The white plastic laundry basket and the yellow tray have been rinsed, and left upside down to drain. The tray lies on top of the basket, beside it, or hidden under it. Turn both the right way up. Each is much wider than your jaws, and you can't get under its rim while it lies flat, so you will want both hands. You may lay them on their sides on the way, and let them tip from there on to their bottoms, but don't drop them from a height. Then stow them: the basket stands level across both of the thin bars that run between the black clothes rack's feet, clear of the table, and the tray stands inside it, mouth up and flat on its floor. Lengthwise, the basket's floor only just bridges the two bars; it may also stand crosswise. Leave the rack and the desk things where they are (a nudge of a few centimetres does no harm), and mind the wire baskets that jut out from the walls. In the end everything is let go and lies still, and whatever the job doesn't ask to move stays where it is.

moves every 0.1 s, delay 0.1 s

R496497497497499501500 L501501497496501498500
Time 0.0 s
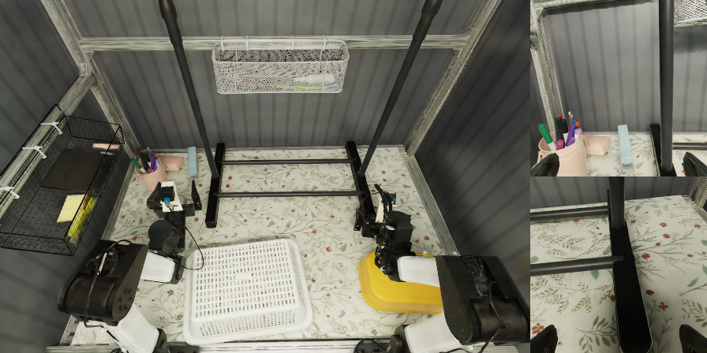C551 R587693365502543590599509494092 L430663374491482598599508511092

R492494495494498503500 L501502493492502496500
R486488491490497505500 L502502486487503492500
R479480490487496507500 L503504482482504489500
R475480487484495509500 L505512480477506488500
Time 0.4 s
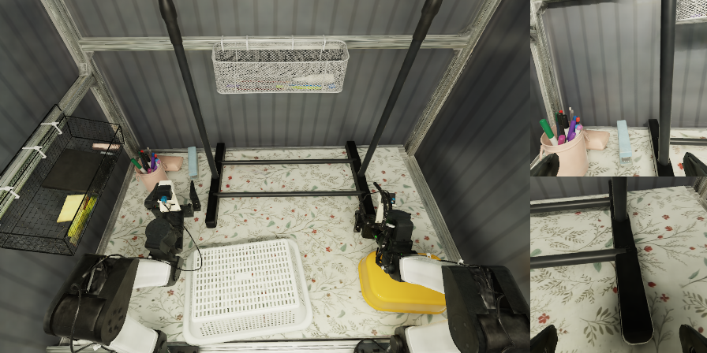C551 R586692363500548588599510495092 L430661372491488599599505510092

R475486482480494510500 L507523481472507487500
R476494477477495510500 L508531481469508487500
R475496474476495510500 L509531482468508486500
R474494474476494510500 L508527480469508486500
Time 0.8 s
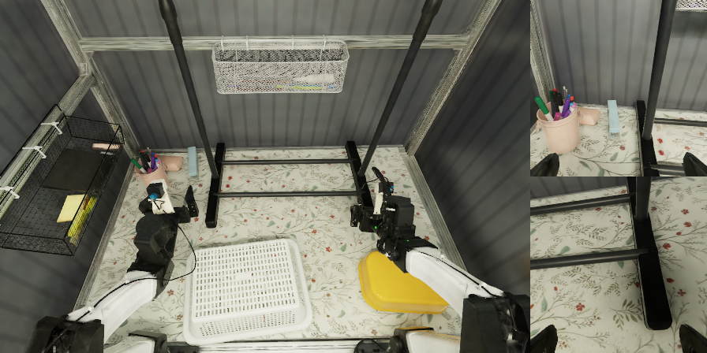C551 R579684362491559580598518498092 L431661365496508600600494504092

R474490474477494510500 L507524478470507485500
R475488474477495510500 L508523476470507485500
R474487473478495511500 L509521475470508485500
R474488472478495511500 L509519474471508485500
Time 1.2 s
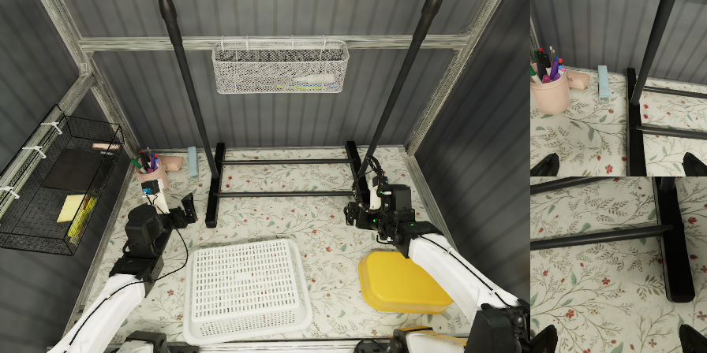C551 R572679358481572567597526500092 L433665360504533594598483502092

R475491471477495510500 L509517472472507485500
R474494471476494510500 L511516470473507485500
R474495472476494510500 L511513470473508484500
R473495471476494510500 L511512470474508484500
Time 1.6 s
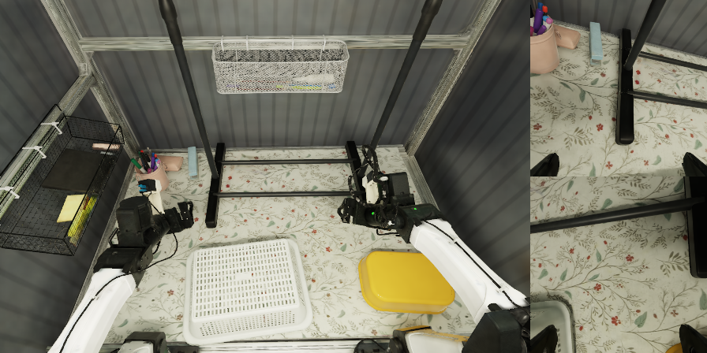C551 R565675353471580553594535499092 L434669353514555583596471502092

R473495471477495510500 L511512470474507484500
R473495471477495510500 L513515469473508484500
R473495471477495510500 L513513469473508484500
R473497472477495510500 L512512469474508484500
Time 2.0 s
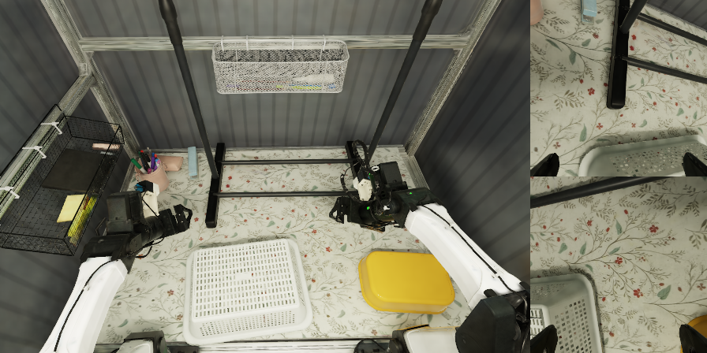C551 R557674348461585535591542497092 L435672345526570566591460507092

R472498472477494510500 L513511468475508484500
R472499471477494511500 L513510468476509484500
R472499472478495511500 L514509468476509484500
R472501472478495511500 L513509469476509484500
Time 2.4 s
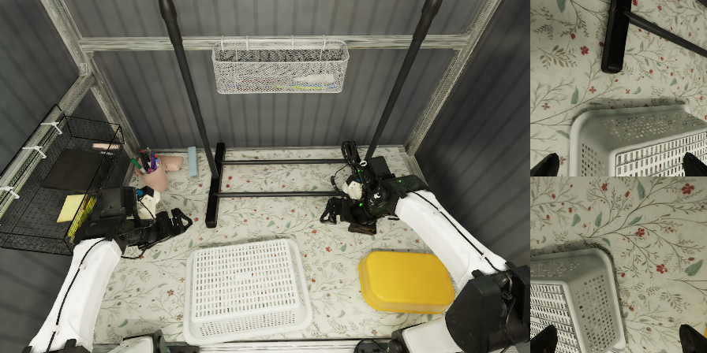C551 R549675342451586514586550492092 L437677337540581543585449515092

R471502473478495511500 L514508468476509484500
R470504474478495511500 L513508468476508483500
R470504474478495511500 L513507468477508483500
R470504474478495511500 L513506468477507483500
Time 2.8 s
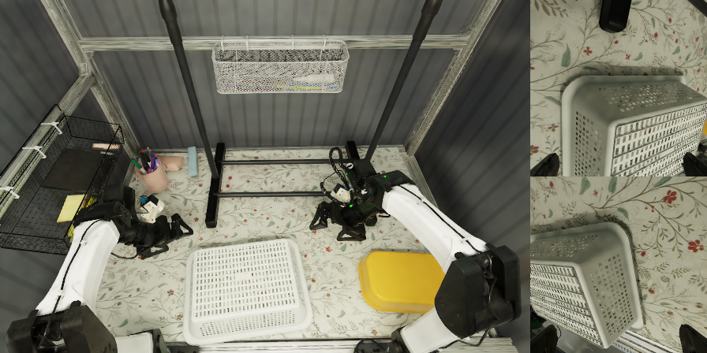C551 R542678338444583498583555487092 L439681330551583523580444522092

R471504475479495511500 L513505468477507483500
R471503475479495511500 L513504468477507483500
R472502476479495510500 L512502470478506483500
R478498481483497508500 L510498476483505486500
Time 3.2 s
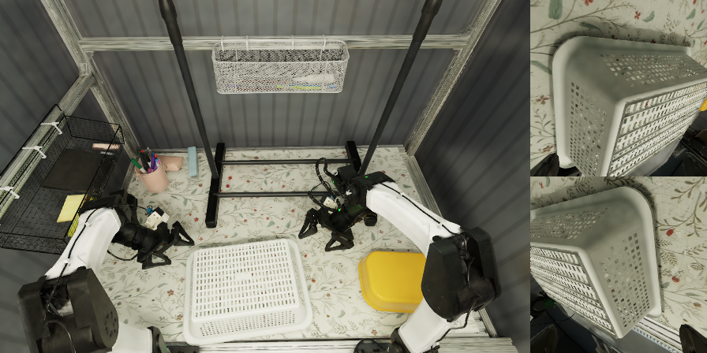C551 R533683333438576480579559482092 L441685322562579501575441531092

R481497483485498508500 L510495479485504487500
R484495484486498507500 L509494482487503488500
R485496484486498506500 L509495482486502488500
R486497484487498505500 L508495483487502489500
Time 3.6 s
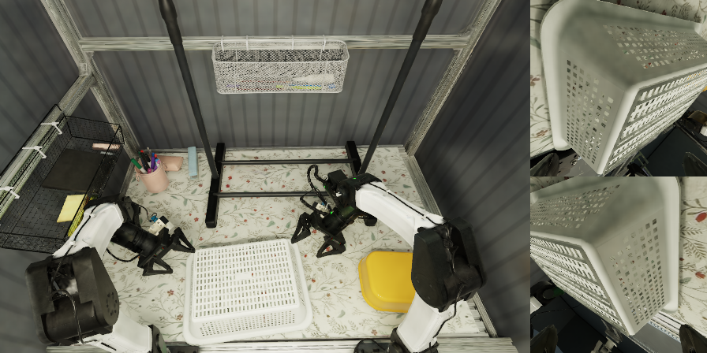C551 R528685330434570471575562478092 L442687317567573488571440535092

R489496486488498505500 L508493485489501490500
R490495487489498504500 L508492486490501491500
R490496487489498504500 L508492486489500491500
R490496487489498504500 L508493486488500491500
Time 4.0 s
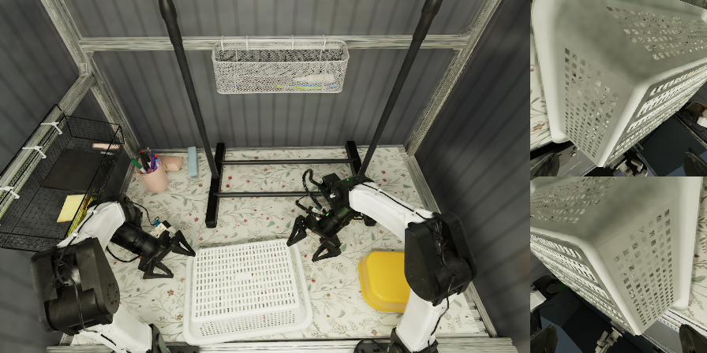C551 R525687328433566465574562475092 L442688315570569481570439537092

R490495487490498504500 L507493486488500491500
R493494489491498504500 L507492488490499492500
R495492490493499503500 L507490489492499493500
R497492492494499502500 L507490490493498494500
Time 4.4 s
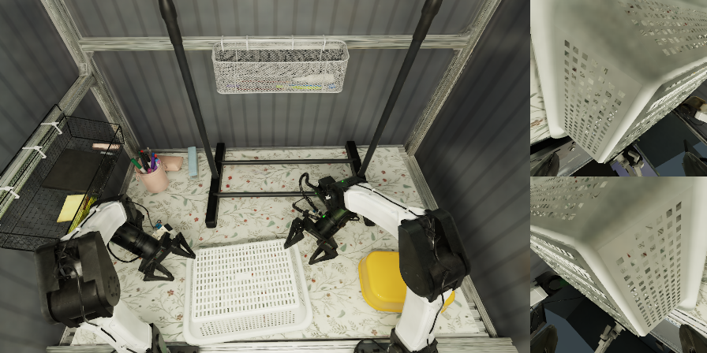C551 R523688327432563462573563473092 L442689313571566477569439540092

R497492492494499502500 L507490490493498494500
R497492492494499502500 L507490491493498494500
R497492492494499502500 L507490491493498494500
R498494492495499501500 L506491491493499494500
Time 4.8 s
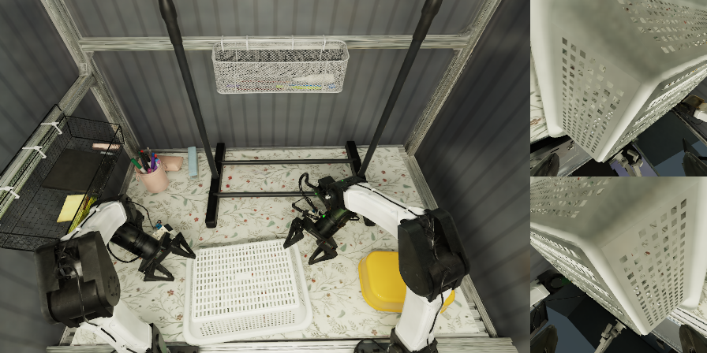C551 R523687326431561461572563472092 L443689313572565477568439540092

R499496494496500500500 L504493493494499496500
R500498496 L503496495496499497500
L501498497
hold
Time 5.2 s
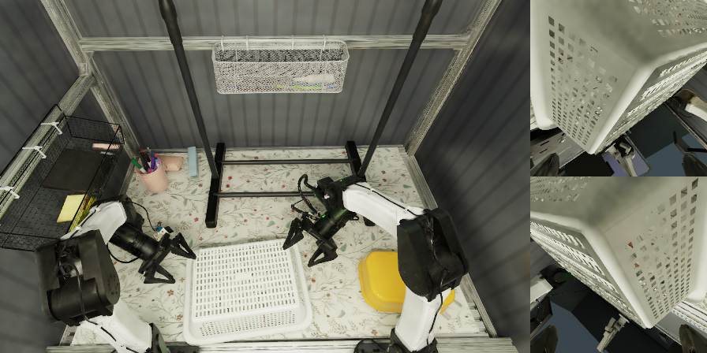C551 R522686324431559458572563470092 L444686311575561475565438544092

hold
hold
hold
R497507501497500500500 L503507501497501500500
R494513501494500499500 L506513502494501500500
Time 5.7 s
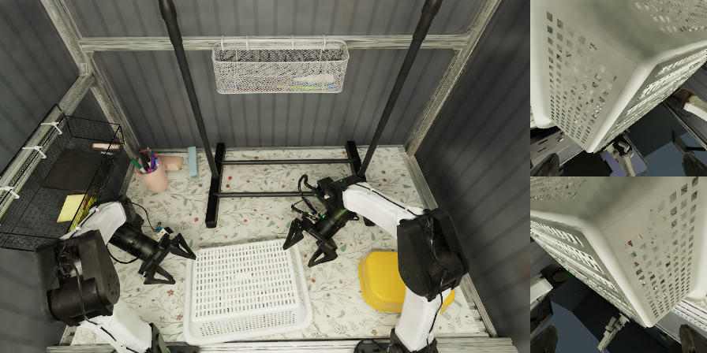C551 R522686324431559458572563470092 L444686311576560474564438545092

R489524502489500498500 L511524504489500499500
R486530501486500498500 L515532507486500499500
R483525500488501499500 L518529509489499500500
R482517499491501499500 L518523510494499501500
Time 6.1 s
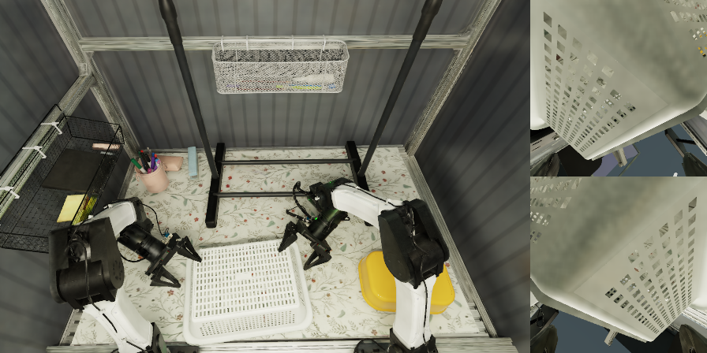C551 R519694325433555451574557463092 L448692310577554465563443552092

R482504500497501502500 L517511511499497501500
R481498502500501504500 L515505511501496500500
R484495502501501506500 L513501511501495498500
R485494503501502507500 L512499510501495496500
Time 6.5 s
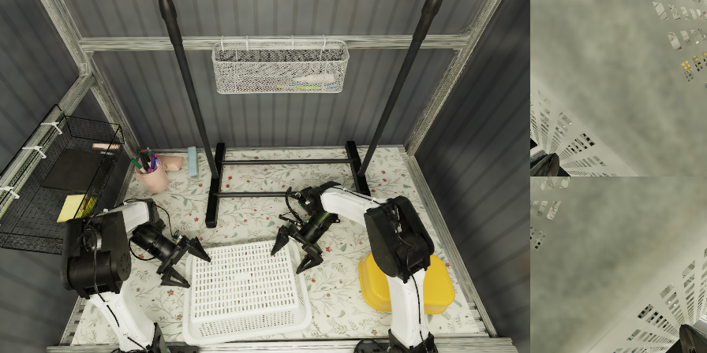C551 R514696324433552448574555460092 L452695311577552463563445555092

R482491504501501510500 L515496512502494494500
R478489504502501513500 L517494513503493492500
R479489504502501513500 L517494513503494492500
R479489504502501513500 L517494513503494492500
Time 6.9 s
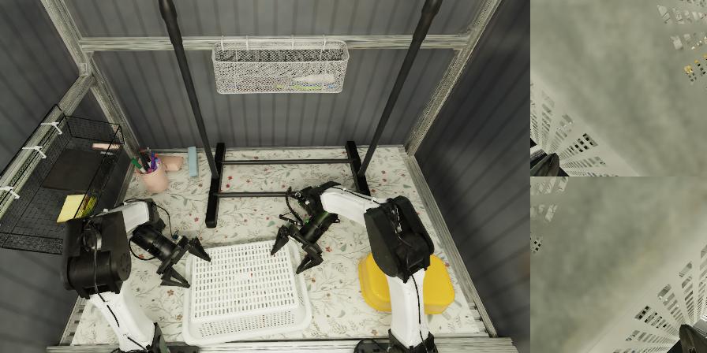C551 R514696324433553448574554459092 L452695311577552463563446556092

R479483503504501513500 L517489512505494493500
R479477502505501513500 L517483511506494493500
R479466500509501514500 L518471509509494493500
R479454498512500515500 L518460507512494493500
R479440494518499517500 L519447503517494493500
R479432490522499518500 L520439498519494492500
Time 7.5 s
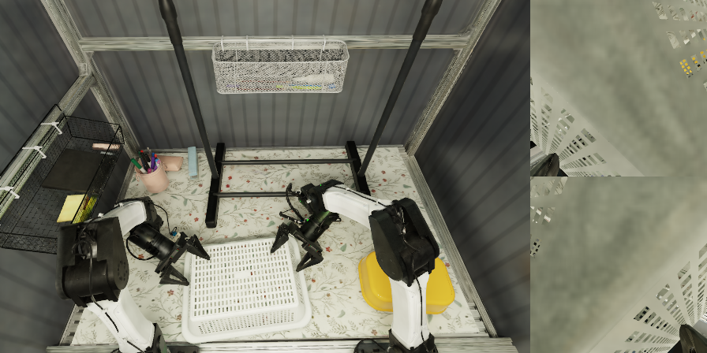C551 R514692324432555451574556462092 L452691312576556468564442551092

R480434486525498518500 L520439494521495492500
R480439486526498518500 L520443492522495491500
R479446488528498518500 L520448492523496491500
R478450491529497519500 L519450492524497490500
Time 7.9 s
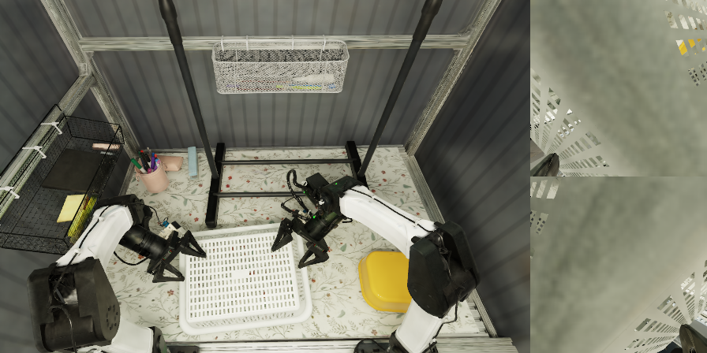C551 R515675319431563465572566478092 L453677309573566485567434534092

R478450493531497519500 L519451493525498490500
R477449496532496520500 L519451493526498489500
R477447498534496520500 L519450495527499489500
R477445500535496520500 L519447496529500489500
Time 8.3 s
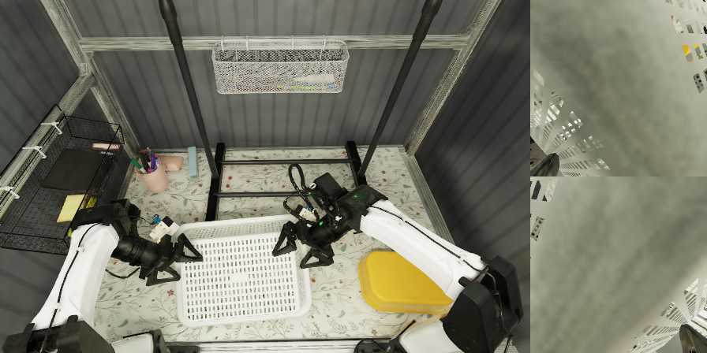C551 R515666315430567478570571493092 L453670306571570499569431520092

R480441505535496520500 L522442502530502489500
R483436510535496520500 L525437507531503489500
R491434526531497518500 L534433524528506488500
R499430540529497517500 L541431539524507487500
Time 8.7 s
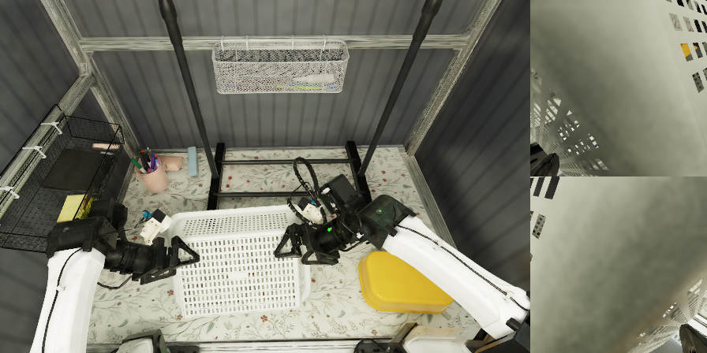C551 R516656314427568493568573510092 L454659306568572515572431502092

R495440536524496517500 L536446535517506486500
R493454533524494516500 L535458537518505486500
R493467528524491514500 L534467539521506488500
R491470526522491514500 L533465535524507489500
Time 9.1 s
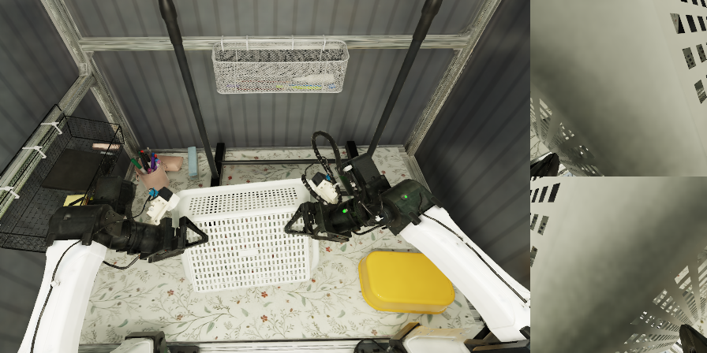C551 R522646324426567508567572519093 L460650315569570520572431493092

R491470528526491515500 L533467540528507489500
R490470530530491515500 L533468544532507490500
R492472533535491516500 L535471547537508491500
R493475533537490515500 L537470547540509491500
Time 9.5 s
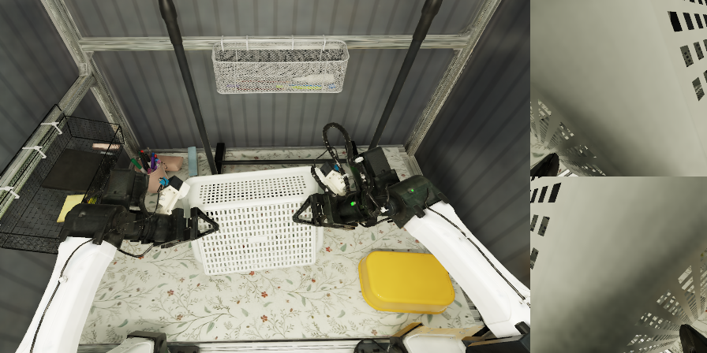C551 R527646333426565517567569527093 L465650324569567527572433483092

R492473532539490515500 L537468548542509491500
R492470533541490515500 L537463548544509491500
R492470532541490515500 L538461548545510491500
R492470531541489514500 L539459548545510490500
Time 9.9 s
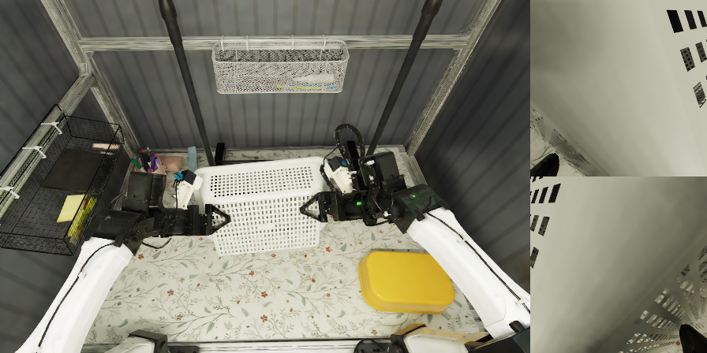C551 R532650344425558533566561543093 L470656336568561540573440466092

R492471530540489513500 L539460547545511490500
R491472528539488512500 L540460547545511491500
R491473526538487512500 L540460545545511491500
R490474525538487511500 L540458544546511492500
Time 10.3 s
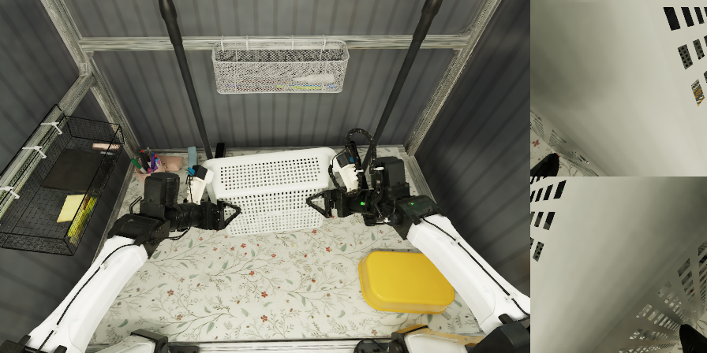C551 R537652354426549546567552553093 L475660347569553548572447455092

R489478524537486511500 L540458542546511492500
R489481523536486509500 L540456541546511492500
R489482522536485509500 L541454539546512491500
R489480522536486508500 L542452538547512491500
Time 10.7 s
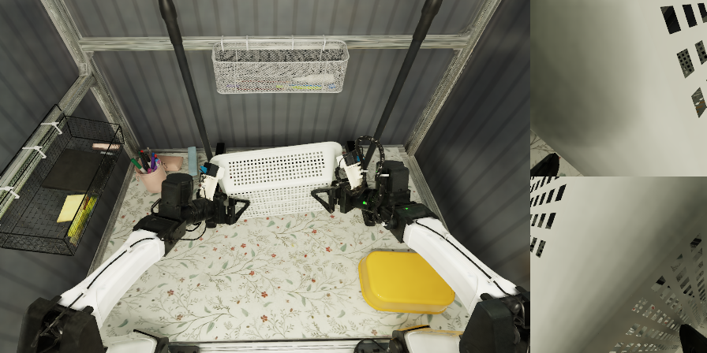C551 R542656364426537556567540562093 L479667359570545556572458444092

R488480521536486507500 L543450537547513491500
R487480521535485506500 L543449536547513492500
R483476509529485505500 L539443522541513492500
R480472496524485505500 L535435509536512491500
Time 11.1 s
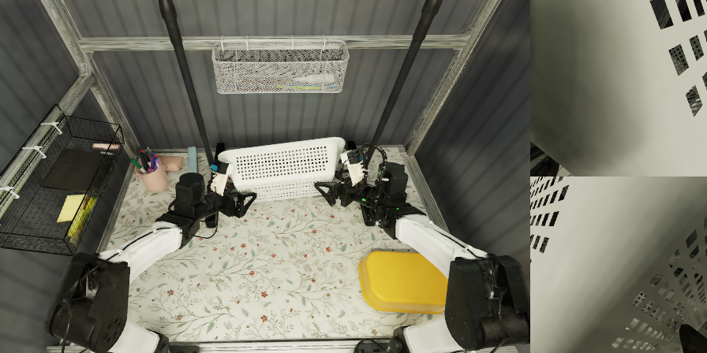C551 R546660376426524563567528568093 L483673373571535562571470436092

R477469486519485504500 L532427500533512491500
R477472482516485504500 L531428497530512491500
R477479480512485503500 L531433495527512492500
R479487493514485503500 L535440508530512492500
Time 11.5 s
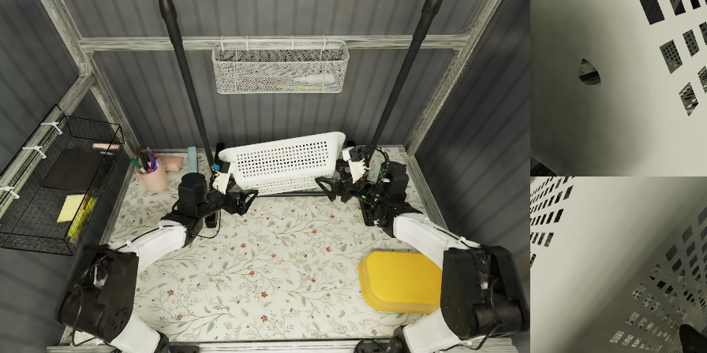C551 R546657379426517565567521571093 L484672376571530564571474434092

R482494506518485503500 L539446521535513492500
R483496509518486503500 L541447525535513492500
R481494514519486502500 L541446527536513492500
R477479503519485502500 L537432515535513491500
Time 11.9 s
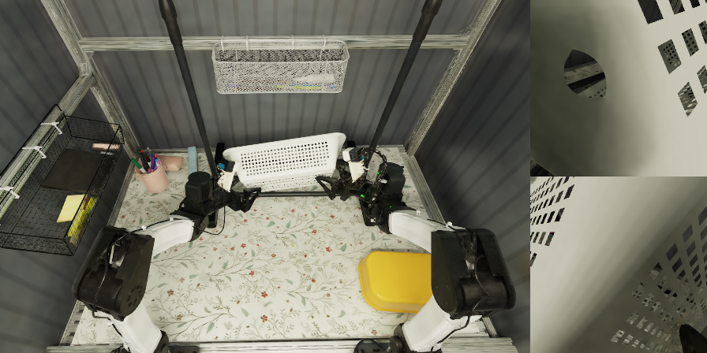C551 R548664385426515566568519571093 L486678383571529564570477433092

R474469495519484502500 L534424507534513491500
R472470485516484502500 L532424497532513491500
R472474482513484502500 L532427494529513491500
R472477481511484502500 L532430493528513492500
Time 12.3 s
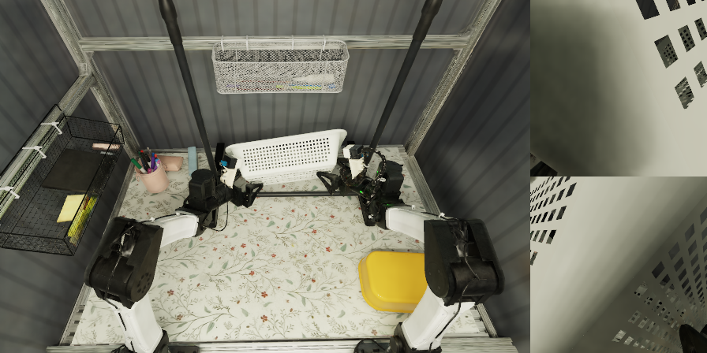C551 R549663389427510567568514572093 L487677387571524566570482431092

R472479481510484502500 L532432493527513492500
R472480481510484502500 L531433493526513492500
R472480481510484502500 L532433492526513492500
R472481480509484502500 L531433492526513492500
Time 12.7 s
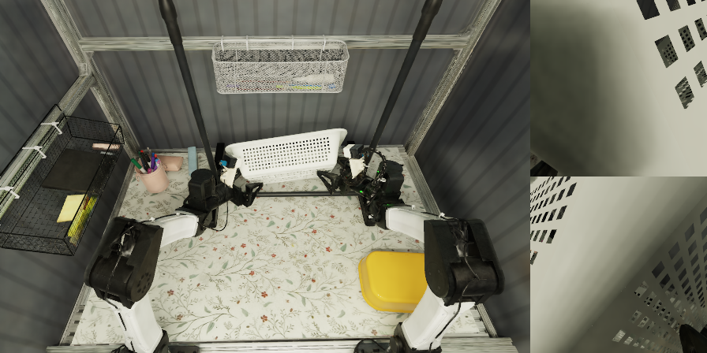C551 R549662389427509568568513572093 L487677388571523566570482431092

R472481480509484501500 L531434492526513492500
R472482480509484501500 L532434492526513492500
R472482480509484501500 L531434492526513492500
R472482480509484501500 L531434492526513492500
R500500500500500500500 L500500500500500500500
hold
R499498499 L502497500
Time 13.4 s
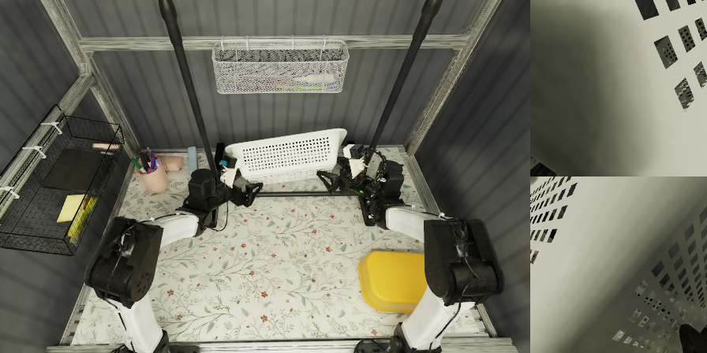C551 R549663389427510567568514572093 L487678387571526565570481431092

R499493501504500500500 L504486503506501498500
R499489502506500500500 L505479505509501497500
R499487502507500500500 L504479506510500497500
R499487502507500500500 L504479506510500497500
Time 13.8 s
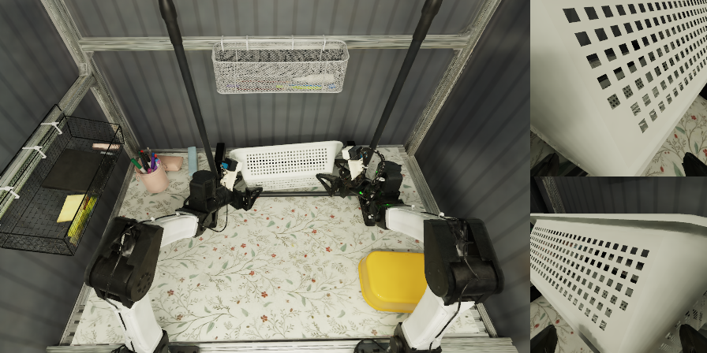C551 R549665389426513566568516572093 L487682386571530564570478432092

R499487502507500500500 L504479505509500497500
R499488501506500500500 L504482504508501498500
R499490501505500500500 L504485503507501498500
R499492500504500500500 L503488502505501499500
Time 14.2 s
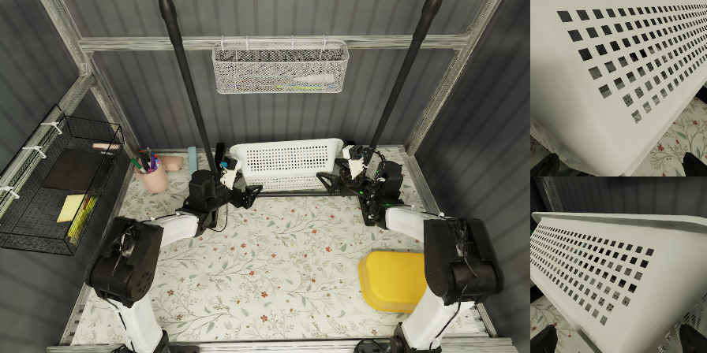C551 R549663389427511567568514572093 L487679387571526565570481432092

R498494499 L503491501504501499500
R498496499 L503494500
R498498499 L502496500
R498499498 L502497500
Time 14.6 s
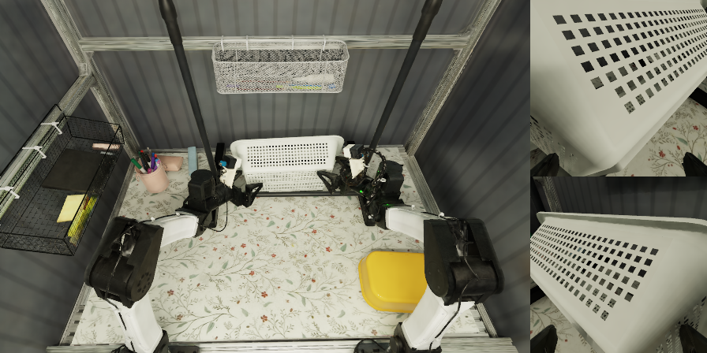C551 R550662390427509568569512572093 L487677388571523566570482431092

R498499498 L502498500
R498499498 L502498500
R498499498 L502498500
R498499498 L502498500
R498500498 L502498500
R498499498 L502499499
R498499498 L502500499
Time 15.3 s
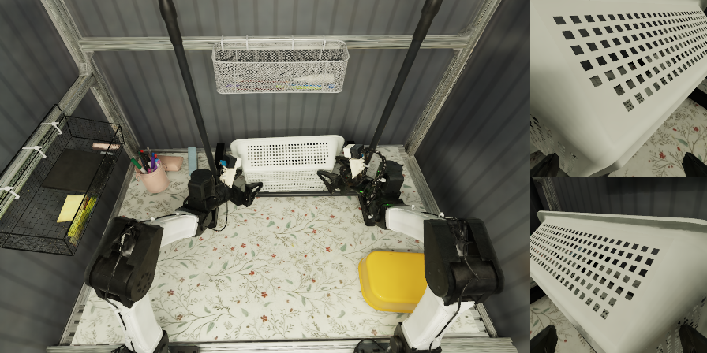C551 R550662390427509568569512572093 L487676388571523566570483431092

R498500498 L502500499
R498499498
R497499498500498500500 L502498499
R497500497 L503496499500501499500
R496499496499496501500 L505493499500501497500
R495499495499495501500 L507490499500502496500
R495497496500495501500 L508486500501502496500
R494494496500494501500 L509482500503502495500
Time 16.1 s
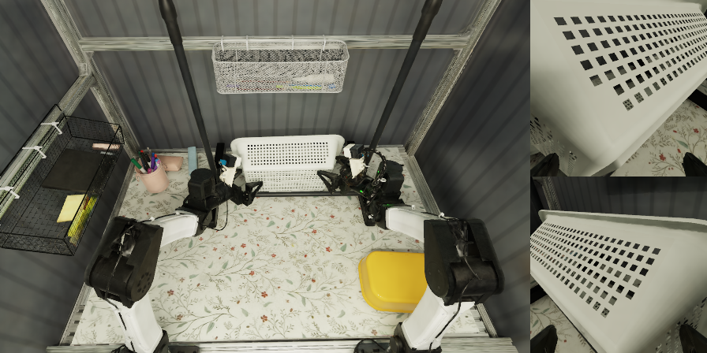C551 R550662390428509568569512572093 L487675389571522567570482431092

R494485498502494501500 L509476501506503496500
R494477500504494501500 L510471502509503497500
R495476508506494501500 L510471510512503497500
R495479515507494501500 L510473516515504498500
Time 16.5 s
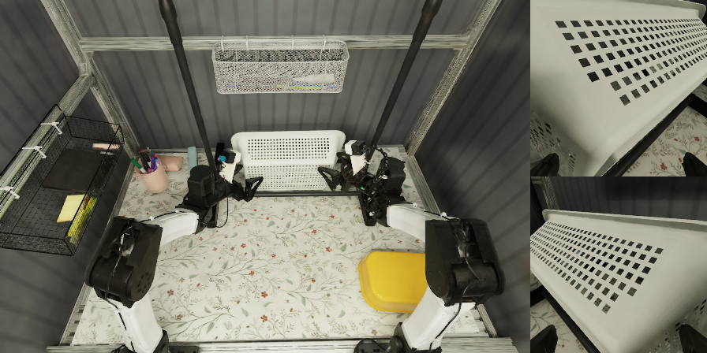C551 R550657391427507569569510572093 L488671391571518568570484431092

R495492520506494500500 L510484521515504499500
R495508522503494500500 L509496521513504500500
R495521520500494500500 L507502517510504500500
R495522512498494500500 L507499507507504500500
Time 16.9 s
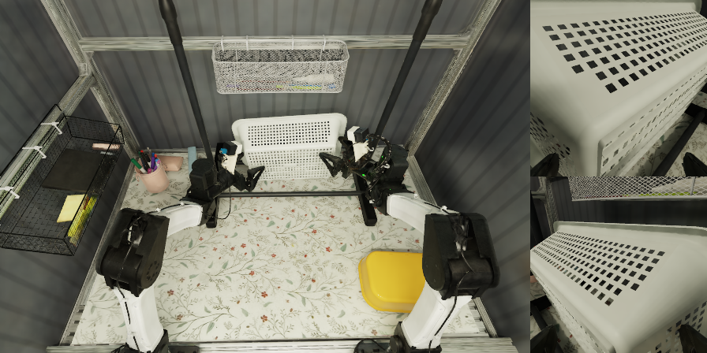C551 R551650398427500568568502573093 L489667399571510570571492430092

R495516509499495500500 L507494504508505499500
R495511509501495500500 L507491504508505499500
R495511510501495501500 L508493506508505499500
R496514510500495501500 L508498504506505500500
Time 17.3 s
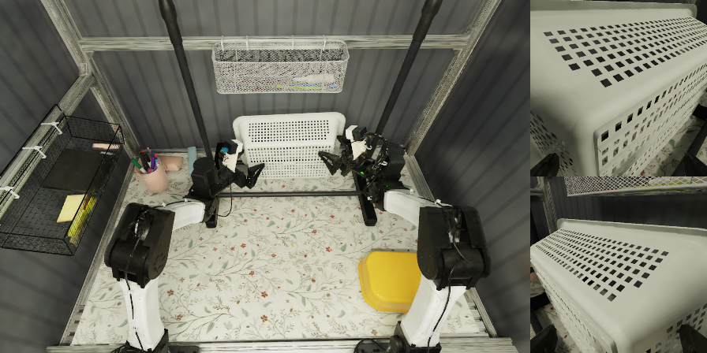C551 R551651402426500568568501574093 L489668403570506571571495430092

R496515507499496500500 L508499501504505500500
R496514507499496500500 L508500500504505500500
R496513508500496500500 L508499501504505500500
R496514509500496501500 L508501501504506500500
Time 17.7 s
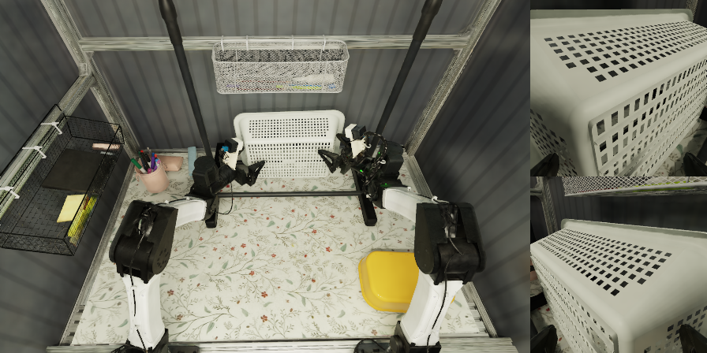C551 R551652404426499567567500574093 L489667406570503571571498430092

R495515506499496501500 L508502499503506500500
R495514503498496501500 L508502496501506500500
R496512502498496500500 L509501494501506500500
R496511501498496500500 L509500493501506500500
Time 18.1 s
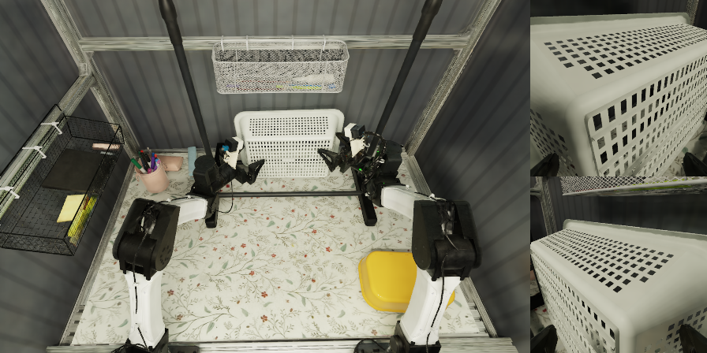C551 R551653406426498567567499574093 L489668408570502571571500430092

R495512501498496501500 L508501493501506500500
R496514501497496501500 L508502493500505500500
R495513500498497500500 L508502493500505500500
R495510500498497500500 L508502493500505500500
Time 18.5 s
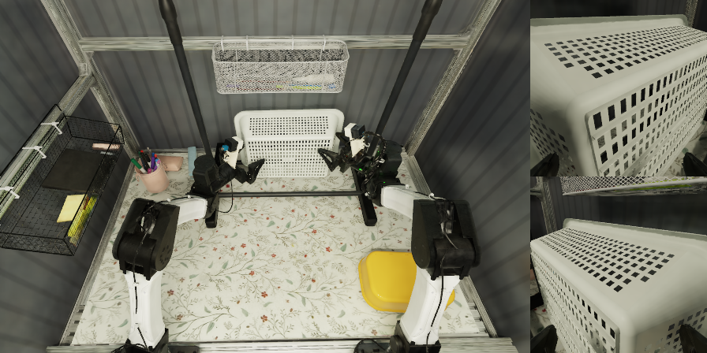C551 R551653406426498567567499574093 L489667408570502571571500430092

R495509500498497500500 L509502493500505500500
R495509500498497501500 L509502493500505500500
R495514498498497501500 L509506490500505500500
R495519496497497501500 L509511487499505500500
R495528491496497500500 L510519482498505500500
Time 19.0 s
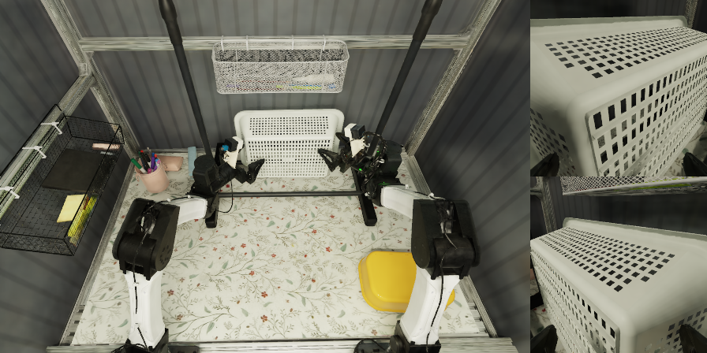C551 R551653406425498567567499575093 L489667408570501571571501430092

R494538486495497500500 L510528476497505500500
R495542478493497500500 L510532470496505500500
R495538472494497501500 L511529466496504500500
R496532467495498501500 L511525464496504499500
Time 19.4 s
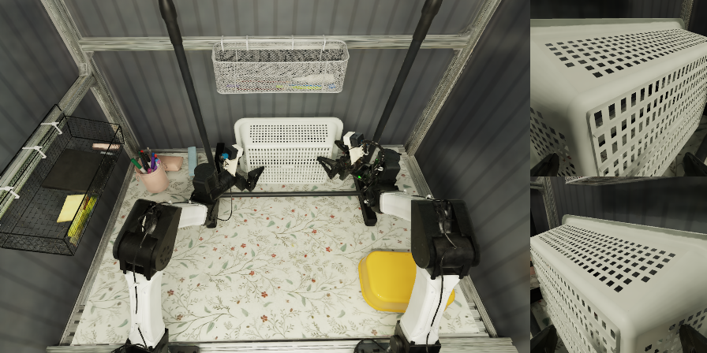C551 R551660402425500566566501575093 L488672403571501570570501429092

R496527464495498501500 L511527463494504500500
R496525463494499501500 L510526463494503500500
R496525464494499501500 L510524464494503499500
R496523464494499501500 L510523463494502499500
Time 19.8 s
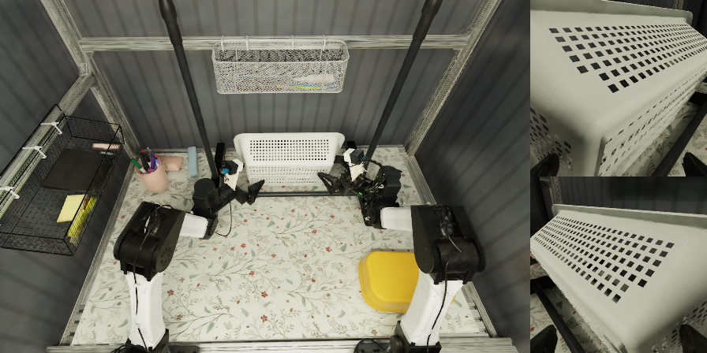C551 R551667392425501566566502575093 L489679395572502570570501428092

R496520463495499501500 L509519463495502499500
R496515461495499501500 L509514463496502499500
R496515459495499501500 L508514462495503499500
R497514462495500501500 L506515465494502499500
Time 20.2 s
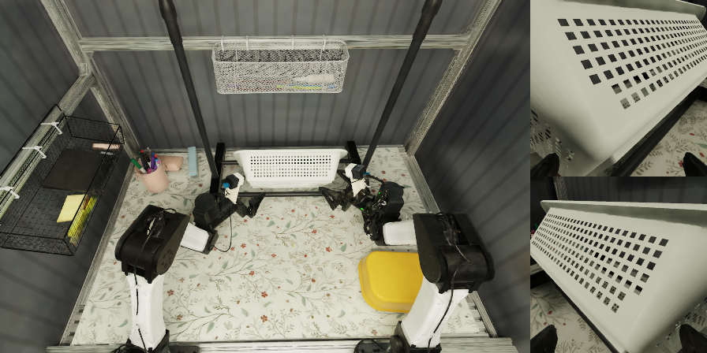C551 R551672382425503567567504574093 L489684386571501570570501429092

R498514464495500501500 L504515467494501500500
R504510475496502501500 L498513476493499500500
R509506485497504501500 L492511483493497500500
R514502494498505501500 L486509490492495499500
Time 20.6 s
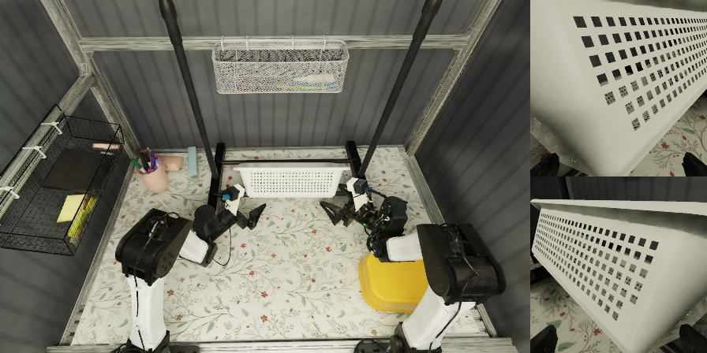C551 R551676372426506566567507574093 L489688378572503570570500428092

R519500498499507501500 L481509494492494499500
R525502496498508501500 L474508492491492499500
R532505493496510501500 L468507490489491499500
R536508487494510500500 L462507482486491499500
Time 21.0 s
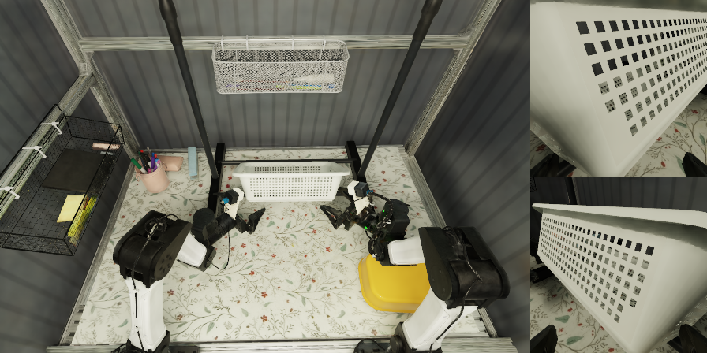C551 R551676368424506565565509576093 L489689375573505569569498427092

R540512483492511500500 L458507479484490499500
R540517478488510500500 L456511473481490500500
R540520475486510500500 L457516470477490500500
R539521473482509500500 L458520466474491500500
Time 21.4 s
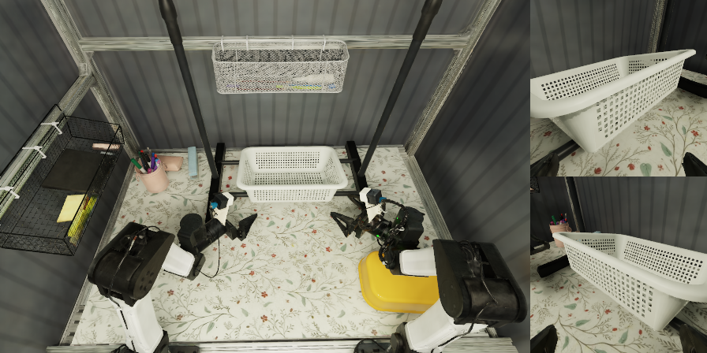C551 R559676361425508565566512574093 L482684366573508568569494428092

R538523470479509500500 L459523463471491500500
R530523478481508500500 L466528472474491501500
R527524477478507500500 L468528473472491501500
R527525476474507501500 L468528473468491501500
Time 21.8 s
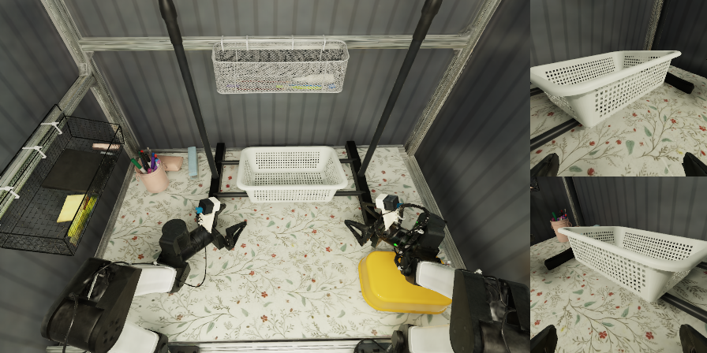C551 R566674353426513566567518572093 L476680356573514567568486428092

R527511480472508500500 L467516475466489501500
R526497486473509500500 L470505480465489501500
R516501494474516498500 L478513491465482504500
R509513497474523497500 L483526499466475506500
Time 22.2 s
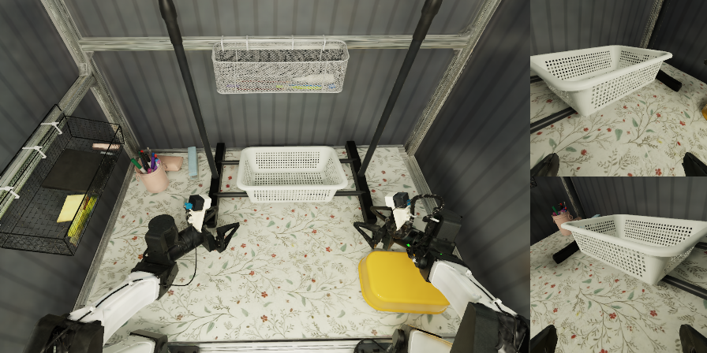C551 R571669349426523564568527568093 L472671351573521565569477431092

R506526502476530495500 L485544503468468509500
R509529510479536493500 L483548508472462511500
R516532516482541491500 L477543515478458513500
R521532518484542491500 L473537519483457513500
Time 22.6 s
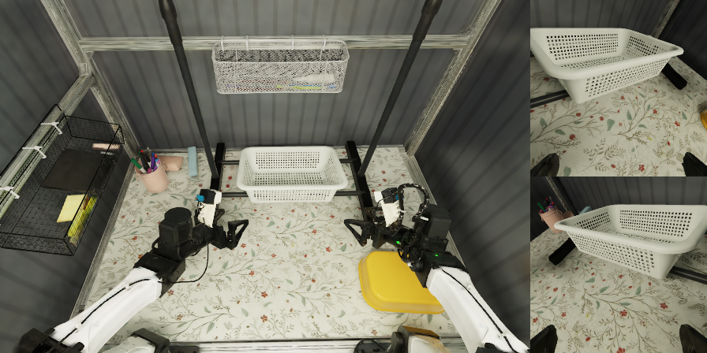C551 R563669348435534568576533556093 L478673349563537568578468446092

R529526518489538491500 L467533517487462512500
R533521517492536491500 L464529515490464512500
R533518516494534491500 L464525513491467511500
R528516515495531492500 L467523512492469511500
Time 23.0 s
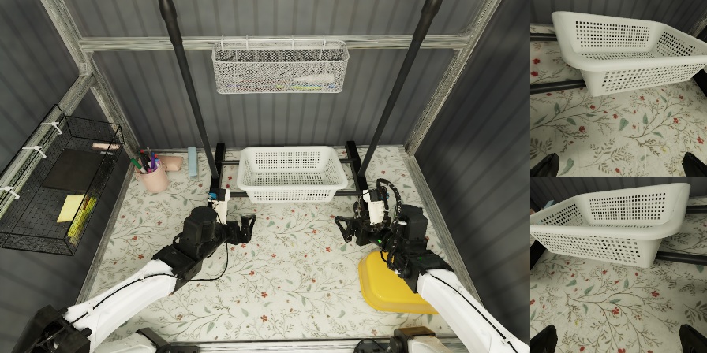C551 R561673350453545576588532536093 L479677353544547577589470467092

R528514515496530492500 L468523509492471511500
R529511516497529492500 L467523508492472512500
R527506517498529492500 L468523507493472512500
R528502516500526492500 L467521505494475511500
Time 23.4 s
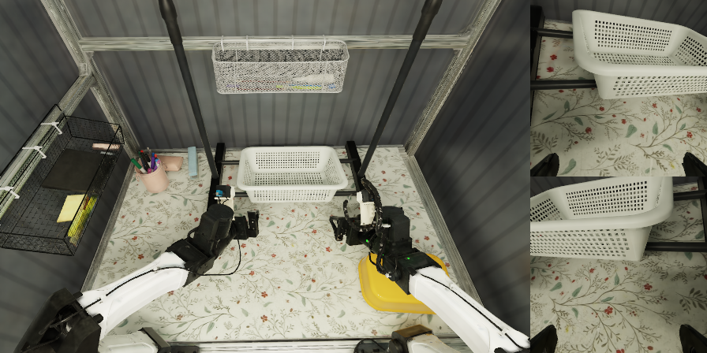C551 R559677351465551579593529522093 L481678355531551580594472481092

R529501514500522494500 L465520502494478510500
R532502511501519495500 L462518501495481509500
R530502509500517495500 L464517500495484509500
R527502508500515495500 L466517499496485509500
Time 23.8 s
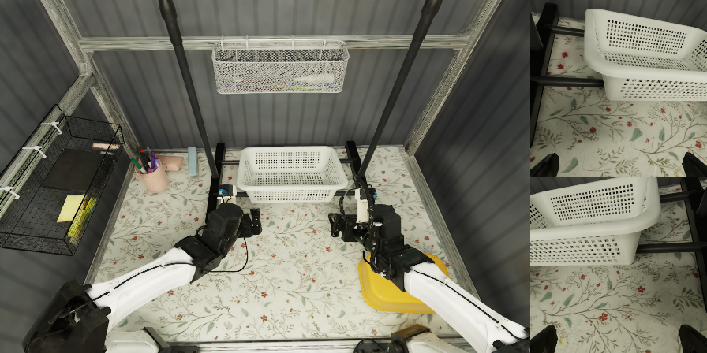C551 R560677353473552581595527514093 L480679356524552582596474489092

R526502508500514496500 L467517499496486508500
R523502506500512496500 L471515499496488508500
R518501504500509496500 L476513499497491507500
R513500503501506497500 L482511499498493506500
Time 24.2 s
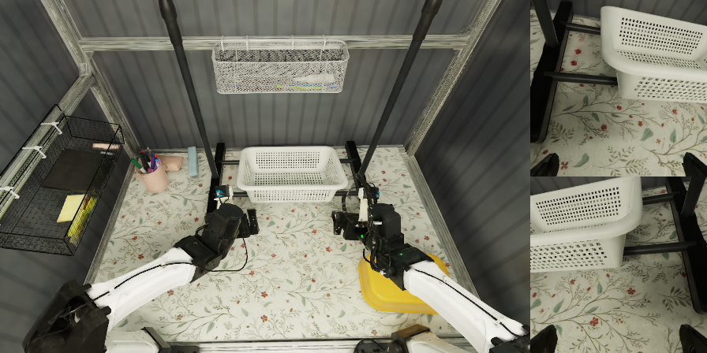C551 R563677354480553583596525507093 L476681356516555582597477496092

R508500502500504498500 L488507499499496504500
R504501500 L494505499499498502500
L497502499
hold
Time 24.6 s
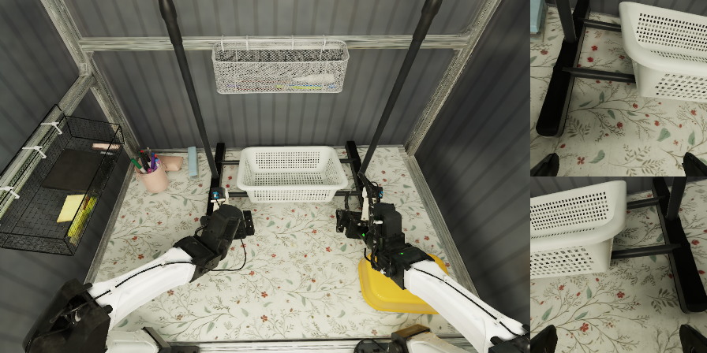C551 R566677355486553584597523502093 L472683355510557582598481501092

hold
hold
L502499500
L502499500
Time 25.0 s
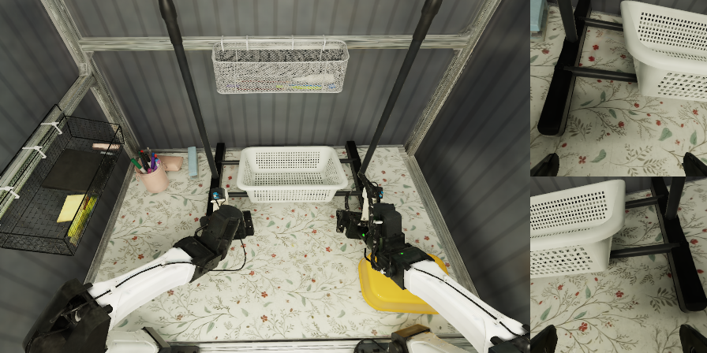C551 R566677354486553584597523501093 L472683355509557582598482502092

hold
R499492508497499500468 L503491508497501499468
R499484516493498501468 L503482516493501499468
R497471529486497501483 L506467530487503498483
R497468534480496501500 L509457537483504497500
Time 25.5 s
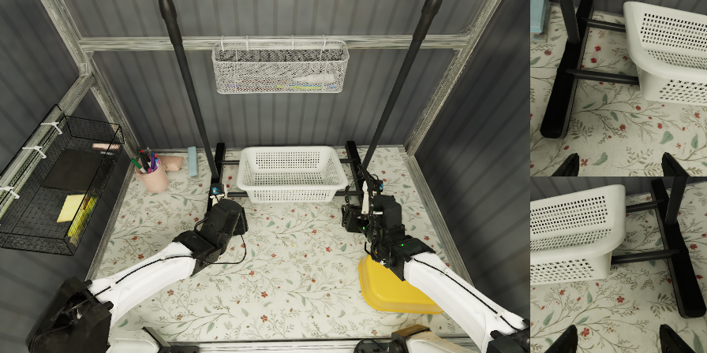C551 R566670361486555582597524500061 L471678361508560579598481504060

R496481532476495500500 L510468536479506497500
R497498526473494499500 L509486529476508499500
R497514514473494499500 L507503517476508501500
R497523514473494499500 L507513517476508501500
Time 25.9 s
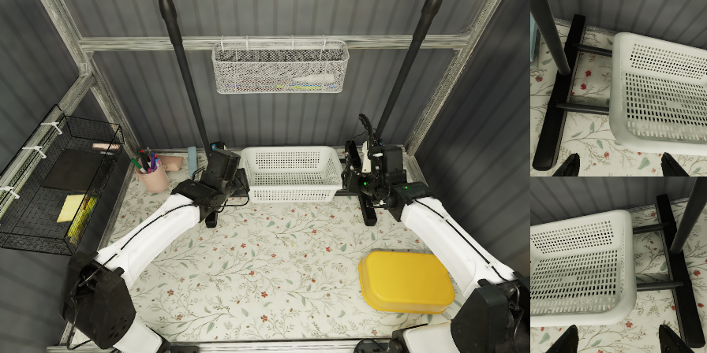C551 R566658376484566574597525498061 L473665376512568572597477506060

R497524518474494499500 L507513520477508500500
R497522520477495499500 L507511523479507499500
R497531519477495500500 L507520521479507499500
R497539514477495500500 L508529516479508499500
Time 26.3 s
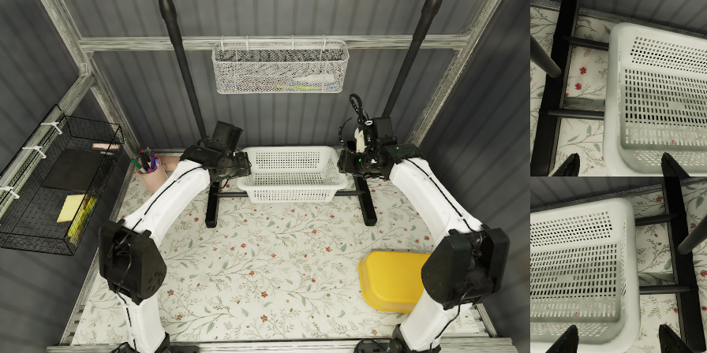C551 R565661388482579559597525496061 L475667387514580558597478508060

R497535506481495500500 L507527507482507499500
R497539499483495500500 L506531499485507500500
R497538492486496500500 L506530494487506500500
R496535495489496501500 L507526496491506499500
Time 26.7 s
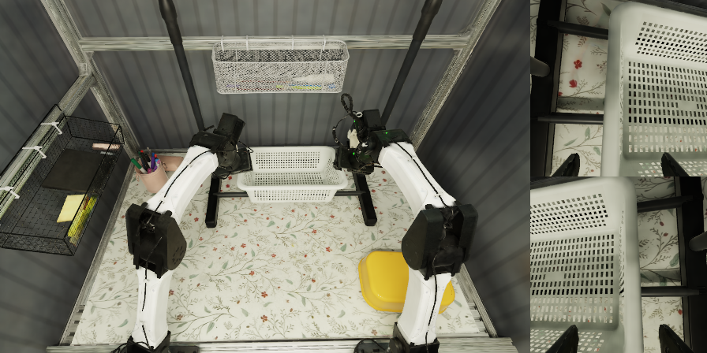C551 R564670393481587546597524495061 L476676392515588545597479508060

R497529497491497501500 L507519500494505498500
R497526498493497501500 L505517500495504498500
R498523499495497500500 L505515501497503498500
R498521499496498500500 L506515502497503499500
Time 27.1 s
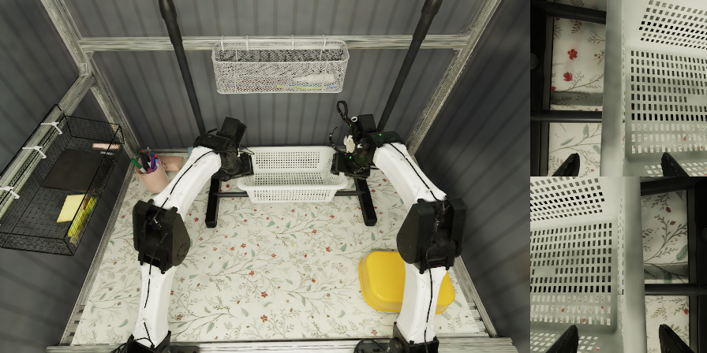C551 R563677393480590540597524494061 L476682391516591539598479508060

R498521500496498500500 L506515502498503499500
R498522499496498500500 L506515502498503499500
R498523499496498500500 L506513502499503499500
R498523499497498500500 L506513503499503499500
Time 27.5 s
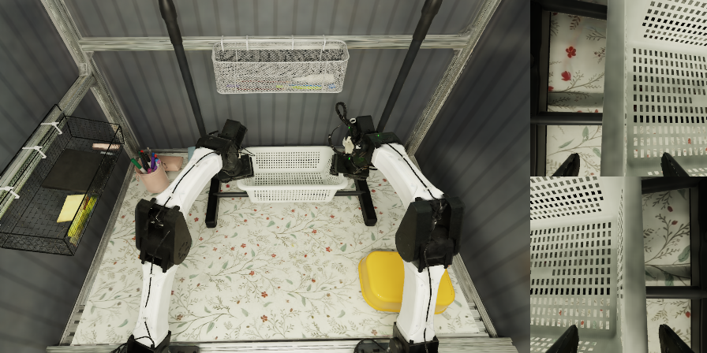C551 R563679394480590539597524494061 L476685392516591538598480508060

R498524498497498500500 L506515503499503499500
R498525497496498500500 L506514502498503499500
R498521497496498500500 L506512501498503499500
R498519497496498500500 L506509500498503499500
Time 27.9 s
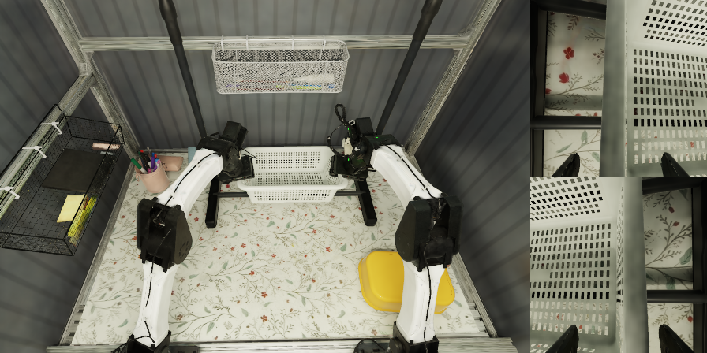C551 R563681395480589540597524494061 L477687392516591538598480508060

R499518496496498500500 L505506500499503498500
R499517495496498500500 L505505500499503498500
R499517495496498500500 L505505500499503499500
R498517495495498500500 L504504500
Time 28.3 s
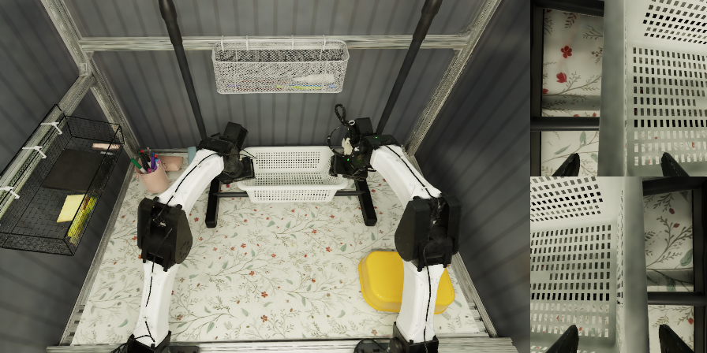C551 R563681395480589540597524495061 L477688392517591537598479507060

R498515495496498500500 L503504500
R499511496497498500500 L502501500
R500505497 L502498501
L501497501
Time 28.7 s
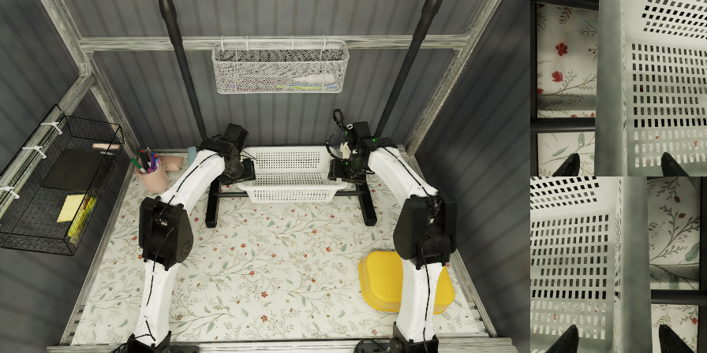C551 R563686394479591536597524495061 L478690392518592536598479506060

L501497501
L501497501
L501498500
hold
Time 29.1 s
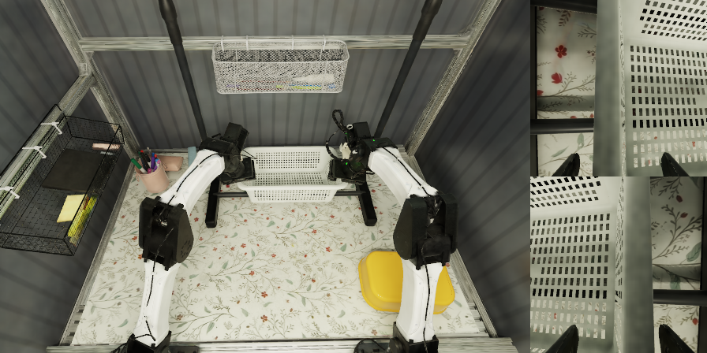C551 R563686394479591536597524496061 L478689393518591537598479505060

L499501498
L499501499
L499501499
L499501499
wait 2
R502498501500501500460 L498502499500499500460
R504498501500502500460 L497502499500499500460
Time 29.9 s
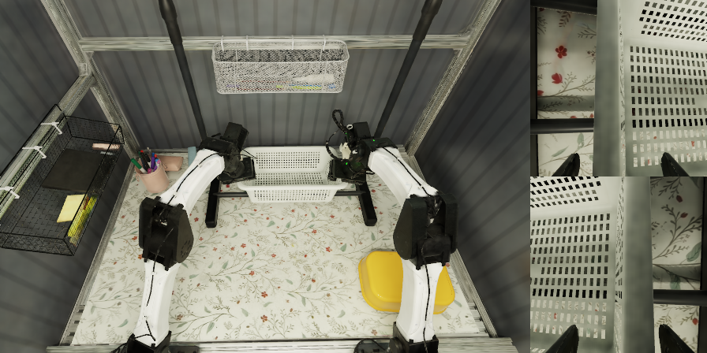C551 R563686394479591536597524496051 L478689393518591536598479505050

R503498501500502500460 L497502499500499500460
R498498501500500501478 L503500499500500498479
R496497500500498501481 L501500499501500499481
R496497500500498501481 L501500500501500500481
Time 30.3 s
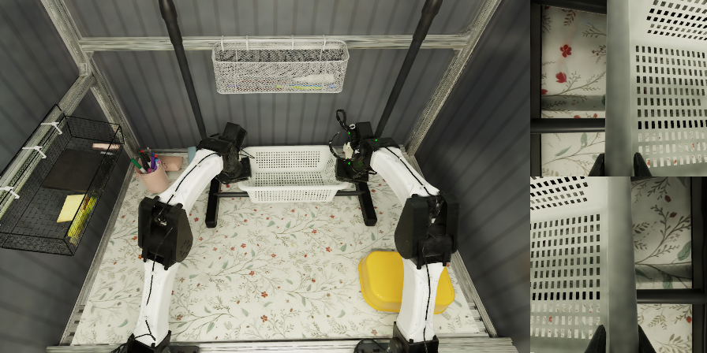C551 R565686394481591537597524492020 L477689393517592536598479507019

R496495498503498501481 L500498497503500500481
R496493495506498501490 L500496495506500500490
R496489491511498501490 L501492490511500500490
R496485486516498501490 L500488487514500501490
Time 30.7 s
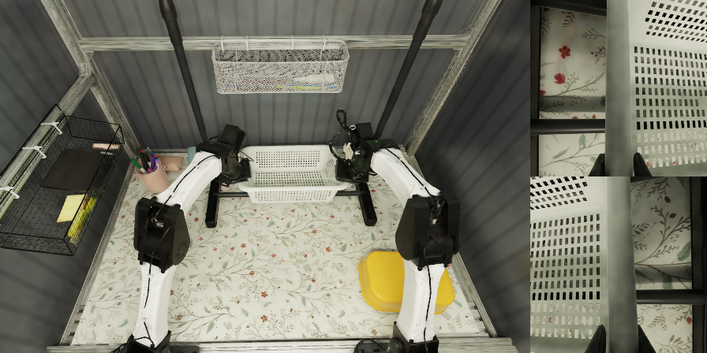C551 R565686393481590540597524493020 L477689392519589541597476506019

R496479483520498501490 L500482484519501502490
R496473483524499501490 L500476484523501503490
R495472503521498501490 L498475504520501503490
R494469526518498500490 L498473527517500503490
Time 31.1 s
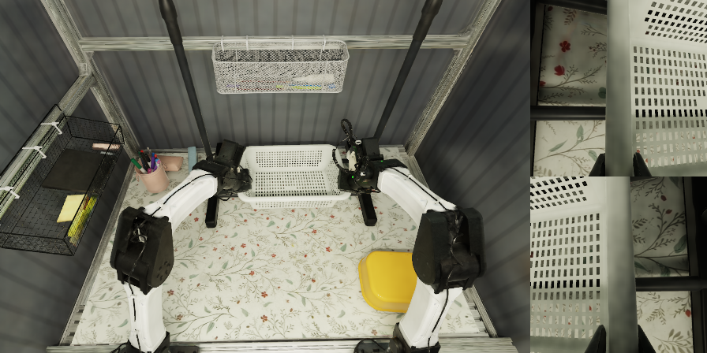C551 R566685386480584550597525496020 L477689385520584551597475503018

R494472543515498500490 L498476544513500503490
R494477544512498500490 L499482545510501503490
R495483534508498500490 L499488536507501503490
R494492520506498500490 L498497521504500503490
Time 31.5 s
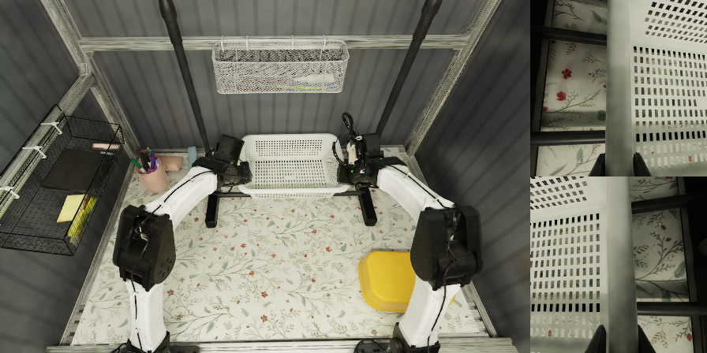C551 R566682395480579557597526498020 L477685394519579558597475501018

R494496512504498500490 L498501513503500503490
R494495508504498499490 L498501509503501502490
R495495508505498499490 L498502509503501502490
R495495507505498499490 L499502509504501502490
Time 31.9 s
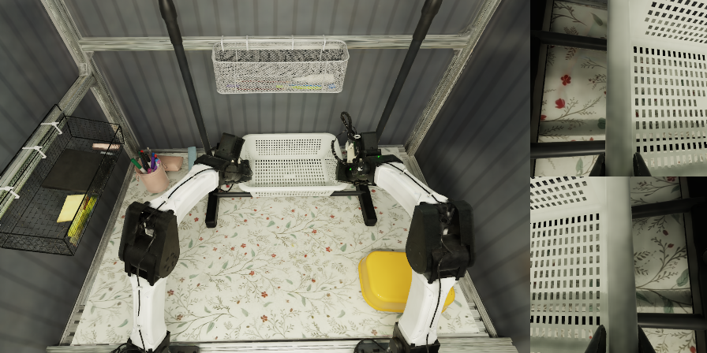C551 R565685397480580557597526498020 L477687396519580557597476502018

R495496507505498499490 L499503509504501502490
R495497507505498499490 L499504509504501502490
R495500506505498499490 L499506508503501503490
R495502505504499500490 L499508507503501503490
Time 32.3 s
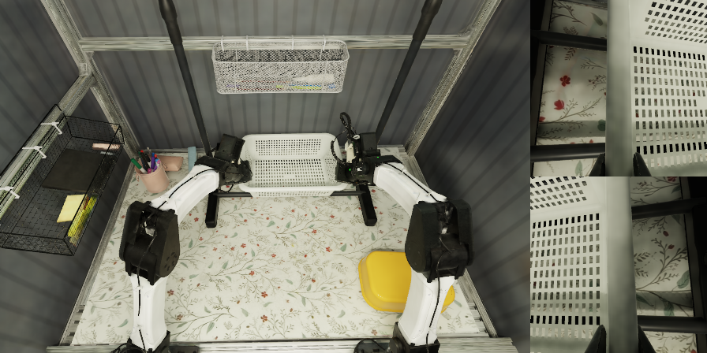C551 R565685398480580557597525498020 L477688397519579558597475502018

R495502504504498500490 L499507506502501503490
R495501503503498500490 L499506505502501503490
R494500502503498500490 L498505504501501503490
R494500502503498500490 L498505504501501503490
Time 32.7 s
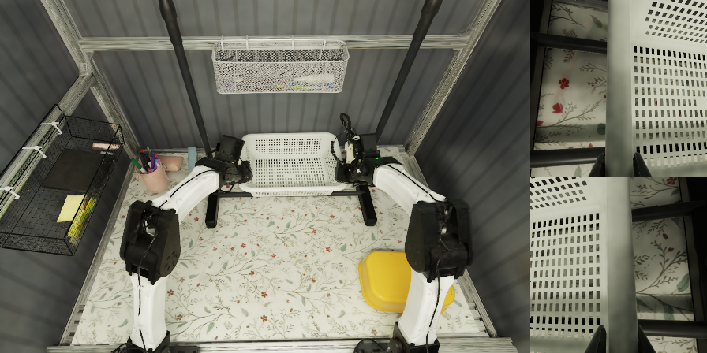C551 R566686398480579558597525498020 L477689398519578559597475501018

R494500502502498500490 L498505504501501503490
R494499502 L498505503501501503490
R495499501 L498504502501501503490
R495498500 L498504502500501503490
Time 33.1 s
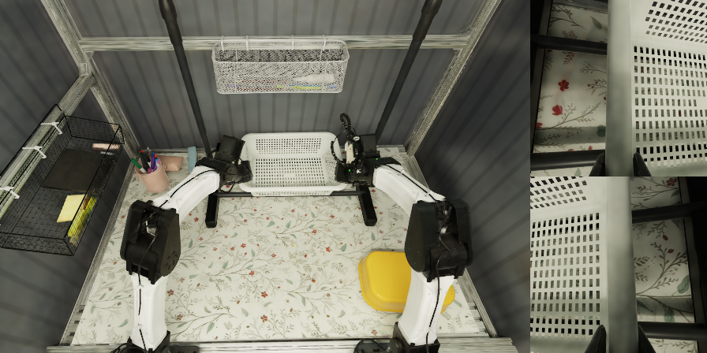C551 R566686399480578559597525498020 L477689398520578559597475501018

R495498500 L498503501
R495498500 L498503500
R495498500 L498503500
R495498500 L498503500
R495498500 L498503500
R495498500 L498503500
R496498499 L498502500
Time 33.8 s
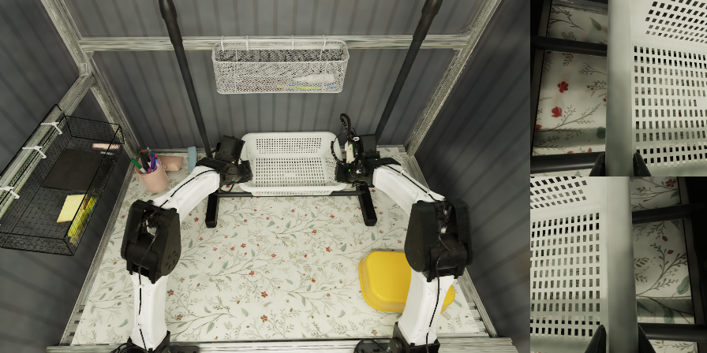C551 R566686399481578559597525498020 L477689399520578560597475501018

R495498499 L498502499
R495499499 L498502498
R495498499 L498502498
R496499499 L498502498
R496499499 L498502498
R496499499 L498502498
R496499499 L498502498
R496499499 L498502498
R496499499 L498502498
R498499500500499500540 L499501499500500501540
R499499500500500500540 L500501499500500500540
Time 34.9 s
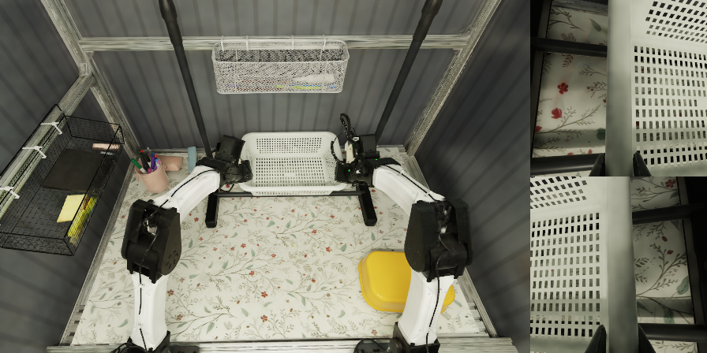C551 R565686399480578559597525499025 L477690399519578560597477500023

R503500500500502501540 L502499500500499497540
R522501503499510501512 L506490501501497490513
R532501505499514500506 L508485502502496487507
R534501505498515500500 L510485503502495486500
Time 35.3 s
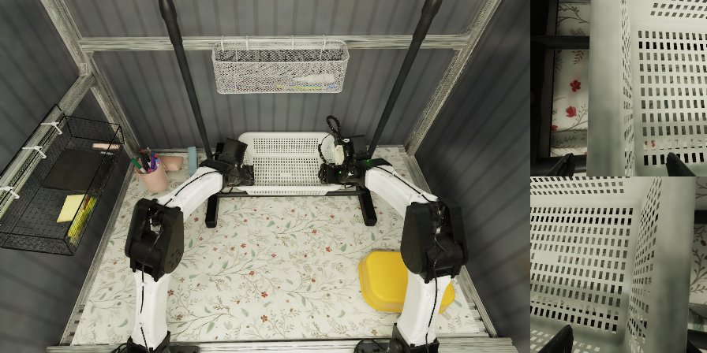C551 R555686398472577557596525513069 L474693398512581558599488496068

R536498507498516500500 L510481503502495485500
R532495507498515500500 L510478504502495485500
R524488506498512500500 L510471506502495486500
R515481506499510500500 L510465507502496486500
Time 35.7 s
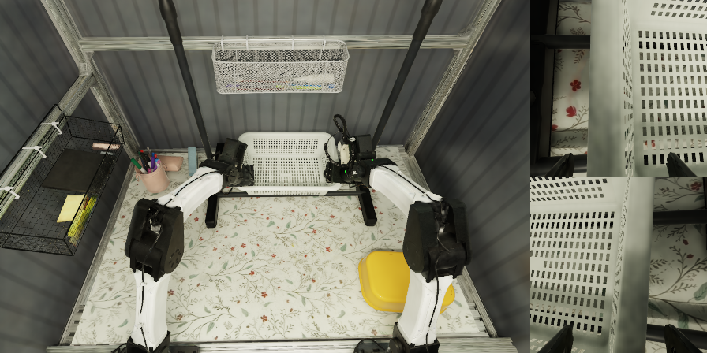C551 R561686399475577558597525507069 L474693398512581558599488497068

R511470506499508500500 L510453508502496487500
R511465505498508500500 L510450505501496487500
R511456499497508500500 L508444499500496488500
R512452493497508500500 L507443492498496489500
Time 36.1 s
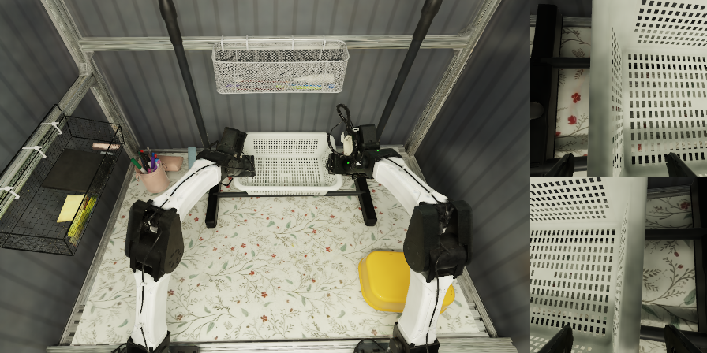C551 R562676402476576561596525507069 L476682401514578561599486496068

R515463476495508500500 L510453477497496489500
R517473462494508500500 L512463464496496489500
R518477454495508500500 L513472454496496489500
R519482454496507501500 L519469451498496488500
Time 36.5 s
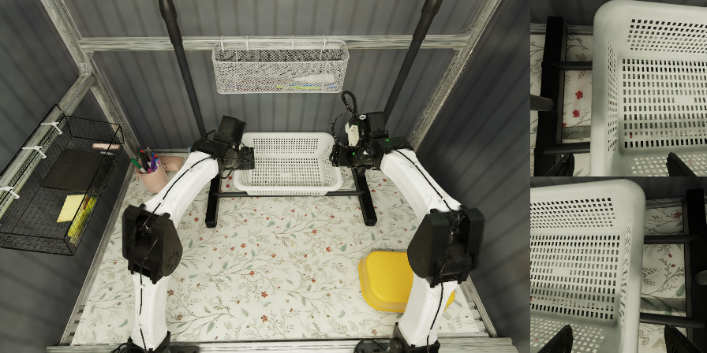C551 R562664396476576560597525507069 L477673396514580559599486496068

R520488458497507501500 L521466454501495487500
R520493461497507501500 L522469457502495487500
R517497474497506502500 L516475471501494488500
R516497482497505503500 L521480477500494487500
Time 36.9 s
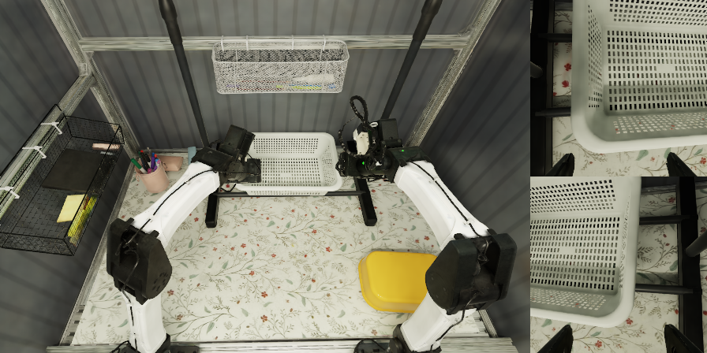C551 R564660383476576560596525507069 L483669381516581556599485493068

R516498487497503504500 L527484478499494486500
R516501484497502504500 L533487472498495485500
R514500486497503503500 L528485475499496485500
R512497488498502504500 L529483477499496484500
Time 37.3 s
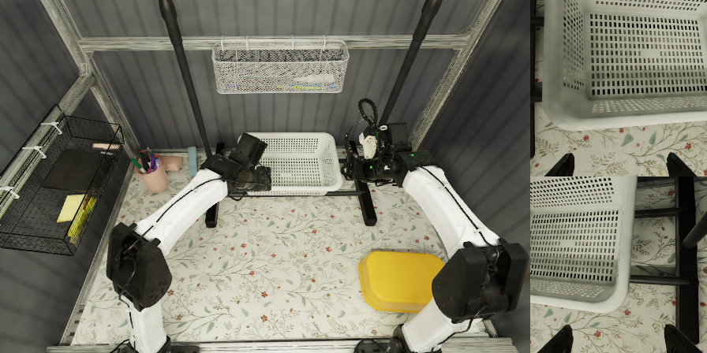C551 R567660380473576559596528508069 L491670374519582554598483492068

R512496490498501505500 L531482478499495483500
R514499489498500505500 L537483477498496482500
R513499490498501504500 L532483481499496483500
R511499490498500505500 L534483481498496483500
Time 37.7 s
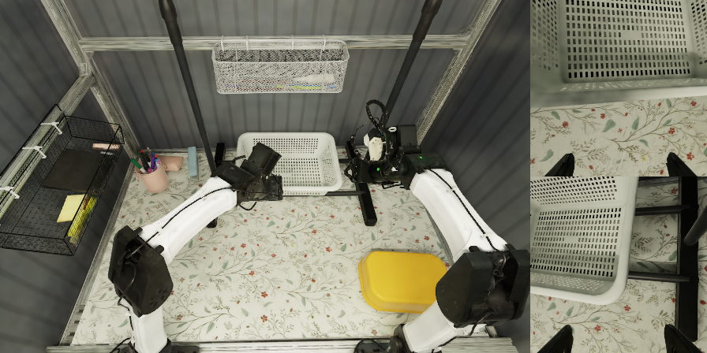C551 R569659378468575558594531511069 L499672367523583551597479490068

R510498490498500505500 L535485480497496482500
R512499490497500506500 L541487478496496482500
R511499491497501505500 L535487481496496483500
R510499491497500505500 L537490481495497483500
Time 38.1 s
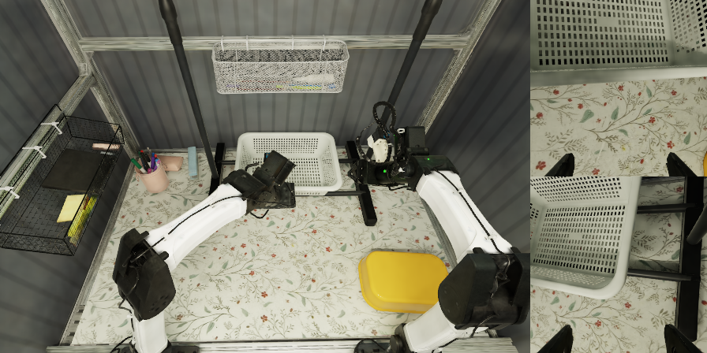C551 R571659377463573557592535515069 L508672360528582550596475488068

R509500491497499505500 L539494482494497483500
R511501490497499506500 L545496480493497482500
R510501491496500505500 L539497484493497484500
R509502491496500505500 L541497483493498483500
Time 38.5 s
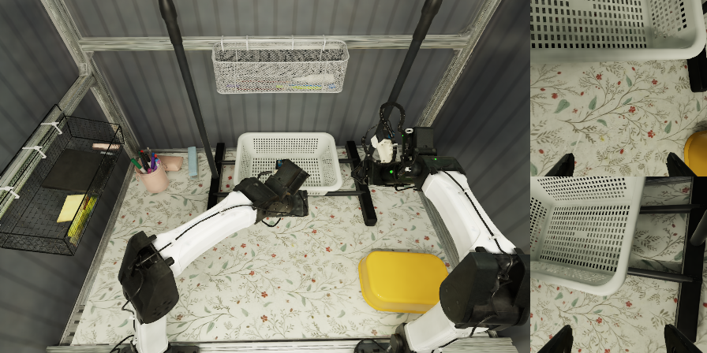C551 R573659376458572556590538519069 L518673354533582547594470486068

R508501491496499506500 L543494483493497483500
R510501492496499506500 L548492481493498482500
R509502493496500505500 L541491484493498483500
R508503493495500506500 L542493483492498483500
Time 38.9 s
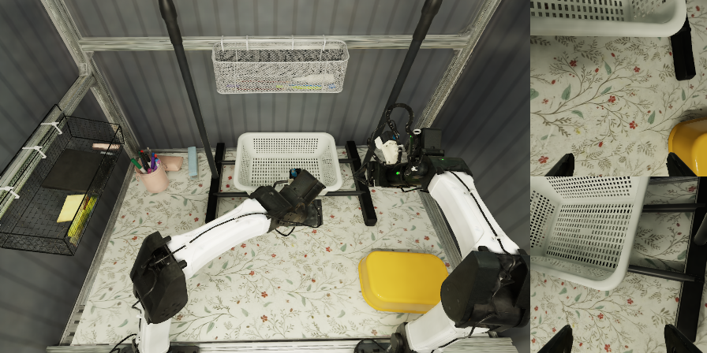C551 R575658375453570554588541523069 L528676348538582543593465484068

R508504493495499506500 L543492482491497483500
R510504493495499507500 L549493480491498482500
R510505495495500506500 L541492482492498484500
R508506495494499506500 L541493481491498484500
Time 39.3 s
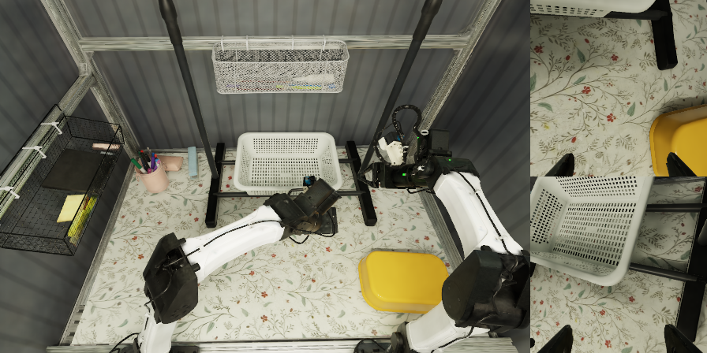C551 R576658374448567553585544527069 L538679343543581539590460483068

R508506495494498506500 L543492481491498483500
R510505495494498507500 L549492479490498483500
R509503496495499506500 L541492481490498484500
R508501496495499506500 L542492480490499484500
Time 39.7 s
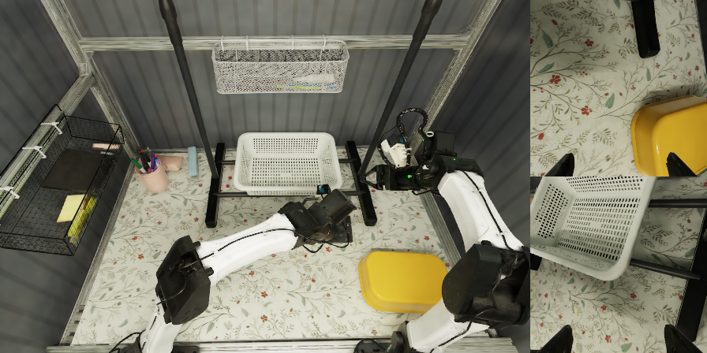C551 R578659373443566549582548531069 L548681337548580536588455482068

R507501496495498507500 L542492480489499484500
R509501496495498507500 L549492478489499484500
R509502496494500506500 L541492481490498485500
R508502495494499507500 L540493478489499486500
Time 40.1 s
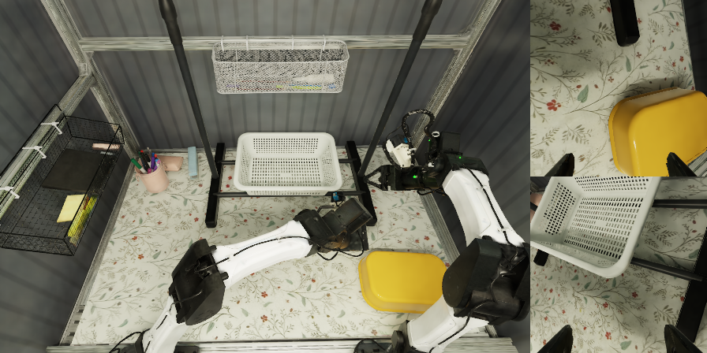C551 R579659372439563547579551535069 L558683332554578532584450481068

R508501495494498507500 L541493478489499486500
R509502495494498508500 L548492477488499484500
R508502495494499507500 L539492480489499486500
R507502493494499507500 L538494477488500487500
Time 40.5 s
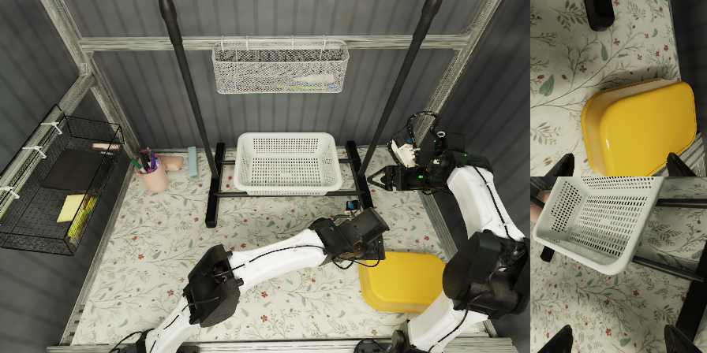C551 R581659372434561544575553538069 L569685326558576528581445480068

R506501493494499507500 L537492479488499487500
R507501494494499507500 L538491481488499486500
R507502495494499507500 L535493479488499488500
R506502495493500506500 L528492482488499489500
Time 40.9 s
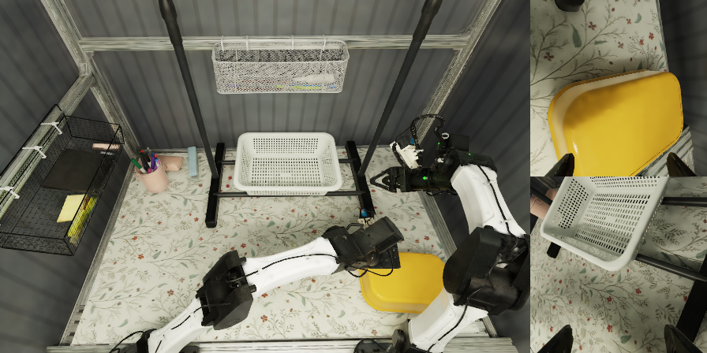C551 R582659371431559542572556542069 L578687321563574524578441479068

R505502495493500506500 L525490485489499489500
R505501495493501506500 L520490487489499491500
R505501495493502506500 L519490488489498491500
R505501495493502505500 L518491487489499492500
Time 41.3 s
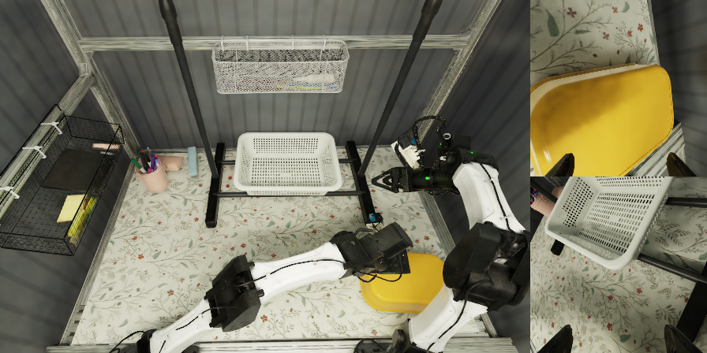C551 R583659371428557540570557544069 L584688318566572522575438479068

R505501496493502505500 L515493486489499493500
R505502496493502505500 L515494486489499493500
R506502496493502505500 L514494487489499493500
R505502496492503505500 L513493488489499493500
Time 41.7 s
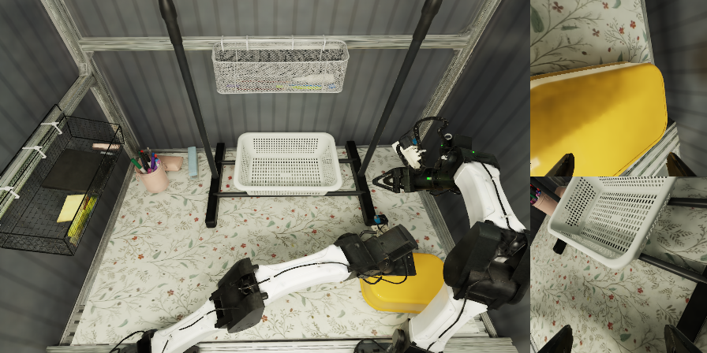C551 R583659371427556539568557546069 L587688317567571521574436479068

R505502497493503505500 L510492489489498493500
R504501497493503505500 L508491491490498494500
R504502497493503504500 L507491491490498494500
R504502497493503504500 L507491491490498494500
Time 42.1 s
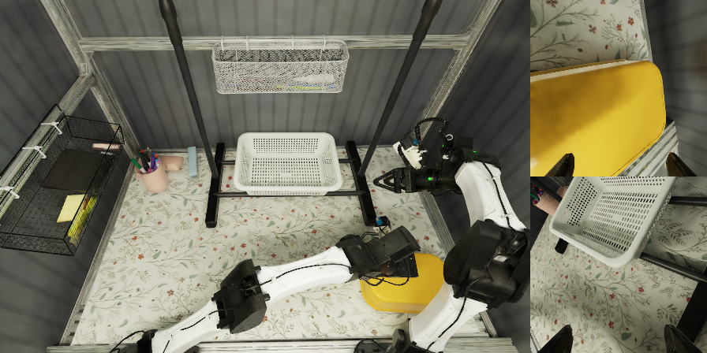C551 R584659371426555539567559545069 L588689316568571520574436479068

R501501497495502503500 L507491491490498494500
R500500498496502502500 L507491493491498494500
L505493495493498495500
L503496497495499497500
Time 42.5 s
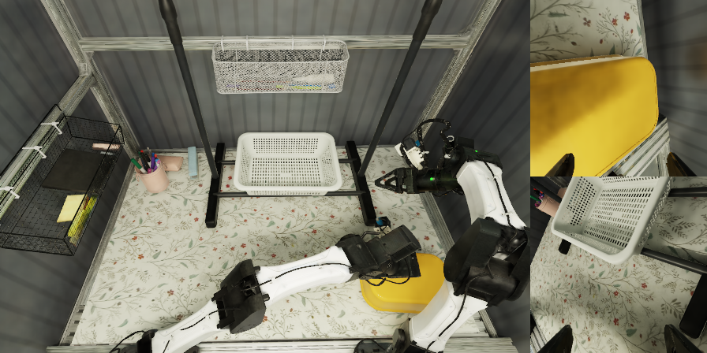C551 R585660370425555537567563540069 L589687314570570517572432484068

L502498499498499498500
L501498500
L501498502
hold
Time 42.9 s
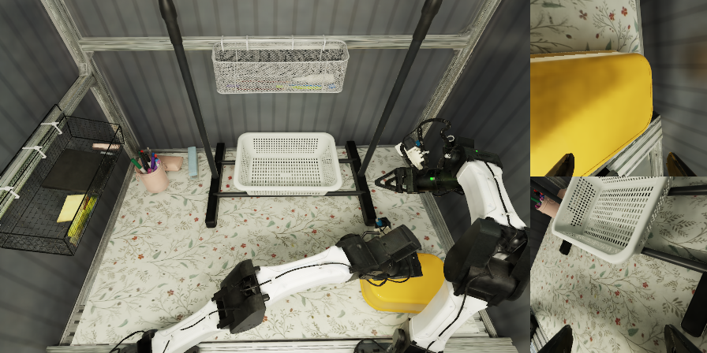C551 R585660370425555537567564539069 L590686313571569515570430487068

hold
hold
R500500501501500499523 L499506501501500501523
R500500501501500499523 L499512500500500501523
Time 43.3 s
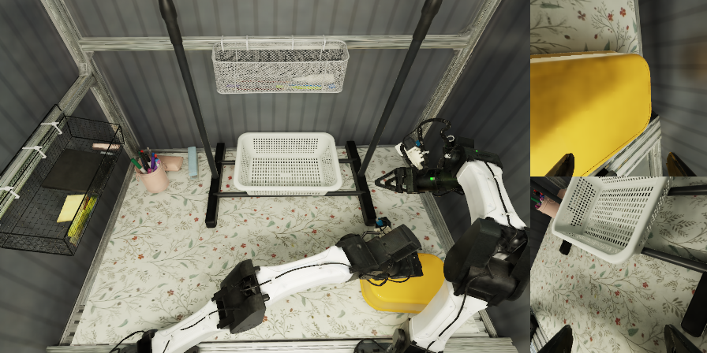C551 R585660370425555537567564539075 L590686313571568515570430487074

R501500501501500499512 L499521500500500501512
L498526500
L497523499500500502500
L497516499500500502500
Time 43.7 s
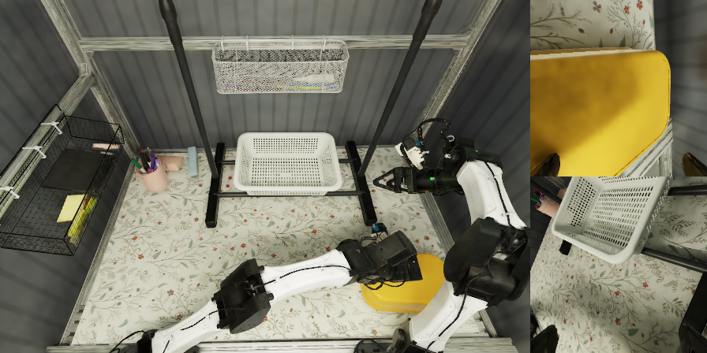C551 R585660370425555537567564539091 L590694313570570514572432488090

L500500500500500500500
hold
L498501499
L498501499
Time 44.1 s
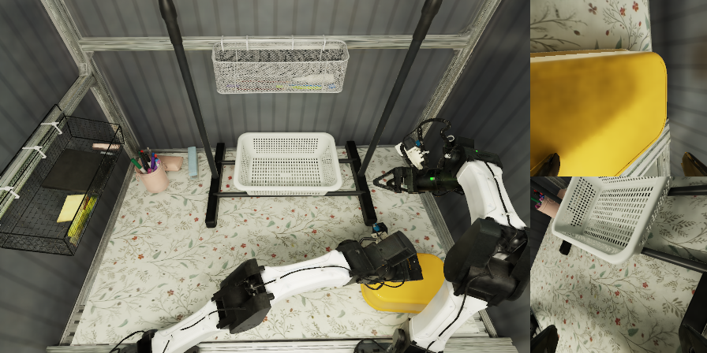C551 R585660370426555537567563539091 L590694313571569515571430487090

L497502499
L497504499
L496506499499500503500
L495508498499500504500
L494512498499500505500
L492516497498500506500
L487521496498500507500
L482526495497500509500
R500501496497500500500 L472527496496500509500
R501503493495500500500 L463528496494500511500
R502505487492500500500 L450527497492500512500
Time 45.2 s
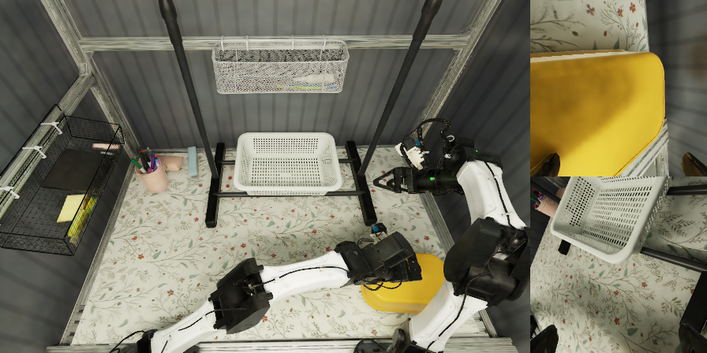C551 R585660370426556537567563539091 L589694313572567515569429487090

R503507483489500500500 L442527498491500512500
R503506484489500501500 L448527500491499512500
R504507483488500501500 L447526502491499512500
R503509481486499501500 L447523502491499510500
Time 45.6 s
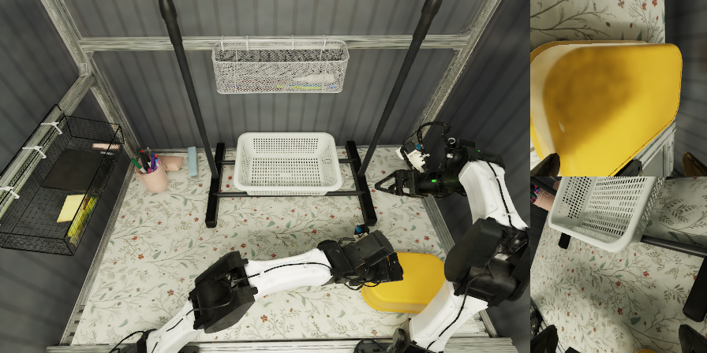C551 R585661366426559533567565534091 L577697312569572511573432491090

R503510483487499501500 L459503500494500504500
R503511482486499501500 L465478503496500498500
R502511479485499501500 L468467505497500494500
R502509482487500501500 L473473504498501495500
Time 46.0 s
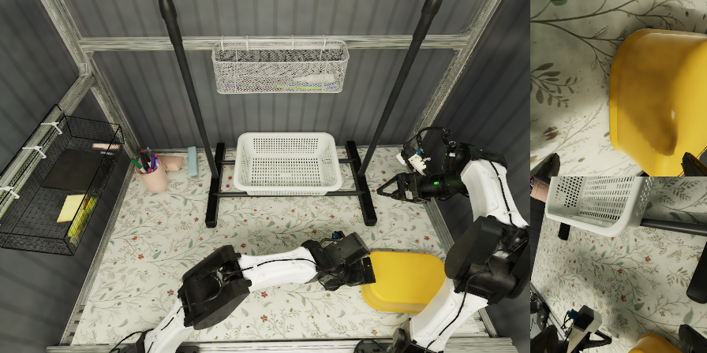C551 R587664362426562527567568528091 L561706312560580505580440498091

R500510480486500501500 L469479505497500496500
R498511478484500501500 L466483504496501496500
R497511480486500501500 L469486501497501497500
R494515476483500501500 L468482503497501496500
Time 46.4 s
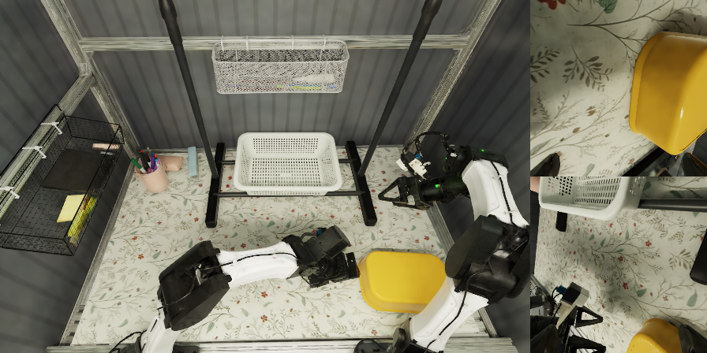C551 R587665358427565521568570522091 L551704313561580502579439503091

R490518472481500502500 L467480503497502495500
R490515475482500502500 L471483501497502496500
R487514473481501502500 L467483503496502495500
R483514471481500501500 L464484501495502496500
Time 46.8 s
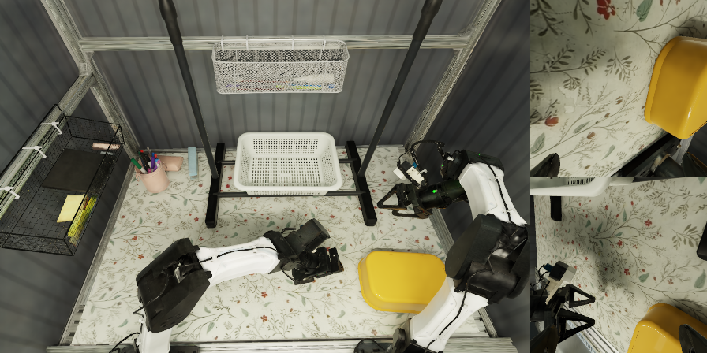C551 R586670353427567513568572513091 L541701314562579500578438507091

R483513473482500502500 L468487499496502497500
R483510471483500501500 L466485500496502496500
R483509470482501501500 L463486498495503496500
R485507472484501501500 L467489496495503497500
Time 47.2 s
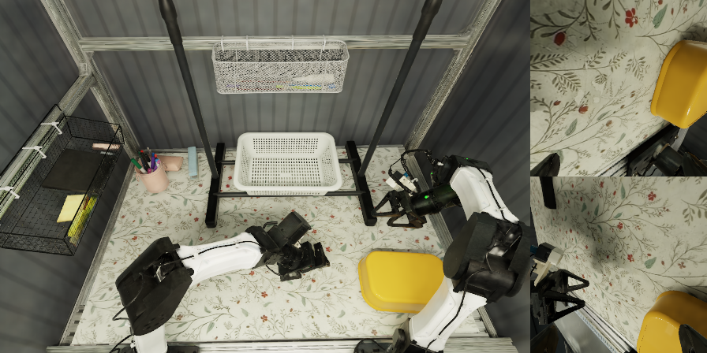C551 R582675347426568503568574503091 L531700316564577496577437510091

R484507471483501500500 L464487499495502497500
R482508469482501500500 L462487496494503497500
R484506472484501500500 L468489493494503498500
R483506474485500500500 L475482496494503496500
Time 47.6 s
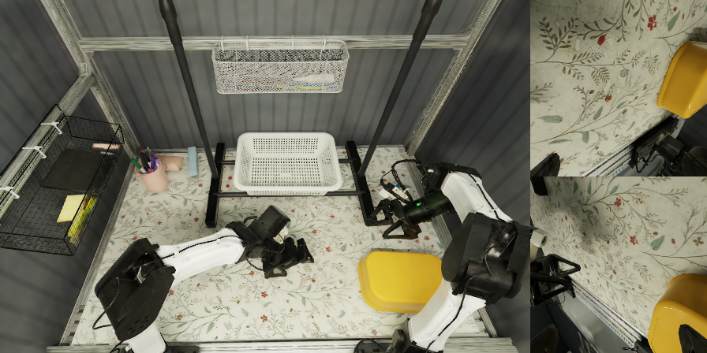C551 R578679340426567494567573492091 L520698318565575493575436515091

R482505475485501500500 L484476495493504494500
R476508471482501500500 L480473497490505494500
R473509470481502500500 L476470502487505493500
R474509472482504500500 L471475503486506494500
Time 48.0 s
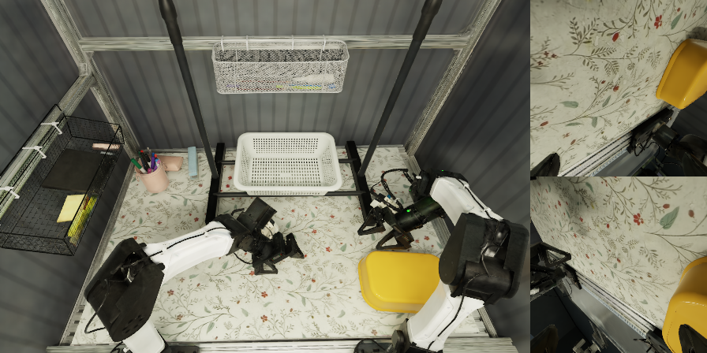C551 R572683334426565484567572482091 L514694319568573487573435519091

R478507476484505500500 L470485498485507496500
R481504481487505500500 L471496491484508498500
R484502485489505501500 L475501488484507499500
R486500488491505501500 L481499487487506499500
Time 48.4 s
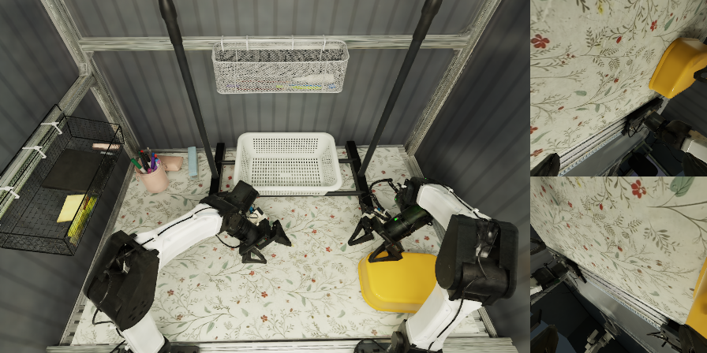C551 R566687328427564477568568472091 L506689323570568478572435524091

R488498489492504501500 L484496489489505498500
R488497489493504502500 L487494491491505498500
R489497489493503502500 L488495493491504498500
R489497489493503502500 L488496494491503498500
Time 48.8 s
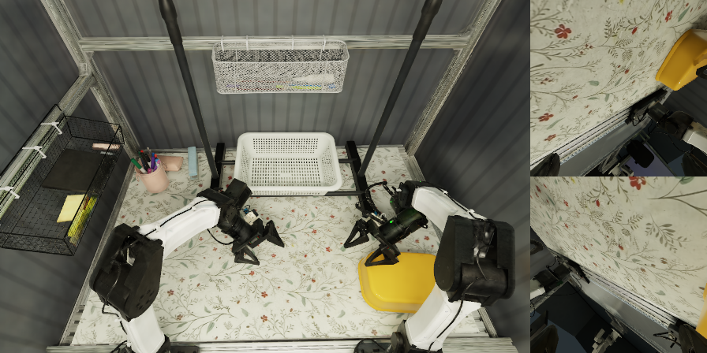C551 R564688326427563475568566466091 L501690323569567471573436526091

R489497489493503502500 L488496493491502498500
R489498489493502502500 L488495493491502499500
R491497489494502502500 L491495493492502499500
R493496491495502502500 L494494493494502498500
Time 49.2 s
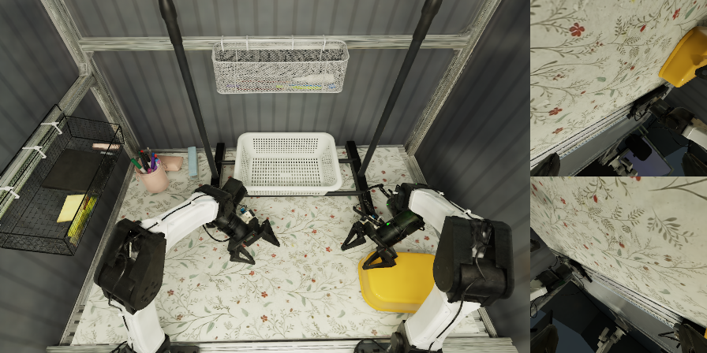C551 R562689324426562474567564463091 L498690323568565467573438528091

R494495492496502502500 L496495492494501498500
R494494493496502502500 L497494493495501498500
R494494493497501502500 L497495493495500499500
R495494492497501502500 L497495494495500499500
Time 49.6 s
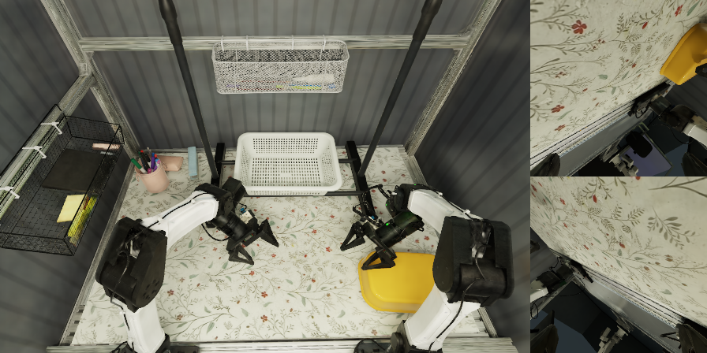C551 R562690324426562474567564462091 L498690323568565466573438528091

R496495493497501502500 L498496495496500499500
R497496494497501502500 L499496497497500499500
R498497496497500501500 L500498498
R499498496
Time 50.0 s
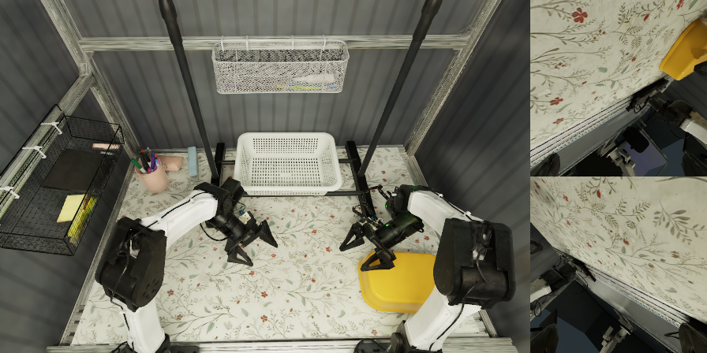C551 R560689323425561474565565461091 L497689321569563463573438530091

R500499498
hold
hold
hold
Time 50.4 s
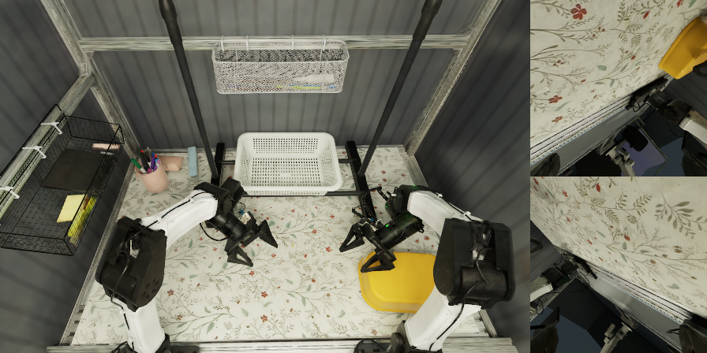C551 R560688322425560473565564460091 L497688321569562463573438531091

hold
hold
R513500499502499496460
R525499498504497493460
R538497496507495489460
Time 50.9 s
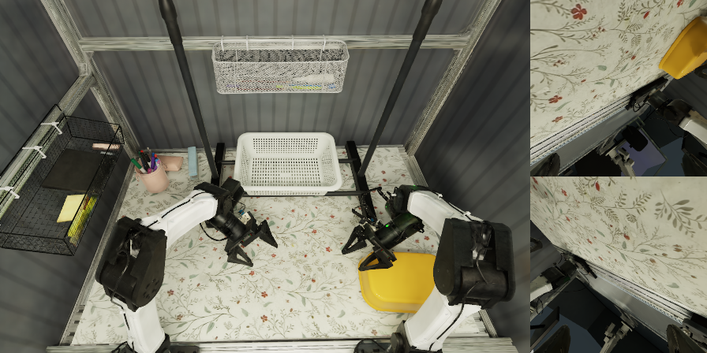C551 R561688322425560473566564460063 L497688321569562463573438531091

R548496496509493486460
R550495494510491484460
R551497492509490483477
R552499491508490482500
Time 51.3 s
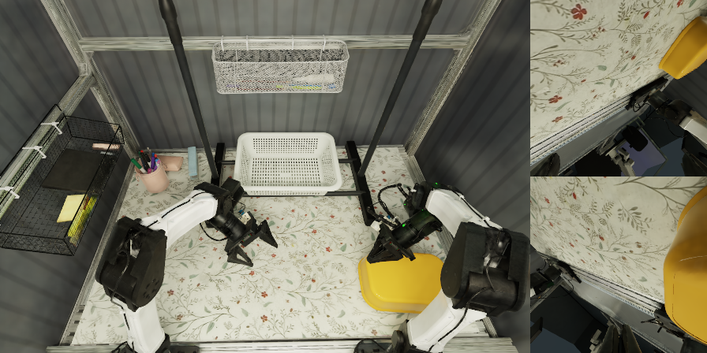C551 R575686321434571476575558467000 L497688321569562463573438531091

R550500491507490482500
R551501492507490481500
R552501492507490480500
R547501494506492481500
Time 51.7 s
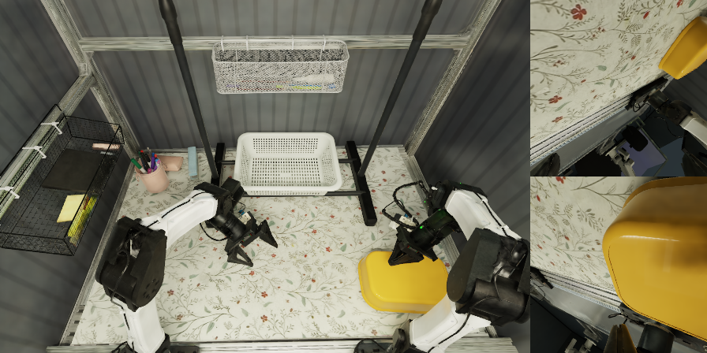C551 R589686319448582477585547475000 L497688321569562463572438530091

R549503495506492480500
R551504497507492478500
R548505499507493480500
R550505500507493478500
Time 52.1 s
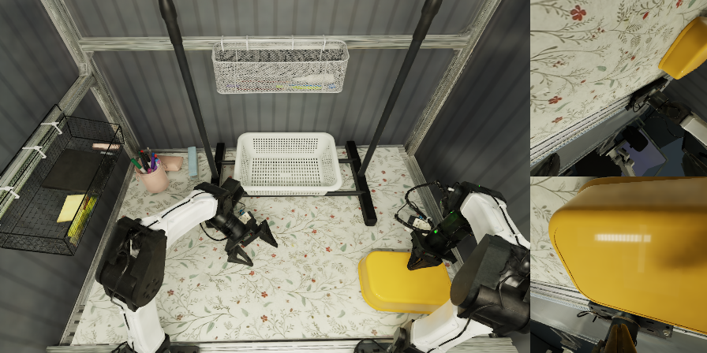C551 R599686317460589478591536480000 L497688321569562463572438530091

R553506501507493477500
R548506502507494479500
R550506501507494478500
R553507499507494477500
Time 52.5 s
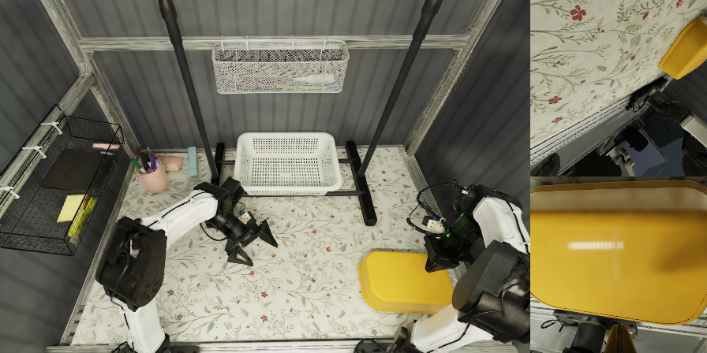C551 R613687316478596482597519486000 L497688321569562463572438530091

R547507499506494479500
R546506500505495479500
R543505502505495480500
R541505502505496482500
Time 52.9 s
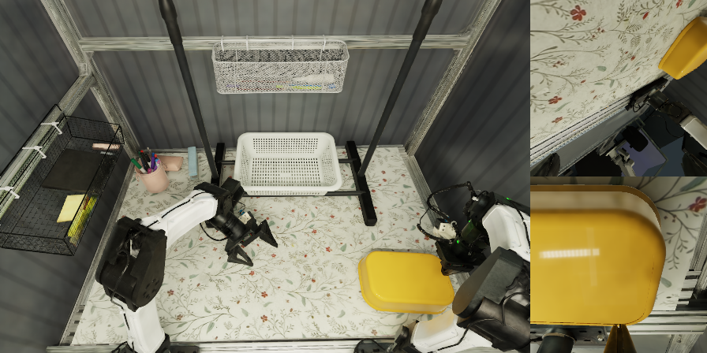C551 R622688315492598485599506490000 L497688321569562463572438530091

R538503502505496483500
R532502503504497485500
R528501503504497487500
R525501503503498488500
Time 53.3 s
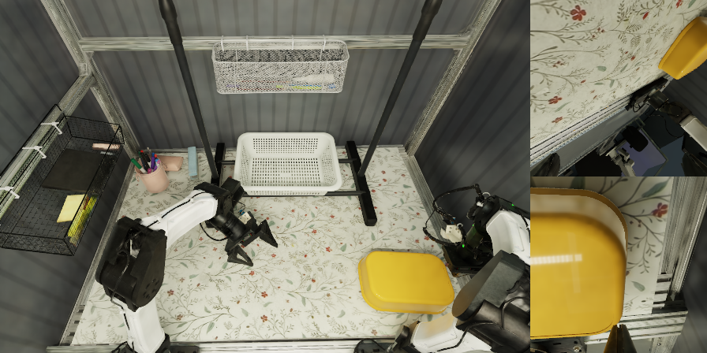C551 R629689314503599487600497494000 L497688321569562463572438530091

R524500502503499489500
R523500502503499489500
R523500502503499489500
R522500501503499489500
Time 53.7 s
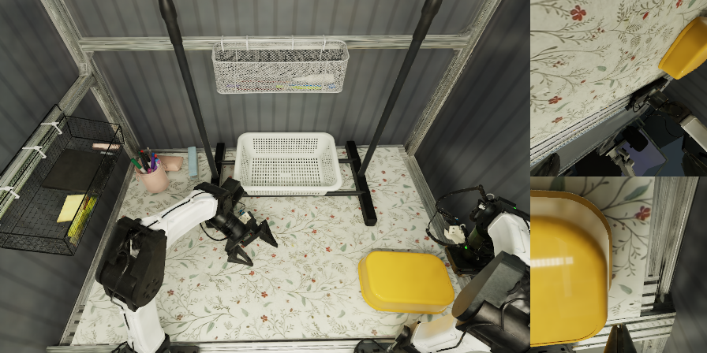C551 R632690314508599489600492495000 L497688321569562463572438530091

R520499502503499490500
R517498502503500492500
R515497503502500493500
R513498502502501493500
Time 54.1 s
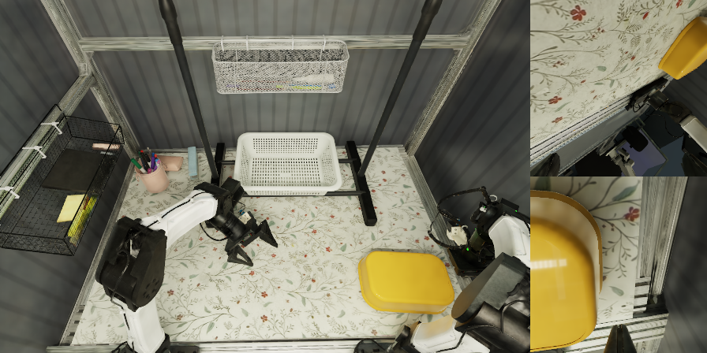C551 R634690314511599490599489496000 L497688321569562463572438530091

R512498502502501494500
R512498502502501494500
R510498502502501495500
R507499501501500496500
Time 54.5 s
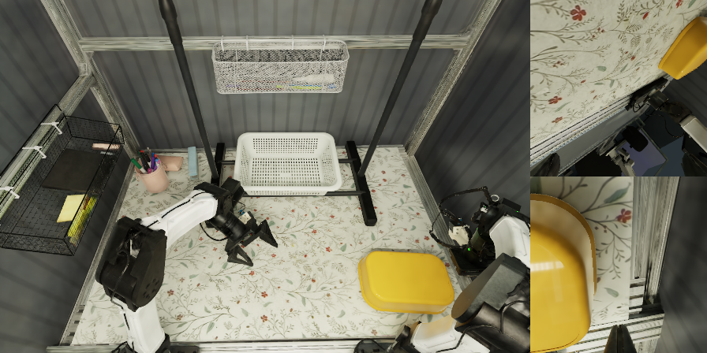C551 R636690314514599491599486496000 L497688321569562463572438530091

R504500500
R501500500
hold
hold
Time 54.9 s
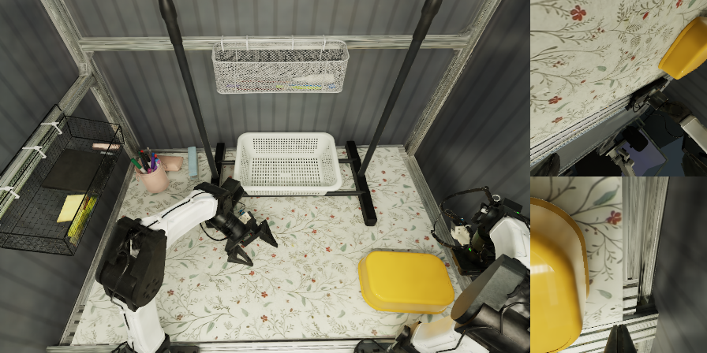C551 R638689315517598491598483496000 L497688321569562463572438530091

hold
R499506500
R499512500
R500523500
R501530501
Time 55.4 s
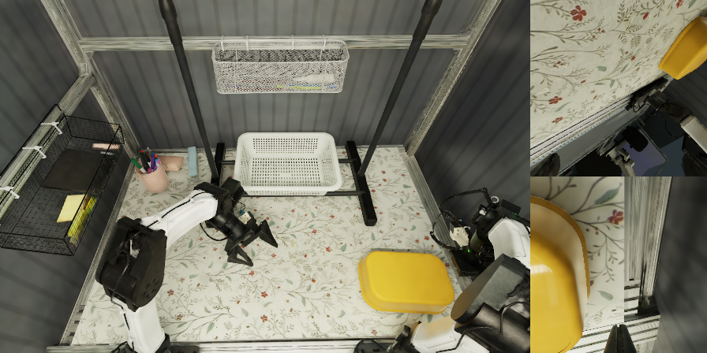C551 R637691314517598491598483496000 L497688321569562463572438530091

R502535503
R503537504
R499530505501500501500
R494521506501501502500
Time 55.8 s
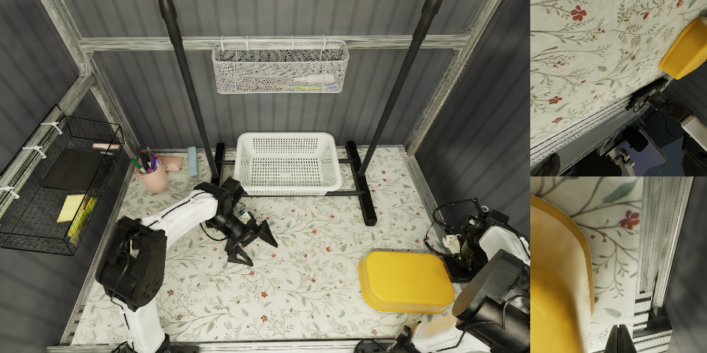C551 R636701313516598491599483496000 L497688321569562463572438530091

R490511507
R485509506501501503500
R475508504499501506500
R469506503499502507500
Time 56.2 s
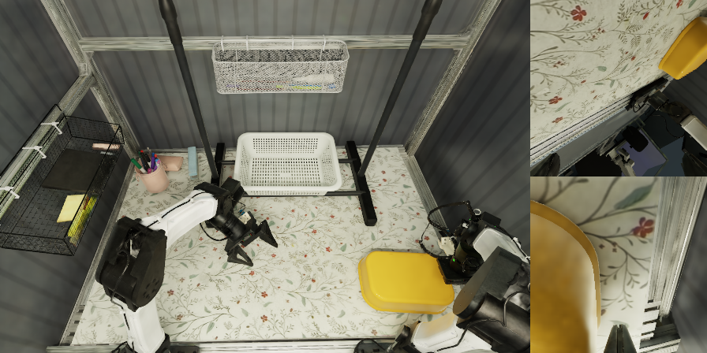C551 R634704314516598491598483496000 L497688321569562463572438530091

R459504502498502510500
R450504500496503512500
R458502497496503511500
R456502496496504512500
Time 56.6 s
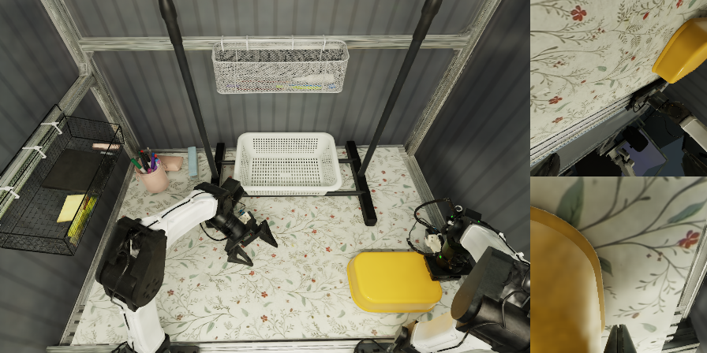C551 R625705316512599490599488497000 L497688321569562463572438530091

R453502494495505512500
R459502495495504511500
R456502495495504512500
R454501494495505513500
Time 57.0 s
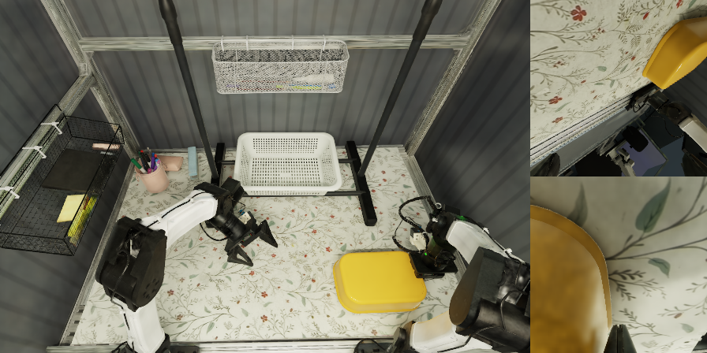C551 R614705317504599488600495497000 L497688321569562463572438530091

R459501494495505511500
R455501494494505513500
R453500494494506514500
R459500494494505512500
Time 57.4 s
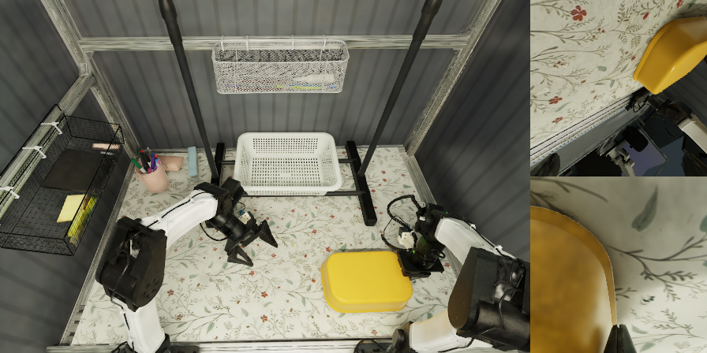C551 R604706318496599486600503495000 L497688321569562463572438530091

R456500494494506514500
R454501494493507515500
R460501494493506513500
R456501493492505515500
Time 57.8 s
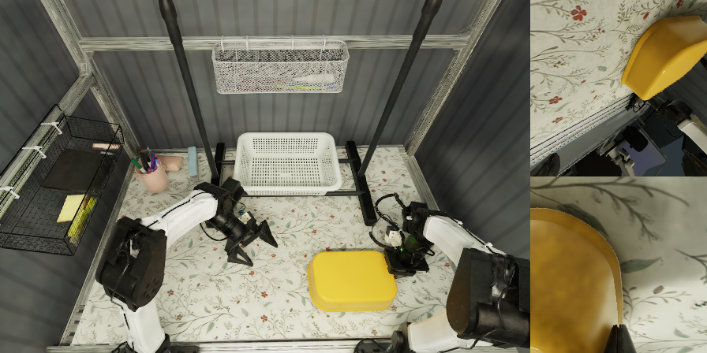C551 R593706319486598486599513493000 L497688321569562463573438530091

R453501493491506515500
R459501493492505514500
R458498494490506516500 L501500500
R457495495489508519500 L502501500
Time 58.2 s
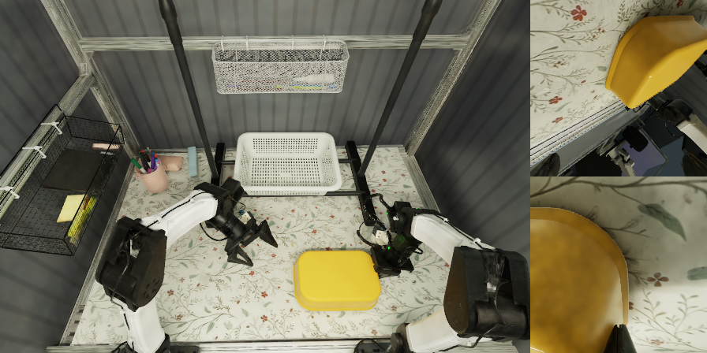C551 R582706319476596484597523491000 L497688321569562463573438530091

R470487494486508522500 L506502500
R486477497485509524500 L510504501
R493470501485510526500 L514505501
R492468501485508527500 L518504501
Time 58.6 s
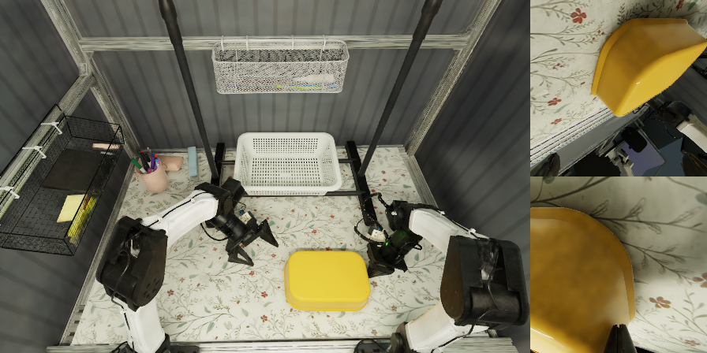C551 R577704319458588478590538481000 L498689322569562463572439531091

R487475496487504522500 L515502501
R482477496488503520500 L513500503
R481479497490504518500 L512498504
R482479501491505517500 L513498504
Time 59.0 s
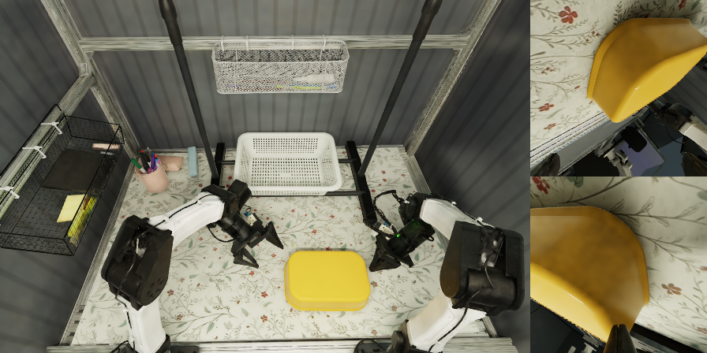C551 R576699321443578475582551472000 L501691321568563462573439532091

R484481502491505516500 L513497504
R487484501492504513500 L512496505
R488486501492504512500 L511495505503500498500
R489486501492504512500 L511496505503500498500
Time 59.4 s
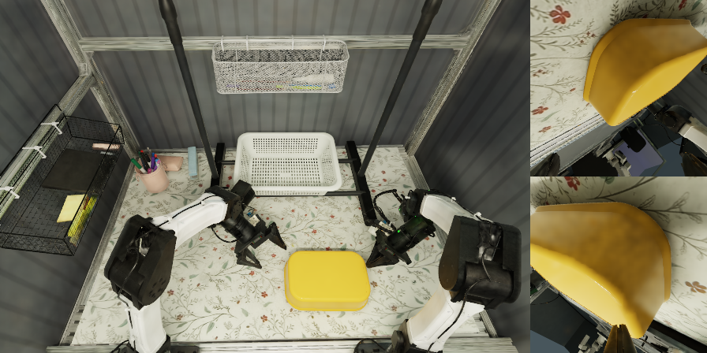C551 R573696322434571474575558468000 L504691321568563462573440532091

R489485502492505512500 L511496504503500498500
R489485502492505512500 L511496504
R490487501493504510500 L509496504
R492490500494503508500 L507496504
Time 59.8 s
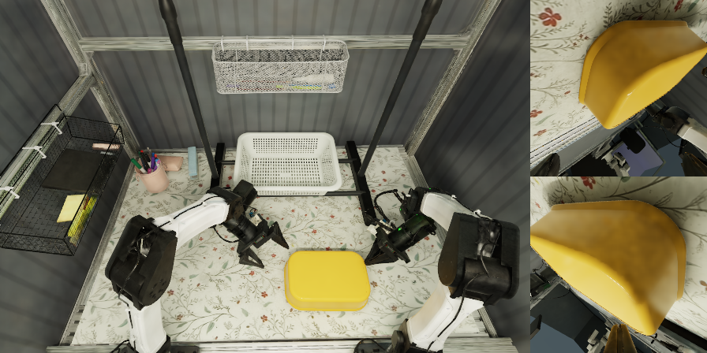C551 R572694323430566474571562465000 L505691321569563463573439532091

R493492499494502507500 L506496504
R494493499494502506500 L506496503
R495493499494502506500 L506496503
R495493499495502505500 L506496503
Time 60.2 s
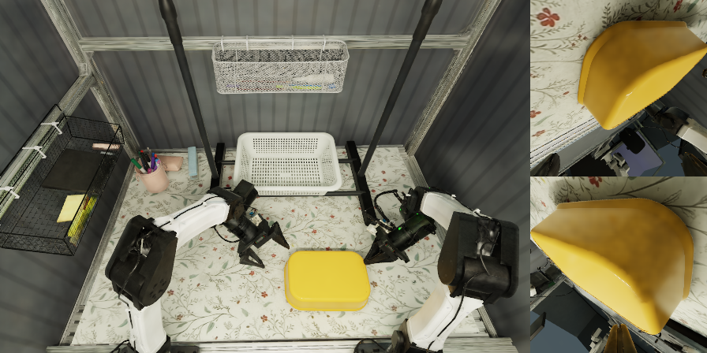C551 R571693323428564474569563464000 L505691321569563463573439532091

R496494499496502504500 L505496503
R497496498497501503500 L503497503
R498497499 L501499502
hold
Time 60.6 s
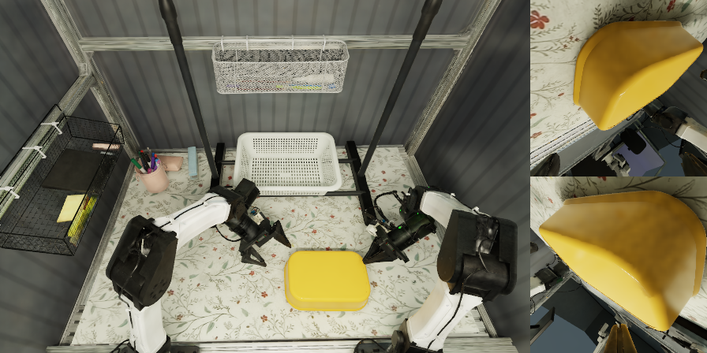C551 R570692323425560473566564461000 L507690322569562464572438531091

hold
hold
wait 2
R504501500500499500540 L503501498
R507501499500498500540 L506502496499499500500
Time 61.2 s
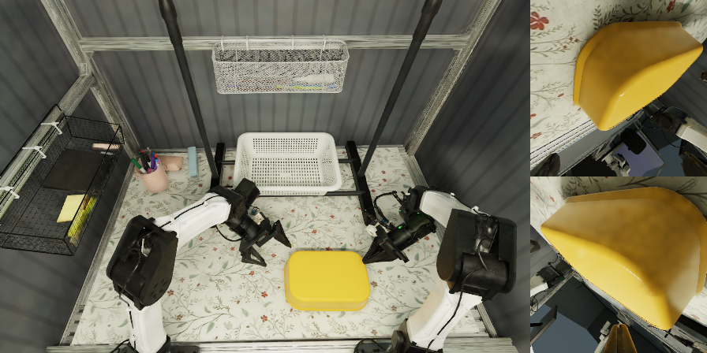C551 R570692323424560473565564460007 L507690322569562464572438531091

R511501499500497499540 L510504493500498500500
R513501497500496499540 L512506491
R513501495500496499540 L510506491499497501500
R513502494499495499526 L510502494501496500500
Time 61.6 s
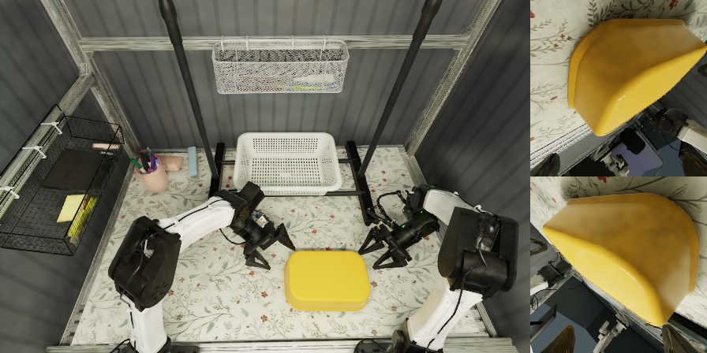C551 R572691324424559473565565461074 L510692320569562463572439532091

R505509495496496498510 L509507498498496500500
R498517497493496498500 L509511500496497500500
R490527498489497498500 L513520503492498499500
R484535500487497498500 L517531503488499500500
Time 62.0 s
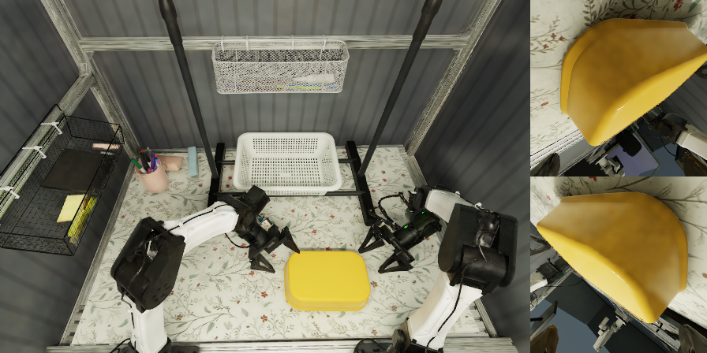C551 R574694323424557469565564459091 L513695319570562464572440535091

R481530501490498497500 L522525501489500498500
R480521502495500498500 L524510500494500496500
R483508503499503500500 L523492500499501493500
R485502502499504502500 L521484502501501491500
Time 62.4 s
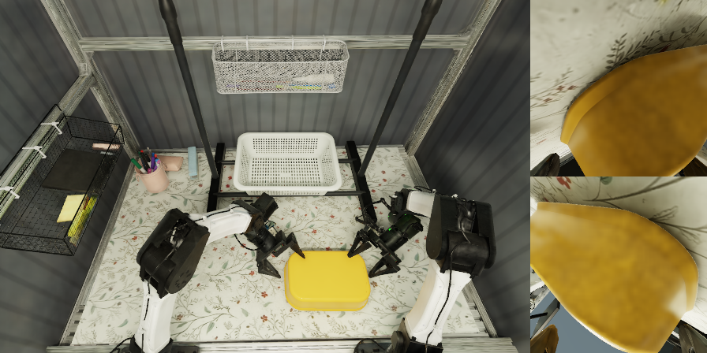C551 R568701323425554461566560455091 L518705319568560458573446541091

R486499501498505503500 L518484503502501490500
R486498501498504504500 L515485501501502490500
R487498500499504504500 L513487501501502491500
R487498500499503504500 L513487501501502491500
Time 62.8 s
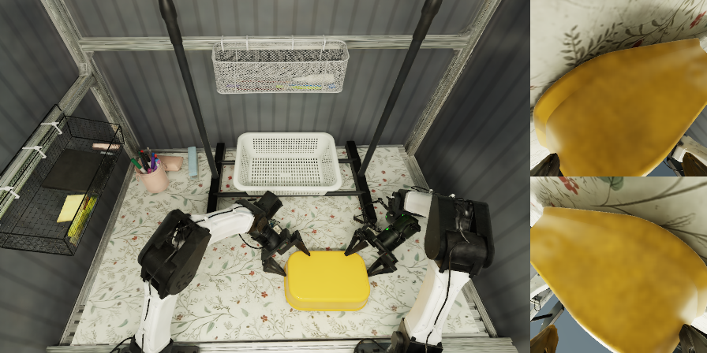C551 R567701324424553462565560453092 L521703320570559459572443540091

R487493499502503504500 L513482500504502491500
R487489499505503504500 L513478500507502490500
R487481498510503504500 L514469499513502490500
R486472497515503505500 L514460498519502489500
R486463497521503505500 L515448498526502489500
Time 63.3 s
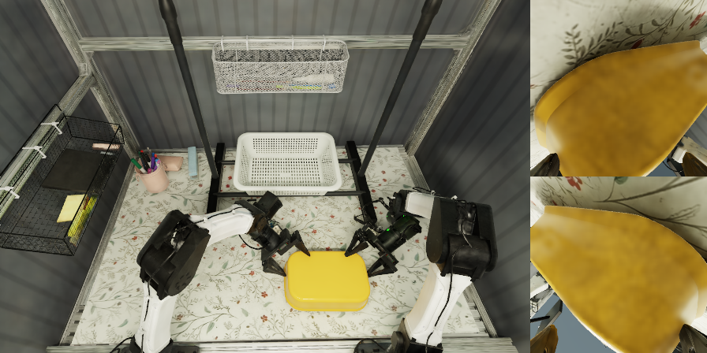C551 R567700323425555465566561456092 L521702319570560460572442539091

R486459498525503506500 L515440500530502488500
R485460501527503507500 L515442504533502488500
R483464504527502509500 L514446506534502488500
R481468507527502510500 L513453509534502489500
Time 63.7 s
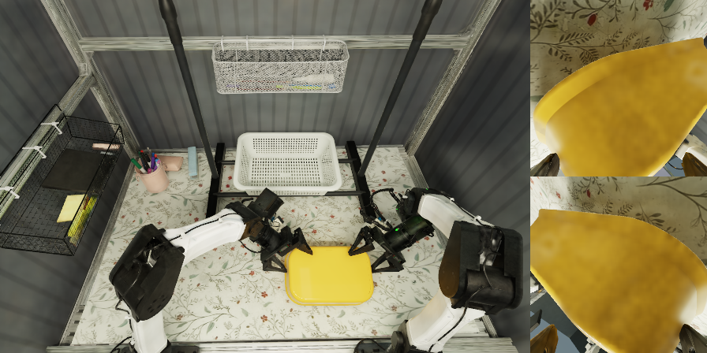C551 R566689322427565479568568473092 L521691318570566474571434524091

R480471509527501510500 L512456511535503489500
R480472511528501511500 L512457513536503489500
R479472512530500511500 L512457515537504488500
R479474513530499511500 L511457516537504488500
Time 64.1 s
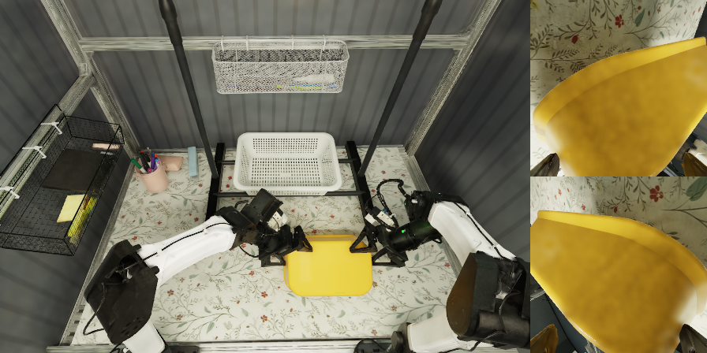C551 R565682324427568496568573491092 L520685320570571492571430507091

R479474515531498511500 L511457517538504488500
R478475516532497510500 L511457517538504488500
R478476517532497510500 L512457517539504488500
R478478518533496510500 L512458519539505488500
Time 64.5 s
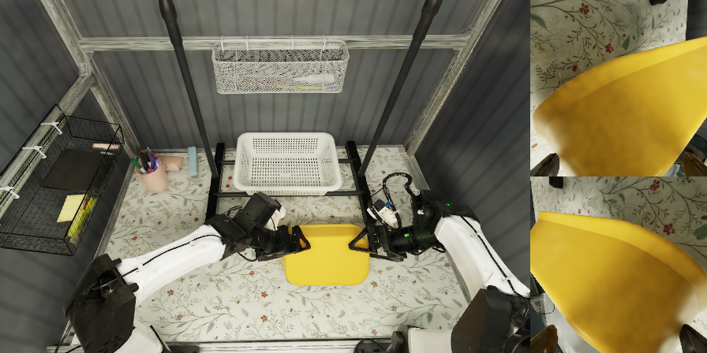C551 R563677327427566513568573511092 L518682324570570510571431488091

R478479519533496510500 L512458520540505488500
R478482521533496510500 L512460521540505488500
R477482522534495510500 L512460520540505487500
R478483523534494509500 L513461520539506487500
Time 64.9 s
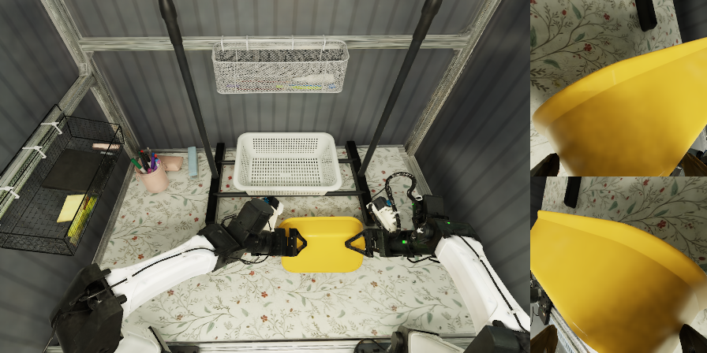C551 R561675330426561529568568529092 L516681330570566527572437470091

R478483524534494509500 L513461520539506487500
R479482524533493509500 L514460520538506487500
R478482523533492509500 L514460519537507486500
R478481522533492508500 L514459518535507486500
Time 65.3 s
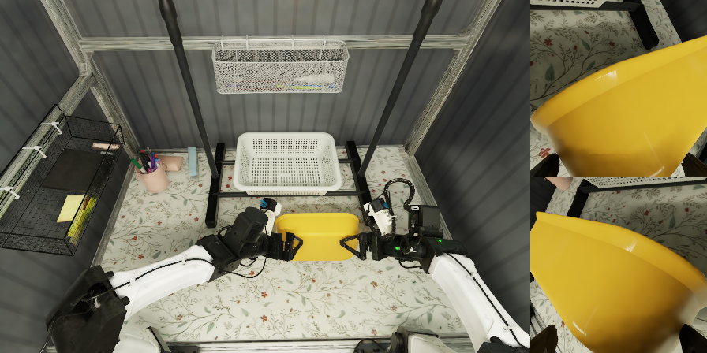C551 R559678335426553542568560543092 L514684335569559541572447455091

R478481520532491508500 L513460518534507486500
R478479518532491507500 L514462517533507487500
R478478517532490507500 L514465515532507488500
R477480515530490506500 L514469513531507489500
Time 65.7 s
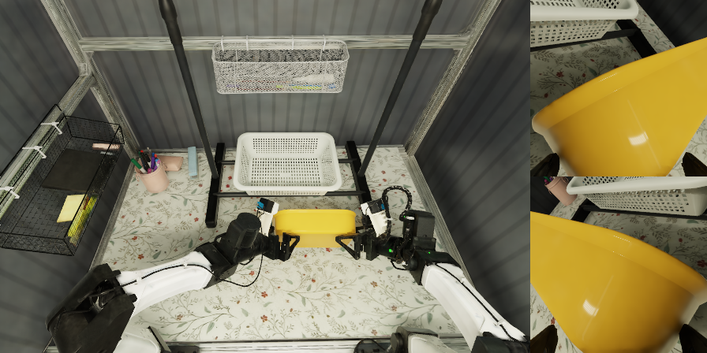C551 R558680341426544552568550554092 L512684341571549552571457444091

R477481513529490506500 L514470511530508489500
R477479512529490505500 L514468509529508489500
R478477511529490505500 L515466507527509489500
R479475507526490505500 L516463503524509489500
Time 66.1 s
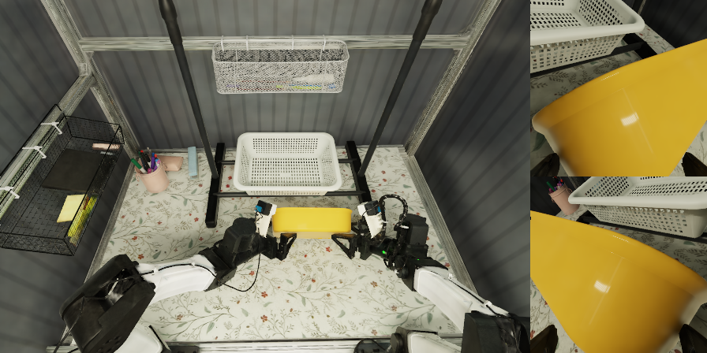C551 R556683345426535557567542562092 L511687347570540559571467438091

R480474505525490504500 L517463500523510489500
R480475503524490504500 L516465498522510489500
R479477502523490503500 L516468497521510490500
R479479500521490503500 L516471496520510491500
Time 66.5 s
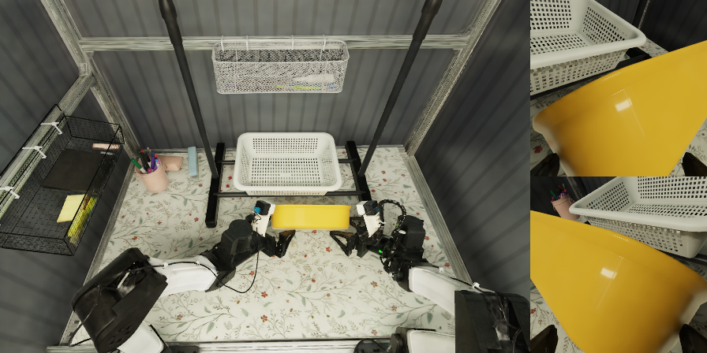C551 R556683349425528560567534567092 L510687350570532564571474434091

R479478499521490503500 L516470495520511491500
R479476496519490503500 L516469493517511491500
R480476493516490503500 L517468490515511492500
R480476491514490503500 L518468488513511492500
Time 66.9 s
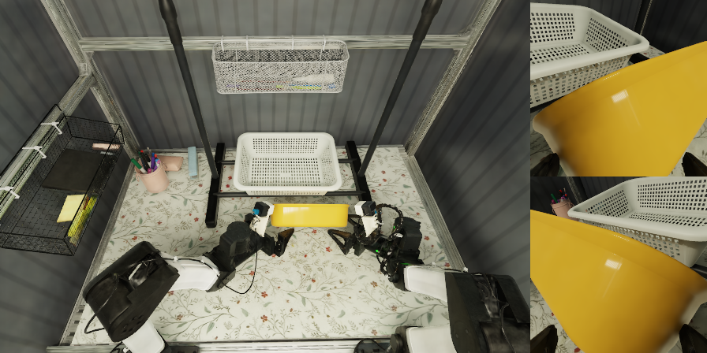C551 R555684351425523562567528569092 L510687353570526566571479433091

R481478490512489503500 L518470487511511492500
R481480490511489503500 L518472486510511492500
R480481489510489503500 L517473486509511493500
R480481489510489503500 L517474486509511493500
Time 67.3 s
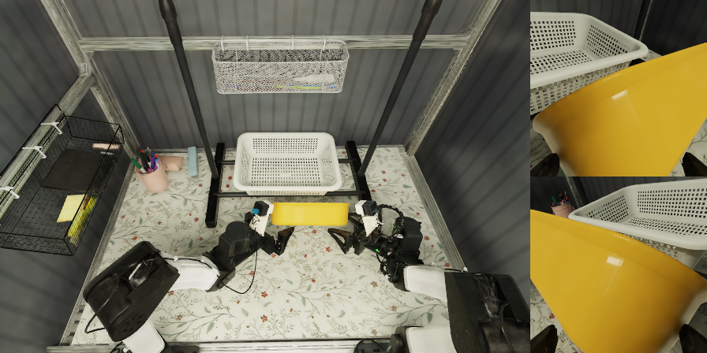C551 R555683351426522563567526570092 L510685354570524567571480432091

R481481489510489503500 L517474486509511493500
R481486488510489503500 L517479485509511493500
R480491487510489503500 L517485484509511493500
R480499485509489504500 L517495483508511494500
R481504484509489504500 L517502482508511494500
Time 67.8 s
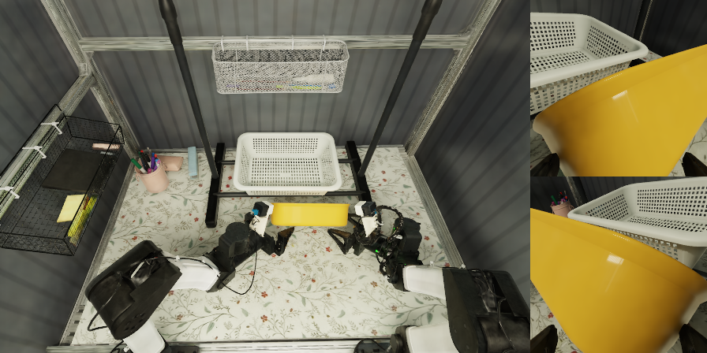C551 R555685351426522563567527570092 L510687353571524567571480432091

R482504483510490504500 L517503480508511494500
R482500483512490503500 L517502478508511493500
R484499477509491503500 L517497471506510493500
R486501470504492503500 L516498465502510494500
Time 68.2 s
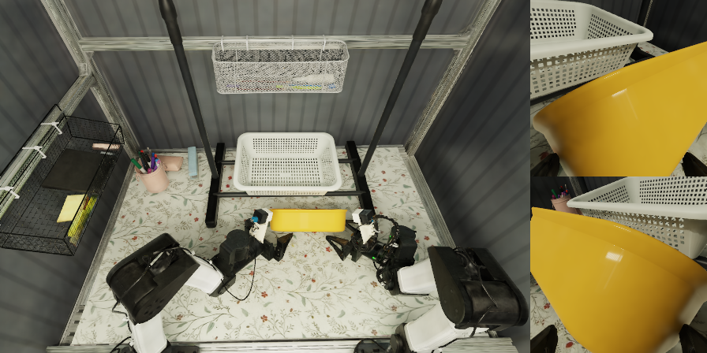C551 R554691349425520563566525571092 L509694353570522568571481432091

R488503464498493503500 L514500460497509496500
R490503462495494502500 L513501459494508496500
R494502465494496502500 L507499464493505496500
R498502471494497502500 L502496470493503495500
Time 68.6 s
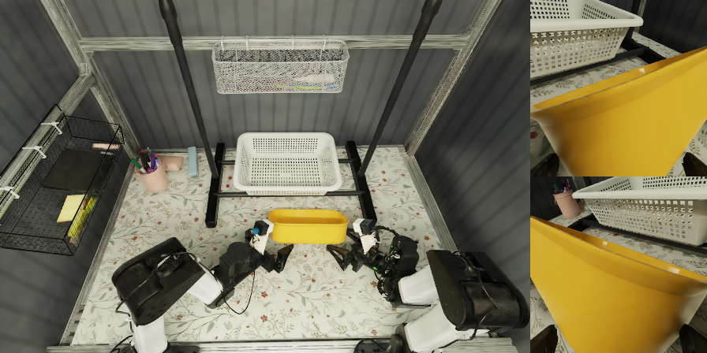C551 R555693342425522563567526570092 L509697344571524566570480432092

R502501480495498502500 L495496479494502496500
R506499489498500501500 L490494490496499497500
R512494492500501500500 L484488494497498497500
R517492492500502499500 L480486493497497497500
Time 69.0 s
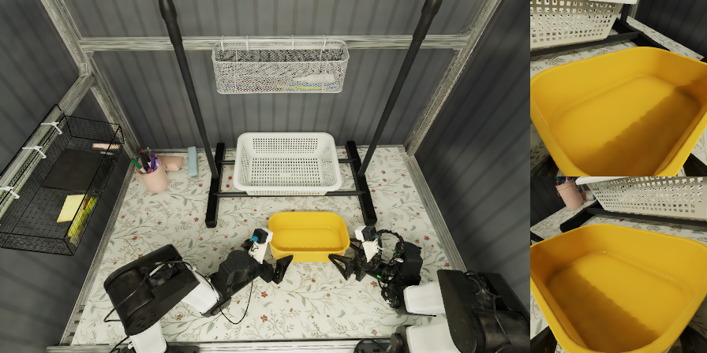C551 R556696337425527560566534567092 L508700338572531563570474433092

R522488487497501499500 L473484488494497497500
R524487483493499500500 L469484484491498497500
R526483480488497500500 L467480481486499498500
R525482476483496501500 L466478480483500499500
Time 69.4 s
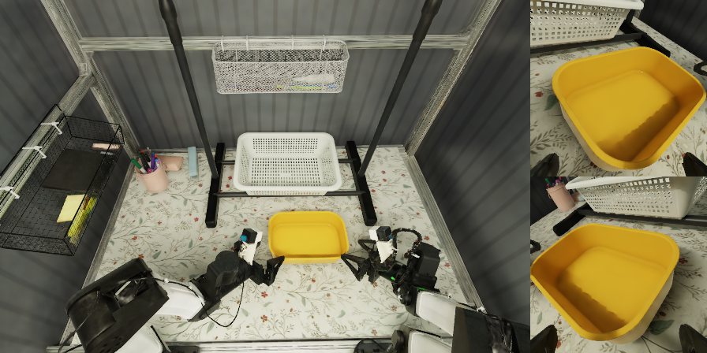C551 R565691335428530563570535563092 L501695334571533563571469437092

R517479474480492499500 L466477481479500500500
R508476473478490497500 L467481481474501503500
R493484475484485492500 L473491484476501504500
R484494477489482487500 L479500484479501505500
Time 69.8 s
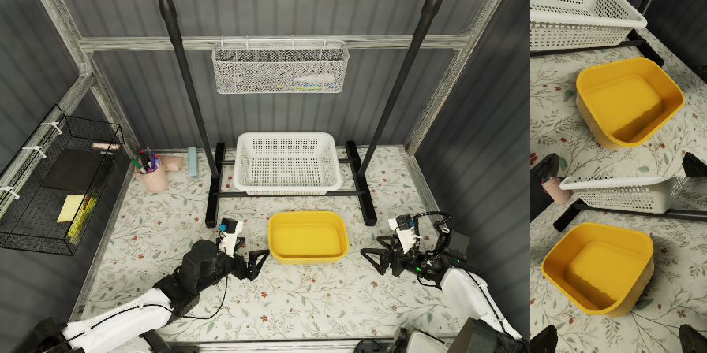C551 R574680333427543553568543559092 L490680332570540559571457445092

R480505481494481482500 L482511484482501506500
R481507488499481479500 L485508487486500505500
R485505495503482478500 L486497493491499502500
R488504500506483477500 L488490496495499501500
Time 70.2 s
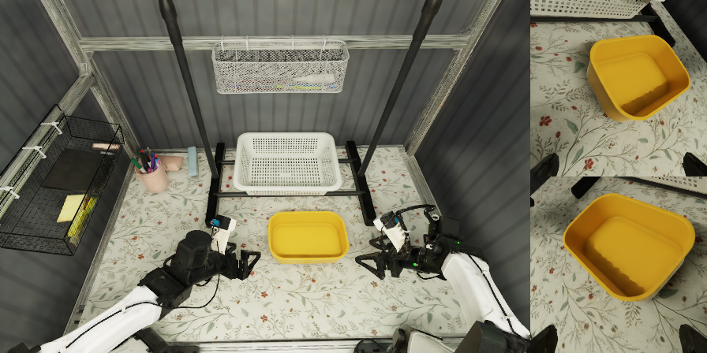C551 R567680328425555536561538570092 L485685328567554551574453452092

R489503503508483477500 L489488498497499500500
R489503505509484477500 L490488498498499500500
R489504506509484477500 L490488498498499500500
R490504508509484477500 L490487499499499500500
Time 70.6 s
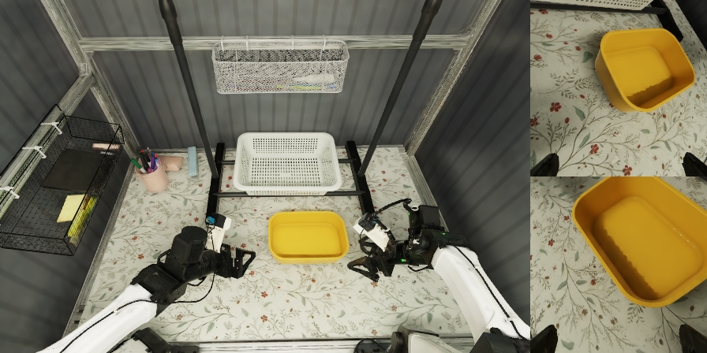C551 R560681326431568523551524583092 L481684327564559549577452458092

R490503509510485477500 L490487500499499500500
R490502510510485478500 L490487500500499501500
R490502510511485478500 L490487500500499501500
R490501511511485478500 L490487500500499501500
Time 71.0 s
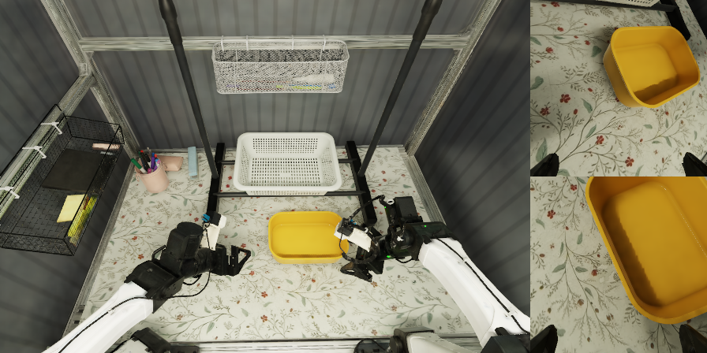C551 R553681326442580513536511593092 L478683326561563547579451463092

R490501511511485478500 L490487500500499501500
R490500511511486480500 L490487500500500501500
R495499512510490485500 L493488499
R497499512509492487500 L494489499502501500500
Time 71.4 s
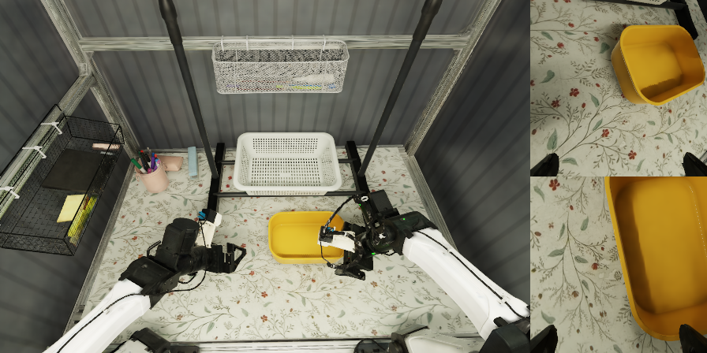C551 R547682326456590508519501598092 L474682326559567546581452467092

R496498512509493488500 L495490499
R493498511509492489500 L495488501503501500500
R493497511509493490500 L496486502503500500500
R494497511509493491500 L496486502503501500500
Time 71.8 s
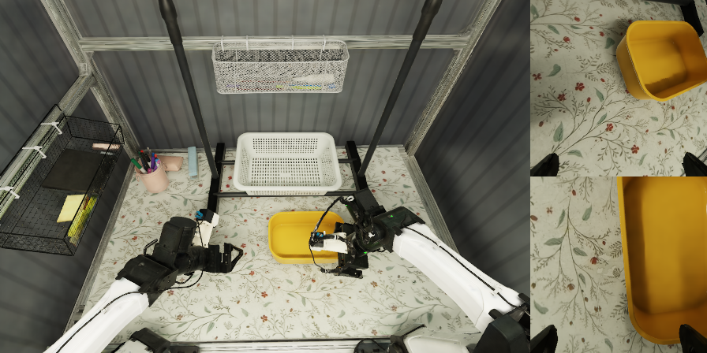C551 R545683326466594506508497600092 L472682326557569545582452469092

R493496512509493491500 L495488502
R494496512508495493500 L496490501503500500500
R496496511507497495500 L498491501503501499500
R498496511507499497500 L500491501504501499500
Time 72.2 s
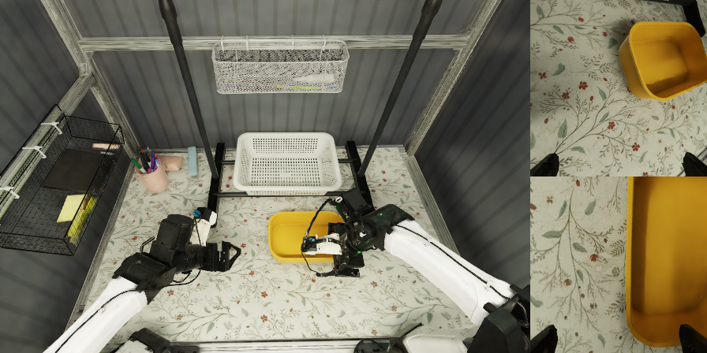C551 R543683326474596506500494600092 L471681325556570544583452470092

R498496510506500499500 L500490502504501499500
R497496511506500500500 L501490503505501499500
R496496511506500500500 L501489503505501498500
R496496510506500501500 L501490503505501498500
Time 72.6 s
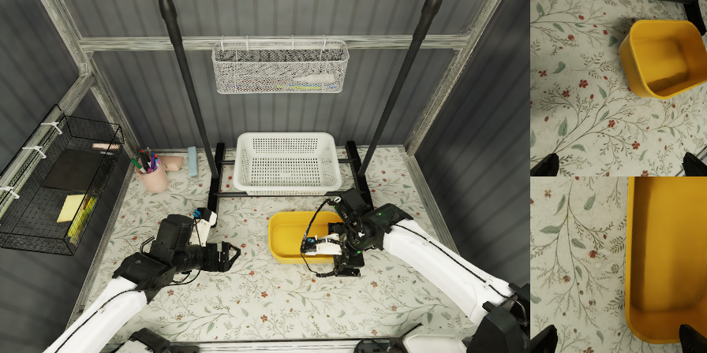C551 R544683326476597507499493600092 L471681325556570544583452470092

R496497508504500501500 L501492503504501499500
R497498506503501501500 L501494503503501499500
R498498503 L501497503
R499499501 L501498502
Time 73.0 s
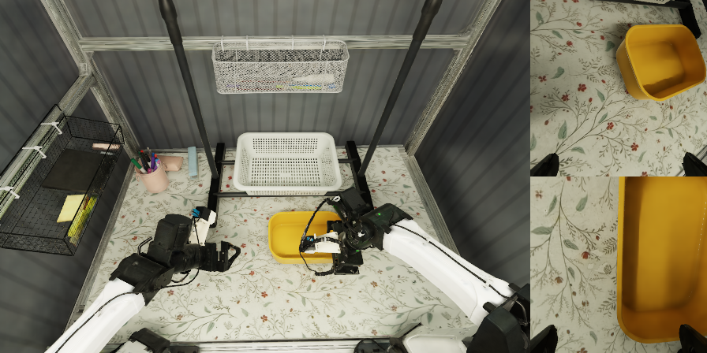C551 R543683328476596510499490599092 L471679326557568545582453468092

hold
hold
hold
hold
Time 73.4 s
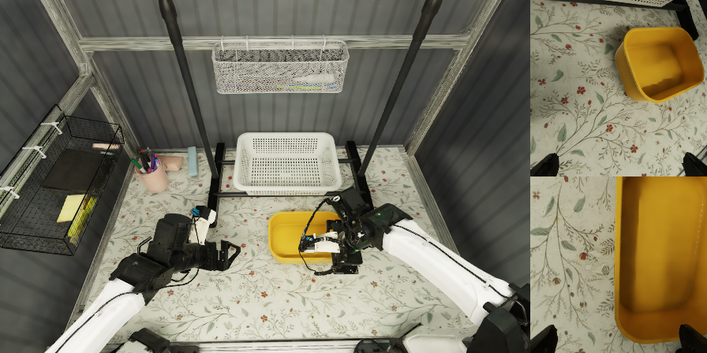C551 R543682328475596511499489599092 L471678326558568546582453467092

R499508500500501500460
R498516502500501500460
R497528502500501500474
R497537501498501499493
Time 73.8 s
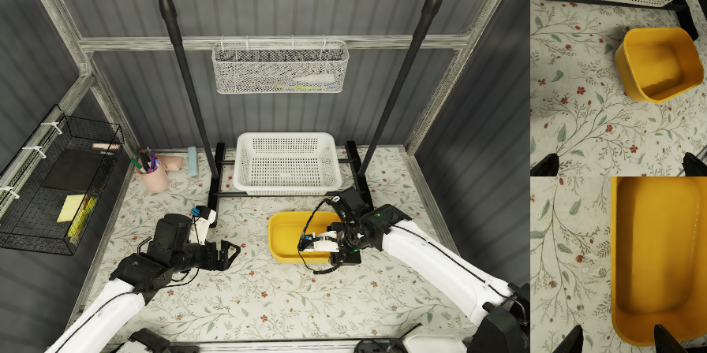C551 R542684329475596512500487599052 L471678326558568546582453467092

R497536502
R496530504
R496525504
R498520502
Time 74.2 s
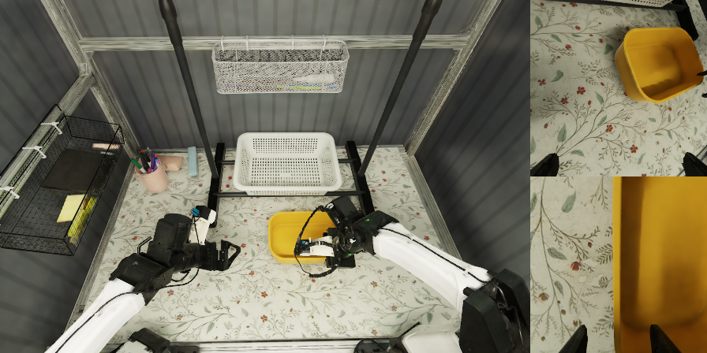C551 R541693330475596511501489599047 L471678326558568546582453467092

R499519500
R499518499
R499518498
R500518497
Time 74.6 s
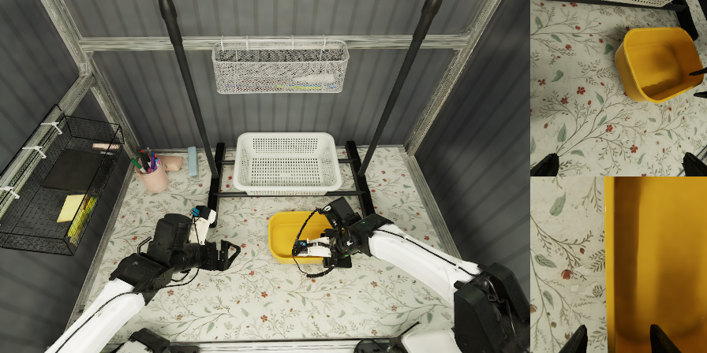C551 R540696331475596512501488599047 L471678326558568546582453467092

R500517497
R501517497
R501516496
R502514495
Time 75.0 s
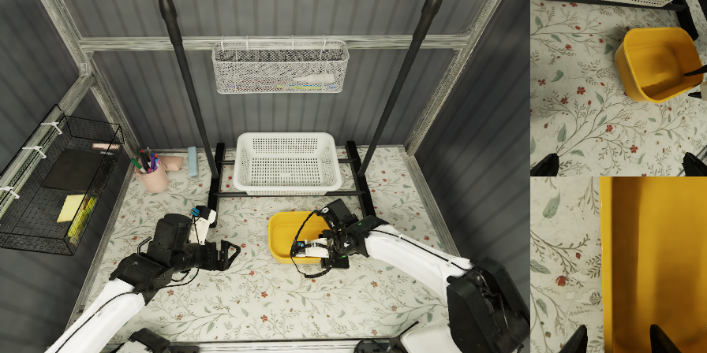C551 R539699332474596513501487599047 L471678326558568546582453467092

R503511494
R503510494
R504510494
R503508494
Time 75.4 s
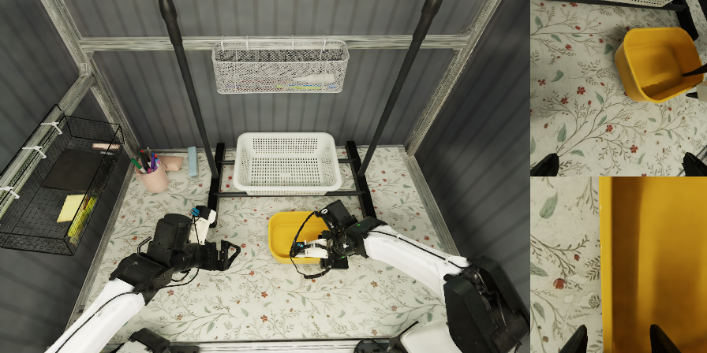C551 R539700332475596512501488599047 L471678326558568546582453467092

R502505497
R501502498
hold
hold
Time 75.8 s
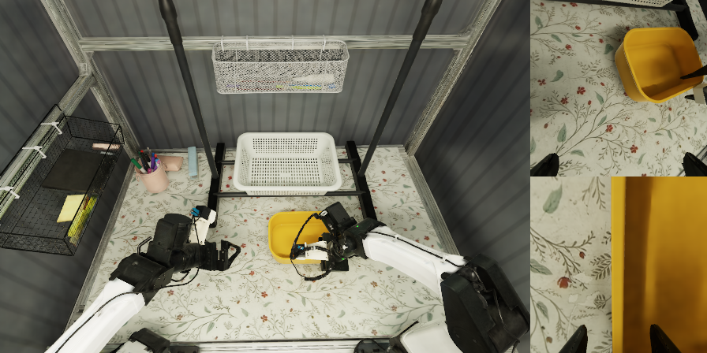C551 R539702331476596511501489599047 L471678326558568546582453467092

hold
hold
R500500500500500500460
R500500500500500500460
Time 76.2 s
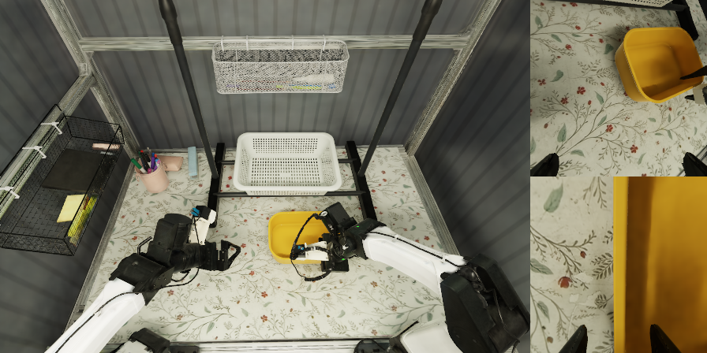C551 R539702331476596511501489599037 L471678326558568546582453467092

R500500500500500500475
R500500500500500500495
hold
hold
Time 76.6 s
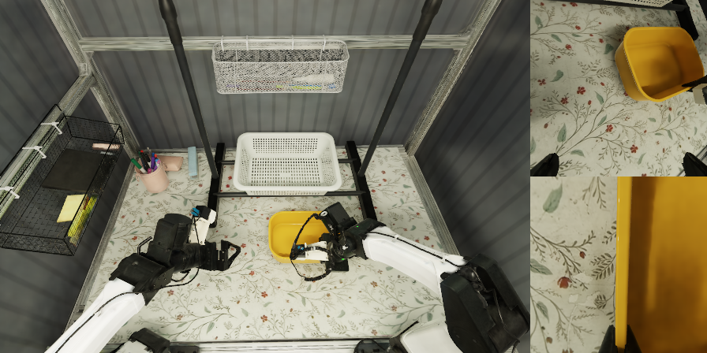C551 R539702331476596511501489599006 L471678326558568546582453467092

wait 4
R500493498501500500496
R500487496502500500496
R500475492505500500496
R500463490507500501496
R499448490510501501496
R498440492512501501496
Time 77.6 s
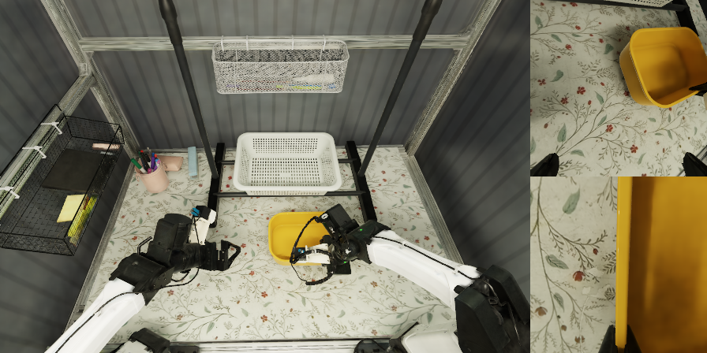C551 R540697327477596513500487599006 L471678326558568546582453467092

R491434506512501501496
R486431519512502502496
R481437536510503501496
R478445544508502500496
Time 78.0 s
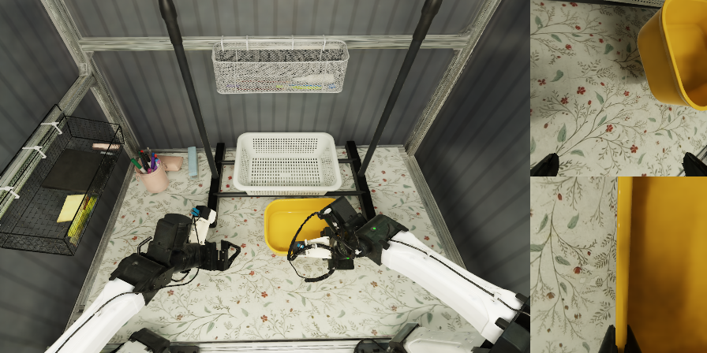C551 R536678328475594523499476597006 L471678326558568546582453467092

R481461546506502499496
R486471544506501500496
R490475542506501500496
R495479531505500501496
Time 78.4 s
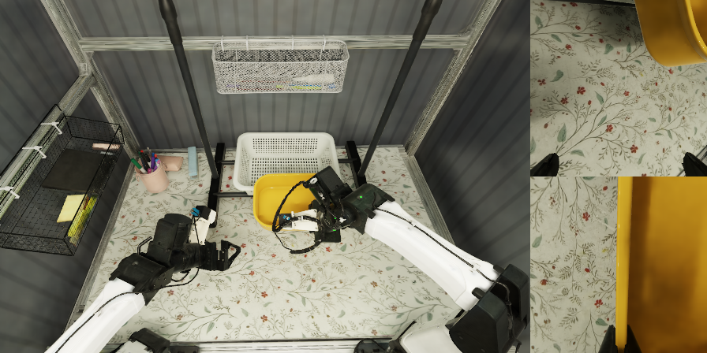C551 R529668341476593527500473596006 L471678326558568546582453467092

R495481535506500501496
R495483539506499501496
R493482549507499502496
R494484539507499502496
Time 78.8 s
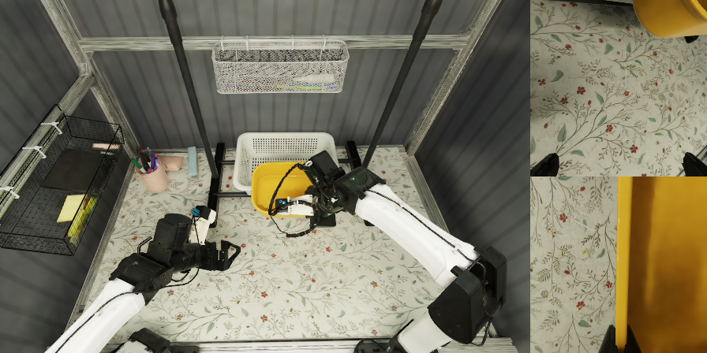C551 R527666351478593528501472596006 L471678326558568546582453467092

R495485538506499502496
R494485540506498503496
R492485550507498503496
R495488539506499503496
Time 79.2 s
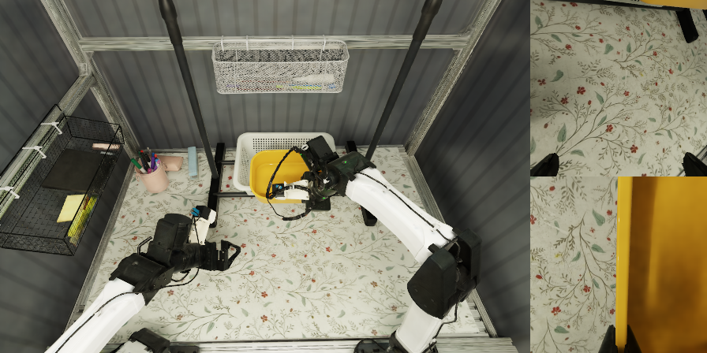C551 R526665362478593530501470595006 L471678326558568546582453467092

R496491537505499502496
R495491539505498503496
R493491549506498503496
R495492537505498503496
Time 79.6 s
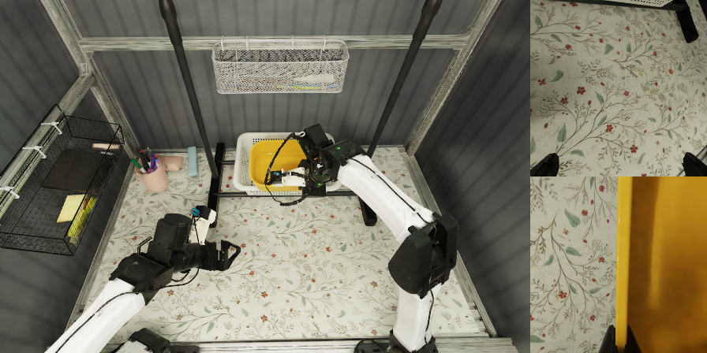C551 R525666374478592531501468595006 L471678326558568546582453467092

R498498535504498502496
R497502534503498502496
R495501536503498503496
R497512533501499503496
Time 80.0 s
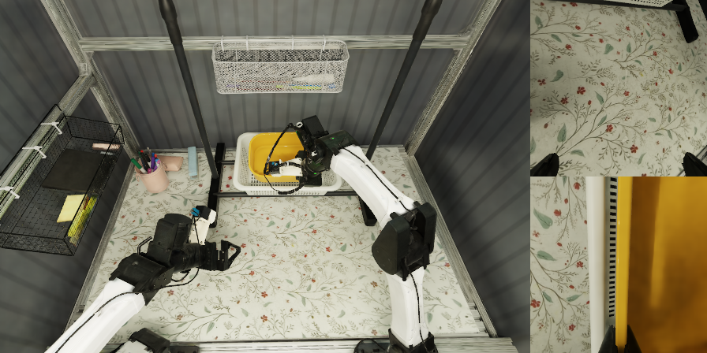C551 R524669385478592532501467595006 L471678326558568546582453467092

R500521526499499503496
R499516519500498503496
R498518519500498503496
R496515520501498504496
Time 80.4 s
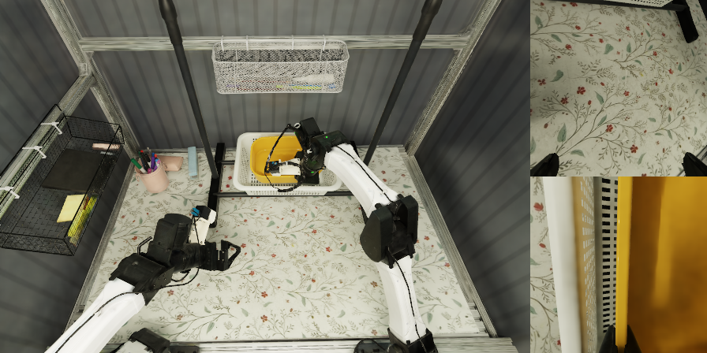C551 R525679390479594527501473596005 L471678326558568546582453467092

R495513521502498504496
R496512520502499504496
R496507518502499504496
R496499517504499505496
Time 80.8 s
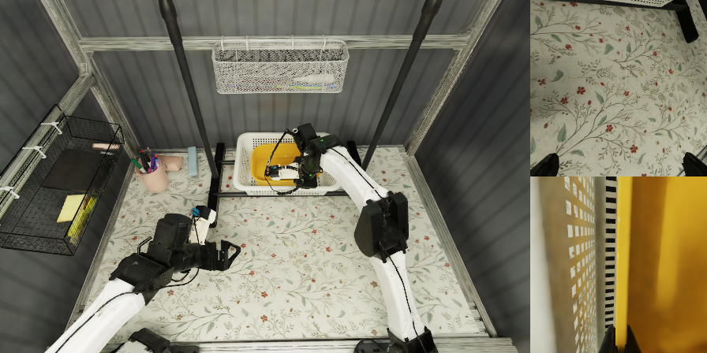C551 R524688393480595522500478598005 L471678326558568546582453467092

R496498515503499505496
R497497513503499504496
R497500513502499504496
R498502511501499503496
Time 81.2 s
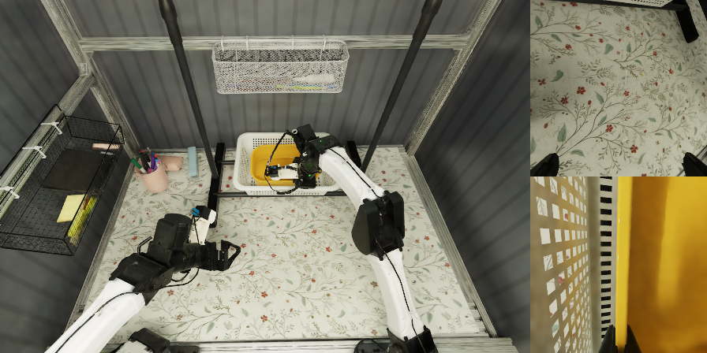C551 R524690394478595521501479598005 L471678326558568546582453467092

R498499510502499503496
R499498509502499503496
R500501508501499502496
R500502508
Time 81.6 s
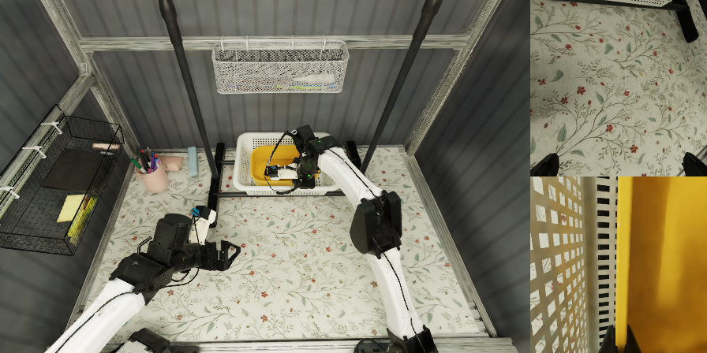C551 R524692395478595520501479598005 L471678326558568546582453467092

R500502508
R501501507
R501501507
R501501506
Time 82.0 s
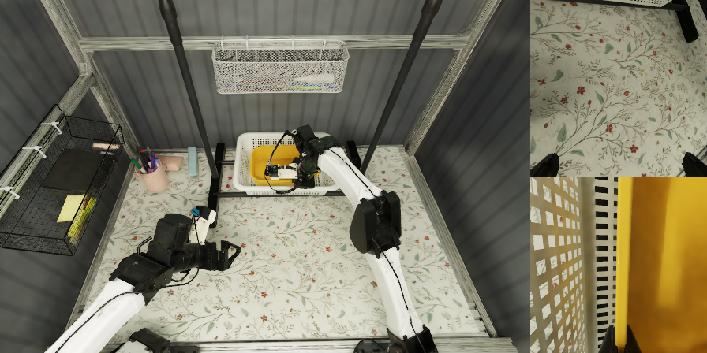C551 R523692396477595520501480598005 L471678326558568546582453467092

R501500506
R501500506
R501500505
R501500504
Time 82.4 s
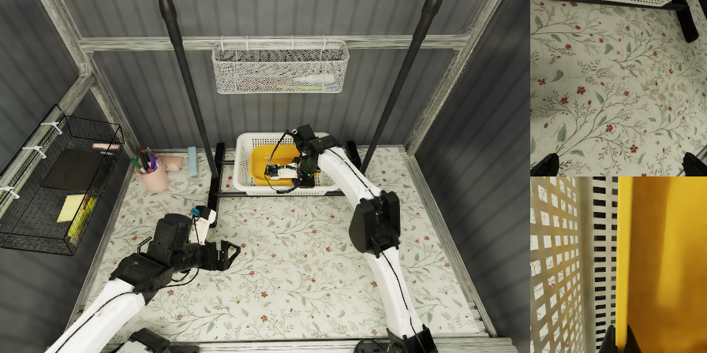C551 R523692396476595520500480598005 L471678326558568546582453467092

R501500503
R501500503
R501500502
hold
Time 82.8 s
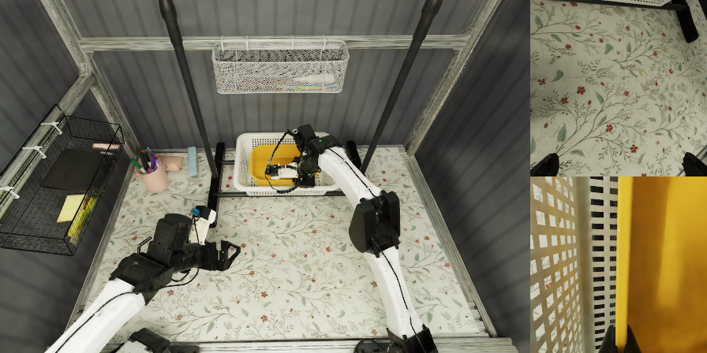C551 R524692397476595520500479598005 L471678326558568546582453467092

hold
hold
hold
R500501500499500501514
R500501500499500501514
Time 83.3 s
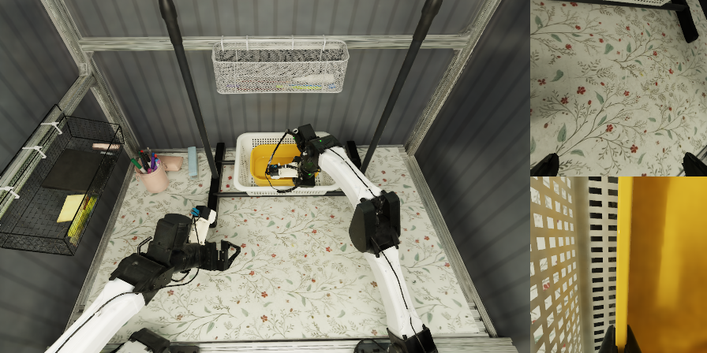C551 R524692397476595521500479598006 L471678326558568546582453467092

R500500500500500500511
R499500498
R497499496
R498499496
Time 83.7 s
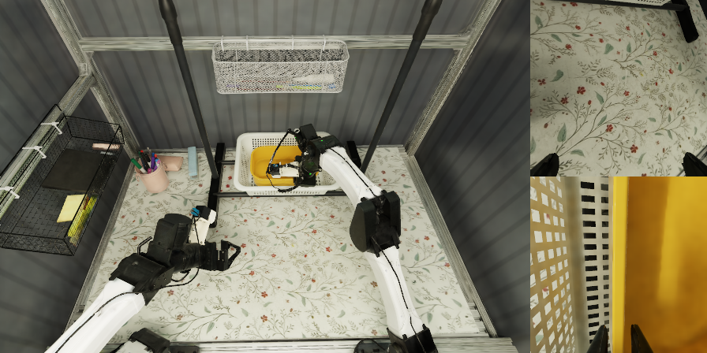C551 R524693398476595522501478598018 L471678326558568546582453467092

R499499497
R499499498
R499498499
R499498500
R500498499
R500497498499500500500
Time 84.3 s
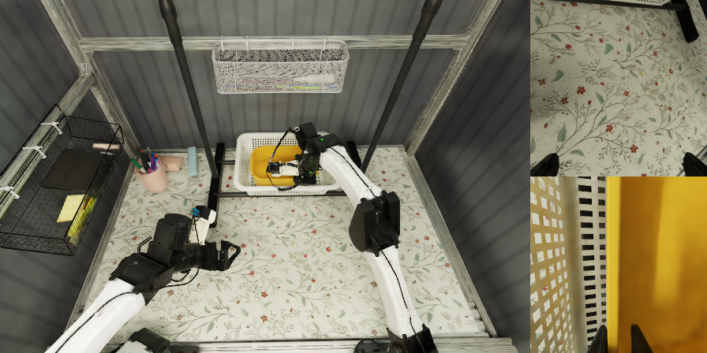C551 R524691399475594522501477597018 L471678326558568546582453467092

R500491498501500500500
R500486499503500500500
R500478499505500500500
R500470499507500500500
R500453496510500500500
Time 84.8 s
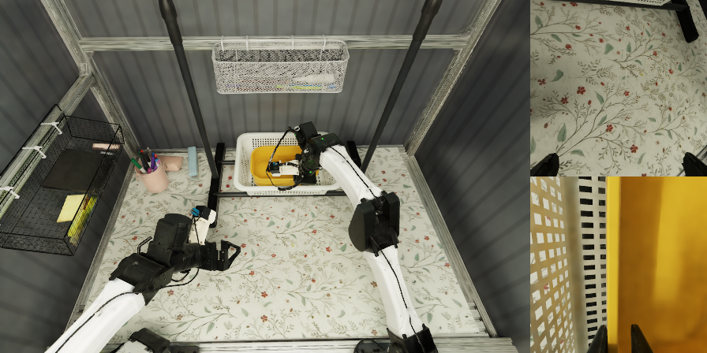C551 R524691398476595522501478598018 L471678326558568546582453467092

R499435495514500501500
R498422493517500501500
R498418491518500501500
R500440493514500500500
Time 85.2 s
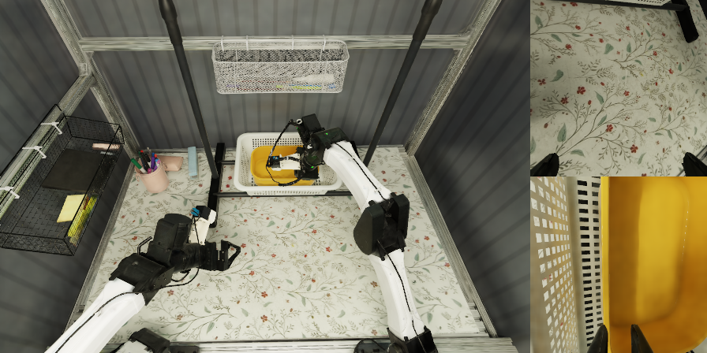C551 R524676397475592531501468595018 L471678326558568546582453467092

R502465495508501499500
R503485498504501499500
R503493499
R502493498
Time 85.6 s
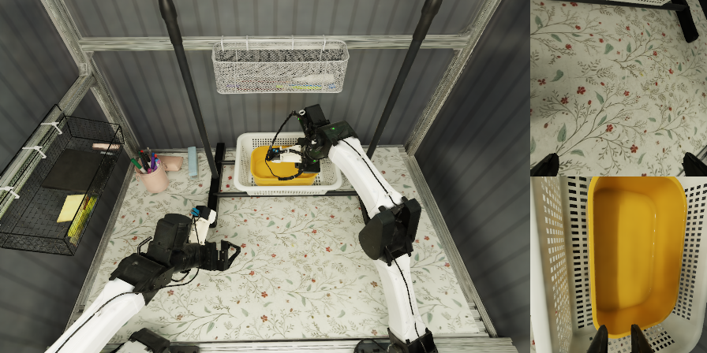C551 R524666396474589538501461592018 L471678326558568546582453467092

R502493498
R501490499503500500500
R500486501504500501500
R499486501504500501500
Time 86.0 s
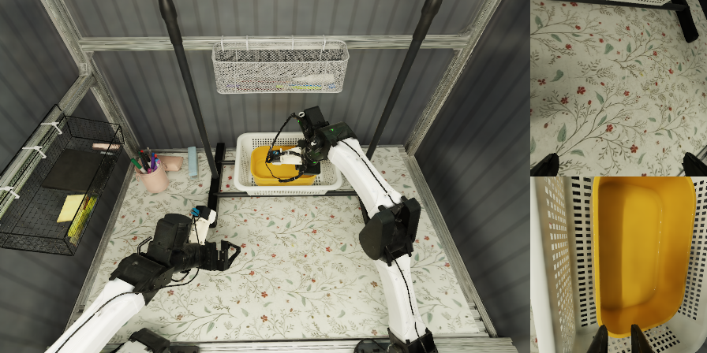C551 R524667395476590537501462593018 L471678326558568546582453467092

R499491500
R498498500
R499502500
R500504500
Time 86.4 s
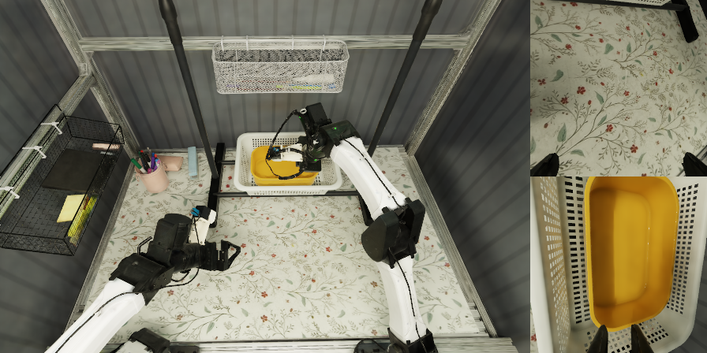C551 R524663395475588540501459591018 L471678326558568546582453467092

R500504500
R500504500
R500504500
R500504500
R500503500
R500502501
hold
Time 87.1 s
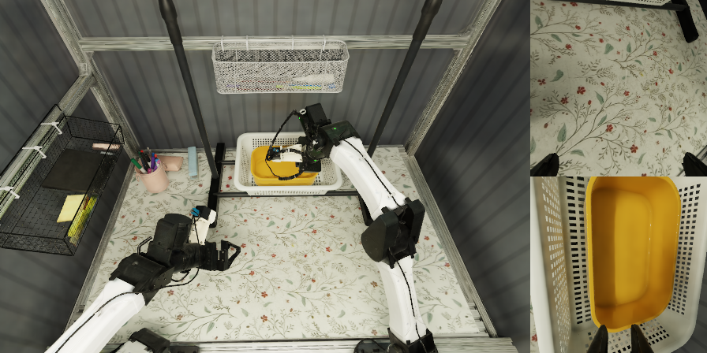C551 R524664395475588540501459591018 L471678326558568546582453467092

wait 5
R507497490500500500540
R513492480500500500540
R520486468501500500540
R522468467505500502535
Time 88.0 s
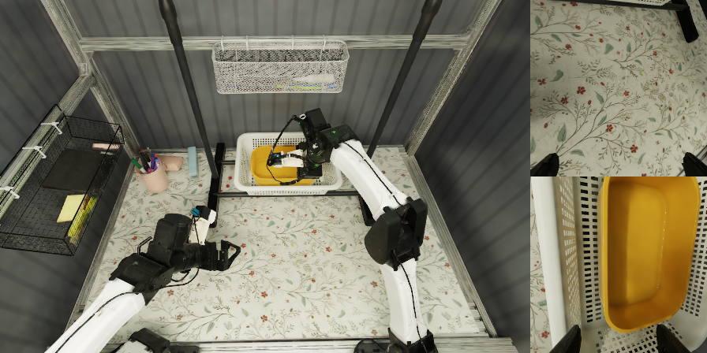C551 R526668391477591535500464593062 L471678326558568546582453467092

R523460467508500503525
R517467479508501503508
R518477478505501502500
R518484478503501501500
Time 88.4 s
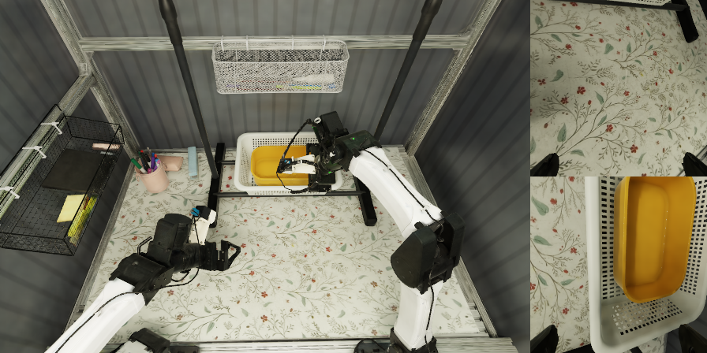C551 R531659380476589540500459591091 L471678326558568546582453467092

R520488474
R519484476503500501500
R515483481504500502500
R512486485503500502500
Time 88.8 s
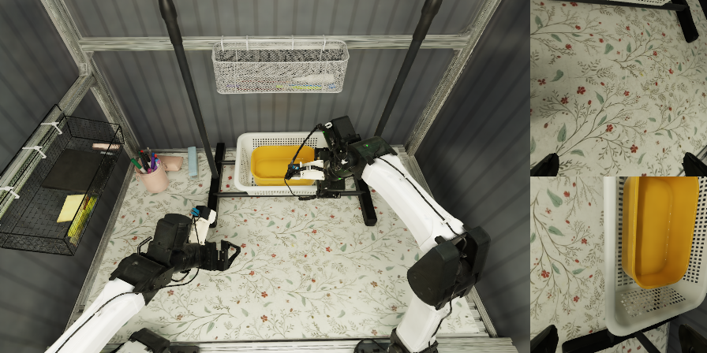C551 R536656373476588540500458591091 L471678326558568546582453467092

R509490487
R508493488
R508493488
R508491489
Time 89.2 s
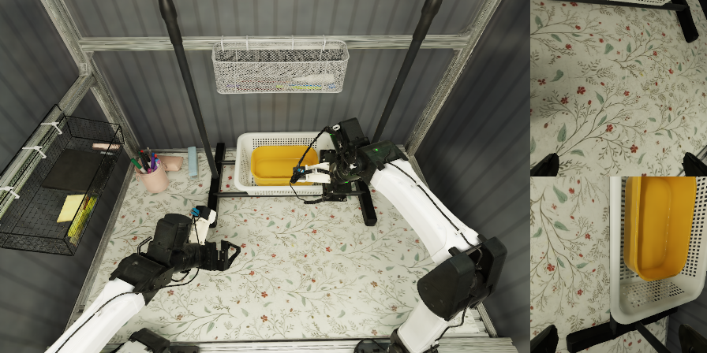C551 R539654369476588542500457590091 L471678326558568546582453467092

R508491489
R507493488
R507495488
R505497489
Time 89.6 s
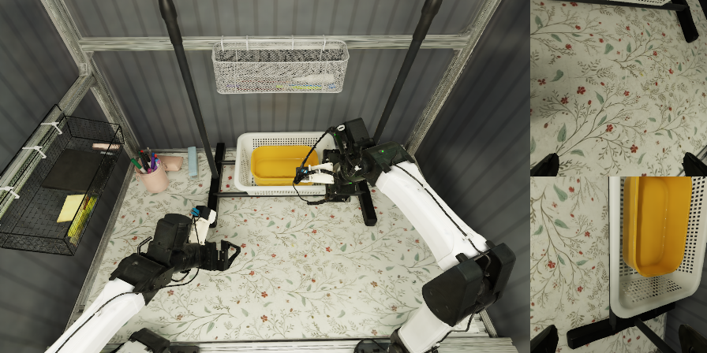C551 R540652368476587543500456590091 L471678326558568546582453467092

R504497491
R504498492
R503498492
R503498492
R503498492
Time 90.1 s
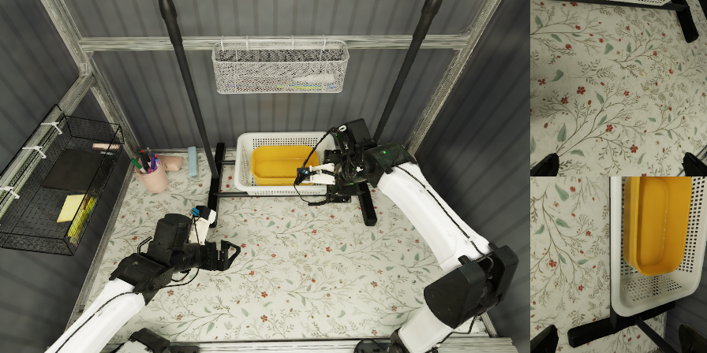C551 R540652367476587543500456590091 L471678326558568546582453467092

R503497494
R502498496
hold
R500502499
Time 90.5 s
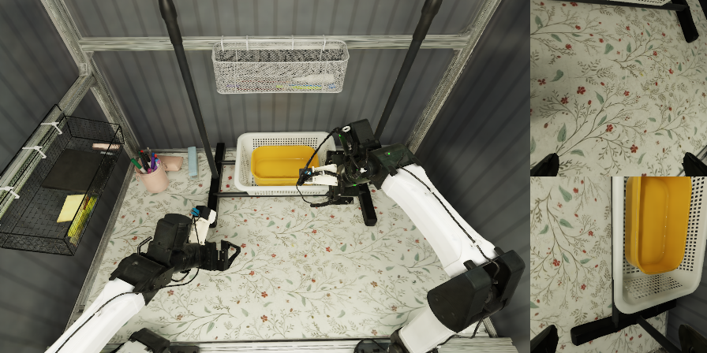C551 R541651365475587543501456590091 L471678326558568546582453467092

hold
hold
hold
hold
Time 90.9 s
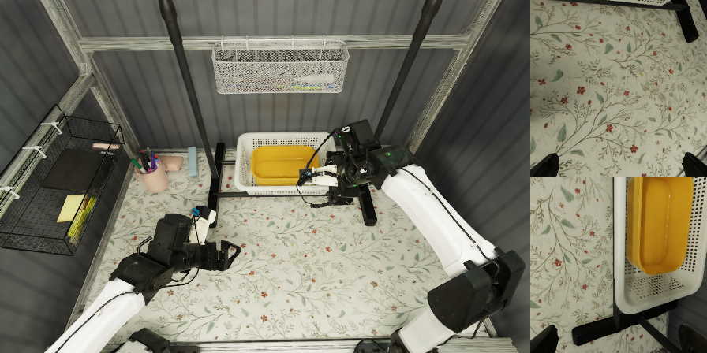C551 R541651365475587542501456590091 L471678326558568546582453467092

hold
hold
hold
hold
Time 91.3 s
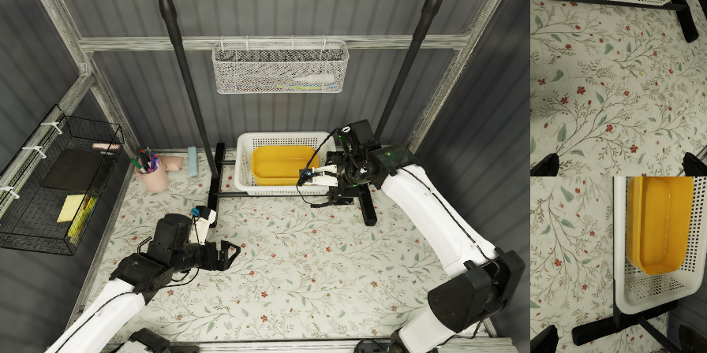C551 R541651365475587542501456590091 L471678326558568546582453467092

hold
hold
hold
hold
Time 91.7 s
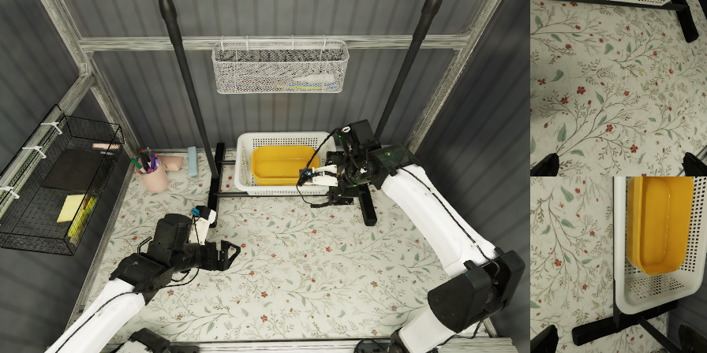C551 R541651365475587542501456590091 L471678326558568546582453468092

hold
hold
hold
hold
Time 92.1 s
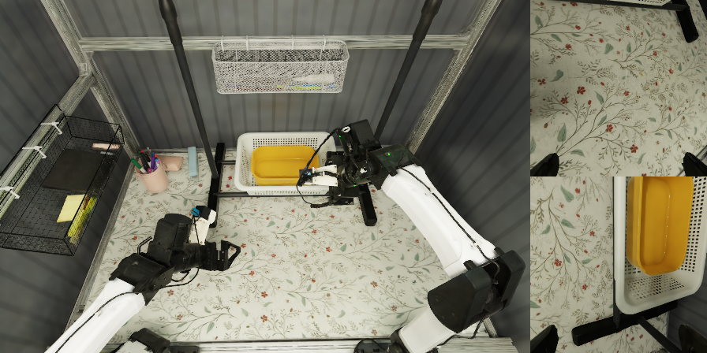C551 R541651365475587542501456590091 L471678326558568546582453468092

done
